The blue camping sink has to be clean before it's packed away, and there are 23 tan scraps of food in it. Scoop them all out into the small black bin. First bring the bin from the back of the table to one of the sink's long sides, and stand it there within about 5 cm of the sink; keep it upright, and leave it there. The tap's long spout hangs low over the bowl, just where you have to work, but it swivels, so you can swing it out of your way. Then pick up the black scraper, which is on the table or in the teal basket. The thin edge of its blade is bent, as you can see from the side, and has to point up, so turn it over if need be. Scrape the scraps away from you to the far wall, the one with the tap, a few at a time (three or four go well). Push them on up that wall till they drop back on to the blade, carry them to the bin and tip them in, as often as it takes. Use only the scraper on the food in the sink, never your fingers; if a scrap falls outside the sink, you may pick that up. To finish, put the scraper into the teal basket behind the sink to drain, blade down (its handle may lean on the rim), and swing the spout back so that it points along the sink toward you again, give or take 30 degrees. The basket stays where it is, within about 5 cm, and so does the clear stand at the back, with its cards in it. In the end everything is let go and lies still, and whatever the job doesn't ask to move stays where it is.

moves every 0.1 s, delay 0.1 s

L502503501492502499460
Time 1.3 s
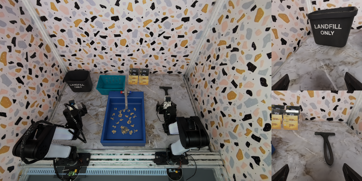C551 R556696384504526596600495497095 L390691375456522587590513542094

L504507502484505497460
L506494508479508495468
L507485512475509492489
L508485510471510491494
L510492505467511490500
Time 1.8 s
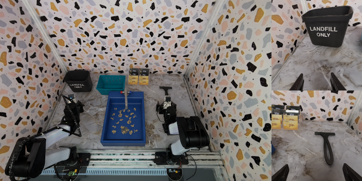C551 R556696384504526596600495497095 L391684379463534586593514535045

L511497503465512490500
L511494504466512490500
L511489514470511490500
L511485521473510491500
L510489527479508493500
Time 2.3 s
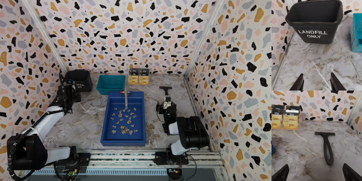C551 R556696384504526596600495497095 L394673388477563574597513519045

L509494529483506494500
L507497528486505496500
L505499519490504497500
L505497522492503498500
L506498527493503498500
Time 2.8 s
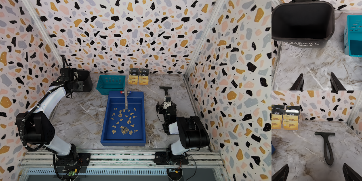C551 R556696384504526596600495497095 L397670402486577563599509511045

L507498535493503498500
L508500538492503498500
L510501535490504497500
L511501531491504497500
L510499524493504498500
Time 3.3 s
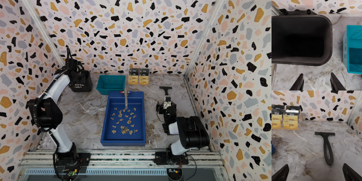C551 R556696384504526596600495497095 L398670418489581557599508508045

L509499517495503499500
L508497514498503500500
L506497512
L506497510
L505497510500502500500
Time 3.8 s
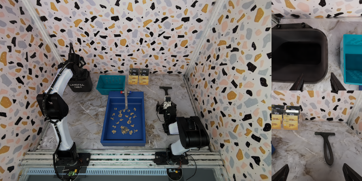C551 R556696384504526596600495497095 L400669427491583555600507506045

L505498509
L505498507
L505498509
L506498509500502500500
L506499505
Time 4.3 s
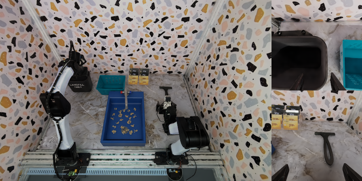C551 R556696384504526596600495497095 L400668431491582556600507506045

L506500502
L505500500
L505499501
L505499501
L505499501
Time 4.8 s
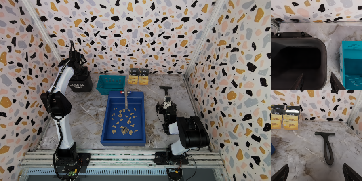C551 R556696384504526596600495497095 L401668431491582556600507506045

L504500501
L502500500
L501501500
hold
hold
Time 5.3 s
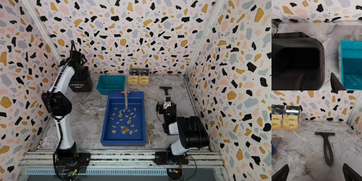C551 R556696384504526596600495497095 L402668431492583556600507505045

hold
L501505506
L503509511501499500500
L504517517
L505521519
L504518520503498499500
L502509516505498499500
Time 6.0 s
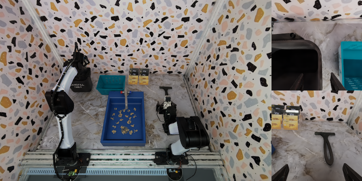C551 R556696384504526596600495497095 L404675435493584554600507503045

L500505511505498500500
L499505507503498500500
L499509504
L498509503
L498512502
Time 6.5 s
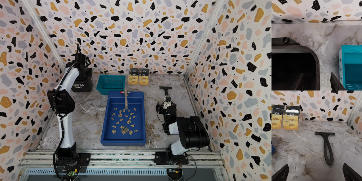C551 R556696384504526596600495497095 L405677438493583556600507503045

L498514501499498500500
L498511501
L498507502
L498507502
L498506501
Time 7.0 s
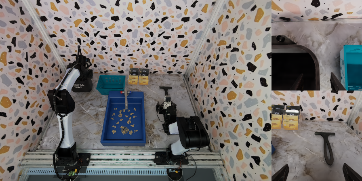C551 R556696384504526596600495497095 L405681438493583555600507503045

L498504501
L498504500
L498505500
L498503500
L498498501
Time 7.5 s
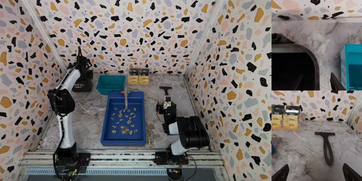C551 R556696384504526596600495497095 L405683438493584554600506503045

L498496501
L498497500
L499497499
L499498499
L499498499
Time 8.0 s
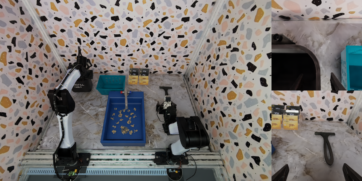C551 R556696384504526596600495497095 L404683439492583555600506505045

L500497499
L500497499
L500497499
L500497499500500500460
L500496500500500500460
L500496500500500500477
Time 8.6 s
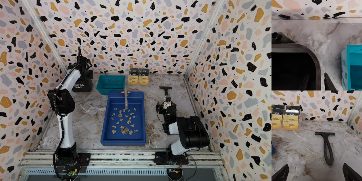C551 R556696384504526596600495497095 L404684438492584554600507505014

L500496500
L500496500
L500496500
L500496502
L500496503
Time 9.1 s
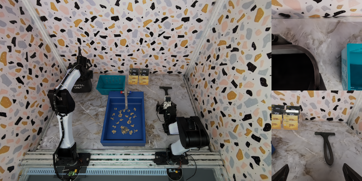C551 R556696384504526596600495497095 L404683437492584553600507505003

L500497503
L500499502
L500501502
L500501502
L500498498
L500494494498500500499
L501481488500500500499
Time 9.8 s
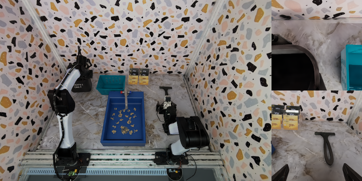C551 R556696384504526596600495497095 L404682438492584554600507505003

L503468483502500500499
L508468472504499500499
L514466460505499499499
L515472462505499500499
L515479466506499500499
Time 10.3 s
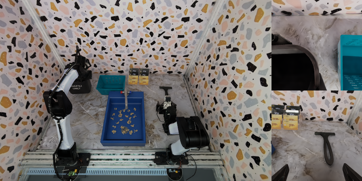C551 R556696384504526596600495497095 L406676428493585553600506505003

L512489468505498500499
L512499461502497501499
L507497472502497501499
L511494474503497501499
L515495474503497501499
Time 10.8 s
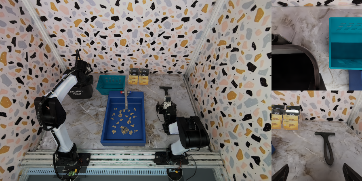C551 R556696384504526596600495497095 L413674414494584553600504504003

L520500465502497502499
L515499473501497502499
L517499478502497501499
L520501481502497502499
L525506477501497502499
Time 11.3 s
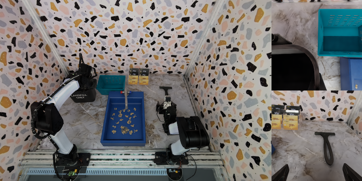C551 R556696384504526596600495497095 L421674405495584554600504504003

L521505481
L516503487501498501499
L511502492501497502499
L510503493501498503499
L510503492501499503499
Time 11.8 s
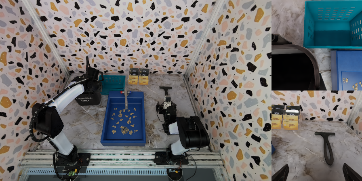C551 R556696384504526596600495497095 L432675399496584554600503502003

L508504493
L503505494500498503499
L501505495500498503499
L502506495500499503499
L503506495500499503499
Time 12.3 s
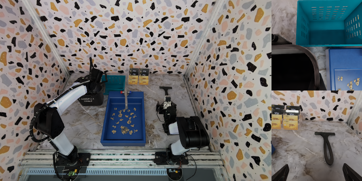C551 R556696384504526596600495497095 L437675398498584554600503500003

L503507496499500503499
L501507496499500503499
L497507497499499503499
L496507498499499503499
L496507498499498503499
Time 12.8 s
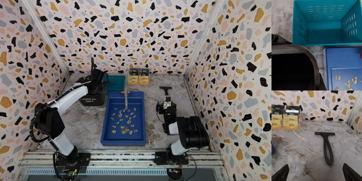C551 R556696384504526596600495497095 L439675397498584554600503498003

L496507498499498503499
L496507498499499503499
L496507498499499503499
L497507498499499503499
L498506498
L499504499
L499502500
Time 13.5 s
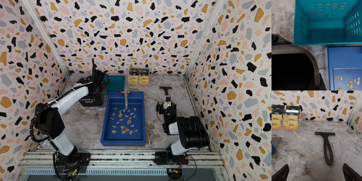C551 R556696384504526596600495497095 L438677397496584554600505499003

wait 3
L504503500
L508505499500499499499
L514507498
L516508498500500499499
L514508498
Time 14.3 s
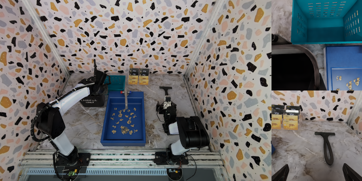C551 R556696384504526596600495497095 L441678396496584554600506499003

L511507499499500499499
L506505499
L503505499
L502505499500501500499
L502507498
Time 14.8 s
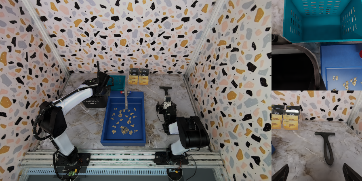C551 R556696384504526596600495497095 L444681396496585553600505499003

L503509497499501501499
L503505498
L502502499
hold
hold
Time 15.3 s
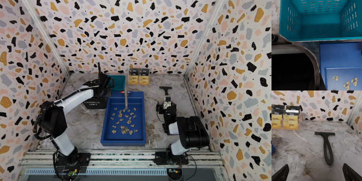C551 R556696384504526596600495497095 L445683395496585553600505498003

hold
hold
R500507495494502500484 L498498495497500501535
R499514490489504499484 L496496491496500502535
R492504483486505498491 L496482486495501502523
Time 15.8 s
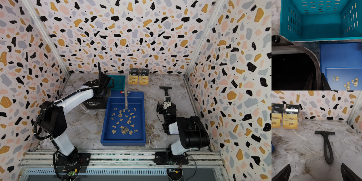C551 R556697384505529596600495497084 L445683395495585553600506499024

R484492479486506498500 L498468483495501501500
R475473479489506499500 L495455480498502499500
R473465480491506499500 L490451475
R478471480491507499500 L488462475500501498500
R484478481491507498500 L489471480
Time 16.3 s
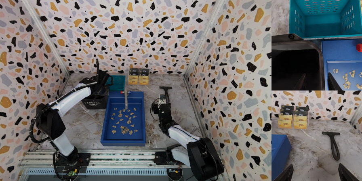C551 R543685378503534594600494499079 L443673391494585552600508498036

R488481483492508498500 L492481486500501498500
R494485488494507499500 L494489490
R491480489496506500500 L496491492
R487476489498505501500 L497492493
R478469488499504502500 L497492493
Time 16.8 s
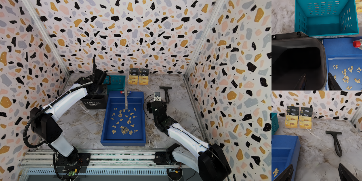C551 R535677373505540591600493497079 L442669388495585553600508498036

R484473491500504502500 L497491493
R484478492499505502500 L497491493
R481483492497505502500 L497492494
R473481490497503502500 L499494497
R480482492498503503500 L501496499
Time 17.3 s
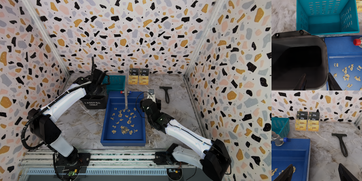C551 R522667370502541591600496500079 L440667387495585552600508498036

R480486493499504503500 L503499500
R476491493499504503500 L502500501
R466491492499502504500
R474491494500503504500
R477496495501504504500
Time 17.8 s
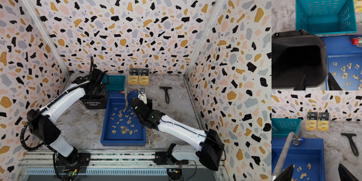C551 R508663367497543590600501503079 L441667386497585552600506497036

R475503496501504503500
R467509495500502503500
R476505497501503503500
R476504497502503504500
R474504498502502504500
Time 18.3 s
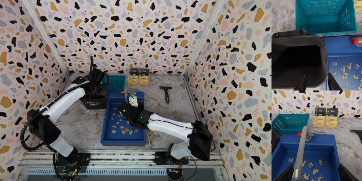C551 R495668365495546589600502505079 L441667386497585552600506497036

R465508497502500504500
R473506498502501504500
R478505507503501503500
R483502515503501503500
R482502519504501503500
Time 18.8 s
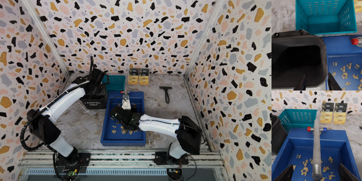C551 R484675364491547588600503508079 L441667386497585552600506497036

R485501516503500502500
R492500516
R496498515502501501500
R499498515
R499501513500501499500
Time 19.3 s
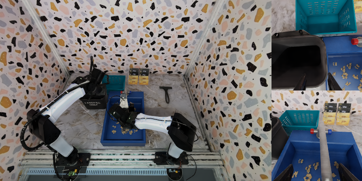C551 R481678369491545589600504508079 L441666386497585552600506497036

R499501511
R500501511500501499500
R500501511
R500501510501501499500
R499499508
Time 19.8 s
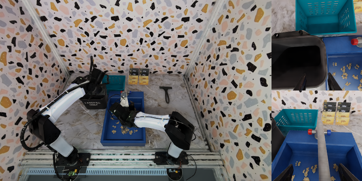C551 R482680372493546589600502507079 L441666387497585552600506497036

R499498506
R499497504
R499497504
R500498504
R500498504
R499497504
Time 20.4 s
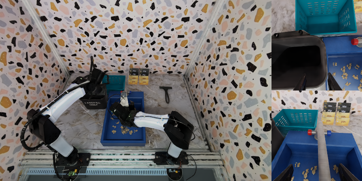C551 R482680373493545589600502507079 L441667387497585552600506497036

R499497503
R499497501
hold
hold
hold
R505500498499501499460
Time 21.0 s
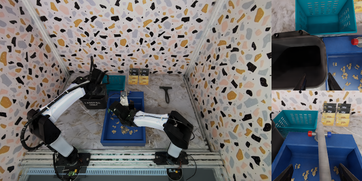C551 R482680374493545589600502507079 L441667387497585552600506497036

R510501495499500499460
R509501495499500499460
R509500495499500499460
R505500495499499501469
R498500495499498503485
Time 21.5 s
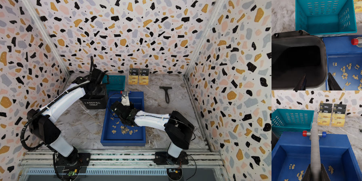C551 R485680374497545589600498504016 L441667387497585552600506497036

R497500494499498503485
R497500494499497503485
R499500495499490503490
R501500496498482503490
R508500497499475502490
R512499498500471500490
R514499499500468499490
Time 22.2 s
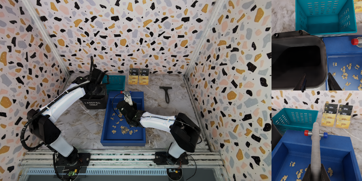C551 R488680375484545588598500518016 L441667387497585552600506497036

R513499499500467499490
R513500500500467498490
R513500501501466498490
R513501502501466498490
R513501503501465498490
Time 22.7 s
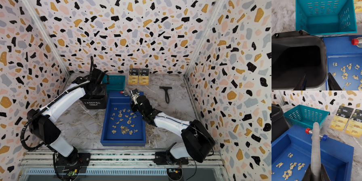C551 R497680378455545577587501550016 L441667387497585552600506497036

R512502503501465498490
R512502503501464498490
R511502503500464498490
R511503502500463498490
R510505501499463498490
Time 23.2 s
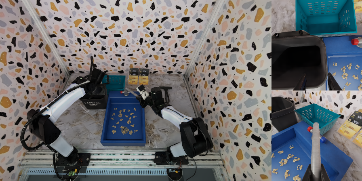C551 R504680384432545558565501576016 L441667387497585552600506497036

R511506500498463498490
R510507499497463499490
R510507498497464500490
R509505497495466501490
R509504496494467502490
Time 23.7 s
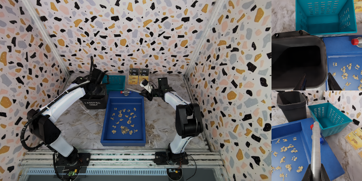C551 R509680393418548531535500594016 L441667387497585552600506497036

R506503497495473502490
R505502496496481503490
R503502494496487503490
R503501495497490503490
R503500497497491504490
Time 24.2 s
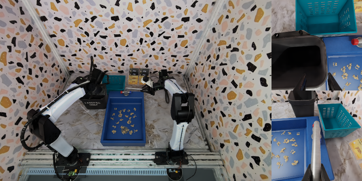C551 R511680399414549512513499599016 L441667387497585552600506497036

R503500498497493504490
R503500499498494504490
R502499501498495504490
R503499503498495504490
R503499504499496504490
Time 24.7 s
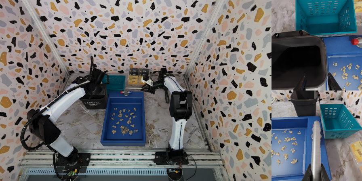C551 R511680400413549507507499600016 L441667387497585552600506497036

R503498503499497504490
R502499502498498504490
R502499502498498504490
R502498501499498504490
R502499501498499504490
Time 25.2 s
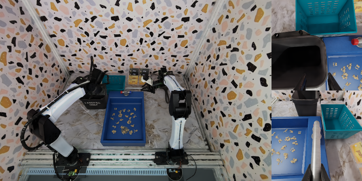C551 R511680401413549505505499600016 L441667387497585552600506497036

R502499501498499504490
R502499501499499504490
R502499500499499503490
R502499500
R502499500
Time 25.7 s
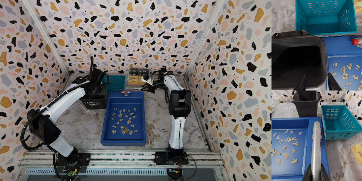C551 R511680401412548503504500600016 L441667387497585552600506497036

R502499500
R502499500
R502499500
R506497495499499500540 L508498498503497494500
R510496490498498500540 L515497497505495488500
R523491493496501499535 L525498489506494481500
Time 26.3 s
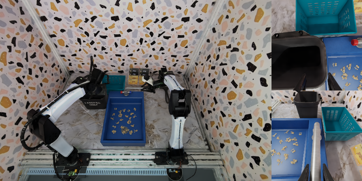C551 R512679402411545504503497600039 L441667387497585553600505498036

R527492494493502496507 L531498480506494476500
R519496493491501495500 L531495479506497479500
R521502497488507494500 L532491480507496477500
R523509499485513492500 L533492481507495476500
R519511499485513492500 L529496482505496479500
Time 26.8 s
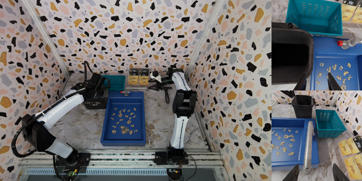C551 R525672405411544511509493599059 L449667382509581558599484506036

R521511502485518490500 L532495479506496477500
R521508503486522489500 L534494477507496474500
R524506505486526488500 L538495472508496472500
R527504509487529487500 L540492472508495470500
R528507513487530487500 L540490474509494469500
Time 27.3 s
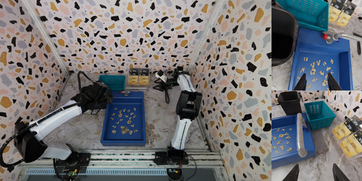C551 R536674407416549525530504595059 L459668372525573564591461509036

R528512514486531487500 L538489475509493468500
R526517515486532488500 L535489475510492468500
R526519515487533488500 L533487476510491468500
R524521516488533488500 L533485477510491468500
R523521518489533488500 L532483478510490467500
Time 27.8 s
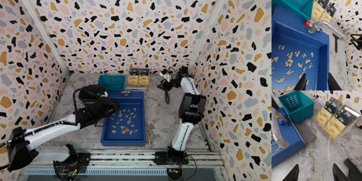C551 R547678411432560541558511581059 L473669360542557570574433510036

R523523519490534488500 L530483477510490466500
R522525518491534489500 L529483476509490466500
R521525515491534489500 L528486474508492468500
R522522515492534489500 L528490474507493470500
R522520514492534489500 L523503476504496480500
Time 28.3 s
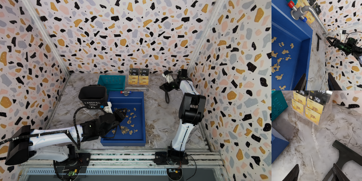C551 R557689415453572551582513556059 L486667348553535577548412507036

R521521513492534489500 L517511479502499489500
R522525511491534489500 L508505488501499493500
R523528510491534489500 L502501493501500495500
R518526507492527491500 L499500496501500496500
R516525506493525492500 L499502496
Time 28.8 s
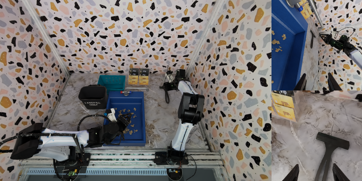C551 R565695418476580555596509528059 L492669343555527579537407506036

R514521506494523492500 L499504496
R513517506496522492500 L499504495
R511513507497520492500 L500504495
R508509509498518492500 L500501497
R506507510499515493500
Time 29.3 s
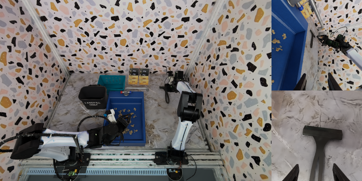C551 R570702417489586551599507510059 L492670342556527579536407506036

R504506511500514493500
R503507509499513494500
R502507509499513494500
R501505508500511494500
R500503505500510494500
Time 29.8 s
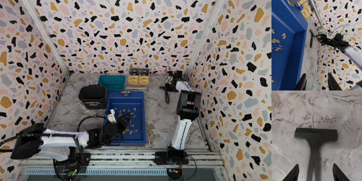C551 R572705420495587549600505502059 L492670342556526579536407506036

R498501504500509494500
R498501504500508495500
R497501504501507495500
R497501503500507495500
R499501503500507495500
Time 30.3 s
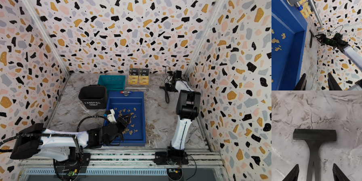C551 R572705420497587549600503500059 L492670342556526579536407505036

R503501502501506496500
R507501502501505497500
R508500502501504498500
R505501500
R502501499
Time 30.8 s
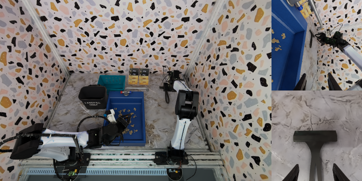C551 R571705421502587549600501495059 L492670342556526579536407505036

hold
R499501499
R499502498
R499502499
R499501499
R498507503501499500500
R497512508502499500500
R497519509
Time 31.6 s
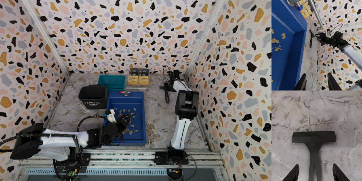C551 R572705422503586550600500494059 L492670342556526579536407505036

R498522507
R497519505
R497513505
R497509504501499500500
R497508501
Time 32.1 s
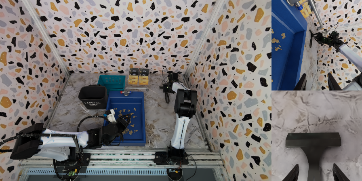C551 R572712424503586550600500494059 L492670342556526579536407505036

R496510499499499500500
R496511497
R496511497
R496509497498499500500
R496507498
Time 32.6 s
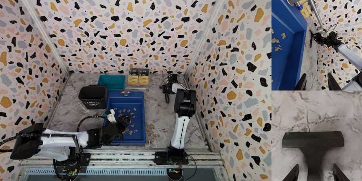C551 R572715423503587550600500494059 L492670342556526579536407505036

R496504500
R496502500
R496500500
R496500500
R497500500
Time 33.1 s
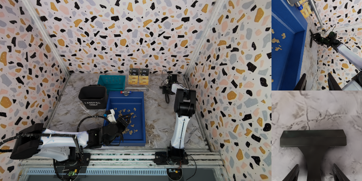C551 R571717423503587549600500494059 L492670342556526579536407505036

hold
hold
hold
hold
R500502500500500500460
R500504500500500500460
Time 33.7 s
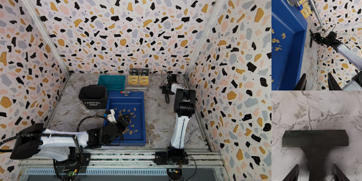C551 R571717423502587549600500495051 L492670342556526579536407505036

R500504500500500500460
R500503500500500500476
R501503500500500500477
R501503500500500500477
R500504500
R501503500
R501497495498500500490
R500490490497500500490
R499476484497502501490
R498462478497503501490
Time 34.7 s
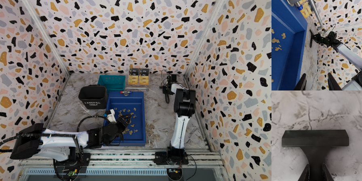C551 R571717423502587549600500495024 L492670342556526579536407505036

R491457466498505502490
R486454461500506503490
R483458462502507503490
R482464463502507503490
R483471462501508503490
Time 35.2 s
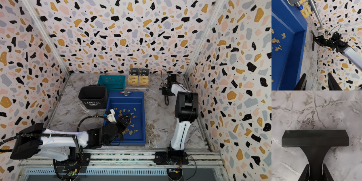C551 R565708411502589545600503491024 L492670342556526579536407505036

R484474458500508503490
R489477470501507502490
R490476470501508502490
R489477467501509502490
R486478458500509503490
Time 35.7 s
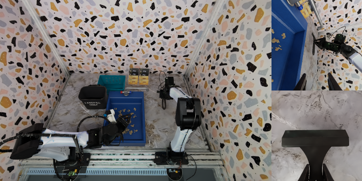C551 R558704398502590543599505485024 L492670342556526579536407505036

R488479465500508502490
R487479468500510503490
R485480467499513504490
R481481459497515505490
R487483466498513504490
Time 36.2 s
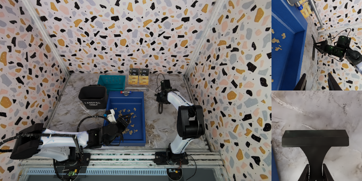C551 R550700386502592540597508476024 L492670342556526579536407505036

R484482470497516506490
R481483471496519507490
R481484473496518507490
R475478476497520509490
R473473480497523510490
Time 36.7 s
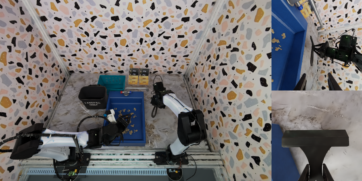C551 R539698376500594533591513462024 L492670342556526579536407505036

R468469482498524510490
R465468482497524510490
R475474483497521507490
R480477486497517505490
R483482489497513503490
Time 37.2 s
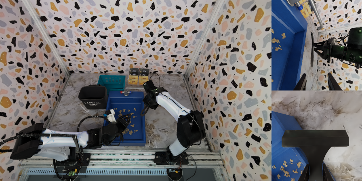C551 R523690371495595531579522443024 L492670342556526579536407505036

R484484491498510501490
R486484493499508501490
R490485494500507500490
R497487496500505499490
R498488498501503499490
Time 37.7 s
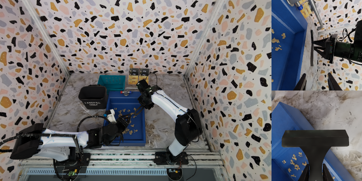C551 R514686369494596529574524437024 L492670342556526579536407505036

R499488499
R497487500503500499490
R496487500503500499490
R497487500503499499490
R497486502503499499490
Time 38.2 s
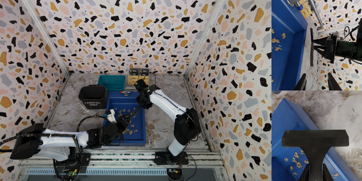C551 R512685368493596529574524437024 L492670342556526579536407505036

R500488502503500499490
R502489501
R503491500
R504491500
R504491500
R504491500
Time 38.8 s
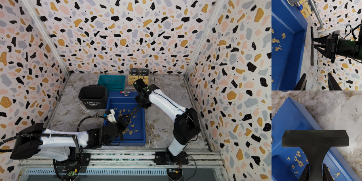C551 R510684369493595530574525438024 L492670342556526579536407505036

R503491500
R502492499
R502494499
R502496499
R501496499
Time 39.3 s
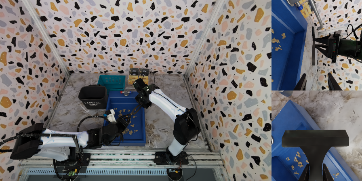C551 R511683369495595530575524438024 L492670342556526579536407505036

R500496500
R500496500
R500498500
hold
hold
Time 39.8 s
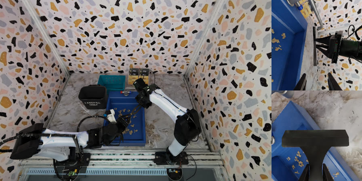C551 R511682369494595531574525438024 L492670342556526579536407505036

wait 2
L507501503
L514502507500502499500
L523505517
L530505525500503498500
L525497522501502496500
L524493521502502495500
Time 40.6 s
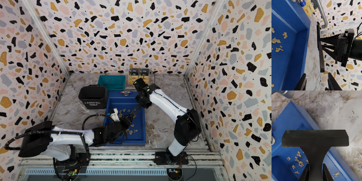C551 R511682369494595531574525438024 L496675346556530578539408507036

L522492520502502496500
L522494524502501496500
L517494519502501497500
L514495515502501497500
L513494514502501497500
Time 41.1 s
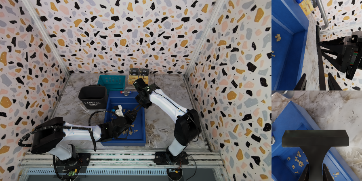C551 R511682369494595531574525438024 L502677352556529577538408507036

L513495515
L512495514501500498500
L511495513
L511495513501499498500
L510497513
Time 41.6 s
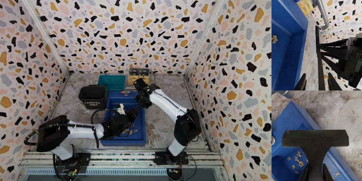C551 R511682369494595532574525438024 L504678356556529577538408507036

L509498511
L507497509
L506495507
L506494507
L507494506
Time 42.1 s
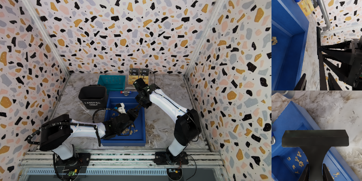C551 R511682369494595532574525438024 L504679357555530578539408508036

L507494506
L506494505
L503495503
L501497501
hold
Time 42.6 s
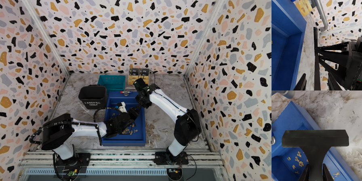C551 R511682369494595532574525438024 L506677359556528578537407507036

hold
hold
hold
L500501500500500500464
L500501500500500500464
L500500500500500500485
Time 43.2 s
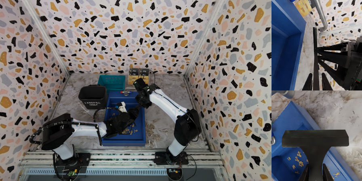C551 R511682369494595532574525438024 L506677359556528578537407507011

L500499500500500500495
L501499500500500499495
L500499500500500499495
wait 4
R503497495498500499537
R506495490496500498537
R507482485496500497530
R507468482497500498500
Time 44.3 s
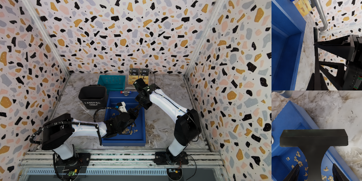C551 R512682368495595530575523438059 L506677359556528578537407506007

R501460488501500501500 L492506496496502507495
R498461493503500502500 L485512492492505514495
R500477495502491498500 L472504489488507520495
R501489496501481492500 L462491486487509521495
R502496496500481492500 L468486488490507517495
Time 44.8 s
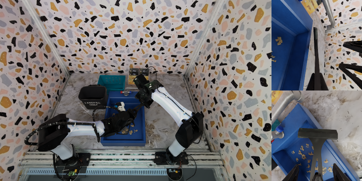C551 R511671366493595532576525441060 L502679358556539573546412511007

R501496497502465486500 L468487486488509519495
R500495499504449481500 L465496484485511523495
R500495499505436477500 L459500482483512527495
R500495499506429474500 L455497480482513527495
R500495500506425473500 L459500478482514527495
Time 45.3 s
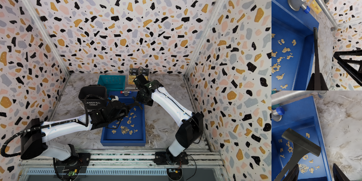C551 R513672365495595531598510485060 L491671357553558562563424517007

R500495500507423473500 L459504477482514528495
R500495500507423472500 L462508477482514528495
R500495500507422472500 L463511479482514527495
R500495500507422472500 L466514481481513527495
R500495500507422472500 L466516482481513528495
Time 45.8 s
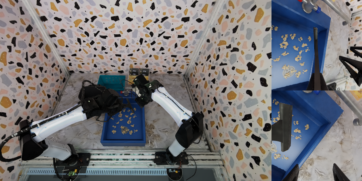C551 R515671366496595531572481567060 L480666355543578546581445518007

R500495500506433476500 L467514482481513528495
R500495500505443480500 L467511482481512527495
R500494498503461493500 L467509482480512527495
R500493496500474505500 L467509482480512528495
R506492493497485515500 L469509483480512527495
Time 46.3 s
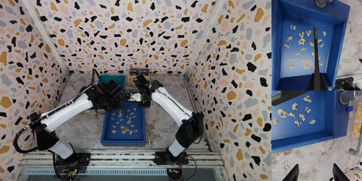C551 R515670367494595532507469595060 L474667356525593528594470515007

R515494491495491521500 L470509483480511527495
R519495490494494524500 L476508487484508522495
R518495489493495525500 L481507491487506517495
R516494489493496526500 L481506489491514515495
R515495489493496526500 L481504488494522514495
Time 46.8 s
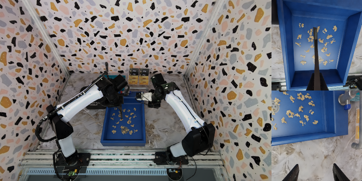C551 R526669365471592527511475596060 L472668357510598515599489507007

R515495487493496526500 L481503486496540515495
R515494487493496527500 L482502487497554516495
R515493485493496527500 L483502488498564517495
R516493483492496528500 L484503489499569517495
R516493483492497527500 L484504489499572517495
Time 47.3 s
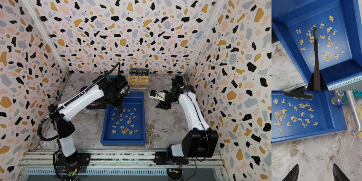C551 R537669363448582526522484596060 L471668357508599514590499457007

R517495485491498527500 L484504489499573517495
R515500489490500523500 L484504489499574517495
R513502493490502519500 L484504489499571517495
R504500494493501514500 L484504489498554515495
R498497494494500511500 L484504489497545514495
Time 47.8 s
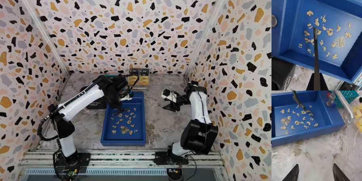C551 R548670361433570525529494596060 L471668357508599514528512405007

R493496494495499509500 L484504489497539513495
R493496494495499508500 L486508490494529511495
R494497495495499508500 L487513491490519509495
R494497496495499508500 L487516493489510508495
R496497497496500506500 L487515493489505507495
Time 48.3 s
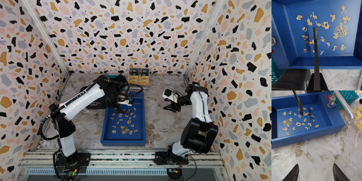C551 R547669361430568523528496596060 L471670359506599513490514401007

R497497498497500504500 L488512491489503506495
R498496499 L489510490490502506495
R500497500 L489509490490502506495
L489510490490501506495
L489508489490501505495
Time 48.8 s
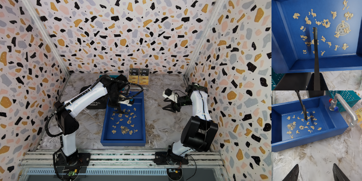C551 R546669360427565521528501596060 L470674361504600509487509401007

L489506487491501505495
L489503486491501505495
L489502485492501505495
L489502485492501505495
L488502484492501505495
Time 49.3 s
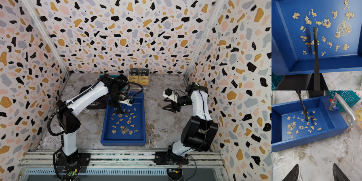C551 R546669360427565521528501596060 L470675362504600507487507401007

L489502485493500505495
L491502488494500504495
L493502491496500503495
L495501494497500502495
L497501497
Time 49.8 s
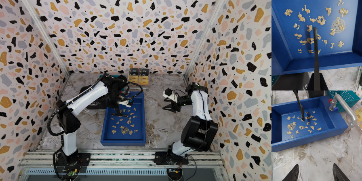C551 R546669360427565521528501596060 L468675359501600502486502401007

L499501499
hold
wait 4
L499502503
L497504505
L497507506500501500495
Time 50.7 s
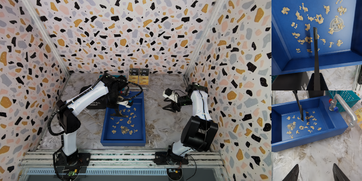C551 R546669360427565521528501596060 L467675359500600501486500401007

L497510504
L499513502498501501495
L500510501
L500509501
L499509500498500501495
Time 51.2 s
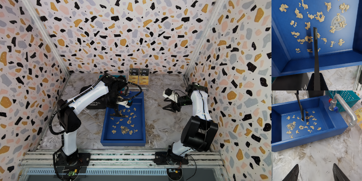C551 R546669360427565521528501596060 L466678360499600499486499401007

L498511499
L498509499498500501495
L499508499
L500504500
L500503499
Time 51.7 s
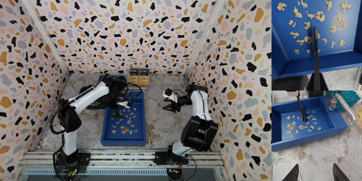C551 R546669360427565521528500596060 L466680360498600498486498401007

L500503499
L500503499
L500503499
L499502499
hold
hold
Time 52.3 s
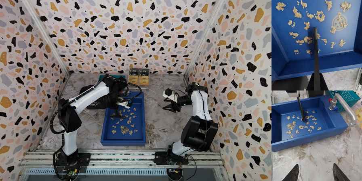C551 R546669360427565521528500596060 L466681360498600498486497401007

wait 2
L500500502
L499500503
L499500503
L500499503
L501499502
L501499502
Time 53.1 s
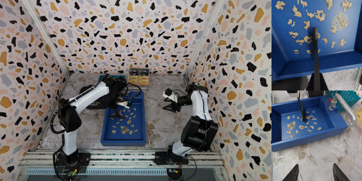C551 R546669360427565521528500596060 L466681360498600497486497401007

L501498502
L501498502
L501497502
L501497502
L501497501
hold
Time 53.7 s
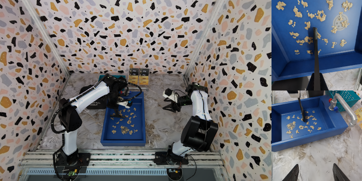C551 R546669360427565521528500596060 L466681361498600497486497401007

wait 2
L501505496
L503511493500500499495
L502510494
L501505496500500500495
L499503503499499500495
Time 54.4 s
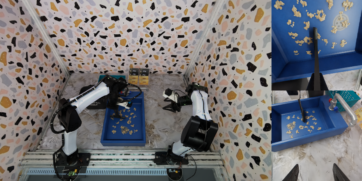C551 R546669360427565521528500596060 L466683361498600497486497401007

L498504508499498501495
L499503520500496501495
L498503530502494501495
L499503537505493500495
L499503537507492500495
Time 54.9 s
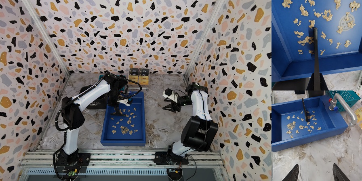C551 R546669360427565521528500596060 L466683367499600497490497401007

L503497526513494500495
L506491516518495500495
L506487502525496499495
L506482494530496498495
L507483487534496497495
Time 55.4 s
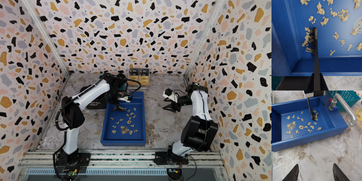C551 R546669360427565521528500596060 L466683371498600509495509401007

L508484489537495495495
L506490489537494495495
L505493490537493495495
L506494491537493494495
L506494491537493493495
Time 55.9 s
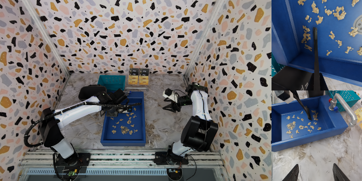C551 R546669360427565521528500596060 L465684358498592540493540409007

L505494492538492492495
L505493493538492491495
L505495494538492490495
L505495494537493489495
L504490501530493489495
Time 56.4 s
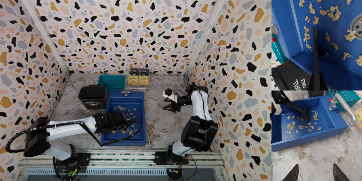C551 R546669360427565521528500596060 L465690348500574568492567427007

L503489504524494490495
L503489505519494490495
L501494502516496492495
L500498498514497495495
L500498499513497495495
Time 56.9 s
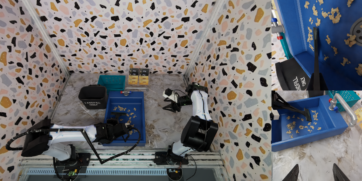C551 R546669360427565521528500596060 L465693346502562579494579439007

L500497500512497495495
L499497502511497496495
L498499503507496497495
L498500504504496498495
L497502504501497499495
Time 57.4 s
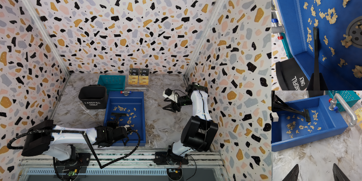C551 R546669360427565521528500596060 L465695344503558581494581442007

L498501503
L498501502
L498501502
L499501502
L499501502
L499501501
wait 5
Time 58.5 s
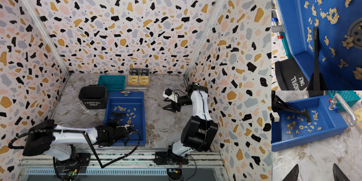C551 R546669360427565521528500596060 L466695345502558581496581442007

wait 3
L500500502
L501500504
L501499504
L501499503
hold
L501498501
L501497500
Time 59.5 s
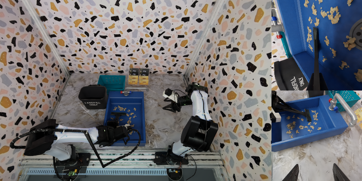C551 R546669360427565521528500596060 L465696346501558581496581442007

L501497500
L502497500
L502497500
L502497500
L501497500
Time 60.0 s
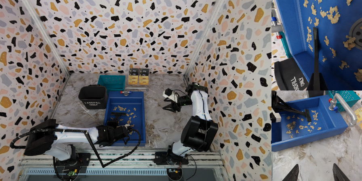C551 R546669360427565521528500596060 L465696346501558581495581442007

L501497500
L501497500
L501497500
L499506500501500498495
L496515499502501497495
L499513509502501498495
L503507518
L506505524499499500495
L507505525
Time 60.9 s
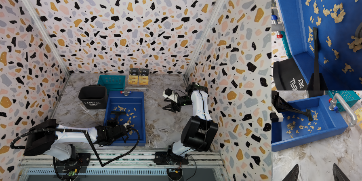C551 R546669360427565521528500596060 L464697349502556583498583444007

L509505523498500500495
L509504522498500500495
L508504519
L507504517
L506504515
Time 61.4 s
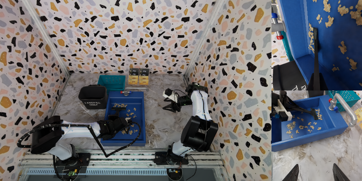C551 R546669360427565521528500596060 L465697358499556583499583444007

L506504515
L506504514
L506504513
L506503512
L505502512499501500495
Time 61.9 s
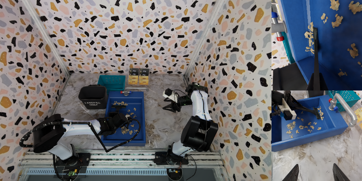C551 R546669360427565521528500596060 L465697363499556583498583444007

L505501512
L505500512
L506495512501499499495
L506491513504499497495
L507491511508498497495
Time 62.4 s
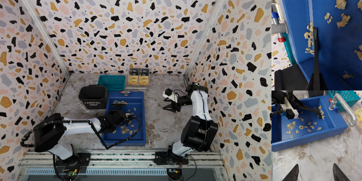C551 R546669360427565521528500596060 L465696365499556583498583444007

L507493507512498498495
L507491505517496498495
L507487504522495497495
L506483504526495496495
L506480502527496495495
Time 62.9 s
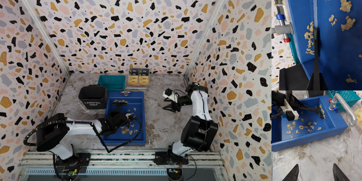C551 R546669360427565521528500596060 L466696365499548588497588452007

L503481501526497496495
L501480501524497496495
L498475499521497495495
L497470497519497495495
L496468494517495495495
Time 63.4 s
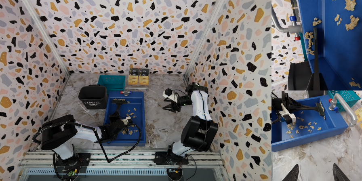C551 R546669360427565521528500596060 L466694364501527596494596473007

L495470489515493497495
L499468485514490498495
L502465483513487498495
L507465484512487498495
L511465487511487497495
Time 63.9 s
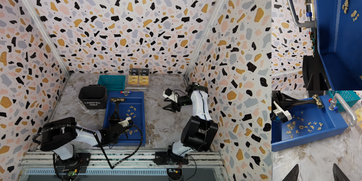C551 R546669360427565521528500596060 L467685359495513599495599487007

L509474492508490497495
L506484496505492497495
L502494499502495499495
L501499499501497500495
L501501498
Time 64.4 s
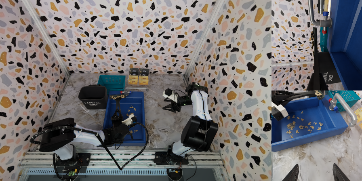C551 R546669360427565521528500596060 L470676357487505599499600494007

L501501498
L502500498
L502500498501498498495
L503500498
L502500499
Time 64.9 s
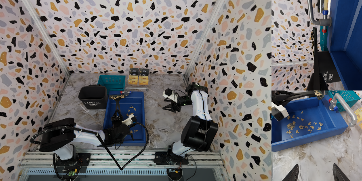C551 R546669360427565521528500596060 L470676357485505599499600495007

hold
hold
hold
hold
hold
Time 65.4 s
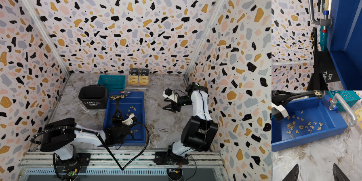C551 R546669360427565521528500596060 L470676357485505599500600495007

hold
L498499501499501502495
L496497501498501504495
L489490503497501505495
L482482505495502506495
L473475508493502502495
L464475512491501501495
L470486510491501501495
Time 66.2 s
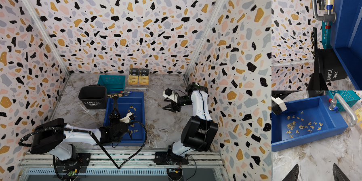C551 R546669360427565521528500596060 L465670358484507598497600492007

L470495511490501501495
L469499512489502500495
L472499511491502498495
L469496511492501496495
L471499510492501497495
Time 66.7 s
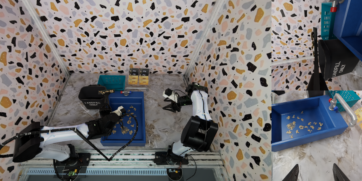C551 R546669360427565521528500596060 L451665363481516597498599483007

L471502510491501498495
L475502508493501499495
L481502506494502499495
L485501505495502499495
L487501504496502499495
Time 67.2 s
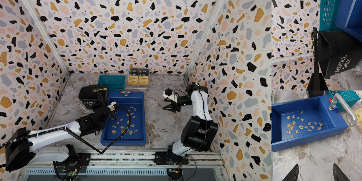C551 R546669360427565521528500596060 L441663367477523595502597477007

L489500503497502499495
L493499502498502498495
L494498502
L494497502500501498495
L492495502501500497495
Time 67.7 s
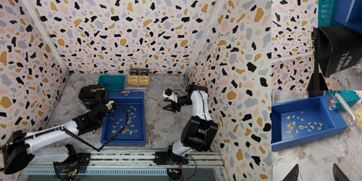C551 R546669360427565521528500596060 L437664369476526594502596474007

L492494503501499497495
L494495502
L496496501504498487495
L498495501508496477495
L499495501512492461495
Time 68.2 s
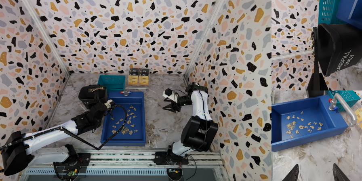C551 R546669360427565521528500596060 L435663369474526593507597475007

L499495501516489450495
L499496501519486439495
L499496501521484432495
L499496501522483429495
L499496501522483429495
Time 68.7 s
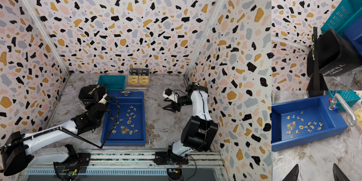C551 R546669360427565521528500596060 L435663369474526593562578495007

L500497501516488447495
L499497501511493465495
L499497501506497481495
L499497501504499489495
L500497501502500493495
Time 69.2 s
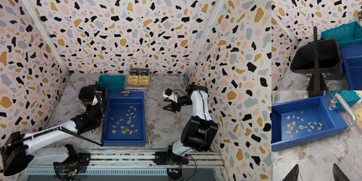C551 R546669360427565521528500596060 L435663369474527593591540514007

L499497501502501495495
L500497501501501496495
hold
hold
L501502500
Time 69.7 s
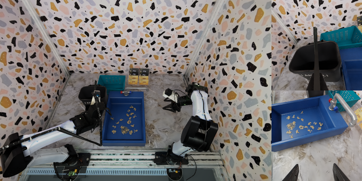C551 R546669360427565521528500596060 L435662369476526593593533515007

hold
hold
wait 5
L499502500496504515495
L499501500492508530495
L500501500486513549495
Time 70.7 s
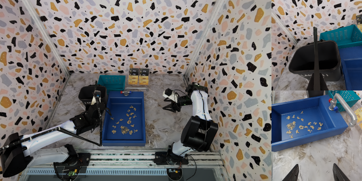C551 R546669360427565521528500596060 L435663369476527593591539512007

L500499501483517561495
L500498501482518564495
L500498501482518564495
L499504492481513547495
L498511483480508532495
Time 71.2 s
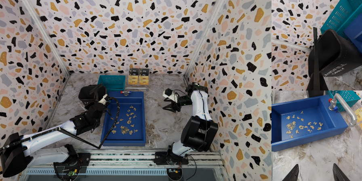C551 R546669360427565521528500596060 L434663369476527593546588487007

L504504472478505519495
L513493464477504511495
L511490469482502506495
L511492469482501504495
L511494469481501504495
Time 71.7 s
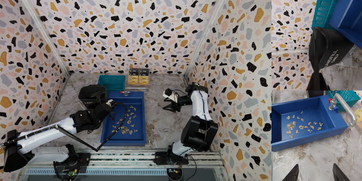C551 R546669360427565521528500596060 L440661361478542588525590464007

L517489470481502502495
L523487471483503499495
L524491472483503499495
L526494473484503499495
L529502476485504499495
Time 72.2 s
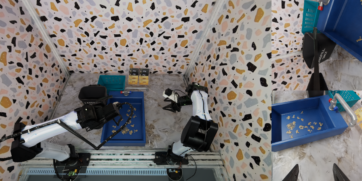C551 R546669360427565521528500596060 L451656352484558580524581446007

L531508478487504498495
L529512482489503498495
L527520483490504499495
L525526484490504499495
L523528485491504500495
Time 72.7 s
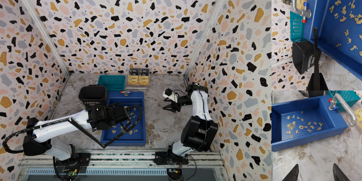C551 R546669360427565521528500596060 L464660345491570571522571433007

L518531485486506502495
L513533484481508504495
L505525485476510505495
L500518487473512505495
L495510491472512505495
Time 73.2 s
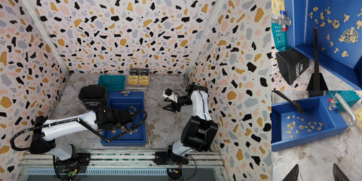C551 R546669360427565521528500596060 L470670341495582557516557419007

L493502491472513503495
L493499491471513503495
L491499491471513503495
L491501492471513503495
L490502491470513503495
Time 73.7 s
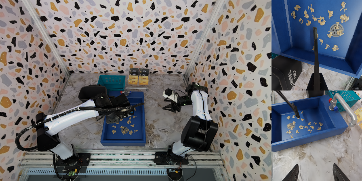C551 R546669360427565521528500596060 L468671343499595530507530405007

L492505494471512501495
L495507497472511500495
L497511498477508500495
L499513497481506500495
L500512496485504500495
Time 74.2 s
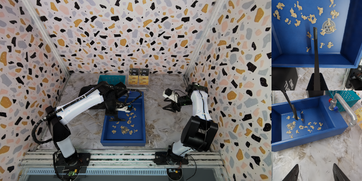C551 R546669360427565521528500596060 L467674348500600504499504400007

L500508496488503500495
L500505496490502500495
L498504494492501501495
L497505492492500501495
L496507492493500502495
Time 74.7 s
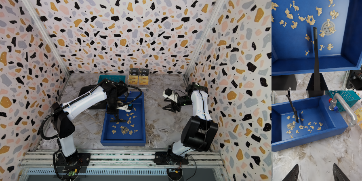C551 R546669360427565521528500596060 L467678350500600497498497400007

L496509492492500502495
L495511491492500503495
L495510490492500503495
L496507490492500503495
L496505490493500502495
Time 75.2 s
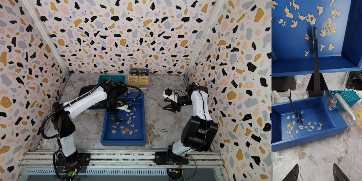C551 R546669360427565521528500596060 L467680350500600496499496400007

L496504490493500502495
L496503489493500502495
L496503489493501502495
L496503489494501503495
L496502492495501502495
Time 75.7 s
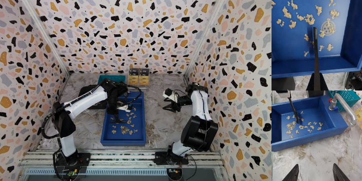C551 R546669360427565521528500596060 L467681349500600494499494400007

L497501494497500502495
L499500496
hold
hold
hold
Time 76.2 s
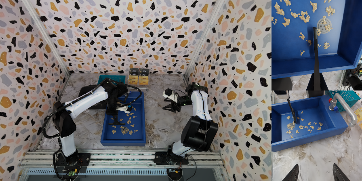C551 R546669360427565521528500596060 L465681348498599490499490401007

hold
L501500502
L500500504
L500500504
L501498504
L501497503
L501497503
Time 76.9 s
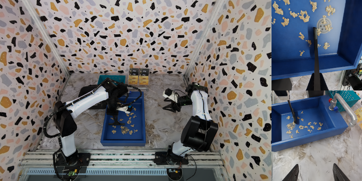C551 R546669360427565521528500596060 L465682348497599489499489401007

L501496504
L501496504
L501497503
L500498503
L499499502
L499499502
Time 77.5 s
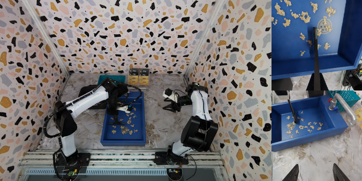C551 R546669360427565521528500596060 L466681348498599490499490401007

hold
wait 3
L501506497501501499495
L503512493501502499495
L502511494
L500503496
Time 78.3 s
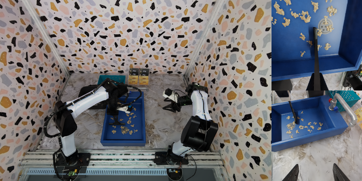C551 R546669360427565521528500596060 L466683348498599490499490401007

L499503503500502500495
L497504509
L498503520
L498503532501502501495
L499503539503501501495
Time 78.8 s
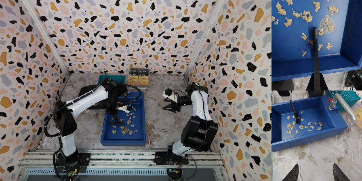C551 R546669360427565521528500596060 L465683351498599490498490401007

L499503540505501501495
L498503538507502501495
L498503537508502502495
L499503536509501501495
L501503536509500501495
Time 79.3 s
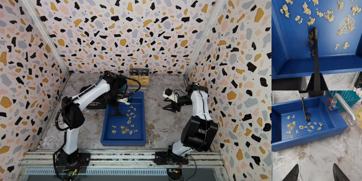C551 R546669360427565521528500596060 L465683366498600496498496400007

L504497527513499500495
L507492519518499500495
L508487503523498499495
L507482492528498498495
L508483484533497497495
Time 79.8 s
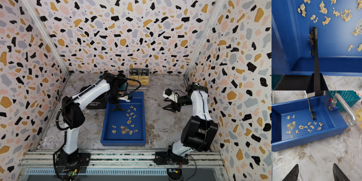C551 R546669360427565521528500596060 L465683372497600509499509400007

L509484484535496495495
L509489487537495495495
L509492490537493494495
L508496490537493494495
L507496490537493493495
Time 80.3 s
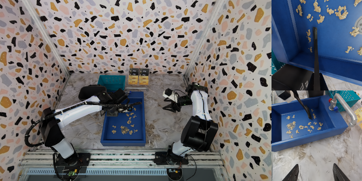C551 R546669360427565521528500596060 L465683358497591541496541409007

L507496490538493492495
L507495491538493491495
L507496492537493490495
L506497493536493489495
L506491500529493489495
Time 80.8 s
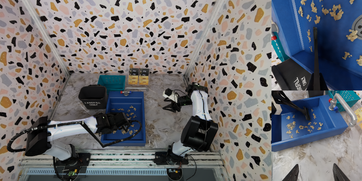C551 R546669360427565521528500596060 L465690348498573569494569428007

L505492502523494490495
L505492503519495490495
L502499500516496493495
L501502497513498496495
L501501498511498496495
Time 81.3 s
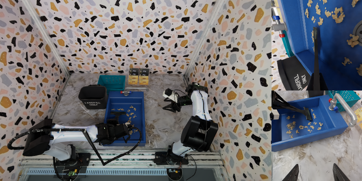C551 R546669360427565521528500596060 L466692346499560580496580440007

L500501499510498496495
L500500500509497496495
L499501501506497497495
L499502503503497498495
L498504503501498498495
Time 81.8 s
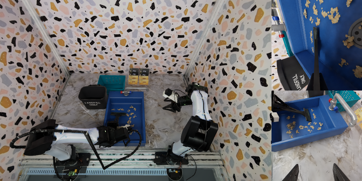C551 R546669360427565521528500596060 L466694344499557582496582443007

L499503503501498498495
L500502502501498497495
L500501502502498498495
L500499502502498497495
L500499502502498497495
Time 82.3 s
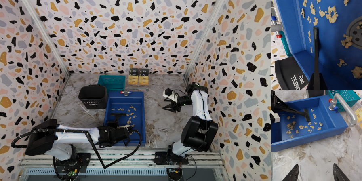C551 R546669360427565521528500596060 L465696344499558581495581442007

L500498502502498497495
L500498502502499497495
L500498502502499497495
L500498502502499498495
L499498501
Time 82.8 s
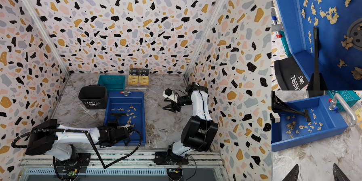C551 R546669360427565521528500596060 L466696345499558581497581442007

L498499501
L498499501
L498498501
L499497501
L500497501
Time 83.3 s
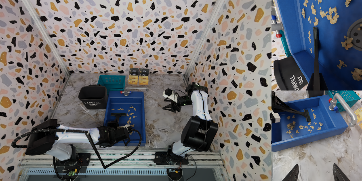C551 R546669360427565521528500596060 L466696345499558581497581442007

L500497500
L500498500
hold
hold
hold
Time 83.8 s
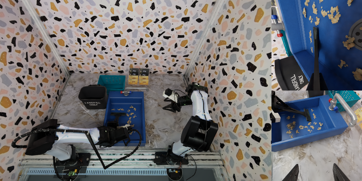C551 R546669360427565521528500596060 L465696345499557582498582443007

L502499502
L503499504
L503499503
L503499503
L504499502
L504499502
L504499502
L504499502
L504499501
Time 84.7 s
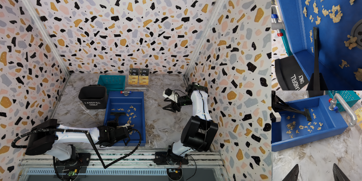C551 R546669360427565521528500596060 L465695346498557582498582443007

L504499501
L504499500
L503500500
L501502500
L500503499
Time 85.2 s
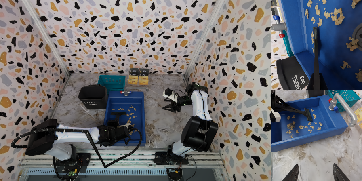C551 R546669360427565521528500596060 L466694346499557582498582443007

L500503499
L500503499
hold
hold
hold
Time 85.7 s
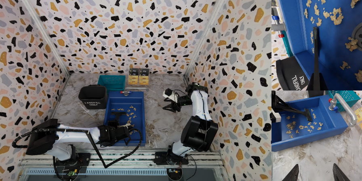C551 R546669360427565521528500596060 L466695346499557582497582443007

hold
L498510499500501499495
L495519498
L494519506500503500495
L494515515499503502495
L495510521498503503495
L498508522497503503495
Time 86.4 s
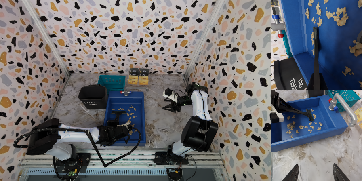C551 R546669360427565521528500596060 L465697350500555584500584445007

L501505520497503502495
L502505519498503501495
L502504516497503501495
L502504515497503500495
L502504513497503500495
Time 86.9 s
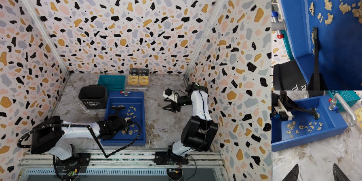C551 R546669360427565521528500596060 L464697358499555584499584445007

L501504512497502500495
L502504510497502500495
L502504509497502500495
L501504509497502500495
L501502509497502500495
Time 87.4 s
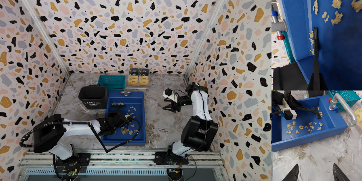C551 R546669360427565521528500596060 L464697363499555583499583445007

L501501509
L501500508
L501495510500501499495
L501491512502500498495
L502492509507499497495
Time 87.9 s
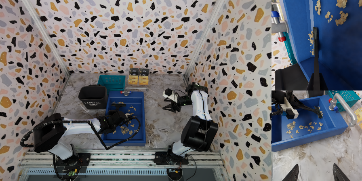C551 R546669360427565521528500596060 L465696365499555583497583445007

L502493507511498497495
L503490504516497497495
L504485503521496496495
L505481503525496495495
L504477502527496494495
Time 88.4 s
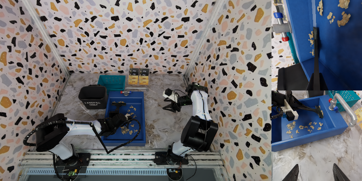C551 R546669360427565521528500596060 L465696365499547588497588453007

L501478500525497495495
L499476500524498495495
L497471498521498495495
L495468496518498495495
L494468492516496497495
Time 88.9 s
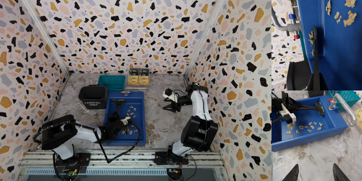C551 R546669360427565521528500596060 L465695364500527596495596473007

L494471488514495498495
L499470484513492500495
L503468482512489500495
L508466483511488499495
L512465485510488498495
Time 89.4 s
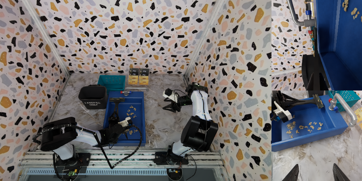C551 R546669360427565521528500596060 L466686359494512599495599487007

L509474491507490498495
L505484495505493498495
L500494498502496500495
L498499498
L500498498
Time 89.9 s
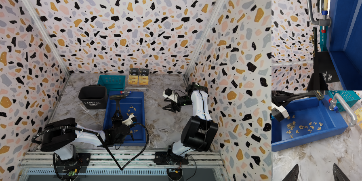C551 R546669360427565521528500596060 L470677357485505599499600495007

L500498498
L501498498
L501498498
L501497498
L501498498
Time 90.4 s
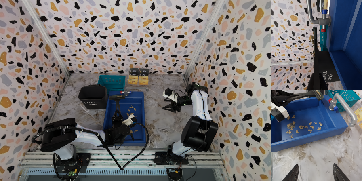C551 R546669360427565521528500596060 L469677357485505599498600495007

L500498499
hold
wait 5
L498497500499500501495
L495495501498500503495
L489488503497501504495
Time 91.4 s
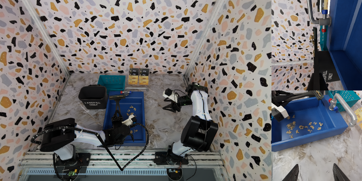C551 R546669360427565521528500596060 L469677356485505599498600495007

L484483505495501505495
L475482508493501504495
L468484513491501503495
L474493512491501503495
L473500512489502502495
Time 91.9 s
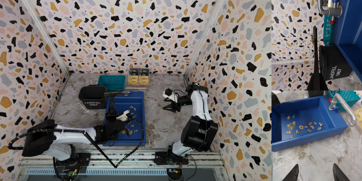C551 R546669360427565521528500596060 L460666358483508598499600492007

L472506513488502502495
L475507513489502501495
L473505513490501500495
L475507512490502500495
L475507512490501500495
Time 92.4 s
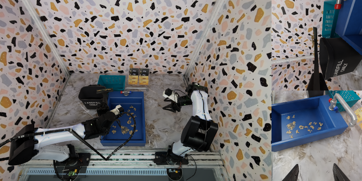C551 R546669360427565521528500596060 L448663364480517597501599483007

L478507510492501500495
L484508508492502501495
L488508507493502501495
L490507506494502501495
L493506505495502501495
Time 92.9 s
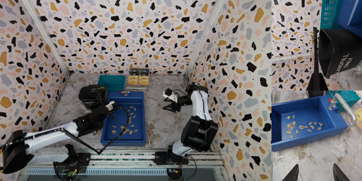C551 R546669360427565521528500596060 L439662367477523595504597478007

L496505504496502501495
L497503504498502501495
L496502505498501500495
L495501505499500499495
L494500505499499499495
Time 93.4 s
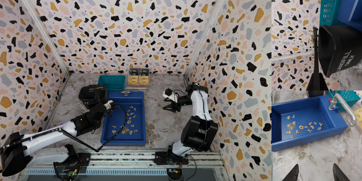C551 R546669360427565521528500596060 L436662368476525594504597476007

L497501504
L499501503502498489495
L501501503506496478495
L501501503510492463495
L502501503513489451495
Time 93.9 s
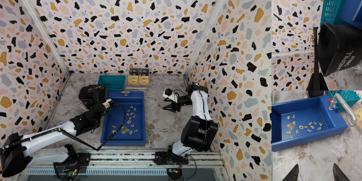C551 R546669360427565521528500596060 L434662368475525594515597479007

L502502503516486441495
L502502503518484435495
L502502503519484432495
L502502503519484431495
L502502503514488450495
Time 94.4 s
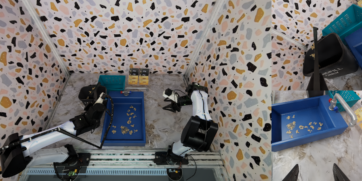C551 R546669360427565521528500596060 L434662368475525593575566503007

L502503503508493468495
L502503504504497483495
L502503504502499491495
L502503504500500495495
L502503504
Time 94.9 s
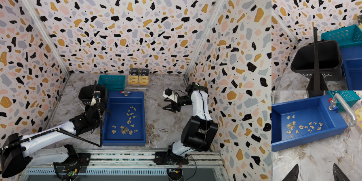C551 R546669360427565521528500596060 L434662368475525593592536515007

L502503503
L503503502
L503502502
L502501501
hold
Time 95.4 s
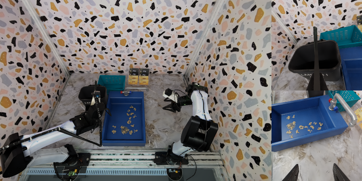C551 R546669360427565521528500596060 L435663369476527593593533515007

hold
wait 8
L499500500496504515495
L499500500492508529495
L499500500487513548495
L499500500483517561495
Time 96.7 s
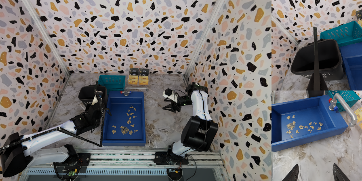C551 R546669360427565521528500596060 L435663369476526593587548509007

L499500500482517565495
L499501500482517564495
L495507490480512547495
L492514479478507532495
L496507467477503519495
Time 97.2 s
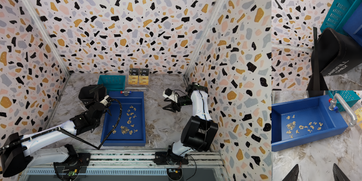C551 R546669360427565521528500596060 L435663369476528593537591483007

L500499458476502512495
L499498460479500508495
L502494457477499505495
L506492453474500504495
L515490454476501501495
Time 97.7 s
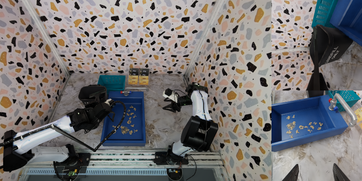C551 R546669360427565521528500596060 L440656358478545586527588461007

L515493457479500500495
L510501462481499501495
L514510466485498502495
L519514469488499500495
L520517472491499500495
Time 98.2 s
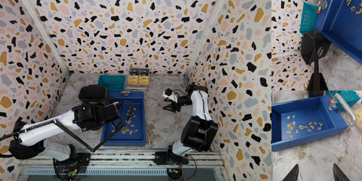C551 R546669360427565521528500596060 L453650345487563577530576443007

L519524475493498500495
L519528477495498500495
L519533477497499501495
L511527483498498502495
L508531481495500505495
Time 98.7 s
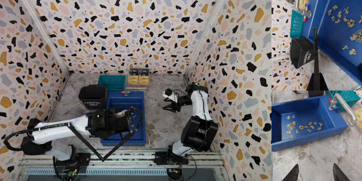C551 R546669360427565521528500596060 L465657336491568573532571437007

L507534479491502507495
L508538475489504509495
L505535474483506509495
L500529474478507508495
L494520477475508507495
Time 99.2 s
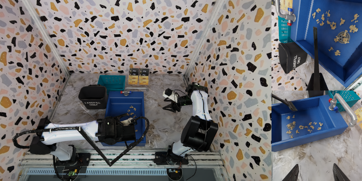C551 R546669360427565521528500596060 L472667329494576565528564428007

L492514478473510507495
L489507483472509505495
L487503485471510504495
L484502485470510504495
L483502484470511504495
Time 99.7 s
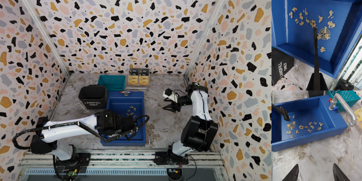C551 R546669360427565521528500596060 L473670325498592540520540410007

L484503484470511503495
L485504484470511502495
L488509487471510502495
L492513490472509501495
L493520492477507502495
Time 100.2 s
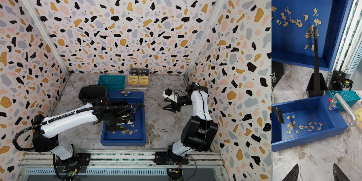C551 R546669360427565521528500596060 L471670326503599512513512401007

L494522493482505502495
L494521492486503502495
L493522491488502503495
L492519490490501504495
L490518489491501505495
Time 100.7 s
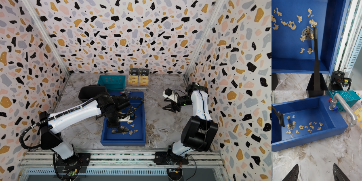C551 R546669360427565521528500596060 L472674328506600500510499400007

L488517488491500506495
L486518488491499507495
L485518488490499507495
L485518488490499507495
L486516487491499507495
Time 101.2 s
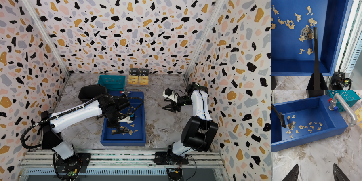C551 R546669360427565521528500596060 L471677329505600498510497401007

L488513487491500506495
L489511486492500506495
L489511486492500506495
L489510486492500506495
L488511486492500506495
L490509488493500505495
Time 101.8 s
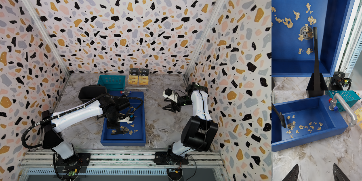C551 R546669360427565521528500596060 L470679328503600496510495401007

L492505491495500504495
L495501494497500502495
L497500497
L498500498
hold
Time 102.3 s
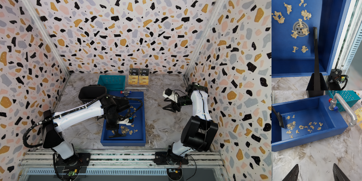C551 R546669360427565521528500596060 L468681326499600491511491401007

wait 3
L500499502
L501499504
L500499504
L501499504
L501499503
L501499502
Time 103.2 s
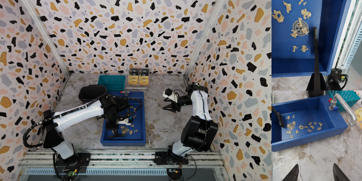C551 R546669360427565521528500596060 L467681326499600490511490401007

L502499502
L501499503
L501499503
L502499502
L502499502
L502498501
L502498501
L501498501
hold
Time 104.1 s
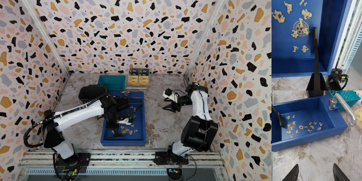C551 R546669360427565521528500596060 L468681326499600490511491401007

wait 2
L500505497
L500511494501502499495
L499511501500503500495
L497508509
L497503521500504500495
L497503532500505501495
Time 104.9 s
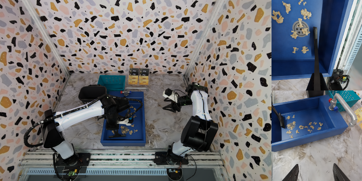C551 R546669360427565521528500596060 L467683327499599490509490401007

L497503540500505501495
L497503542500505501495
L496502542501506501495
L496502542501506501495
L496502543501505502495
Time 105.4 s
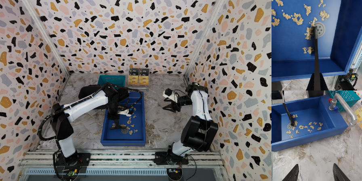C551 R546669360427565521528500596060 L468683343499599489507489401007

L496502543501505502495
L496502542504505502495
L495503540507504502495
L496502537509504502495
L497502537510504502495
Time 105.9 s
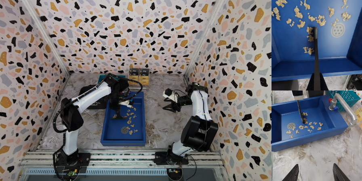C551 R546669360427565521528500596060 L468683360499600493503493400007

L498502537510504502495
L498502537509503501495
L501498531513501500495
L504493524517500500495
L505488507522499500495
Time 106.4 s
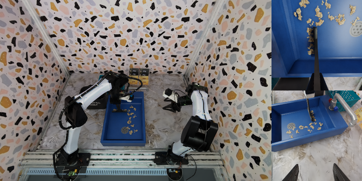C551 R546669360427565521528500596060 L468683371498600503501503400007

L505482494527498499495
L506482485532497498495
L508483484535496496495
L507488487537494495495
L506492490537493494495
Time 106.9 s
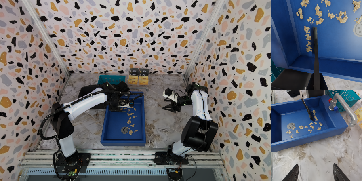C551 R546669360427565521528500596060 L467681363497596528497528404007

L506495491537492494495
L506495491537492493495
L506495491537492492495
L505496491537492491495
L505497493537493491495
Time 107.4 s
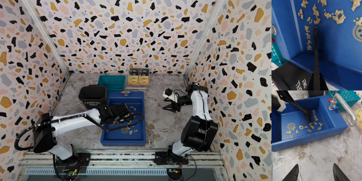C551 R546669360427565521528500596060 L467686351497581559496559419007

L504498493536493490495
L504492501529493490495
L503491503523494490495
L503491504519495491495
L500498501516496494495
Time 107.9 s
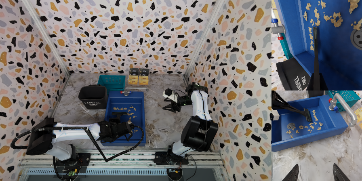C551 R546669360427565521528500596060 L468691346499563578497578437007

L500501498513497496495
L500501499512497496495
L499501500511497497495
L498500501510497497495
L497501503506497498495
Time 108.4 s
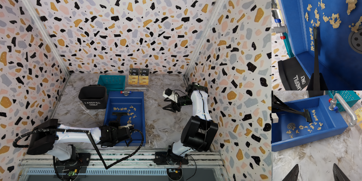C551 R546669360427565521528500596060 L468693344499557582497582443007

L497502504503497498495
L496504504500497499495
L497504503
L497502503501498498495
L498500503502498498495
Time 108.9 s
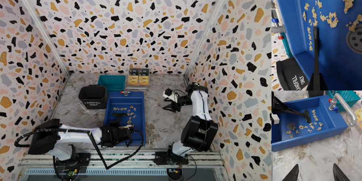C551 R546669360427565521528500596060 L468695344499558582496581442007

L499500503502498498495
L498500503502498498495
L498499503502498498495
L499499503503498498495
L499499502502498498495
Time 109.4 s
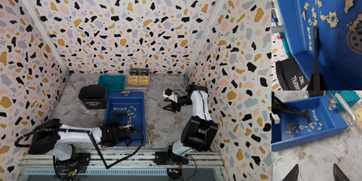C551 R546669360427565521528500596060 L468695344498558581497581442007

L499499502502499498495
L498500501
L498499501
L499497501
L500496502
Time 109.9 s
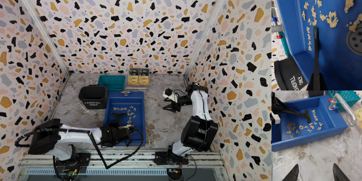C551 R546669360427565521528500596060 L468696344499558581498581442007

L500497501
L500497501
L500498500
hold
hold
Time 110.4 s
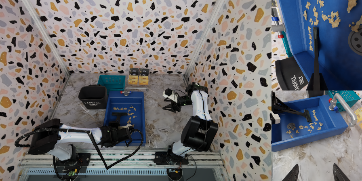C551 R546669360427565521528500596060 L468695345499557582499582443007

L501498502
L503498504
L503498504
L503498502
L504499501
L504499501
L504499501
L503499500
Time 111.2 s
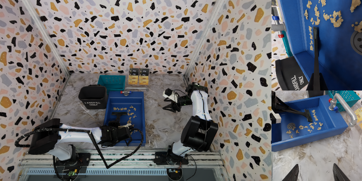C551 R546669360427565521528500596060 L467695346498557582499582443007

L503499500
L503499500
L503499500
L503499500
L502499500
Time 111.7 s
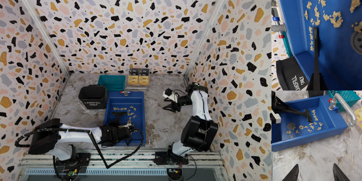C551 R546669360427565521528500596060 L468695346498557582499582443007

hold
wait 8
L499511499
L498521498500502500495
L498519507
L496515515499503502495
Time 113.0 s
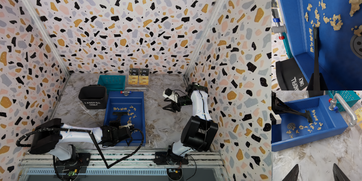C551 R546669360427565521528500596060 L469696346500556583500583444007

L496511521498503503495
L496511522497504503495
L499509519498504502495
L501508518498504501495
L501508515498503501495
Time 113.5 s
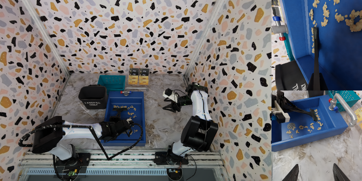C551 R546669360427565521528500596060 L468696356499555584500584445007

L501507513497503501495
L501507511497502501495
L501507511497502500495
L502508510497502500495
L501508510497502499495
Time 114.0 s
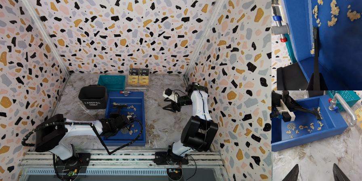C551 R546669360427565521528500596060 L467696361498554584499584446007

L501507509496502500495
L501506512496502499495
L501505514496501498495
L500504516497500497495
L500499518499499495495
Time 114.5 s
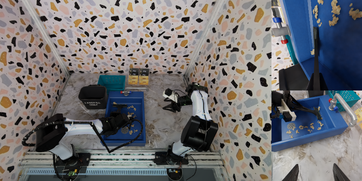C551 R546669360427565521528500596060 L468695362498555584495583445007

L500495520502498493495
L501496518507497493495
L501497515511496493495
L502495512516496493495
L500495505518496496495
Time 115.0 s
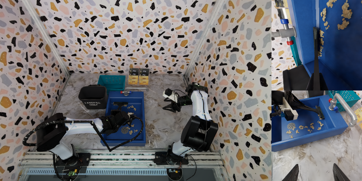C551 R546669360427565521528500596060 L469693366500551586498586449007

L500490500522496496495
L501484500525496495495
L499481499525497495495
L498479499524497496495
L496473497521498495495
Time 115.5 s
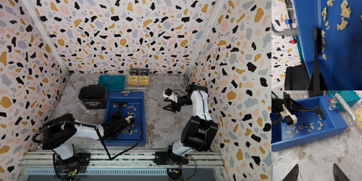C551 R546669360427565521528500596060 L469696364500535594495594466007

L494470495518498495495
L492468491516496496495
L491469487515494497495
L497466483514492497495
L499464481513490497495
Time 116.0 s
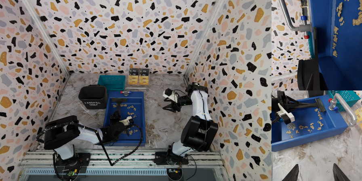C551 R546669360427565521528500596060 L468689362498517598495598483007

L503464482511489497495
L508463484510489496495
L507471490507491496495
L503480495505494496495
L497490497503496497495
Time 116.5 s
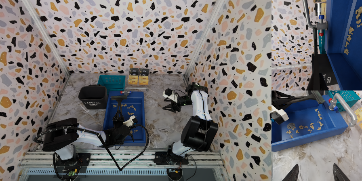C551 R546669360427565521528500596060 L472678357489506599498600494007

L497495497502498498495
L498496498
L499497498
L499497498
L499497498
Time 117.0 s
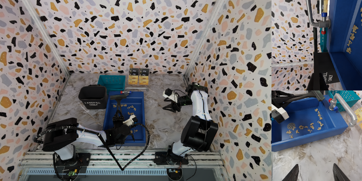C551 R546669360427565521528500596060 L471677357486505599498600495007

L499498498
L499499498
L499500498
L499501498
L499501499
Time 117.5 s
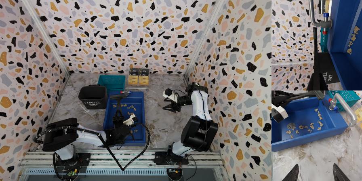C551 R546669360427565521528500596060 L471676356486504599500600496007

hold
hold
hold
L493512495494501502495
L487524490488502505495
L486528484480504503495
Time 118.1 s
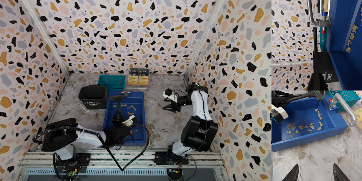C551 R546669360427565521528500596060 L470678355486506599499600494007

L489528481475505500495
L493529479471507498495
L494528479471507497495
L495523484477505499495
L497520487480504499495
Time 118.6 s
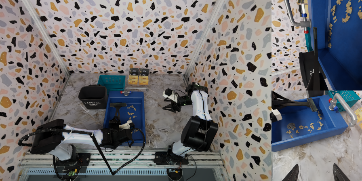C551 R546669360427565521528500596060 L467686350494531595499595469007

L499517489482504498495
L500514490484504497495
L500509493487503498495
L498511494488503499495
L496513495489502500495
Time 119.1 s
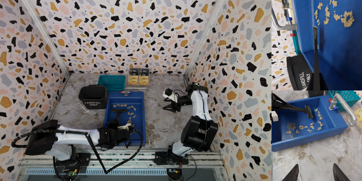C551 R546669360427565521528500596060 L467691346500547588499588453007

L495512497490501500495
L492512500492500501495
L492512502493499502495
L493509502495499503495
L495506502496499502495
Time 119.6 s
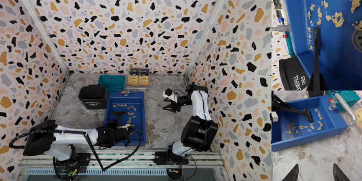C551 R546669360427565521528500596060 L467693345502554584500584446007

L496505501497499502495
L496505501497499502495
L496505501498499503495
L496504501498499503495
L496504501498499502495
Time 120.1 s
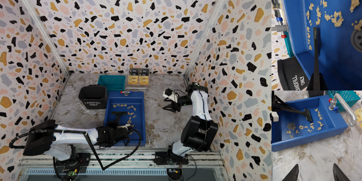C551 R546669360427565521528500596060 L466694345502555583500583445007

L498503501
L499503500
hold
hold
hold
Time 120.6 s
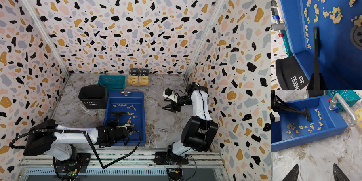C551 R546669360427565521528500596060 L465695345501557582498582443007

hold
L501499500
L502498500
L502498500
L502498500
L502498500
L503498502
L504498504
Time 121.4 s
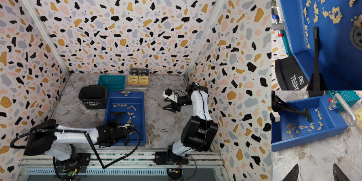C551 R546669360427565521528500596060 L465695345500557582499582443007

L503499504
L502499503
L501499503
L501499502
L501499502
L501499502
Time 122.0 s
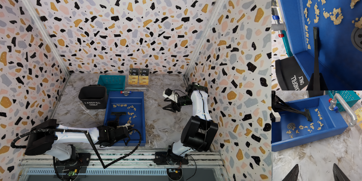C551 R546669360427565521528500596060 L466695346500557582499582443007

L501499502
L501499501
hold
hold
hold
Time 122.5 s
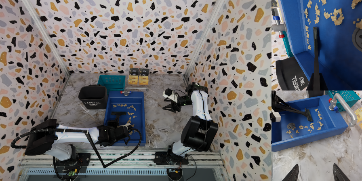C551 R546669360427565521528500596060 L466695346500557582499582443007

hold
L499510499500501500495
L498520498500502499495
L498518507
L499514515499502502495
L501507522
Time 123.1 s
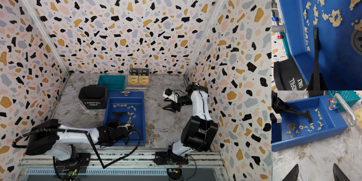C551 R546669360427565521528500596060 L466697348502556583499583444007

L502506522499502502495
L503506519498503501495
L503506518498503501495
L503505516498502500495
L504505514498502500495
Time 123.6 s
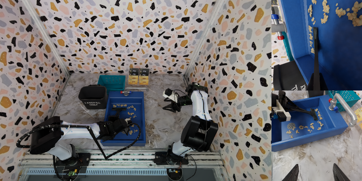C551 R546669360427565521528500596060 L465697357500555584499584445007

L505504512498502500495
L504504511498502500495
L504504510497502500495
L503504509498502500495
L503503509
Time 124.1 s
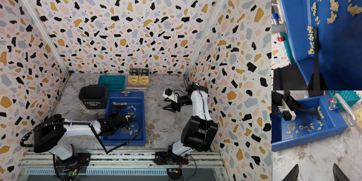C551 R546669360427565521528500596060 L466697362500555583499583445007

L502503509
L502501509
L503500509
L503495510500500498495
L503491512502499497495
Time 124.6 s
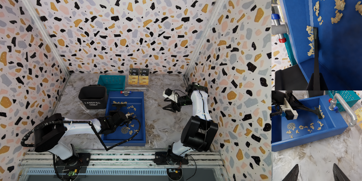C551 R546669360427565521528500596060 L466696365500555583497583445007

L503493508506498497495
L504495504510498498495
L505491503516497497495
L506487503522496496495
L506483502525497495495
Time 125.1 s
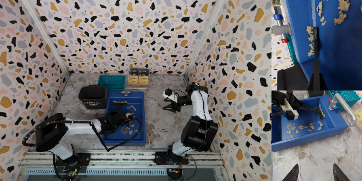C551 R546669360427565521528500596060 L466696365500551586497586449007

L504480501527496495495
L502479500524497495495
L500478500522497496495
L497470498520498495495
L495466496518497495495
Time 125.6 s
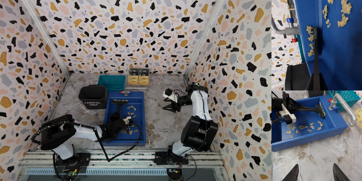C551 R546669360427565521528500596060 L467696364502532595495595468007

L492469492517495496495
L491471488517493498495
L495470483515490499495
L499469481513488500495
L504469482511487500495
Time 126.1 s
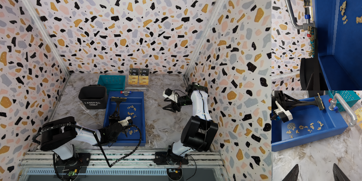C551 R546669360427565521528500596060 L466687360498515599496599485007

L509468484510487499495
L507476490507490499495
L503485494505493499495
L498496497502495500495
L498500497501497501495
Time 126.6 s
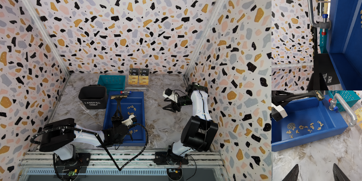C551 R546669360427565521528500596060 L470677357489506599500600494007

L500500497
L500500497
L500500497
L500500497
L501500497
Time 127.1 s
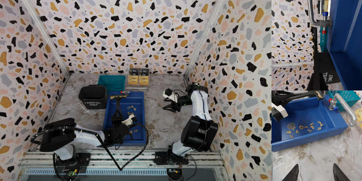C551 R546669360427565521528500596060 L470676357487505599500600495007

L501501498
hold
hold
hold
hold
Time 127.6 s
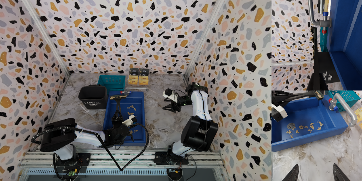C551 R546669360427565521528500596060 L470677356486505599500600495007

L497499501499500502495
L495497501498501504495
L487489503496501505495
L481479505495501504495
L471473508494501501495
L464476513492501499495
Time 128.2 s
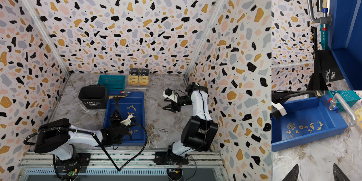C551 R546669360427565521528500596060 L467673356486506599495600493007

L470486511492501500495
L469495511490502501495
L467501512489502501495
L470502511490502500495
L467500511491501498495
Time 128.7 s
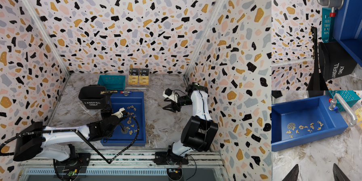C551 R546669360427565521528500596060 L453665362483514597498599485007

L469503510491502499495
L469504510491501499495
L473504508492501499495
L479505506493502500495
L483504505495502500495
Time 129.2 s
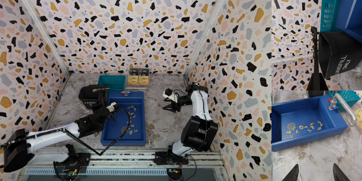C551 R546669360427565521528500596060 L441663367479522595503598478007

L486502504496502499495
L489501503497502499495
L493502502498502500495
L494501501
L493499501500501499495
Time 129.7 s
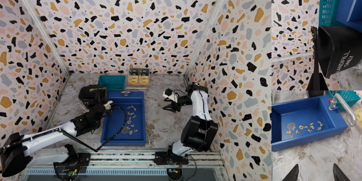C551 R546669360427565521528500596060 L436663368478525594503597475007

L491497502
L490497502501499498495
L492498502
L495499501503498488495
L497499500506496478495
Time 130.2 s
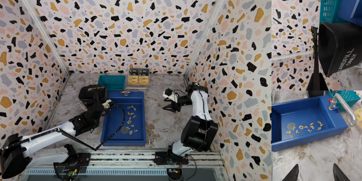C551 R546669360427565521528500596060 L434662369476525594505597475007

L498499500510492462495
L498499500514489450495
L498499500517486440495
L498499500519484433495
L498499500520483431495
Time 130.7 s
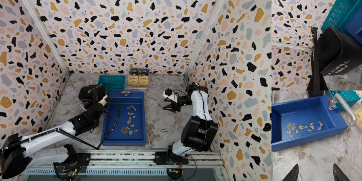C551 R546669360427565521528500596060 L433663369476526594550586490007

L498499500520483430495
L498499500514488449495
L498499500509493467495
L498499500505497482495
L498499500503499490495
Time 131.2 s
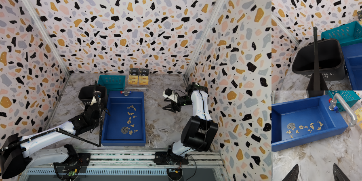C551 R546669360427565521528500596060 L434663369476526593591540513007

L498499500502500494495
L498499500501501497495
hold
hold
L501503501
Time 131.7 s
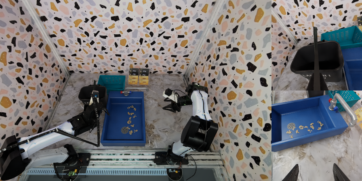C551 R546669360427565521528500596060 L433662369476526594593533514007

L501502501
hold
hold
hold
hold
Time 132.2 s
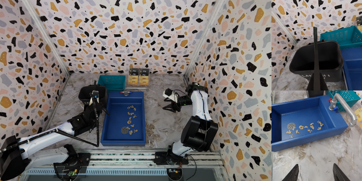C551 R546669360427565521528500596060 L433662369477526594594533513007

hold
L500501500496504515495
L500501500492507529495
L500501500487512548495
L500501500483516561495
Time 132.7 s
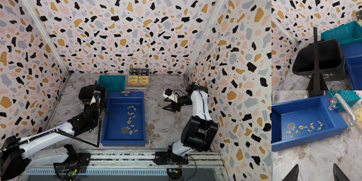C551 R546669360427565521528500596060 L433662369477526594588548508007

L500501500482517565495
L500500500482517564495
L502504494480515548495
L503507488477512534495
L514492483475512520495
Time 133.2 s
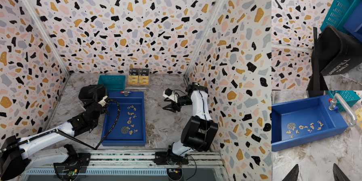C551 R546669360427565521528500596060 L432663369477528593536591482007

L523474481474512511495
L531469479472512506495
L530475477470511505495
L531490478469511505495
L532498478470512505495
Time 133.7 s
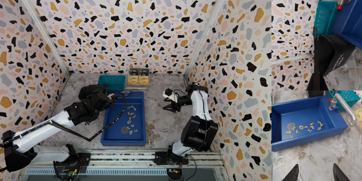C551 R546669360427565521528500596060 L445650366488550586521586453007

L521504481477508504495
L524508483478508502495
L529511486479509501495
L527508490483507500495
L531513491482508500495
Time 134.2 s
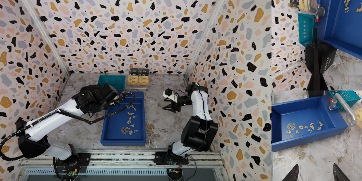C551 R546669360427565521528500596060 L457650363495570571511571430007

L531517490481509501495
L529514492483508500495
L530519492482509501495
L531522491480510502495
L526518492482509502495
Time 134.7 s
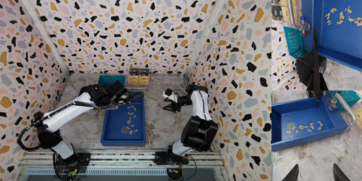C551 R546669360427565521528500596060 L469657363501583556503556417007

L526522493481510503495
L526525491479510504495
L522520492481509503495
L523523496482508503495
L519522497483507503495
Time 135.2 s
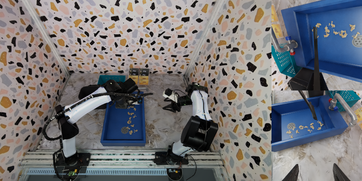C551 R546669360427565521528500596060 L482666363504593538492538408007

L521520499484506502495
L513515496487504502495
L504515495489502502495
L498513495492501502495
L498513498493500502495
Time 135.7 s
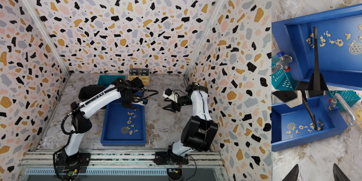C551 R546669360427565521528500596060 L490674366505596526486526405007

L500514500494500502495
L501515500494500502495
L500512499495500501495
L499509498496499501495
L498509496496499502495
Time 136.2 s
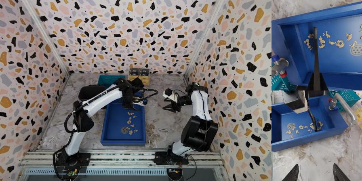C551 R546669360427565521528500596060 L490678367504597523486523404007

L496512495495499503495
L495513494494499504495
L495512493494499504495
L495510493494499503495
L495507492495499503495
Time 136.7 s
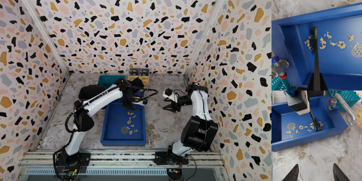C551 R546669360427565521528500596060 L491679368504597522487523403007

L495506492495499503495
L495506492495499503495
L495506493496500503495
L496505494497500502495
L497502496
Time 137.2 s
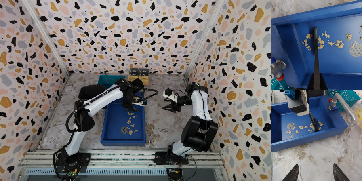C551 R546669360427565521528500596060 L490681367503598520486520403007

L498501497
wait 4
L500498502
L500498504
L500498504
L500498504
L501498504
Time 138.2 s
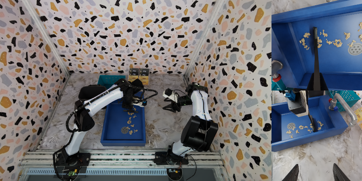C551 R546669360427565521528500596060 L489682366501598518486518403007

L501498503
L502498503
L501498503
L501498503
L501498503
L502499502
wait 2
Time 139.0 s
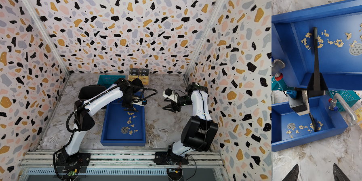C551 R546669360427565521528500596060 L489681367502598519487519403007

hold
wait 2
L503504495
L505509492501501499495
L503509492500501500495
L500504495499500500495
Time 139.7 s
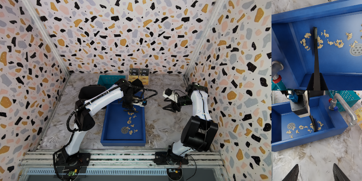C551 R546669360427565521528500596060 L489683367501598518486518403007

L498500501499497501495
L495500507499494501495
L497500519501490501495
L498500529503486500495
L500497536509487498495
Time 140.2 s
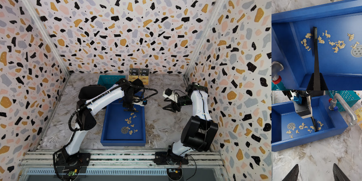C551 R546669360427565521528500596060 L490683370501598518490518402007

L501495536514489497495
L504489514520493498495
L509483497525495497495
L507480482530495496495
L510479477533495494495
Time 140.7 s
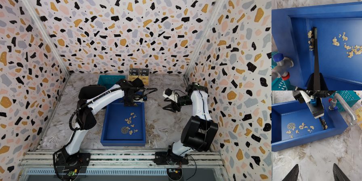C551 R546669360427565521528500596060 L490685375499595532498532405007

L510481479536494492495
L508482484537493491495
L506486487538493491495
L505488487537493491495
L505489489537494490495
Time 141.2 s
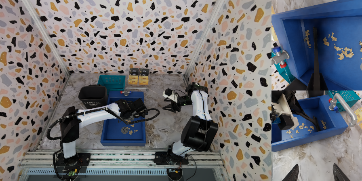C551 R546669360427565521528500596060 L490688360499580559495559420007

L505490490536494490495
L504483499529494489495
L503484502523494490495
L501484503518495491495
L498490500515495493495
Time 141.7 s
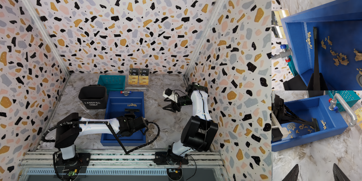C551 R546669360427565521528500596060 L491693354502563578496578438007

L497494497513496495495
L498494496511497496495
L498494497510497496495
L497495499510497497495
L496497501506497497495
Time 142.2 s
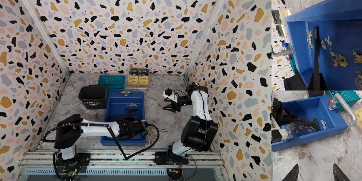C551 R546669360427565521528500596060 L491694353502558582496582443007

L495499503503497498495
L494501504501496499495
L495500503501497499495
L496500502501497498495
L497498503502497498495
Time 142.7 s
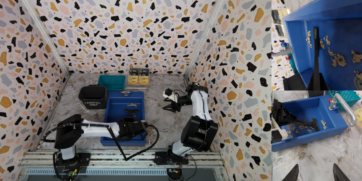C551 R546669360427565521528500596060 L490695352501558582496582442007

L498497503502497497495
L498497503502497498495
L498497503502497497495
L498497503502498498495
L499497502502498498495
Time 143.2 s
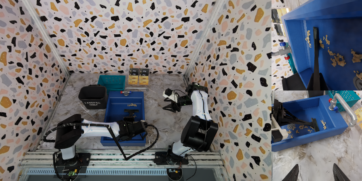C551 R546669360427565521528500596060 L490696352501558581497581442007

L499497502
L499497502
L499497501
L499497501
L499498501
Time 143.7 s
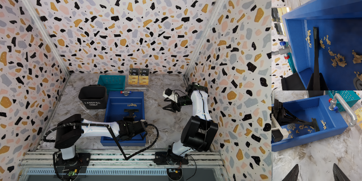C551 R546669360427565521528500596060 L490695353501558582499582442007

L499498501
hold
hold
hold
hold
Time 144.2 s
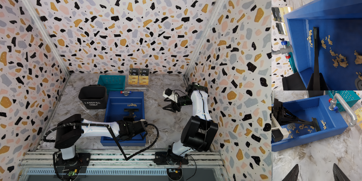C551 R546669360427565521528500596060 L490695353501557582500582443007

L500500501
L501501503
L501500503
L501501502
L502501501
L502501500
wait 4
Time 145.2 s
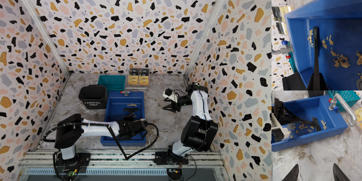C551 R546669360427565521528500596060 L490695354501557582500582443007

hold
hold
hold
hold
hold
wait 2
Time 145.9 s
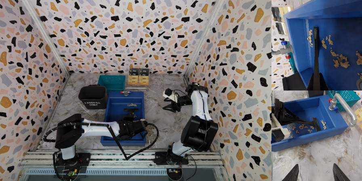C551 R546669360427565521528500596060 L490695354500557582499582443007

hold
L499507500496501500495
L496516500492502501495
L499513508493502500495
L502507514496502500495
L503504515497502500495
L504503514497502500495
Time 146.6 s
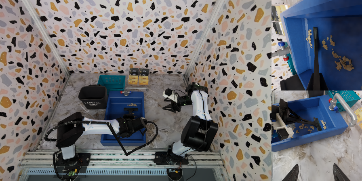C551 R546669360427565521528500596060 L489696357500559581499581441007

L503503512497502499495
L503503511497502499495
L503502510
L504502510498502499495
L502503508499502499495
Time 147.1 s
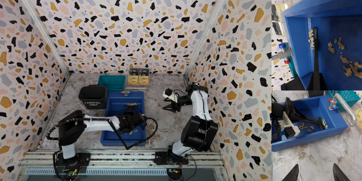C551 R546669360427565521528500596060 L489696363500559580499580441007

L500505507500501500495
L500505506501501500495
L499504505502501500495
L499502507504500499495
L498500508506499499495
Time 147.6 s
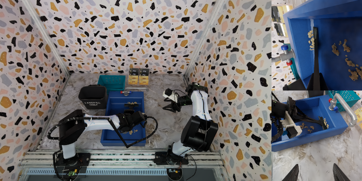C551 R546669360427565521528500596060 L490695365501558582498582442007

L498500505509498499495
L499500501512498500495
L500495500515497500495
L502490501518496499495
L502485501520496498495
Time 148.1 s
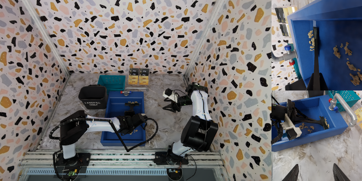C551 R546669360427565521528500596060 L491696365501551586498586449007

L501484499521497498495
L499480499521498497495
L498476499520498496495
L496475497521498496495
L494473494521498496495
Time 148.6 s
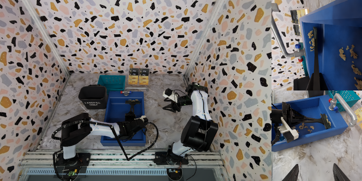C551 R546669360427565521528500596060 L492693364502534594497594467007

L493472490520497497495
L495472487518497497495
L493467483515498497495
L490465480513499497495
L485466481510500498495
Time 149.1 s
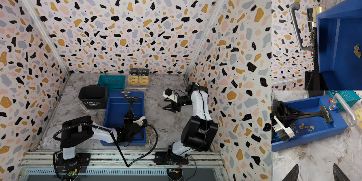C551 R546669360427565521528500596060 L490687360501514599497599486007

L484462482509500496495
L487468488507500494495
L491478493504500495495
L494488496502500497495
L496492496501501497495
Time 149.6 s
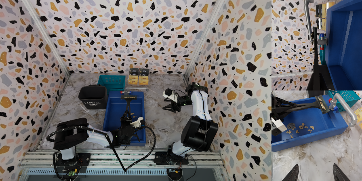C551 R546669360427565521528500596060 L486679357499505600497600495007

L497493496501502497495
L497493496501502497495
L498493496501502497495
L499493497501502497495
L501495498500502497495
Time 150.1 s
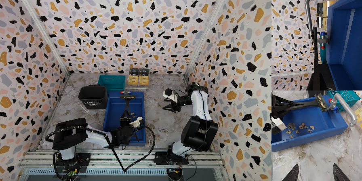C551 R546669360427565521528500596060 L484677356499505600498600495007

L502499498
L502501499
L502503499
L502503500
L501503500
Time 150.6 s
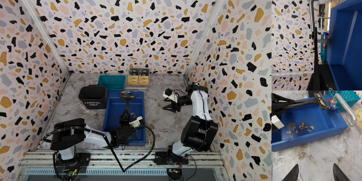C551 R546669360427565521528500596060 L484676356500504600501600496007

L501502500
hold
hold
hold
hold
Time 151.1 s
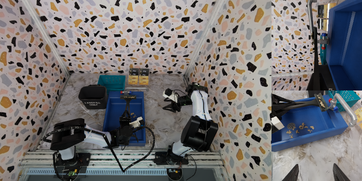C551 R546669360427565521528500596060 L485677356501505600500600495007

hold
L496499501500500502495
L492497501499500504495
L481489503497499505495
L473481505496498506495
L464480507495497504495
L457486510494495503495
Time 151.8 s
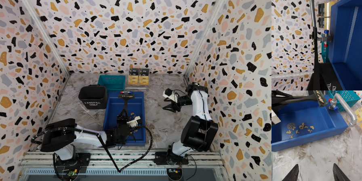C551 R546669360427565521528500596060 L480671356501507600498600493007

L462496510494495505495
L461503510493495505495
L460506510492494504495
L463507509492494503495
L462504510493494502495
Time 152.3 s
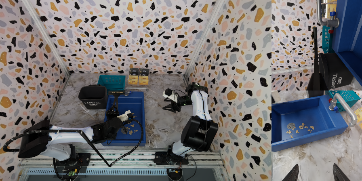C551 R546669360427565521528500596060 L464666360495513599499599487007

L460505510492495502495
L464505510493495503495
L463503510493495502495
L465503510493495502495
L465503510493495502495
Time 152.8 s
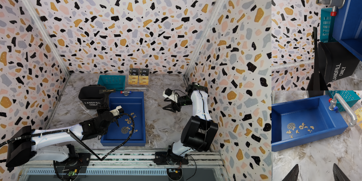C551 R546669360427565521528500596060 L450664364488520597501598480007

L469502509495495501495
L476502508496496501495
L481503507496497502495
L484502506497497502495
L486501505498498502495
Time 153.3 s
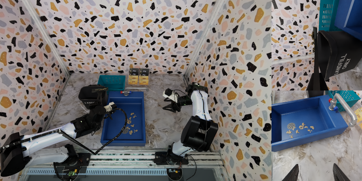C551 R546669360427565521528500596060 L439663367483525595504597476007

L490501505498498502495
L491500504499498502495
L491499505500497502495
L490497505500496501495
L489496505501496501495
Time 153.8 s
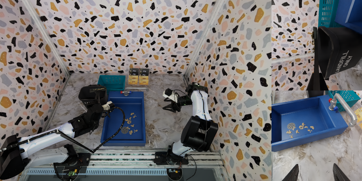C551 R546669360427565521528500596060 L435663368481526595505597474007

L491496504501496501495
L493496504504494490495
L495498504506492480495
L496498504510488464495
L497498503513485453495
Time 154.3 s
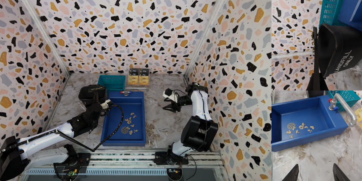C551 R546669360427565521528500596060 L433663368479526594516596477007

L497498503516483443495
L497498503518481436495
L497497503519480433495
L497498503519479432495
L497499504514484451495
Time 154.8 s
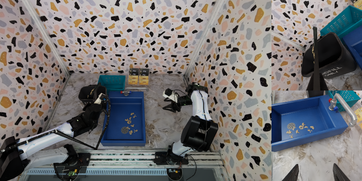C551 R546669360427565521528500596060 L433663368479527594577564499007

L497499504509489470495
L497499504505494485495
L497499504503496493495
L497499504502497497495
L497499503501497499495
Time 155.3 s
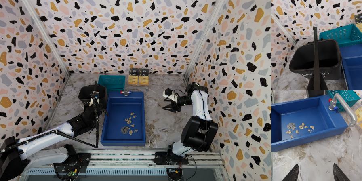C551 R546669360427565521528500596060 L433663368479527594593534511007

L498499503
L499500502
L499499502
L499497501
L499496501
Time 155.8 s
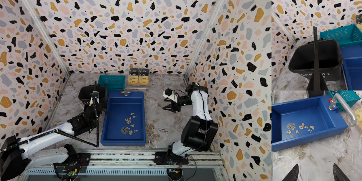C551 R546669360427565521528500596060 L433664369478527594593533512007

L499496501
L499496501
L500496500
L500496500
L501497500
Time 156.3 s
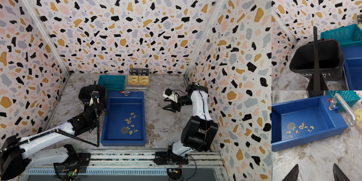C551 R546669360427565521528500596060 L433663369477527594593534514007

hold
hold
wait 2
L501500500496505514495
L500500500492509529495
L500500500487514547495
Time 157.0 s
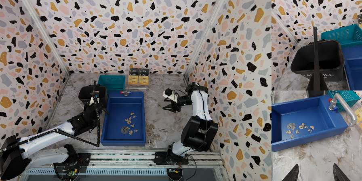C551 R546669360427565521528500596060 L433663369476526594591539512007

L501500500483517560495
L501500500482518564495
L501500500482518563495
L499507491481513546495
L498513482479507531495
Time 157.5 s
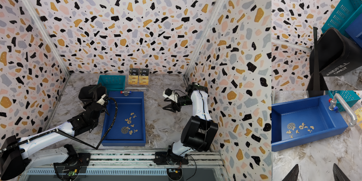C551 R546669360427565521528500596060 L432662369476526594546588487007

L504505473477504518495
L511498465476502511495
L509498467479500507495
L509501468479500505495
L510505469478500504495
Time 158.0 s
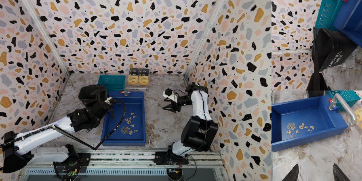C551 R546669360427565521528500596060 L440656362479540589528590466007

L519501470478502502495
L526502471477503499495
L527506472477504499495
L524511475477504500495
L526519476476505500495
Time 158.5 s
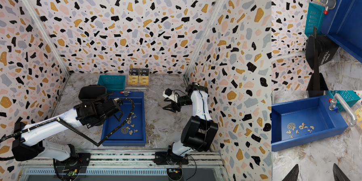C551 R546669360427565521528500596060 L453651355485558580527581447007

L529524477475506499495
L525524480478505500495
L526528479477505500495
L527531479475506501495
L520527480478505501495
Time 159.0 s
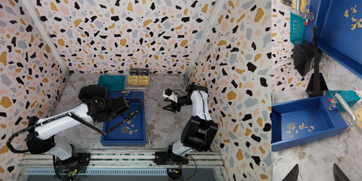C551 R546669360427565521528500596060 L466656350492574566524566429007

L521528479476505502495
L521528476473506502495
L526527475470507502495
L526528473468508503495
L525527473467507503495
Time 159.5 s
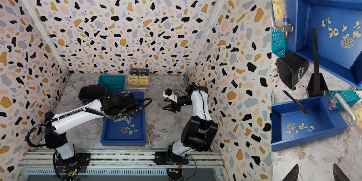C551 R546669360427565521528500596060 L479663346498588547520546414007

L524526474467506503495
L519526481470499501495
L513526484474494500495
L503521485479493501495
L498519488483490501495
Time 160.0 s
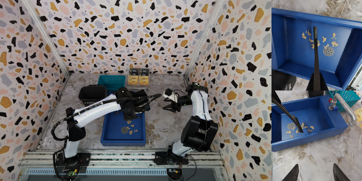C551 R546669360427565521528500596060 L492671344501598522517521404007

L496517491485487500495
L495518494486486500495
L495517495488488501495
L494516493489491502495
L493516492489493502495
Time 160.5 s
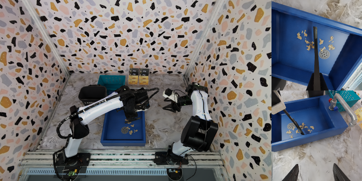C551 R546669360427565521528500596060 L492675345502599513529512405007

L491516492489494503495
L489518492489494504495
L488520492489494505495
L489520489489495505495
L490517489490496505495
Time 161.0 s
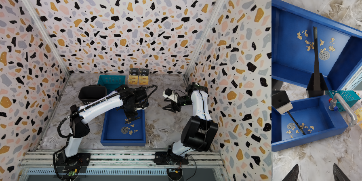C551 R546669360427565521528500596060 L492677346503599511534509406007

L491515488490497504495
L491513488491498504495
L491513488491498504495
L490513488491498505495
L491510489492498504495
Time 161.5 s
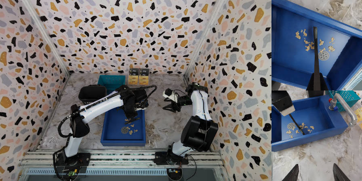C551 R546669360427565521528500596060 L491678346502600508535507407007

L493507491494498503495
L495504494496499502495
L497501497
hold
hold
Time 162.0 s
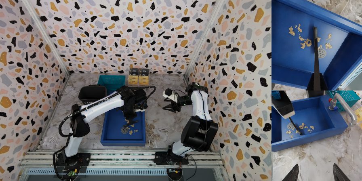C551 R546669360427565521528500596060 L490681344499600502536502407007

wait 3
L501500502
L501500504
L501500504
L501499503
L501497502
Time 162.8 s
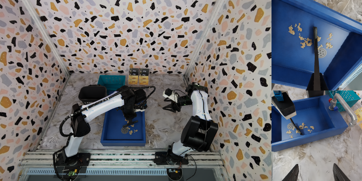C551 R546669360427565521528500596060 L489682344498600502537502407007

L502496501
L502496501
L502496501
L502496501
L502496501
L501497501
L500498500
hold
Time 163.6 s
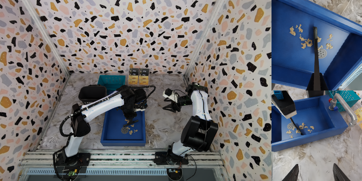C551 R546669360427565521528500596060 L490681345499600502537502407007

hold
L501505496501501500495
L503510492501502499495
L501509492
L500501496501502500495
L499502504500504501495
L497502510500506501495
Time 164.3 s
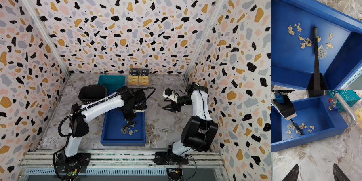C551 R546669360427565521528500596060 L489683344499600502536502407007

L497502522501510502495
L497503533502513503495
L497504539506514504495
L497504539509515504495
L497503535509516504495
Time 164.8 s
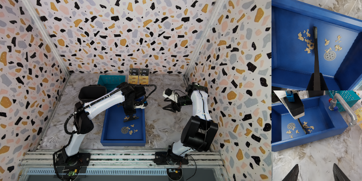C551 R546669360427565521528500596060 L490682354499600505524505403007

L498502535509517503495
L499502538509514502495
L498503538508511502495
L504497530513506501495
L507491519518503500495
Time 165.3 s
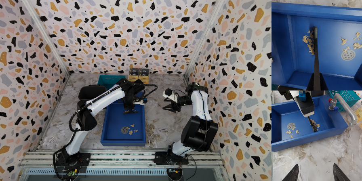C551 R546669360427565521528500596060 L489682366499599515508515401007

L508487502524500499495
L509482490528498498495
L510481481532497496495
L512483483535495494495
L508491484535494494495
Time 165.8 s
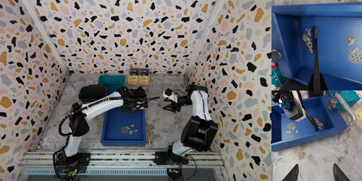C551 R546669360427565521528500596060 L489683361496593537502537407007

L507494486535493494495
L507496487535493494495
L507495488536494493495
L506498490535494493495
L504499492533495493495
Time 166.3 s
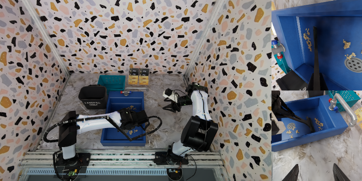C551 R546669360427565521528500596060 L490688349495576565499565424007

L504495498527495493495
L503495500522495493495
L503495501518496494495
L500500499515497496495
L499504497512498498495
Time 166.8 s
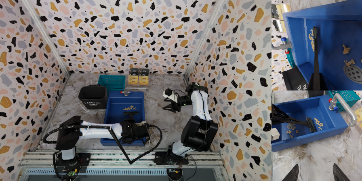C551 R546669360427565521528500596060 L491691345496561579501580439007

L499505498511498498495
L499505499510498499495
L498506501507498499495
L497507503503498500495
L496507505501497500495
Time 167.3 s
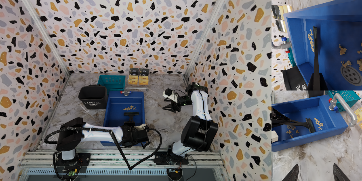C551 R546669360427565521528500596060 L491693344497557582501582443007

L497506504
L498506503
L498504503
L498502503
L498502503
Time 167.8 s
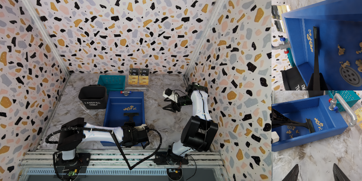C551 R546669360427565521528500596060 L491694344496558582500582442007

L498502503
L498502503
L498501502
L499500502
hold
hold
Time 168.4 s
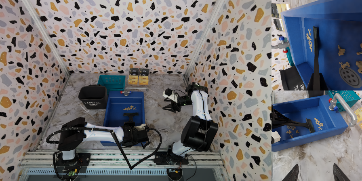C551 R546669360427565521528500596060 L490695344496558582502582442007

L499499501
L498499501
hold
hold
hold
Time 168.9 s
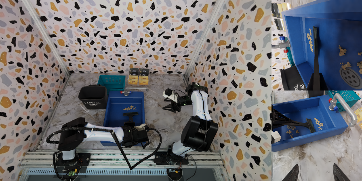C551 R546669360427565521528500596060 L490695344495557582502582443007

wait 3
L501500501
L503500503
L503500503
L503500502
L503499501
L503499501
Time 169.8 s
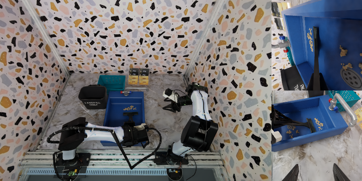C551 R546669360427565521528500596060 L490695345495556582503583444007

L503498501
L503499501
L503499501
L503499501
L503498500
L503497500
L502497500
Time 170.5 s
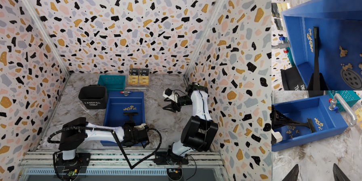C551 R546669360427565521528500596060 L490695345495556582502583444007

hold
hold
hold
L497506500496502499495
L494512501492503498495
L493510510493505498495
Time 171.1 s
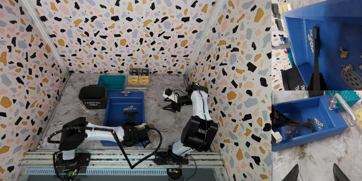C551 R546669360427565521528500596060 L491695346495557582502582443007

L493504517495507499495
L495501520496508499495
L496501520496508498495
L497502516496507498495
L497502514496506498495
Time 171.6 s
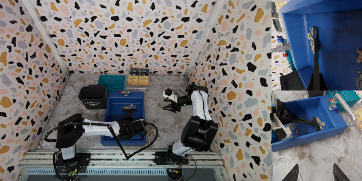C551 R546669360427565521528500596060 L487696355497558582499582442007

L500503512496505498495
L502503511496504498495
L503503509496504498495
L503503508496503498495
L504502508497503498495
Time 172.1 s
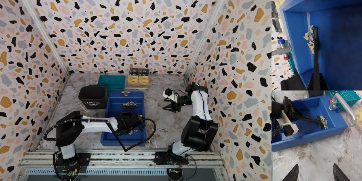C551 R546669360427565521528500596060 L486696362498558581498581442007

L505502508497503497495
L504504507498503498495
L503506507499502498495
L503505505500502498495
L503505506501502498495
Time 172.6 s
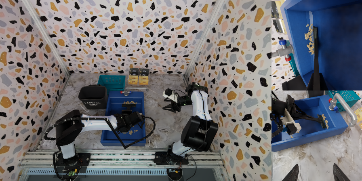C551 R546669360427565521528500596060 L485696365498558582497581442007

L502503507503501498495
L501501507505500497495
L502501503508499498495
L504499501512499498495
L505495501515498497495
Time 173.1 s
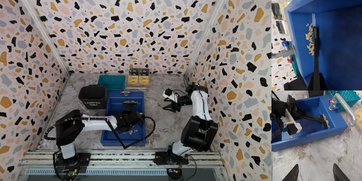C551 R546669360427565521528500596060 L486695366500555583497583445007

L506489501518497497495
L506485501520497495495
L506483499521498495495
L504480499521499494495
L503476499521499494495
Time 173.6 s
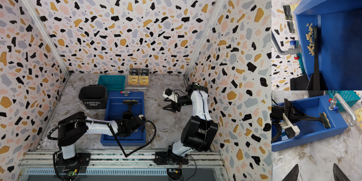C551 R546669360427565521528500596060 L488695364500541591496591459007

L501476497521499494495
L499475494521499494495
L498475490519498495495
L498476487517498496495
L498471483515499496495
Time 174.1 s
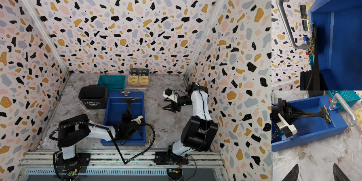C551 R546669360427565521528500596060 L486689363500520598496598480007

L495468480513500496495
L491468480510500496495
L490465481509500495495
L493469488507501493495
L495477493504501493495
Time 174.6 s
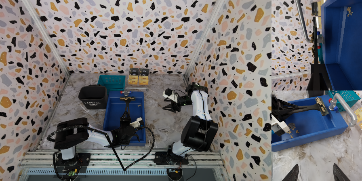C551 R546669360427565521528500596060 L484681357498507600494600493007

L498487496502502494495
L499491496501502495495
L500492497501503495495
L500493497501503495495
L501493496501503495495
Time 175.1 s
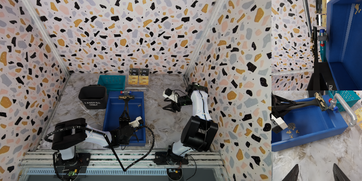C551 R546669360427565521528500596060 L482678357496505600496600495007

L502494497501503495495
L503495497501503496495
L503498498500503498495
L503500499
L503501500
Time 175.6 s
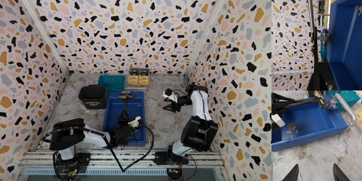C551 R546669360427565521528500596060 L482676356498504600500600496007

L502502500
L502502500
hold
hold
hold
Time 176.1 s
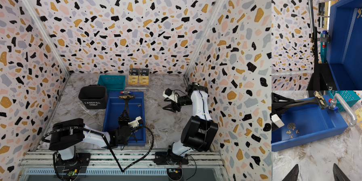C551 R546669360427565521528500596060 L483676356499504600500600496007

hold
L496500500499500503495
L493499501498500505495
L483491503497499505495
L473482505496499505495
L463480506495497503495
L456483510494495503495
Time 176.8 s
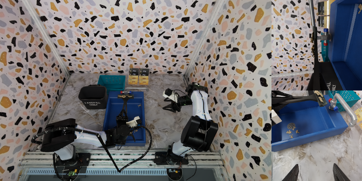C551 R546669360427565521528500596060 L479672356500507600497600493007

L461493509494495503495
L460502509492495504495
L458506509491495504495
L462506509492495503495
L460504509493494502495
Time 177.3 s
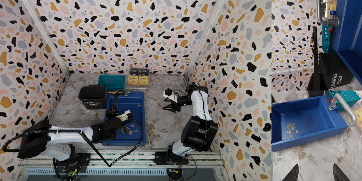C551 R546669360427565521528500596060 L464665360494513599499599487007

L459505510492494502495
L464505509493495503495
L462502510493495502495
L464502509493495502495
L464503509494495501495
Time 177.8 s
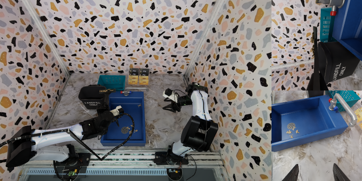C551 R546669360427565521528500596060 L450664364488520597501598480007

L468502508495495501495
L474502507496496501495
L479502506497497501495
L483501505497497501495
L485500504498497502495
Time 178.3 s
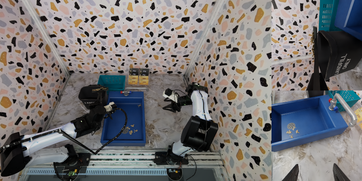C551 R546669360427565521528500596060 L439663367483525595504597475007

L489500503498498502495
L490498503500497501495
L489496504501497500495
L488495504501496500495
L487494504501496500495
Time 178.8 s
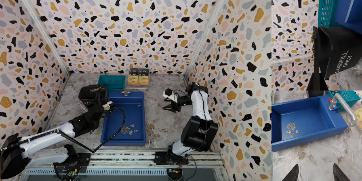C551 R546669360427565521528500596060 L436663368481526594504596474007

L490495503501497500495
L492496503504494490495
L495497503506492480495
L496498503510488465495
L495498503513485453495
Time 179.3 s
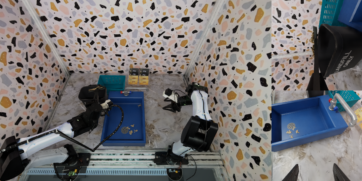C551 R546669360427565521528500596060 L434663368479526594516596477007

L495498503516482442495
L495497502518480436495
L496497502519479433495
L496497502519479432495
L496497502514484451495
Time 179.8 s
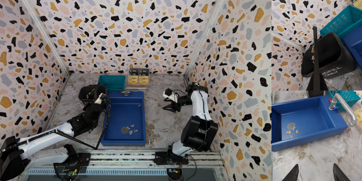C551 R546669360427565521528500596060 L434663368479527594576565499007

L496497502509489469495
L496497502505493485495
L496497502503496492495
L496497502502497497495
L496497502502497499495
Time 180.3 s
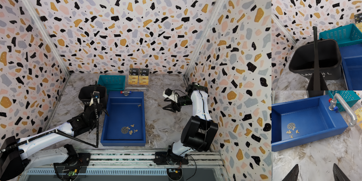C551 R546669360427565521528500596060 L434663368479527594593535511007

L496497502
L497497502
L497498502
L498498501
L498499501
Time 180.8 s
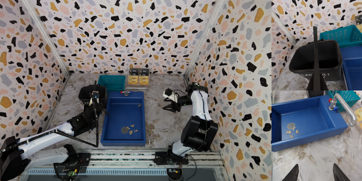C551 R546669360427565521528500596060 L433663369478527594594533513007

hold
hold
hold
hold
hold
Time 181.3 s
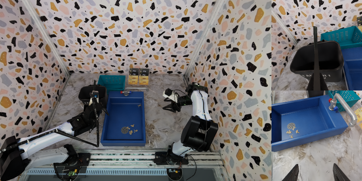C551 R546669360427565521528500596060 L433662369477526594593533514007

hold
L500501500495504514495
L500501500491508529495
L500501499486513548495
L501501499482517561495
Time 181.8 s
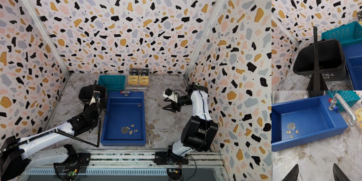C551 R546669360427565521528500596060 L433662369477525594588547509007

L501501499481518565495
L501501499481518564495
L499506490480512548495
L497511481479507533495
L503502471480503519495
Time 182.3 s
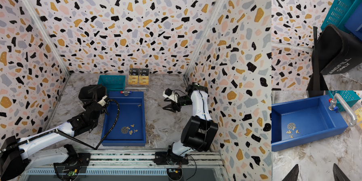C551 R546669360427565521528500596060 L432663368476527593537591483007

L511491465481503511495
L510487466484501506495
L510489465485500504495
L511493464484500503495
L516491464484501502495
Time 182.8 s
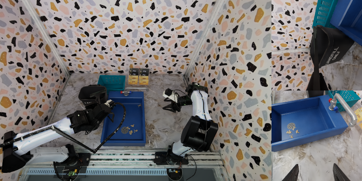C551 R546669360427565521528500596060 L440658358478542588525590464007

L519494464484502500495
L521500463483502499495
L519506465483503499495
L519513464481503499495
L519517464481504499495
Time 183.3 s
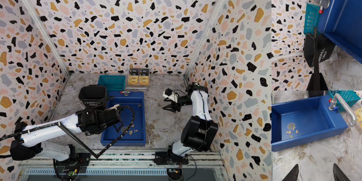C551 R546669360427565521528500596060 L452655347485555582524583449007

L517517467483504500495
L518519466482505501495
L519520464480505502495
L516517468482505502495
L518517467479506503495
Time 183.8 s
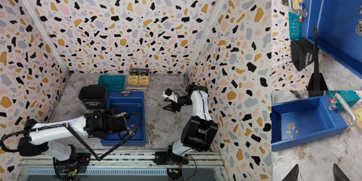C551 R546669360427565521528500596060 L463661337492569572520571433007

L520516465477507503495
L516512470480506503495
L519513469477508504495
L520513468474509505495
L527512468471511505495
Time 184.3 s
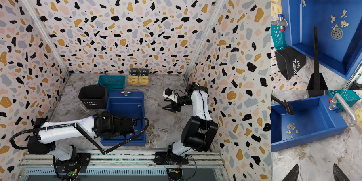C551 R546669360427565521528500596060 L473665328498583556514555418007

L529513468470512505495
L528514468469512505495
L527514470468511505495
L522515477469510504495
L517516482469510503495
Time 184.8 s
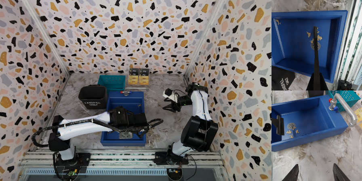C551 R546669360427565521528500596060 L490670321503596528502528404007

L505516490472507503495
L498514495475505502495
L496512496479503502495
L496508493482503501495
L496506491486502502495
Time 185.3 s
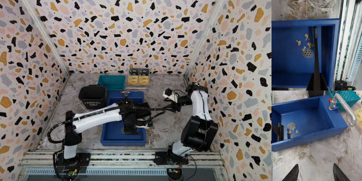C551 R546669360427565521528500596060 L494677325502600505497505400007

L494505490488501502495
L494505491490500503495
L493506492490499503495
L493507493490499504495
L492508493490498504495
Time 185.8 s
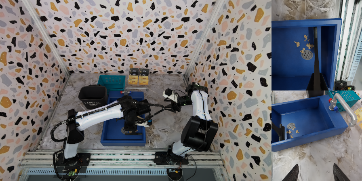C551 R546669360427565521528500596060 L494679326502600500497500400007

L493506491491499504495
L493503488492499503495
L494502486492500503495
L494502486492500503495
L493502486492500503495
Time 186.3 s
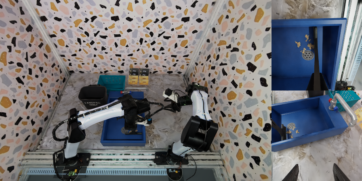C551 R546669360427565521528500596060 L494680328502600499499499400007

L493502486492500503495
L493502487493500503495
L493502490494500503495
L495502493496500503495
L496502496
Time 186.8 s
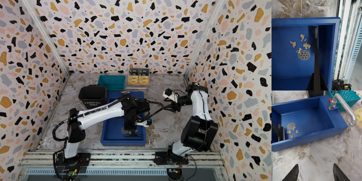C551 R546669360427565521528500596060 L493680325501600493499493400007

L498502499
hold
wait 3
L501500502
L501500504
L501500504
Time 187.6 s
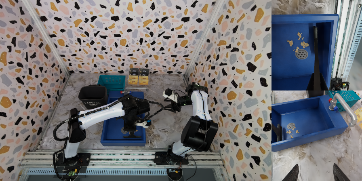C551 R546669360427565521528500596060 L492681324499600491499491400007

L500499504
L500498503
L501497503
L501497502
L501497502
L501497502
L501497502
L501497502
L501498502
L501498501
hold
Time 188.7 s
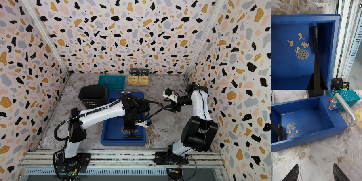C551 R546669360427565521528500596060 L492681325499600491499491400007

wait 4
L500504497501501499495
L500509494502502499495
L498509500501502500495
L496505509501502501495
L496503522
L497503533502502501495
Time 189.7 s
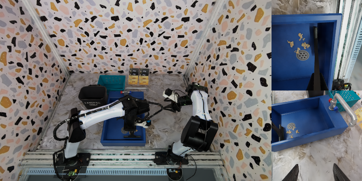C551 R546669360427565521528500596060 L492683326499600492498492400007

L498504540505501501495
L498505538507501502495
L498505533507501503495
L499504533508502503495
L498504533508501503495
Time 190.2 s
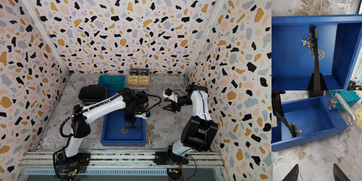C551 R546669360427565521528500596060 L493682341501600499498499400007

L497504534508501503495
L497504535507501502495
L498505537507501502495
L498505537508501502495
L498505535509501503495
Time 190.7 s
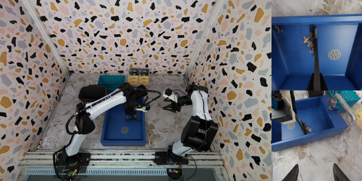C551 R546669360427565521528500596060 L493682354501600509498509400007

L499505534509501502495
L502504535508500501495
L506500532512499499495
L509496528515498498495
L509492509521497498495
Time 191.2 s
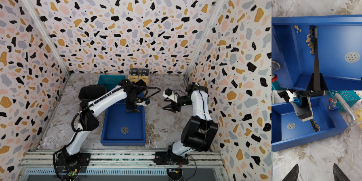C551 R546669360427565521528500596060 L493682367501598519499519402007

L509487494526497497495
L508487482530496496495
L512486479533496494495
L512489482534495492495
L510492484535494491495
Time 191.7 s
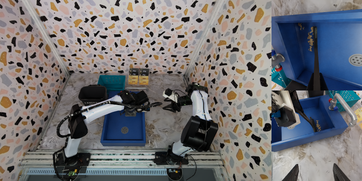C551 R546669360427565521528500596060 L492683359498590543496543410007

L507495485535494491495
L507496485535494491495
L507496487535494491495
L506497489534494490495
L505492497527494490495
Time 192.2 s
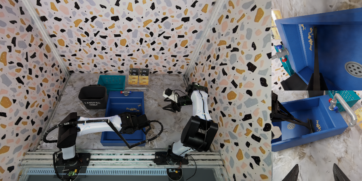C551 R546669360427565521528500596060 L493689348499572570494570429007

L503492499521495491495
L503492501517496492495
L500499499514497495495
L498503496512498497495
L500503495510498497495
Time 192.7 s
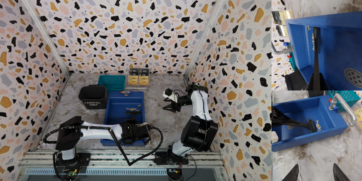C551 R546669360427565521528500596060 L493691345501559581497581441007

L499503496509498497495
L499503498509498498495
L497506501505498499495
L497508503502498500495
L496509504499498500495
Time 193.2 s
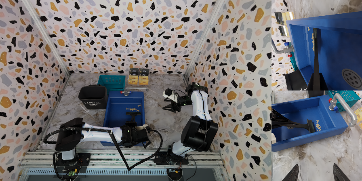C551 R546669360427565521528500596060 L494692344502556583498583444007

L497509502
L497508502
L498507501
L498507501
L498506501
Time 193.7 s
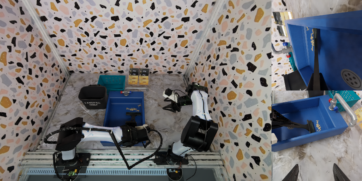C551 R546669360427565521528500596060 L493693344501557582498582443007

L498504501
L499501501
hold
hold
hold
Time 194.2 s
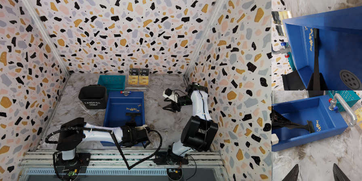C551 R546669360427565521528500596060 L493695344501558582498582442007

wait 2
L500500502
L501500504
L501500504
L502499503
L502498501
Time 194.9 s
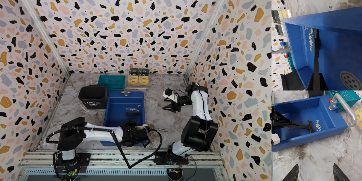C551 R546669360427565521528500596060 L493696345501558582499582442007

L502497501
L502497501
L502497501
L502497500
L502497500
L502497501
L502497500
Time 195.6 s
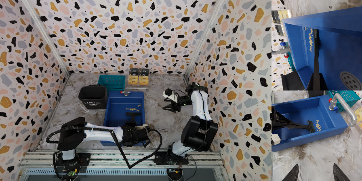C551 R546669360427565521528500596060 L493696345501557582498582443007

L502497500
L502498500
L501498500
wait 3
L498508498498500500495
L496518495495500501495
L497516499496501501495
L497513502496501501495
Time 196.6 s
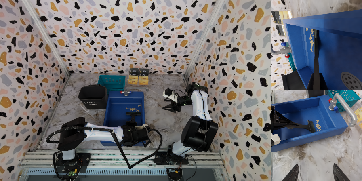C551 R546669360427565521528500596060 L494696345501557582498582443007

L498510510496502501495
L498510517496502501495
L499509522496502500495
L501508522496502500495
L502509519496502500495
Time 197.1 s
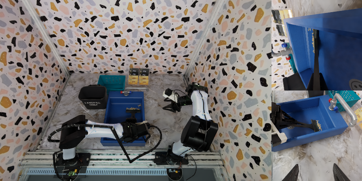C551 R546669360427565521528500596060 L493695352500556583498583444007

L502509517496502499495
L503508515496503499495
L503508514495503499495
L504508512495503499495
L505508510495503498495
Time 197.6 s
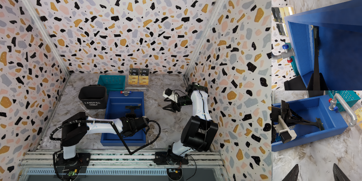C551 R546669360427565521528500596060 L492695360498556583498583444007

L505507509495502498495
L505507509496502498495
L503508508497502498495
L500511508498502499495
L500511508
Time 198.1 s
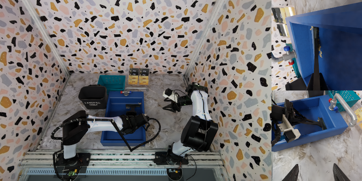C551 R546669360427565521528500596060 L493695363498556583497583444007

L499511509499501498495
L499505510500500498495
L500499511501500497495
L500501507505499498495
L501502504509498498495
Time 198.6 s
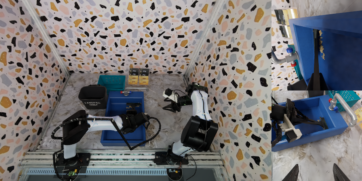C551 R546669360427565521528500596060 L494694365500554584497584446007

L502500502514497497495
L502499499517497498495
L502492499518498497495
L503484500519498496495
L503481500520499495495
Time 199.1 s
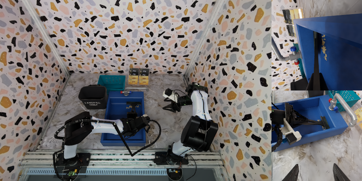C551 R546669360427565521528500596060 L494695364499543590497590457007

L503480499521499494495
L499483496520499495495
L496483493519500496495
L495479489516500496495
L495474487514499497495
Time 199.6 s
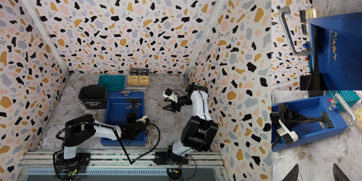C551 R546669360427565521528500596060 L493691363500522598497598478007

L495468483512500496495
L492464482511501495495
L486464482509502495495
L485462483508502494495
L489469489506502494495
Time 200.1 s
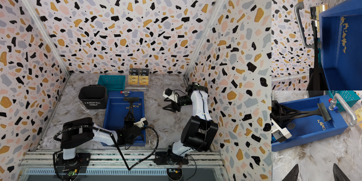C551 R546669360427565521528500596060 L490683358498509600494599491007

L493479494504502494495
L497488497502502495495
L499493497501503496495
L500494498501504496495
L500494498500504496495
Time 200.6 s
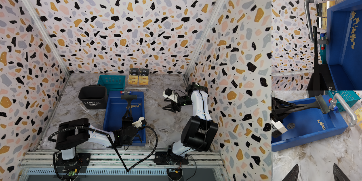C551 R546669360427565521528500596060 L487678356497505600496600495007

L500495498500504496495
L501495497500504496495
L502496498500504496495
L503496499500504496495
L504498499500503497495
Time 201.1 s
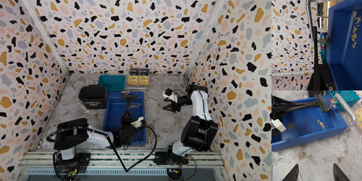C551 R546669360427565521528500596060 L486677356498504600498600495007

L503499499
L503500499
hold
hold
hold
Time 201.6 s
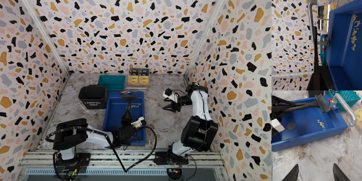C551 R546669360427565521528500596060 L487677356500505600500600495007

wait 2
L494514497494500503495
L489526493489499506495
L489525493489499507495
L486524489484499506495
L484522487481498504495
L485517488483497503495
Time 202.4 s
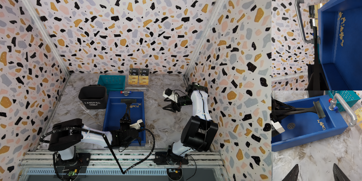C551 R546669360427565521528500596060 L485683353500517599497599484007

L486517487481498502495
L488520487479499503495
L490515490483499503495
L493511491484499502495
L493510493486499502495
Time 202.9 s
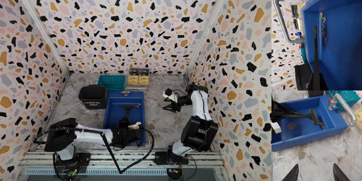C551 R546669360427565521528500596060 L483689349501539592498592461007

L494509494486499502495
L494505496490499502495
L495504498491499501495
L495504501491499501495
L495502503494499501495
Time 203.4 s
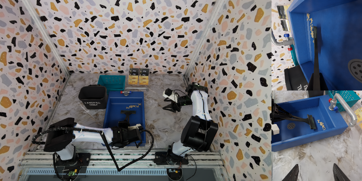C551 R546669360427565521528500596060 L483694346503552585498585448007

L495500506496498502495
L495499507498498502495
L495498507499498502495
L495497507500498503495
L496496506501498503495
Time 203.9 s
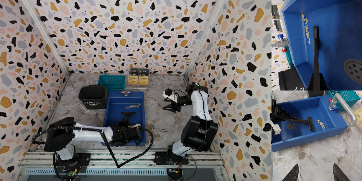C551 R546669360427565521528500596060 L483696346503557582499582443007

L496496505501498503495
L496496506501498503495
L495496506501498503495
L495497505501498503495
L495499503501499503495
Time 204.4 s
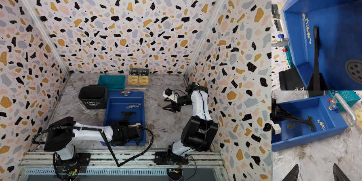C551 R546669360427565521528500596060 L483695347502557582500582443007

L497500501501499503495
L498500501
hold
hold
L499501501
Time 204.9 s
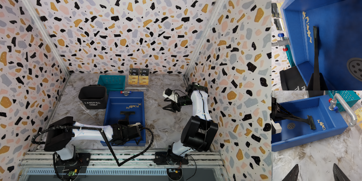C551 R546669360427565521528500596060 L482695347501558582499582442007

hold
hold
hold
hold
hold
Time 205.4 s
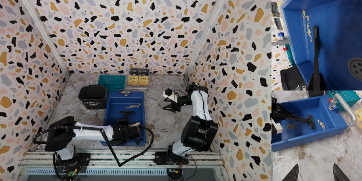C551 R546669360427565521528500596060 L482695347500557582498582443007

L502500502
L503500504
L503500503
L502500503
L501500502
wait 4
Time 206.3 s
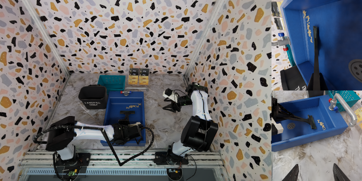C551 R546669360427565521528500596060 L482695348499557582499582443007

hold
hold
hold
L499511498500502499495
L498521497
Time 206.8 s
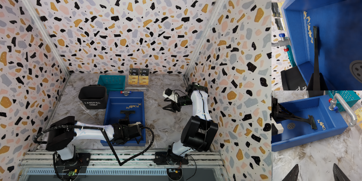C551 R546669360427565521528500596060 L483695348500556583499583444007

L496519508499503500495
L498512520499502502495
L499506524
L501506522497502500495
L504505515497503499495
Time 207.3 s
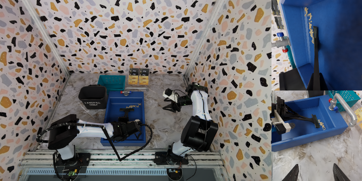C551 R546669360427565521528500596060 L481697355499554584499584446007

L505505512497503499495
L505505510497503499495
L506504510497503499495
L506504509497503499495
L506504508497503499495
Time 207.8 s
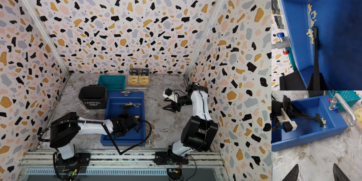C551 R546669360427565521528500596060 L480697361498554584499584446007

L506503507497503499495
L506502507496503499495
L506501507496502499495
L505500508497502498495
L504496508499501498495
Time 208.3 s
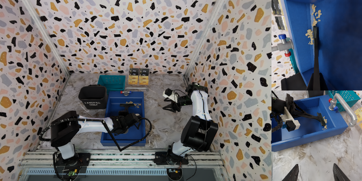C551 R546669360427565521528500596060 L481696365499554584498584446007

L503493509501500497495
L504494506505499497495
L504496503509499497495
L506492502515498497495
L507488501520497496495
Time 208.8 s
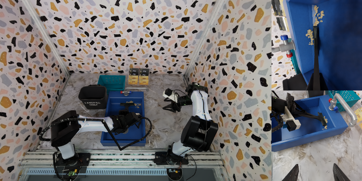C551 R546669360427565521528500596060 L481696365499553585497585447007

L508484501524497495495
L507482499525497494495
L503484498524498496495
L501484497521499496495
L498476496518499496495
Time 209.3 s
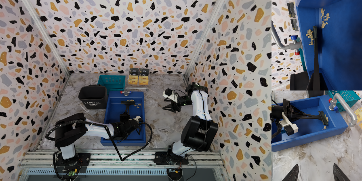C551 R546669360427565521528500596060 L483696363500533594496594467007

L497469495515499495495
L498468491514499496495
L499468487515498496495
L498464482514498496495
L497461479513498495495
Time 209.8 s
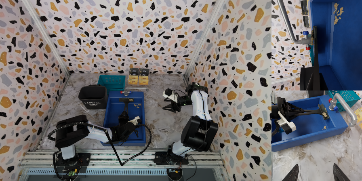C551 R546669360427565521528500596060 L481690362499517599495598483007

L495461480511498495495
L494462482509498495495
L496472488506498495495
L498481493504499496495
L499489496502500497495
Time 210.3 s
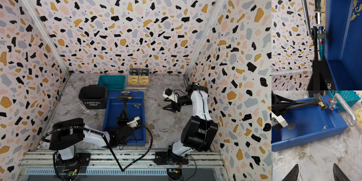C551 R546669360427565521528500596060 L479679357495506600497600494007

L501492496501502497495
L502494496501503496495
L503494496501503496495
L503494496501503496495
L503496496500503497495
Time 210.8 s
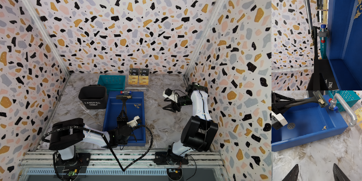C551 R546669360427565521528500596060 L479678356494504600497600495007

L502497497500503498495
L502499498
L502502499
L503502500
L503502500
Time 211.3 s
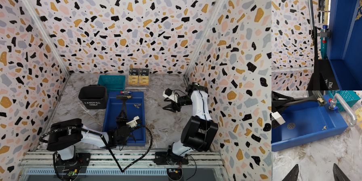C551 R546669360427565521528500596060 L479676356495504600499600496007

L502501500
hold
hold
hold
hold
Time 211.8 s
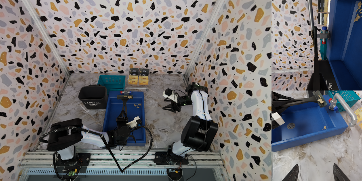C551 R546669360427565521528500596060 L479677355496504600499600496007

hold
L497500501499500502495
L494499501498500504495
L484491503497499505495
L475483505496499505495
L466480507495498504495
L458483510493496504495
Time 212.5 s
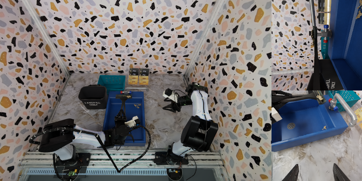C551 R546669360427565521528500596060 L476672355498506600498600494007

L464493509493496505495
L462501509492495506495
L460506510491495505495
L463507509492495505495
L461504510492495503495
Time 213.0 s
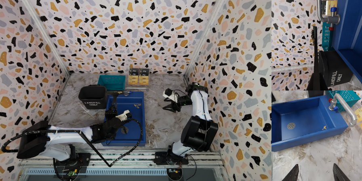C551 R546669360427565521528500596060 L462666360492513599500599487007

L460503510492496503495
L465504509493496503495
L464502509493496502495
L467503509493496502495
L466503510493496502495
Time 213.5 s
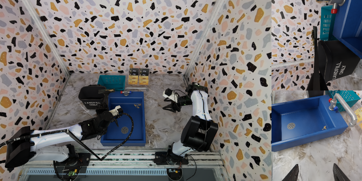C551 R546669360427565521528500596060 L448664364487520597502598480007

L470501508494496502495
L476502507495497502495
L480502506496497502495
L483501505497497502495
L486500504498498502495
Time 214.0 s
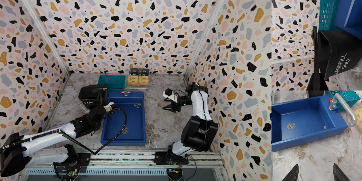C551 R546669360427565521528500596060 L438663367482525595505597476007

L490500503498498503495
L490499503499498502495
L489498503499497502495
L487496503500496502495
L487495503501496501495
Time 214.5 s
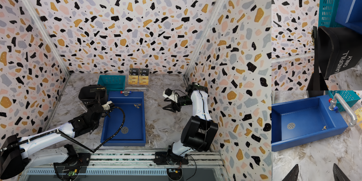C551 R546669360427565521528500596060 L435663368481526595506597475007

L490496503503494491495
L492497503506492481495
L494498502510488465495
L495498502513485454495
L495498502516482443495
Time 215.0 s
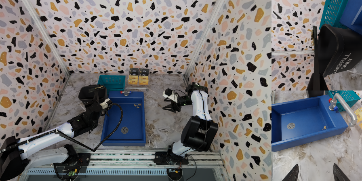C551 R546669360427565521528500596060 L433663368479526594526594480007

L495498502518481436495
L495498502518480434495
L495498502518480433495
L495498502514484451495
L495498502509489470495
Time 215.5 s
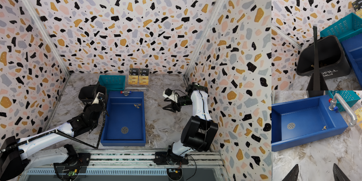C551 R546669360427565521528500596060 L434663368479527594585552505007

L495498502505493485495
L495498502502496493495
L495498502501497497495
L495498502
L496498501
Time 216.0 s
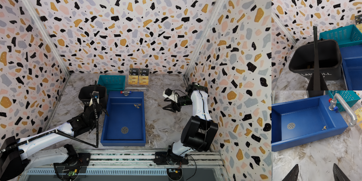C551 R546669360427565521528500596060 L433663368478527594594533512007

L498498501
L499498501
L499498500
hold
L499498500
L499498500
L500497501
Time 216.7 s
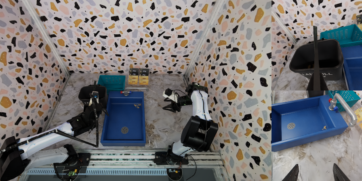C551 R546669360427565521528500596060 L433663369478527594593533513007

L500497501
L500498501
hold
hold
hold
L499500500497503515495
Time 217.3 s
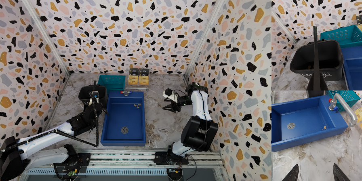C551 R546669360427565521528500596060 L433663369478527594593533513007

L500500500493507529495
L500501500487513548495
L501501500483517560495
L501501500482518564495
L501501500482518563495
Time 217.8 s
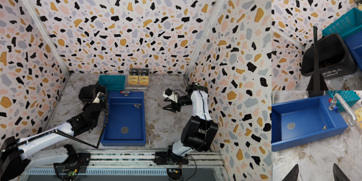C551 R546669360427565521528500596060 L432662369477526594570571498007

L504504496484513547495
L506507493486509531495
L520503488487508520495
L533499484487509514495
L528499486489507509495
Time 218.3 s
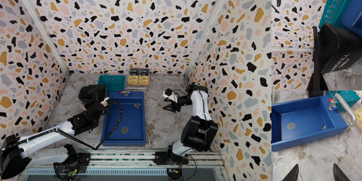C551 R546669360427565521528500596060 L435662367477529593527594477007

L527499486490505506495
L526501486491505505495
L533498486491506504495
L538501485492507502495
L538506486492507501495
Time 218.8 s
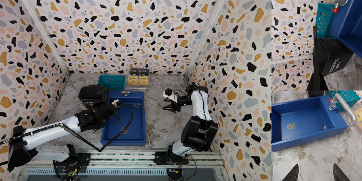C551 R546669360427565521528500596060 L450658363485537592516592465007

L537511485492507501495
L537519485492507501495
L538523484492507500495
L536526485492506499495
L536529485493505499495
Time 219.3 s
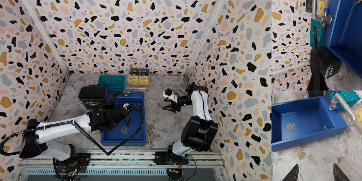C551 R546669360427565521528500596060 L465660359492543590510590458007

L535531485493505498495
L535531485494505498495
L534534486494504499495
L535533486495504498495
L536534487495504497495
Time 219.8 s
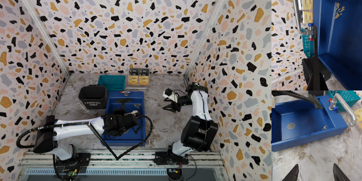C551 R546669360427565521528500596060 L478671355496548588504588452007

L536535486495504497495
L534533487495504497495
L532529488495503497495
L525524489496502497495
L517522491496502497495
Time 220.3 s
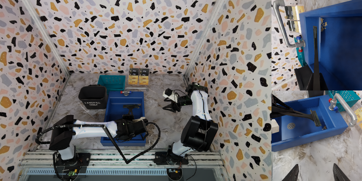C551 R546669360427565521528500596060 L490683351499551586501586449007

L509522491496501498495
L505522492496501499495
L503524492496501500495
L501524491496501501495
L500523491496501501495
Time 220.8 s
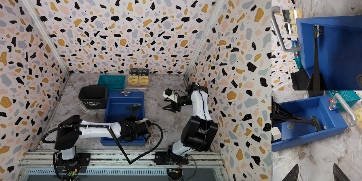C551 R546669360427565521528500596060 L494687351501552585502585448007

L497524491495501502495
L495525491494501503495
L494525491493501504495
L494523492494501504495
L494521492495500503495
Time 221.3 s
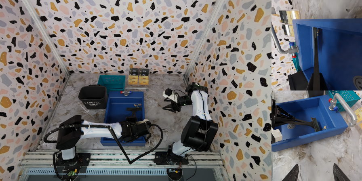C551 R546669360427565521528500596060 L494689350501554584502584446007

L494519492495500503495
L493518492496500503495
L493517492496500503495
L493517492496500503495
L494514494497500503495
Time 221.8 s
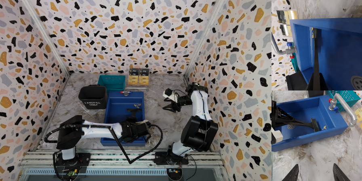C551 R546669360427565521528500596060 L494691350501556583501583444007

L496510496498500503495
L498504497
L499501498
hold
hold
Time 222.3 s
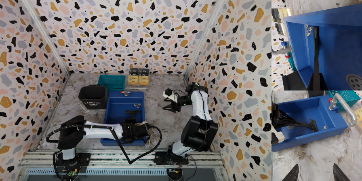C551 R546669360427565521528500596060 L492694349499558582499582442007

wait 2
L501499502
L502500504
L502499504
L502499503
L503499503
L503499503
L502499503
L503498503
L503497502
L504497502
L503497501
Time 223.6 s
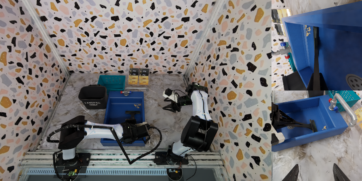C551 R546669360427565521528500596060 L493695349499558581497581442007

L503497501
L502497501
L502498501
hold
hold
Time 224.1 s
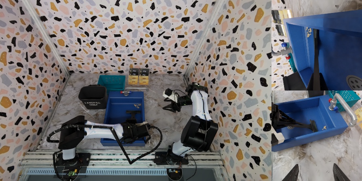C551 R546669360427565521528500596060 L493695349500558582498582442007

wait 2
L498510499498501500495
L497519499497501500495
L498516506497501500495
L497512512
L498507516
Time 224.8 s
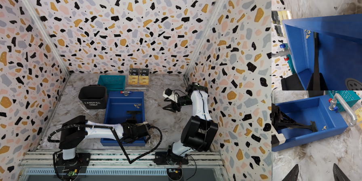C551 R546669360427565521528500596060 L494696350501558581499581442007

L498506516499501501495
L505507509
L511508501500502501495
L503507501498502501495
L493506503496502500495
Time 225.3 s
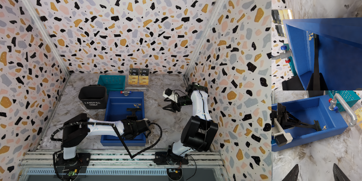C551 R546669360427565521528500596060 L495696355499557582499582443007

L486504505494502499495
L480503504494502499495
L492503500496502500495
L506504496498502500495
L515506495
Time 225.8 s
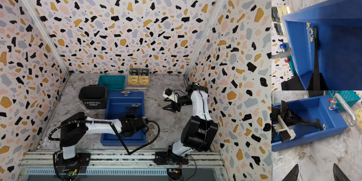C551 R546669360427565521528500596060 L492696358499558582499582442007

L518507497500503500495
L505506499498502500495
L492505501495502500495
L485503503494501500495
L481502503494501500495
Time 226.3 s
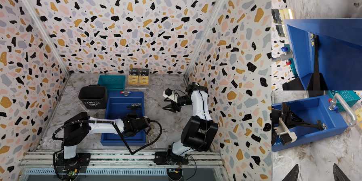C551 R546669360427565521528500596060 L494697359500557582500582443007

L492502500496502500495
L505504497498502500495
L514505496499503500495
L517506497500503500495
L506505500498502500495
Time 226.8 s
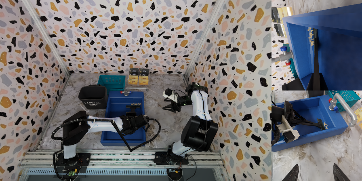C551 R546669360427565521528500596060 L493696362499558582499582442007

L494504502496502500495
L486502503495502499495
L482500504495501499495
L493502500498502499495
L507505497501502499495
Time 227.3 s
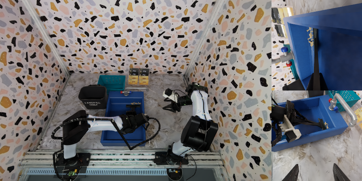C551 R546669360427565521528500596060 L493696364499558582499582442007

L508505499
L503504505500501500495
L500505506500501500495
L499506505500501501495
L500499508502500499495
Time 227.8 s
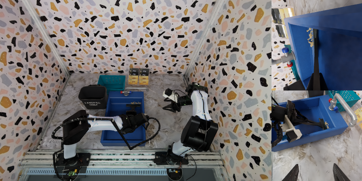C551 R546669360427565521528500596060 L493696364500557582498582443007

L502492511504499497495
L502493509508498497495
L503494506512497497495
L502494502516496498495
L500493499519496499495
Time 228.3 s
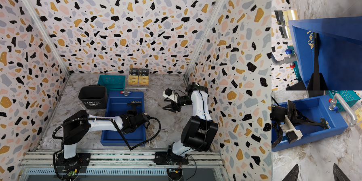C551 R546669360427565521528500596060 L495695365501553585498585447007

L500486500521496498495
L500480501521497497495
L499480500521497497495
L499480500522497497495
L497473498523497495495
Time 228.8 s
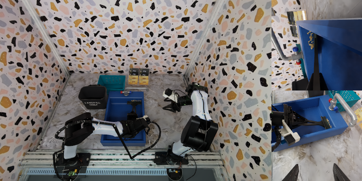C551 R546669360427565521528500596060 L495695364501538593496593462007

L496467496522498494495
L495469494518497494495
L494474493515497496495
L494480491512497497495
L494486492508498498495
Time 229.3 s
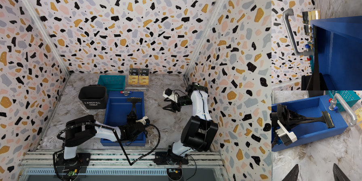C551 R546669360427565521528500596060 L494690362502519598497598481007

L495490495505498498495
L495492497503498497495
L495495497503499498495
L496495497502499498495
L496496496
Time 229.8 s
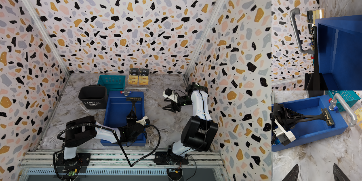C551 R546669360427565521528500596060 L494687362501515599498599485007

L496497497
L497497497
L498496498
L500495499
L501495500
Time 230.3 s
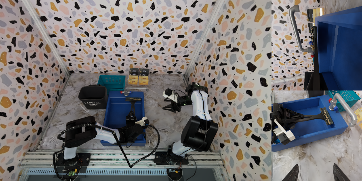C551 R546669360427565521528500596060 L493688361500514599498599486007

L500495500
L500497500
hold
hold
hold
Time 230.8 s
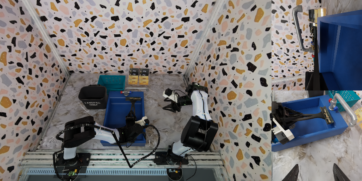C551 R546669360427565521528500596060 L493686361500513599500599487007

hold
L498495499502500500495
L496489497503499500495
L490480492505499501495
L486472487507499502495
L479470487506500503495
L475471490504500505495
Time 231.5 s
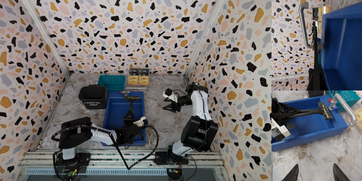C551 R546669360427565521528500596060 L489681358500509600499600491007

L467471497500499505495
L462471503497499505495
L458479507494497505495
L456492511492496505495
L465506510492498507495
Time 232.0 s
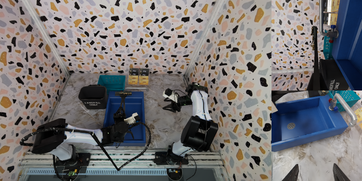C551 R546669360427565521528500596060 L475665357497507600503600493007

L466514509490499508495
L465515509490499507495
L469511509491499505495
L466509509491498504495
L465510510490498504495
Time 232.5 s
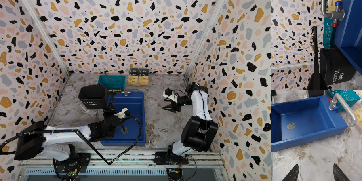C551 R546669360427565521528500596060 L460663361490513599502599487007

L470511509490499504495
L468510509490499504495
L470510509490499503495
L470511510491499503495
L474509509492499503495
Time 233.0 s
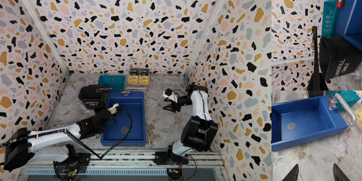C551 R546669360427565521528500596060 L445662365483519597504598481007

L481510507492500503495
L486509506493501503495
L489508506494501503495
L491507505495501503495
L495508504495502503495
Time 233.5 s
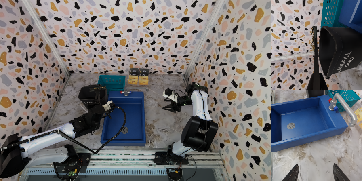C551 R546669360427565521528500596060 L436661367479523595506597478007

L496507504495502503495
L496507504496501502495
L494506504497500502495
L494504504497500502495
L495505504497500502495
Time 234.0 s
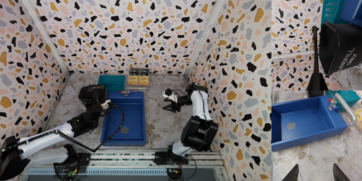C551 R546669360427565521528500596060 L433661368477523594507597478007

L498505504500498492495
L501506503503497481495
L502506503507493466495
L502506503511490454495
L502507503514487443495
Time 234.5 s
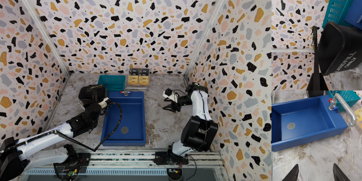C551 R546669360427565521528500596060 L432660368476523594527595483007

L501507503515485437495
L502506503516484434495
L502505503517484433495
L502505503511489452495
L502505503506493470495
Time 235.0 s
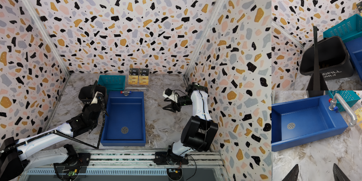C551 R546669360427565521528500596060 L432661368476524594585551509007

L502505503502497485495
L502505503500500493495
L502506503
L502506503
L502505503
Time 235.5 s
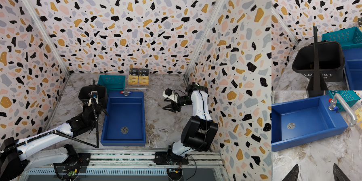C551 R546669360427565521528500596060 L432661368476525594593532515007

L502505503
L502504502
L501503501
hold
hold
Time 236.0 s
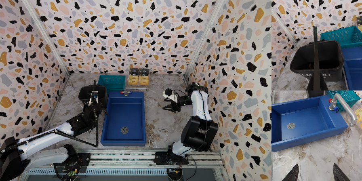C551 R546669360427565521528500596060 L432662369478526594594532513007

hold
L500500500496503516495
L500500500492507530495
R497499508500501501500 L499500500487512549495
R494498517501502502500 L499499500483516561495
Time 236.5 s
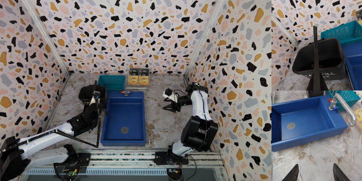C551 R546669360427565521528500596060 L433663369478526594588547508007

R489495530501502503500 L499498500484516560495
R484493541501501504500 L499498500485514555495
R482490544502500504500 L499498500488512546495
R480490544502499505500 L501498499490513534495
R478490543501498506500 L502498499492514524495
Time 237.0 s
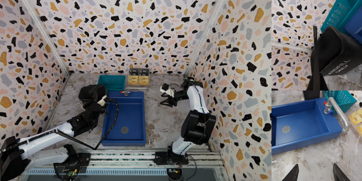C551 R542668371426565520527501596060 L432663369478526594540590485007

R476490545501497507500 L504497498493515517495
R474491545502496508500 L503494496494516513495
R473491543503494509500 L503493496494517511495
R473491542504493509500 L502493496493518510495
R473499540505491511500 L503492496493519510495
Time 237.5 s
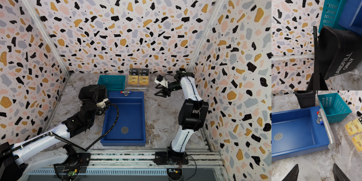C551 R534667388422560516521501598060 L432661369488529595518595473007

R472507536505489513500 L504491496493520509495
R474512529505489514500 L506488496495519507495
R473515523505491511500 L505482497497517505495
R472513517505494509500 L506477498498516503495
R473509515506495507500 L505475499499514502495
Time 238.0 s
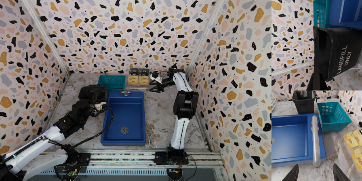C551 R525673400414551509510500599060 L431661368501537593500593463007

R477508514505497506500 L505476499500512501495
R481511509501498505500 L504477499502509500495
R484511504499499504500 L502478499503506499495
R485510500498499503500 L501476500504503497495
R486509499497499502500 L500475501504502497495
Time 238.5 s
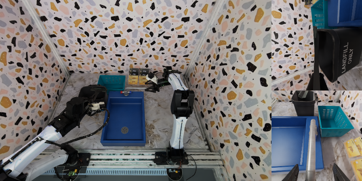C551 R518677403412548507506497600060 L430659369508540591493592460007

R487506499 L500474501505501496495
R488505499 L499475501505501496495
R489506498 L499476501505501496495
R489504498499500502500 L498475501505501496495
R491500499 L500475501505501496495
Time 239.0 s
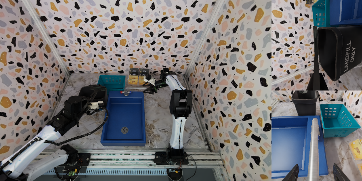C551 R514680402412548505506501600060 L428657369508540591493592461007

R494496500 L502477500505501496495
R496494501 L503479499505501496495
R497493501 L503480499504501496495
R497494500 L503480499504501496495
R497493500 L503480499504501496495
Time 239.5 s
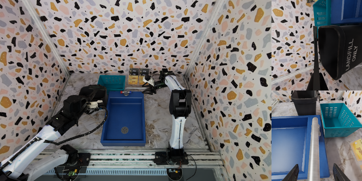C551 R513682402412548504506501600060 L428656370508539592493592461007

R497494500 L503482499504501497495
R497494499 L502489499503501497495
R498494499 L501496500
R499495499
R500495499
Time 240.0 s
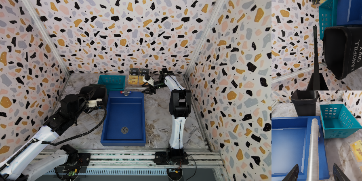C551 R513681402412547505506501600060 L428651369510536593495593465007

R500496499
hold
hold
hold
hold
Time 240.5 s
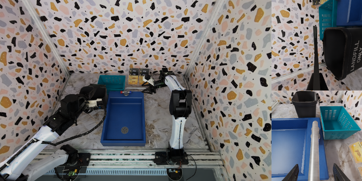C551 R513680402411546505506500600060 L428651369510536593496593465007

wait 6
R500501500499499499460
R500501499499499499460
R500501500500499500460
R500500502501499500479
R499500503501500500486
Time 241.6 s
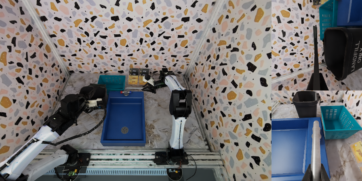C551 R513680401411546504506501600016 L428651370510535593496594465007

R499500503501500500486
R499499506503508500486
R499498508505516499490
R498498499504524500490
R498497493502528499490
R497496491502531499490
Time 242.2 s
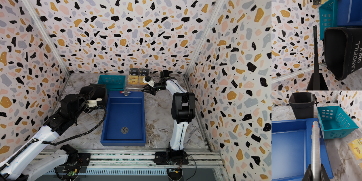C551 R512680398412545515517500599016 L428651370510535593496594465007

R496497490501533499490
R494497489501534500490
R494496489500535500490
R493497490500536501490
R492498490500537501490
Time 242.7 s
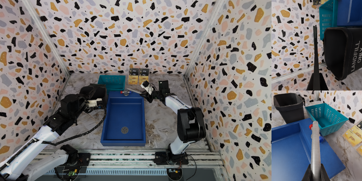C551 R509680389422546543548500588016 L428651370510535593496594465007

R491498491500537502490
R491498491501537502490
R490499493501537503490
R490499493502538503490
R490500494503538503490
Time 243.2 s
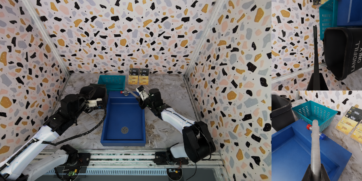C551 R503680380442549566575501566016 L428651370510535593496594465007

R491501495503538503490
R492501496504539503490
R493501498504539503490
R494502498503539501490
R496504497503538500490
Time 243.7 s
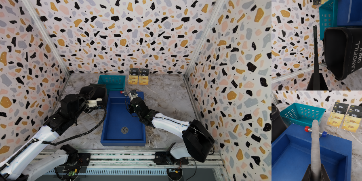C551 R494680374470548582594501534016 L428651370510535593496594465007

R496503500502530500490
R498503502503522500490
R500502503503516500490
R500502504503512500490
R499501504503510500490
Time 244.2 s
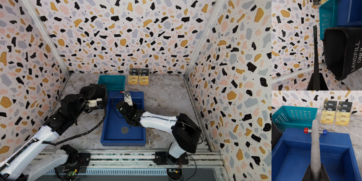C551 R487680372489549587599501512016 L428651370510535593496594465007

R499501504503508500490
R497500504503507500490
R495500504503507500490
R493500503504506500490
R495500504504505500490
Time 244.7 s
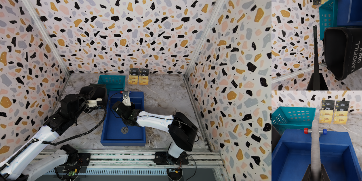C551 R485680372494549587600501507016 L428651370510535593496594465007

R497500504504503500490
R497500504504502500490
R497500504504502500490
R497500504504502500490
R497500504504502500490
R497500504503502500490
R497500504503502501490
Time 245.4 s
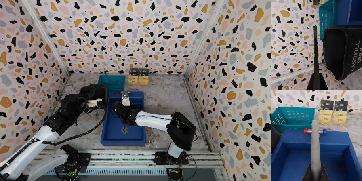C551 R485680372495549587600500505016 L428651370510535593496594465007

R498500504503502501490
R498500504503502501490
R498500504503502501490
R498500504503502501490
R498500504503502501490
R498500504503502501490
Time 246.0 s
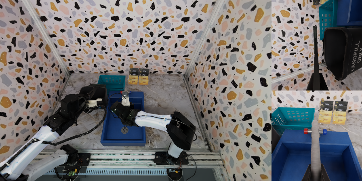C551 R485680372496548588600500505016 L428651370510535593496594465007

R498500504502502501490
R498500504
R498500504
R498500504
R498500504
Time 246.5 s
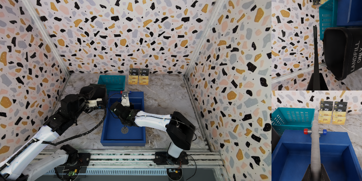C551 R485680372496548588600500504016 L428651370510535593496594465007

R498500504502501501536
R498500504502501501536
R499499504502501502527
R501493502503501503500
R502490502503502504500
R503492501502501503500
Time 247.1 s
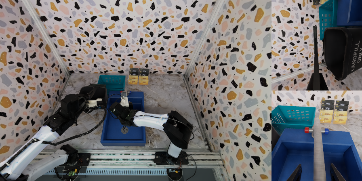C551 R483682373496548588600499505050 L428651370510535593496594465007

R504494501
R508495495501503500500
R512496489500504498500
R516494477498504496500 L502501505499498499495
R519492465497503493500 L503501511499495498495
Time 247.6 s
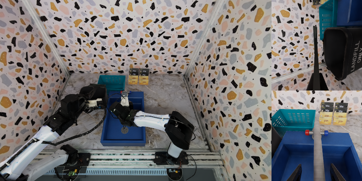C551 R484679372496546589600501504050 L428651370510536593496593465007

R517493469498503494500 L504500511499495498495
R523487473498502494500 L507496519500493497495
R528481477498502493500 L512492526500493496495
R531475476498501493500 L517491532500492495495
R532470479498499494500 L519493535499491495495
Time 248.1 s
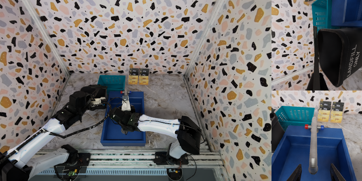C551 R488673360496549587600498506050 L431658376505544590496590456007

R531468481498498495500 L520494536498490495495
R532468484497497494500 L520496538497490496495
R523481488497497494500 L513493526499492496495
R524486490497495494500 L512497523497492498495
R527491491496493494500 L513500524495492499495
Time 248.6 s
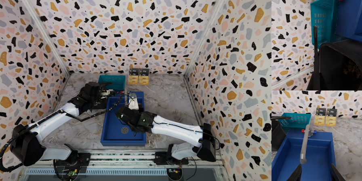C551 R497659354493548588600499508050 L439662390498551586501586449007

R531489490496492495500 L518504532493492500495
R537496494496491496500 L519510533491492500495
R539508497496490494500 L518513531489491501495
R536517500495489493500 L517512528489491501495
R533519501496487494500 L517515525487492500495
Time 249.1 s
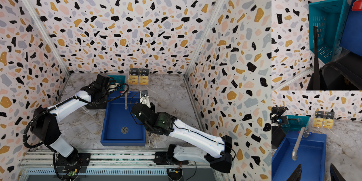C551 R511652352486548587599502515050 L447666404492559580506581441007

R530519502497486496500 L516519521484493500495
R525519501497486497500 L513519516484494500495
R522518502498485498500 L509520507483496499495
R521518504499485498500 L504521497481498499495
R521520504500485498500 L503520492481500498495
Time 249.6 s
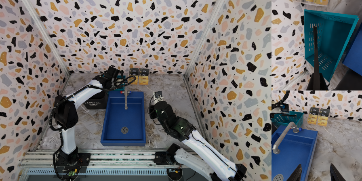C551 R529656353482549585598500521050 L455673415489571570510571430007

R521518504500487499500 L499519493482500498495
R519516505501489499500 L496521493483499498495
R520515506501492500500 L496520494484499499495
R510513504500491500500 L497516493487499499495
R508509504500495501500 L498514494488499499495
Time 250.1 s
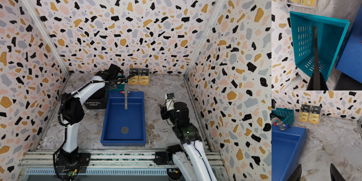C551 R546662355484549586598499519050 L456679416492581558512558420007

R507507504500498501500 L497512494490499500495
R510508504499501501500 L497511497492499500495
R512509504498503501500 L496512496492499500495
R506507503 L497509495493499500495
R500507503 L497509497494499500495
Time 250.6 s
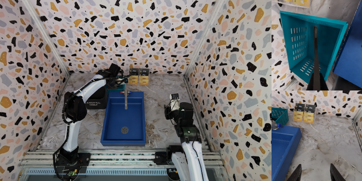C551 R552663356488549586599499515050 L456683417493585552513552416007

R497507502498498501500 L497509497495498500495
R496507502498498501500 L497511497495498501495
R496507502498498501500 L497512497494498501495
R497507502 L497511497494499501495
R497506502 L496511496495499501495
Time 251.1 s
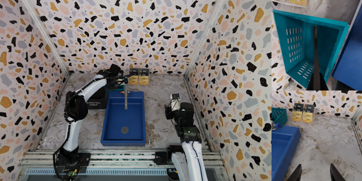C551 R553664356488549586599499514050 L456686418494587549514550414007

R497504502 L495509495495499501495
R497501501 L496507494495499501495
L496507494495499502495
L497507494495499502495
L497506494496499502495
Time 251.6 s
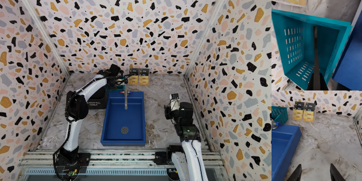C551 R552665356487550585599500516050 L456687418494587548514549414007

L497504494496499502495
L497502494497499501495
L498501496
L498501497
hold
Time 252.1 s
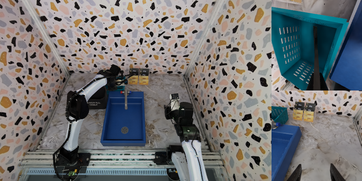C551 R552665356487550585599500516050 L455689417493589545514546412007

hold
hold
hold
L500499501500500500519
L500499501500500500519
L500499501500500500515
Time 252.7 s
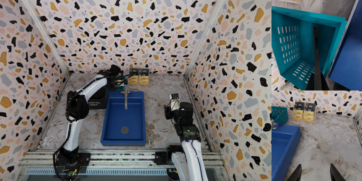C551 R552665356487550585599500516050 L455689416492589545514546412017

hold
L499502499
L500502499
L500502499
L500502500
L499499495499500501500
L498495491498499502500
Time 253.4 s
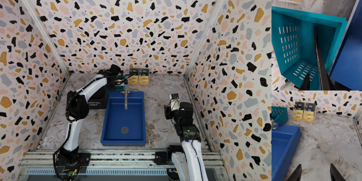C551 R552665356487550585599500516050 L455688416492589545514546412024

L498485484497499502500
L498475478497499502500
L500461472497499502500
L499451467497499502500
L503438464500500502500
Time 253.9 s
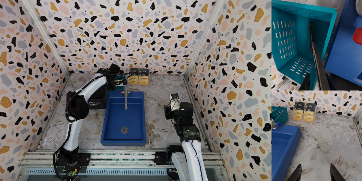C551 R552665356487550585599500516050 L453685412490591540516541410024

L505434463
L506441472504501500500
L506450482506501499500
L501475487
L499488490
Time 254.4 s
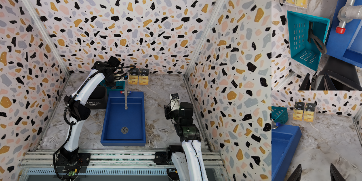C551 R552665356487550585599500516050 L457664406493589545516545412024

L500497492
L501498493
L502497495
L503498496
L503498496
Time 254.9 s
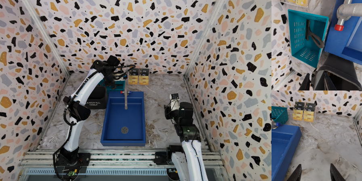C551 R552665356487550585599500516050 L456663404492589544516545412024

L501498497
L499498499
L498498499
L499497499
L499498499
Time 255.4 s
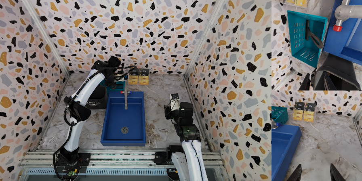C551 R552665356487550585599500516050 L457663404491589545515545412024

L499498499
L499498499
L499496500
L500495500
L500495500
L500495500
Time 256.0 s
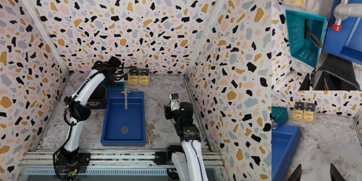C551 R552665356487550585599500516050 L456663403490589544515545412024

L500497501
hold
hold
hold
hold
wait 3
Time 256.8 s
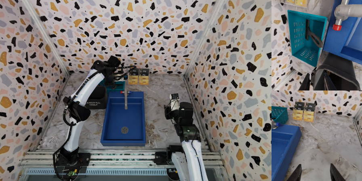C551 R552665356487550585599500516050 L456662403491589545515546412024

L501502500
L501503500
L500503500
L500503500
L500503500
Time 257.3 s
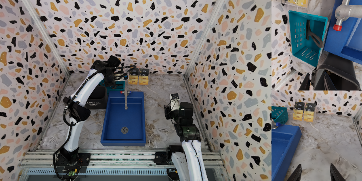C551 R552665356487550585599500516050 L456661403491589545515546413024

L501503500
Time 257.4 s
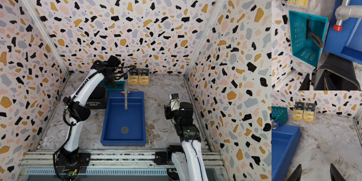C551 R552665356487550585599500516050 L456661403491589545515546413024

done
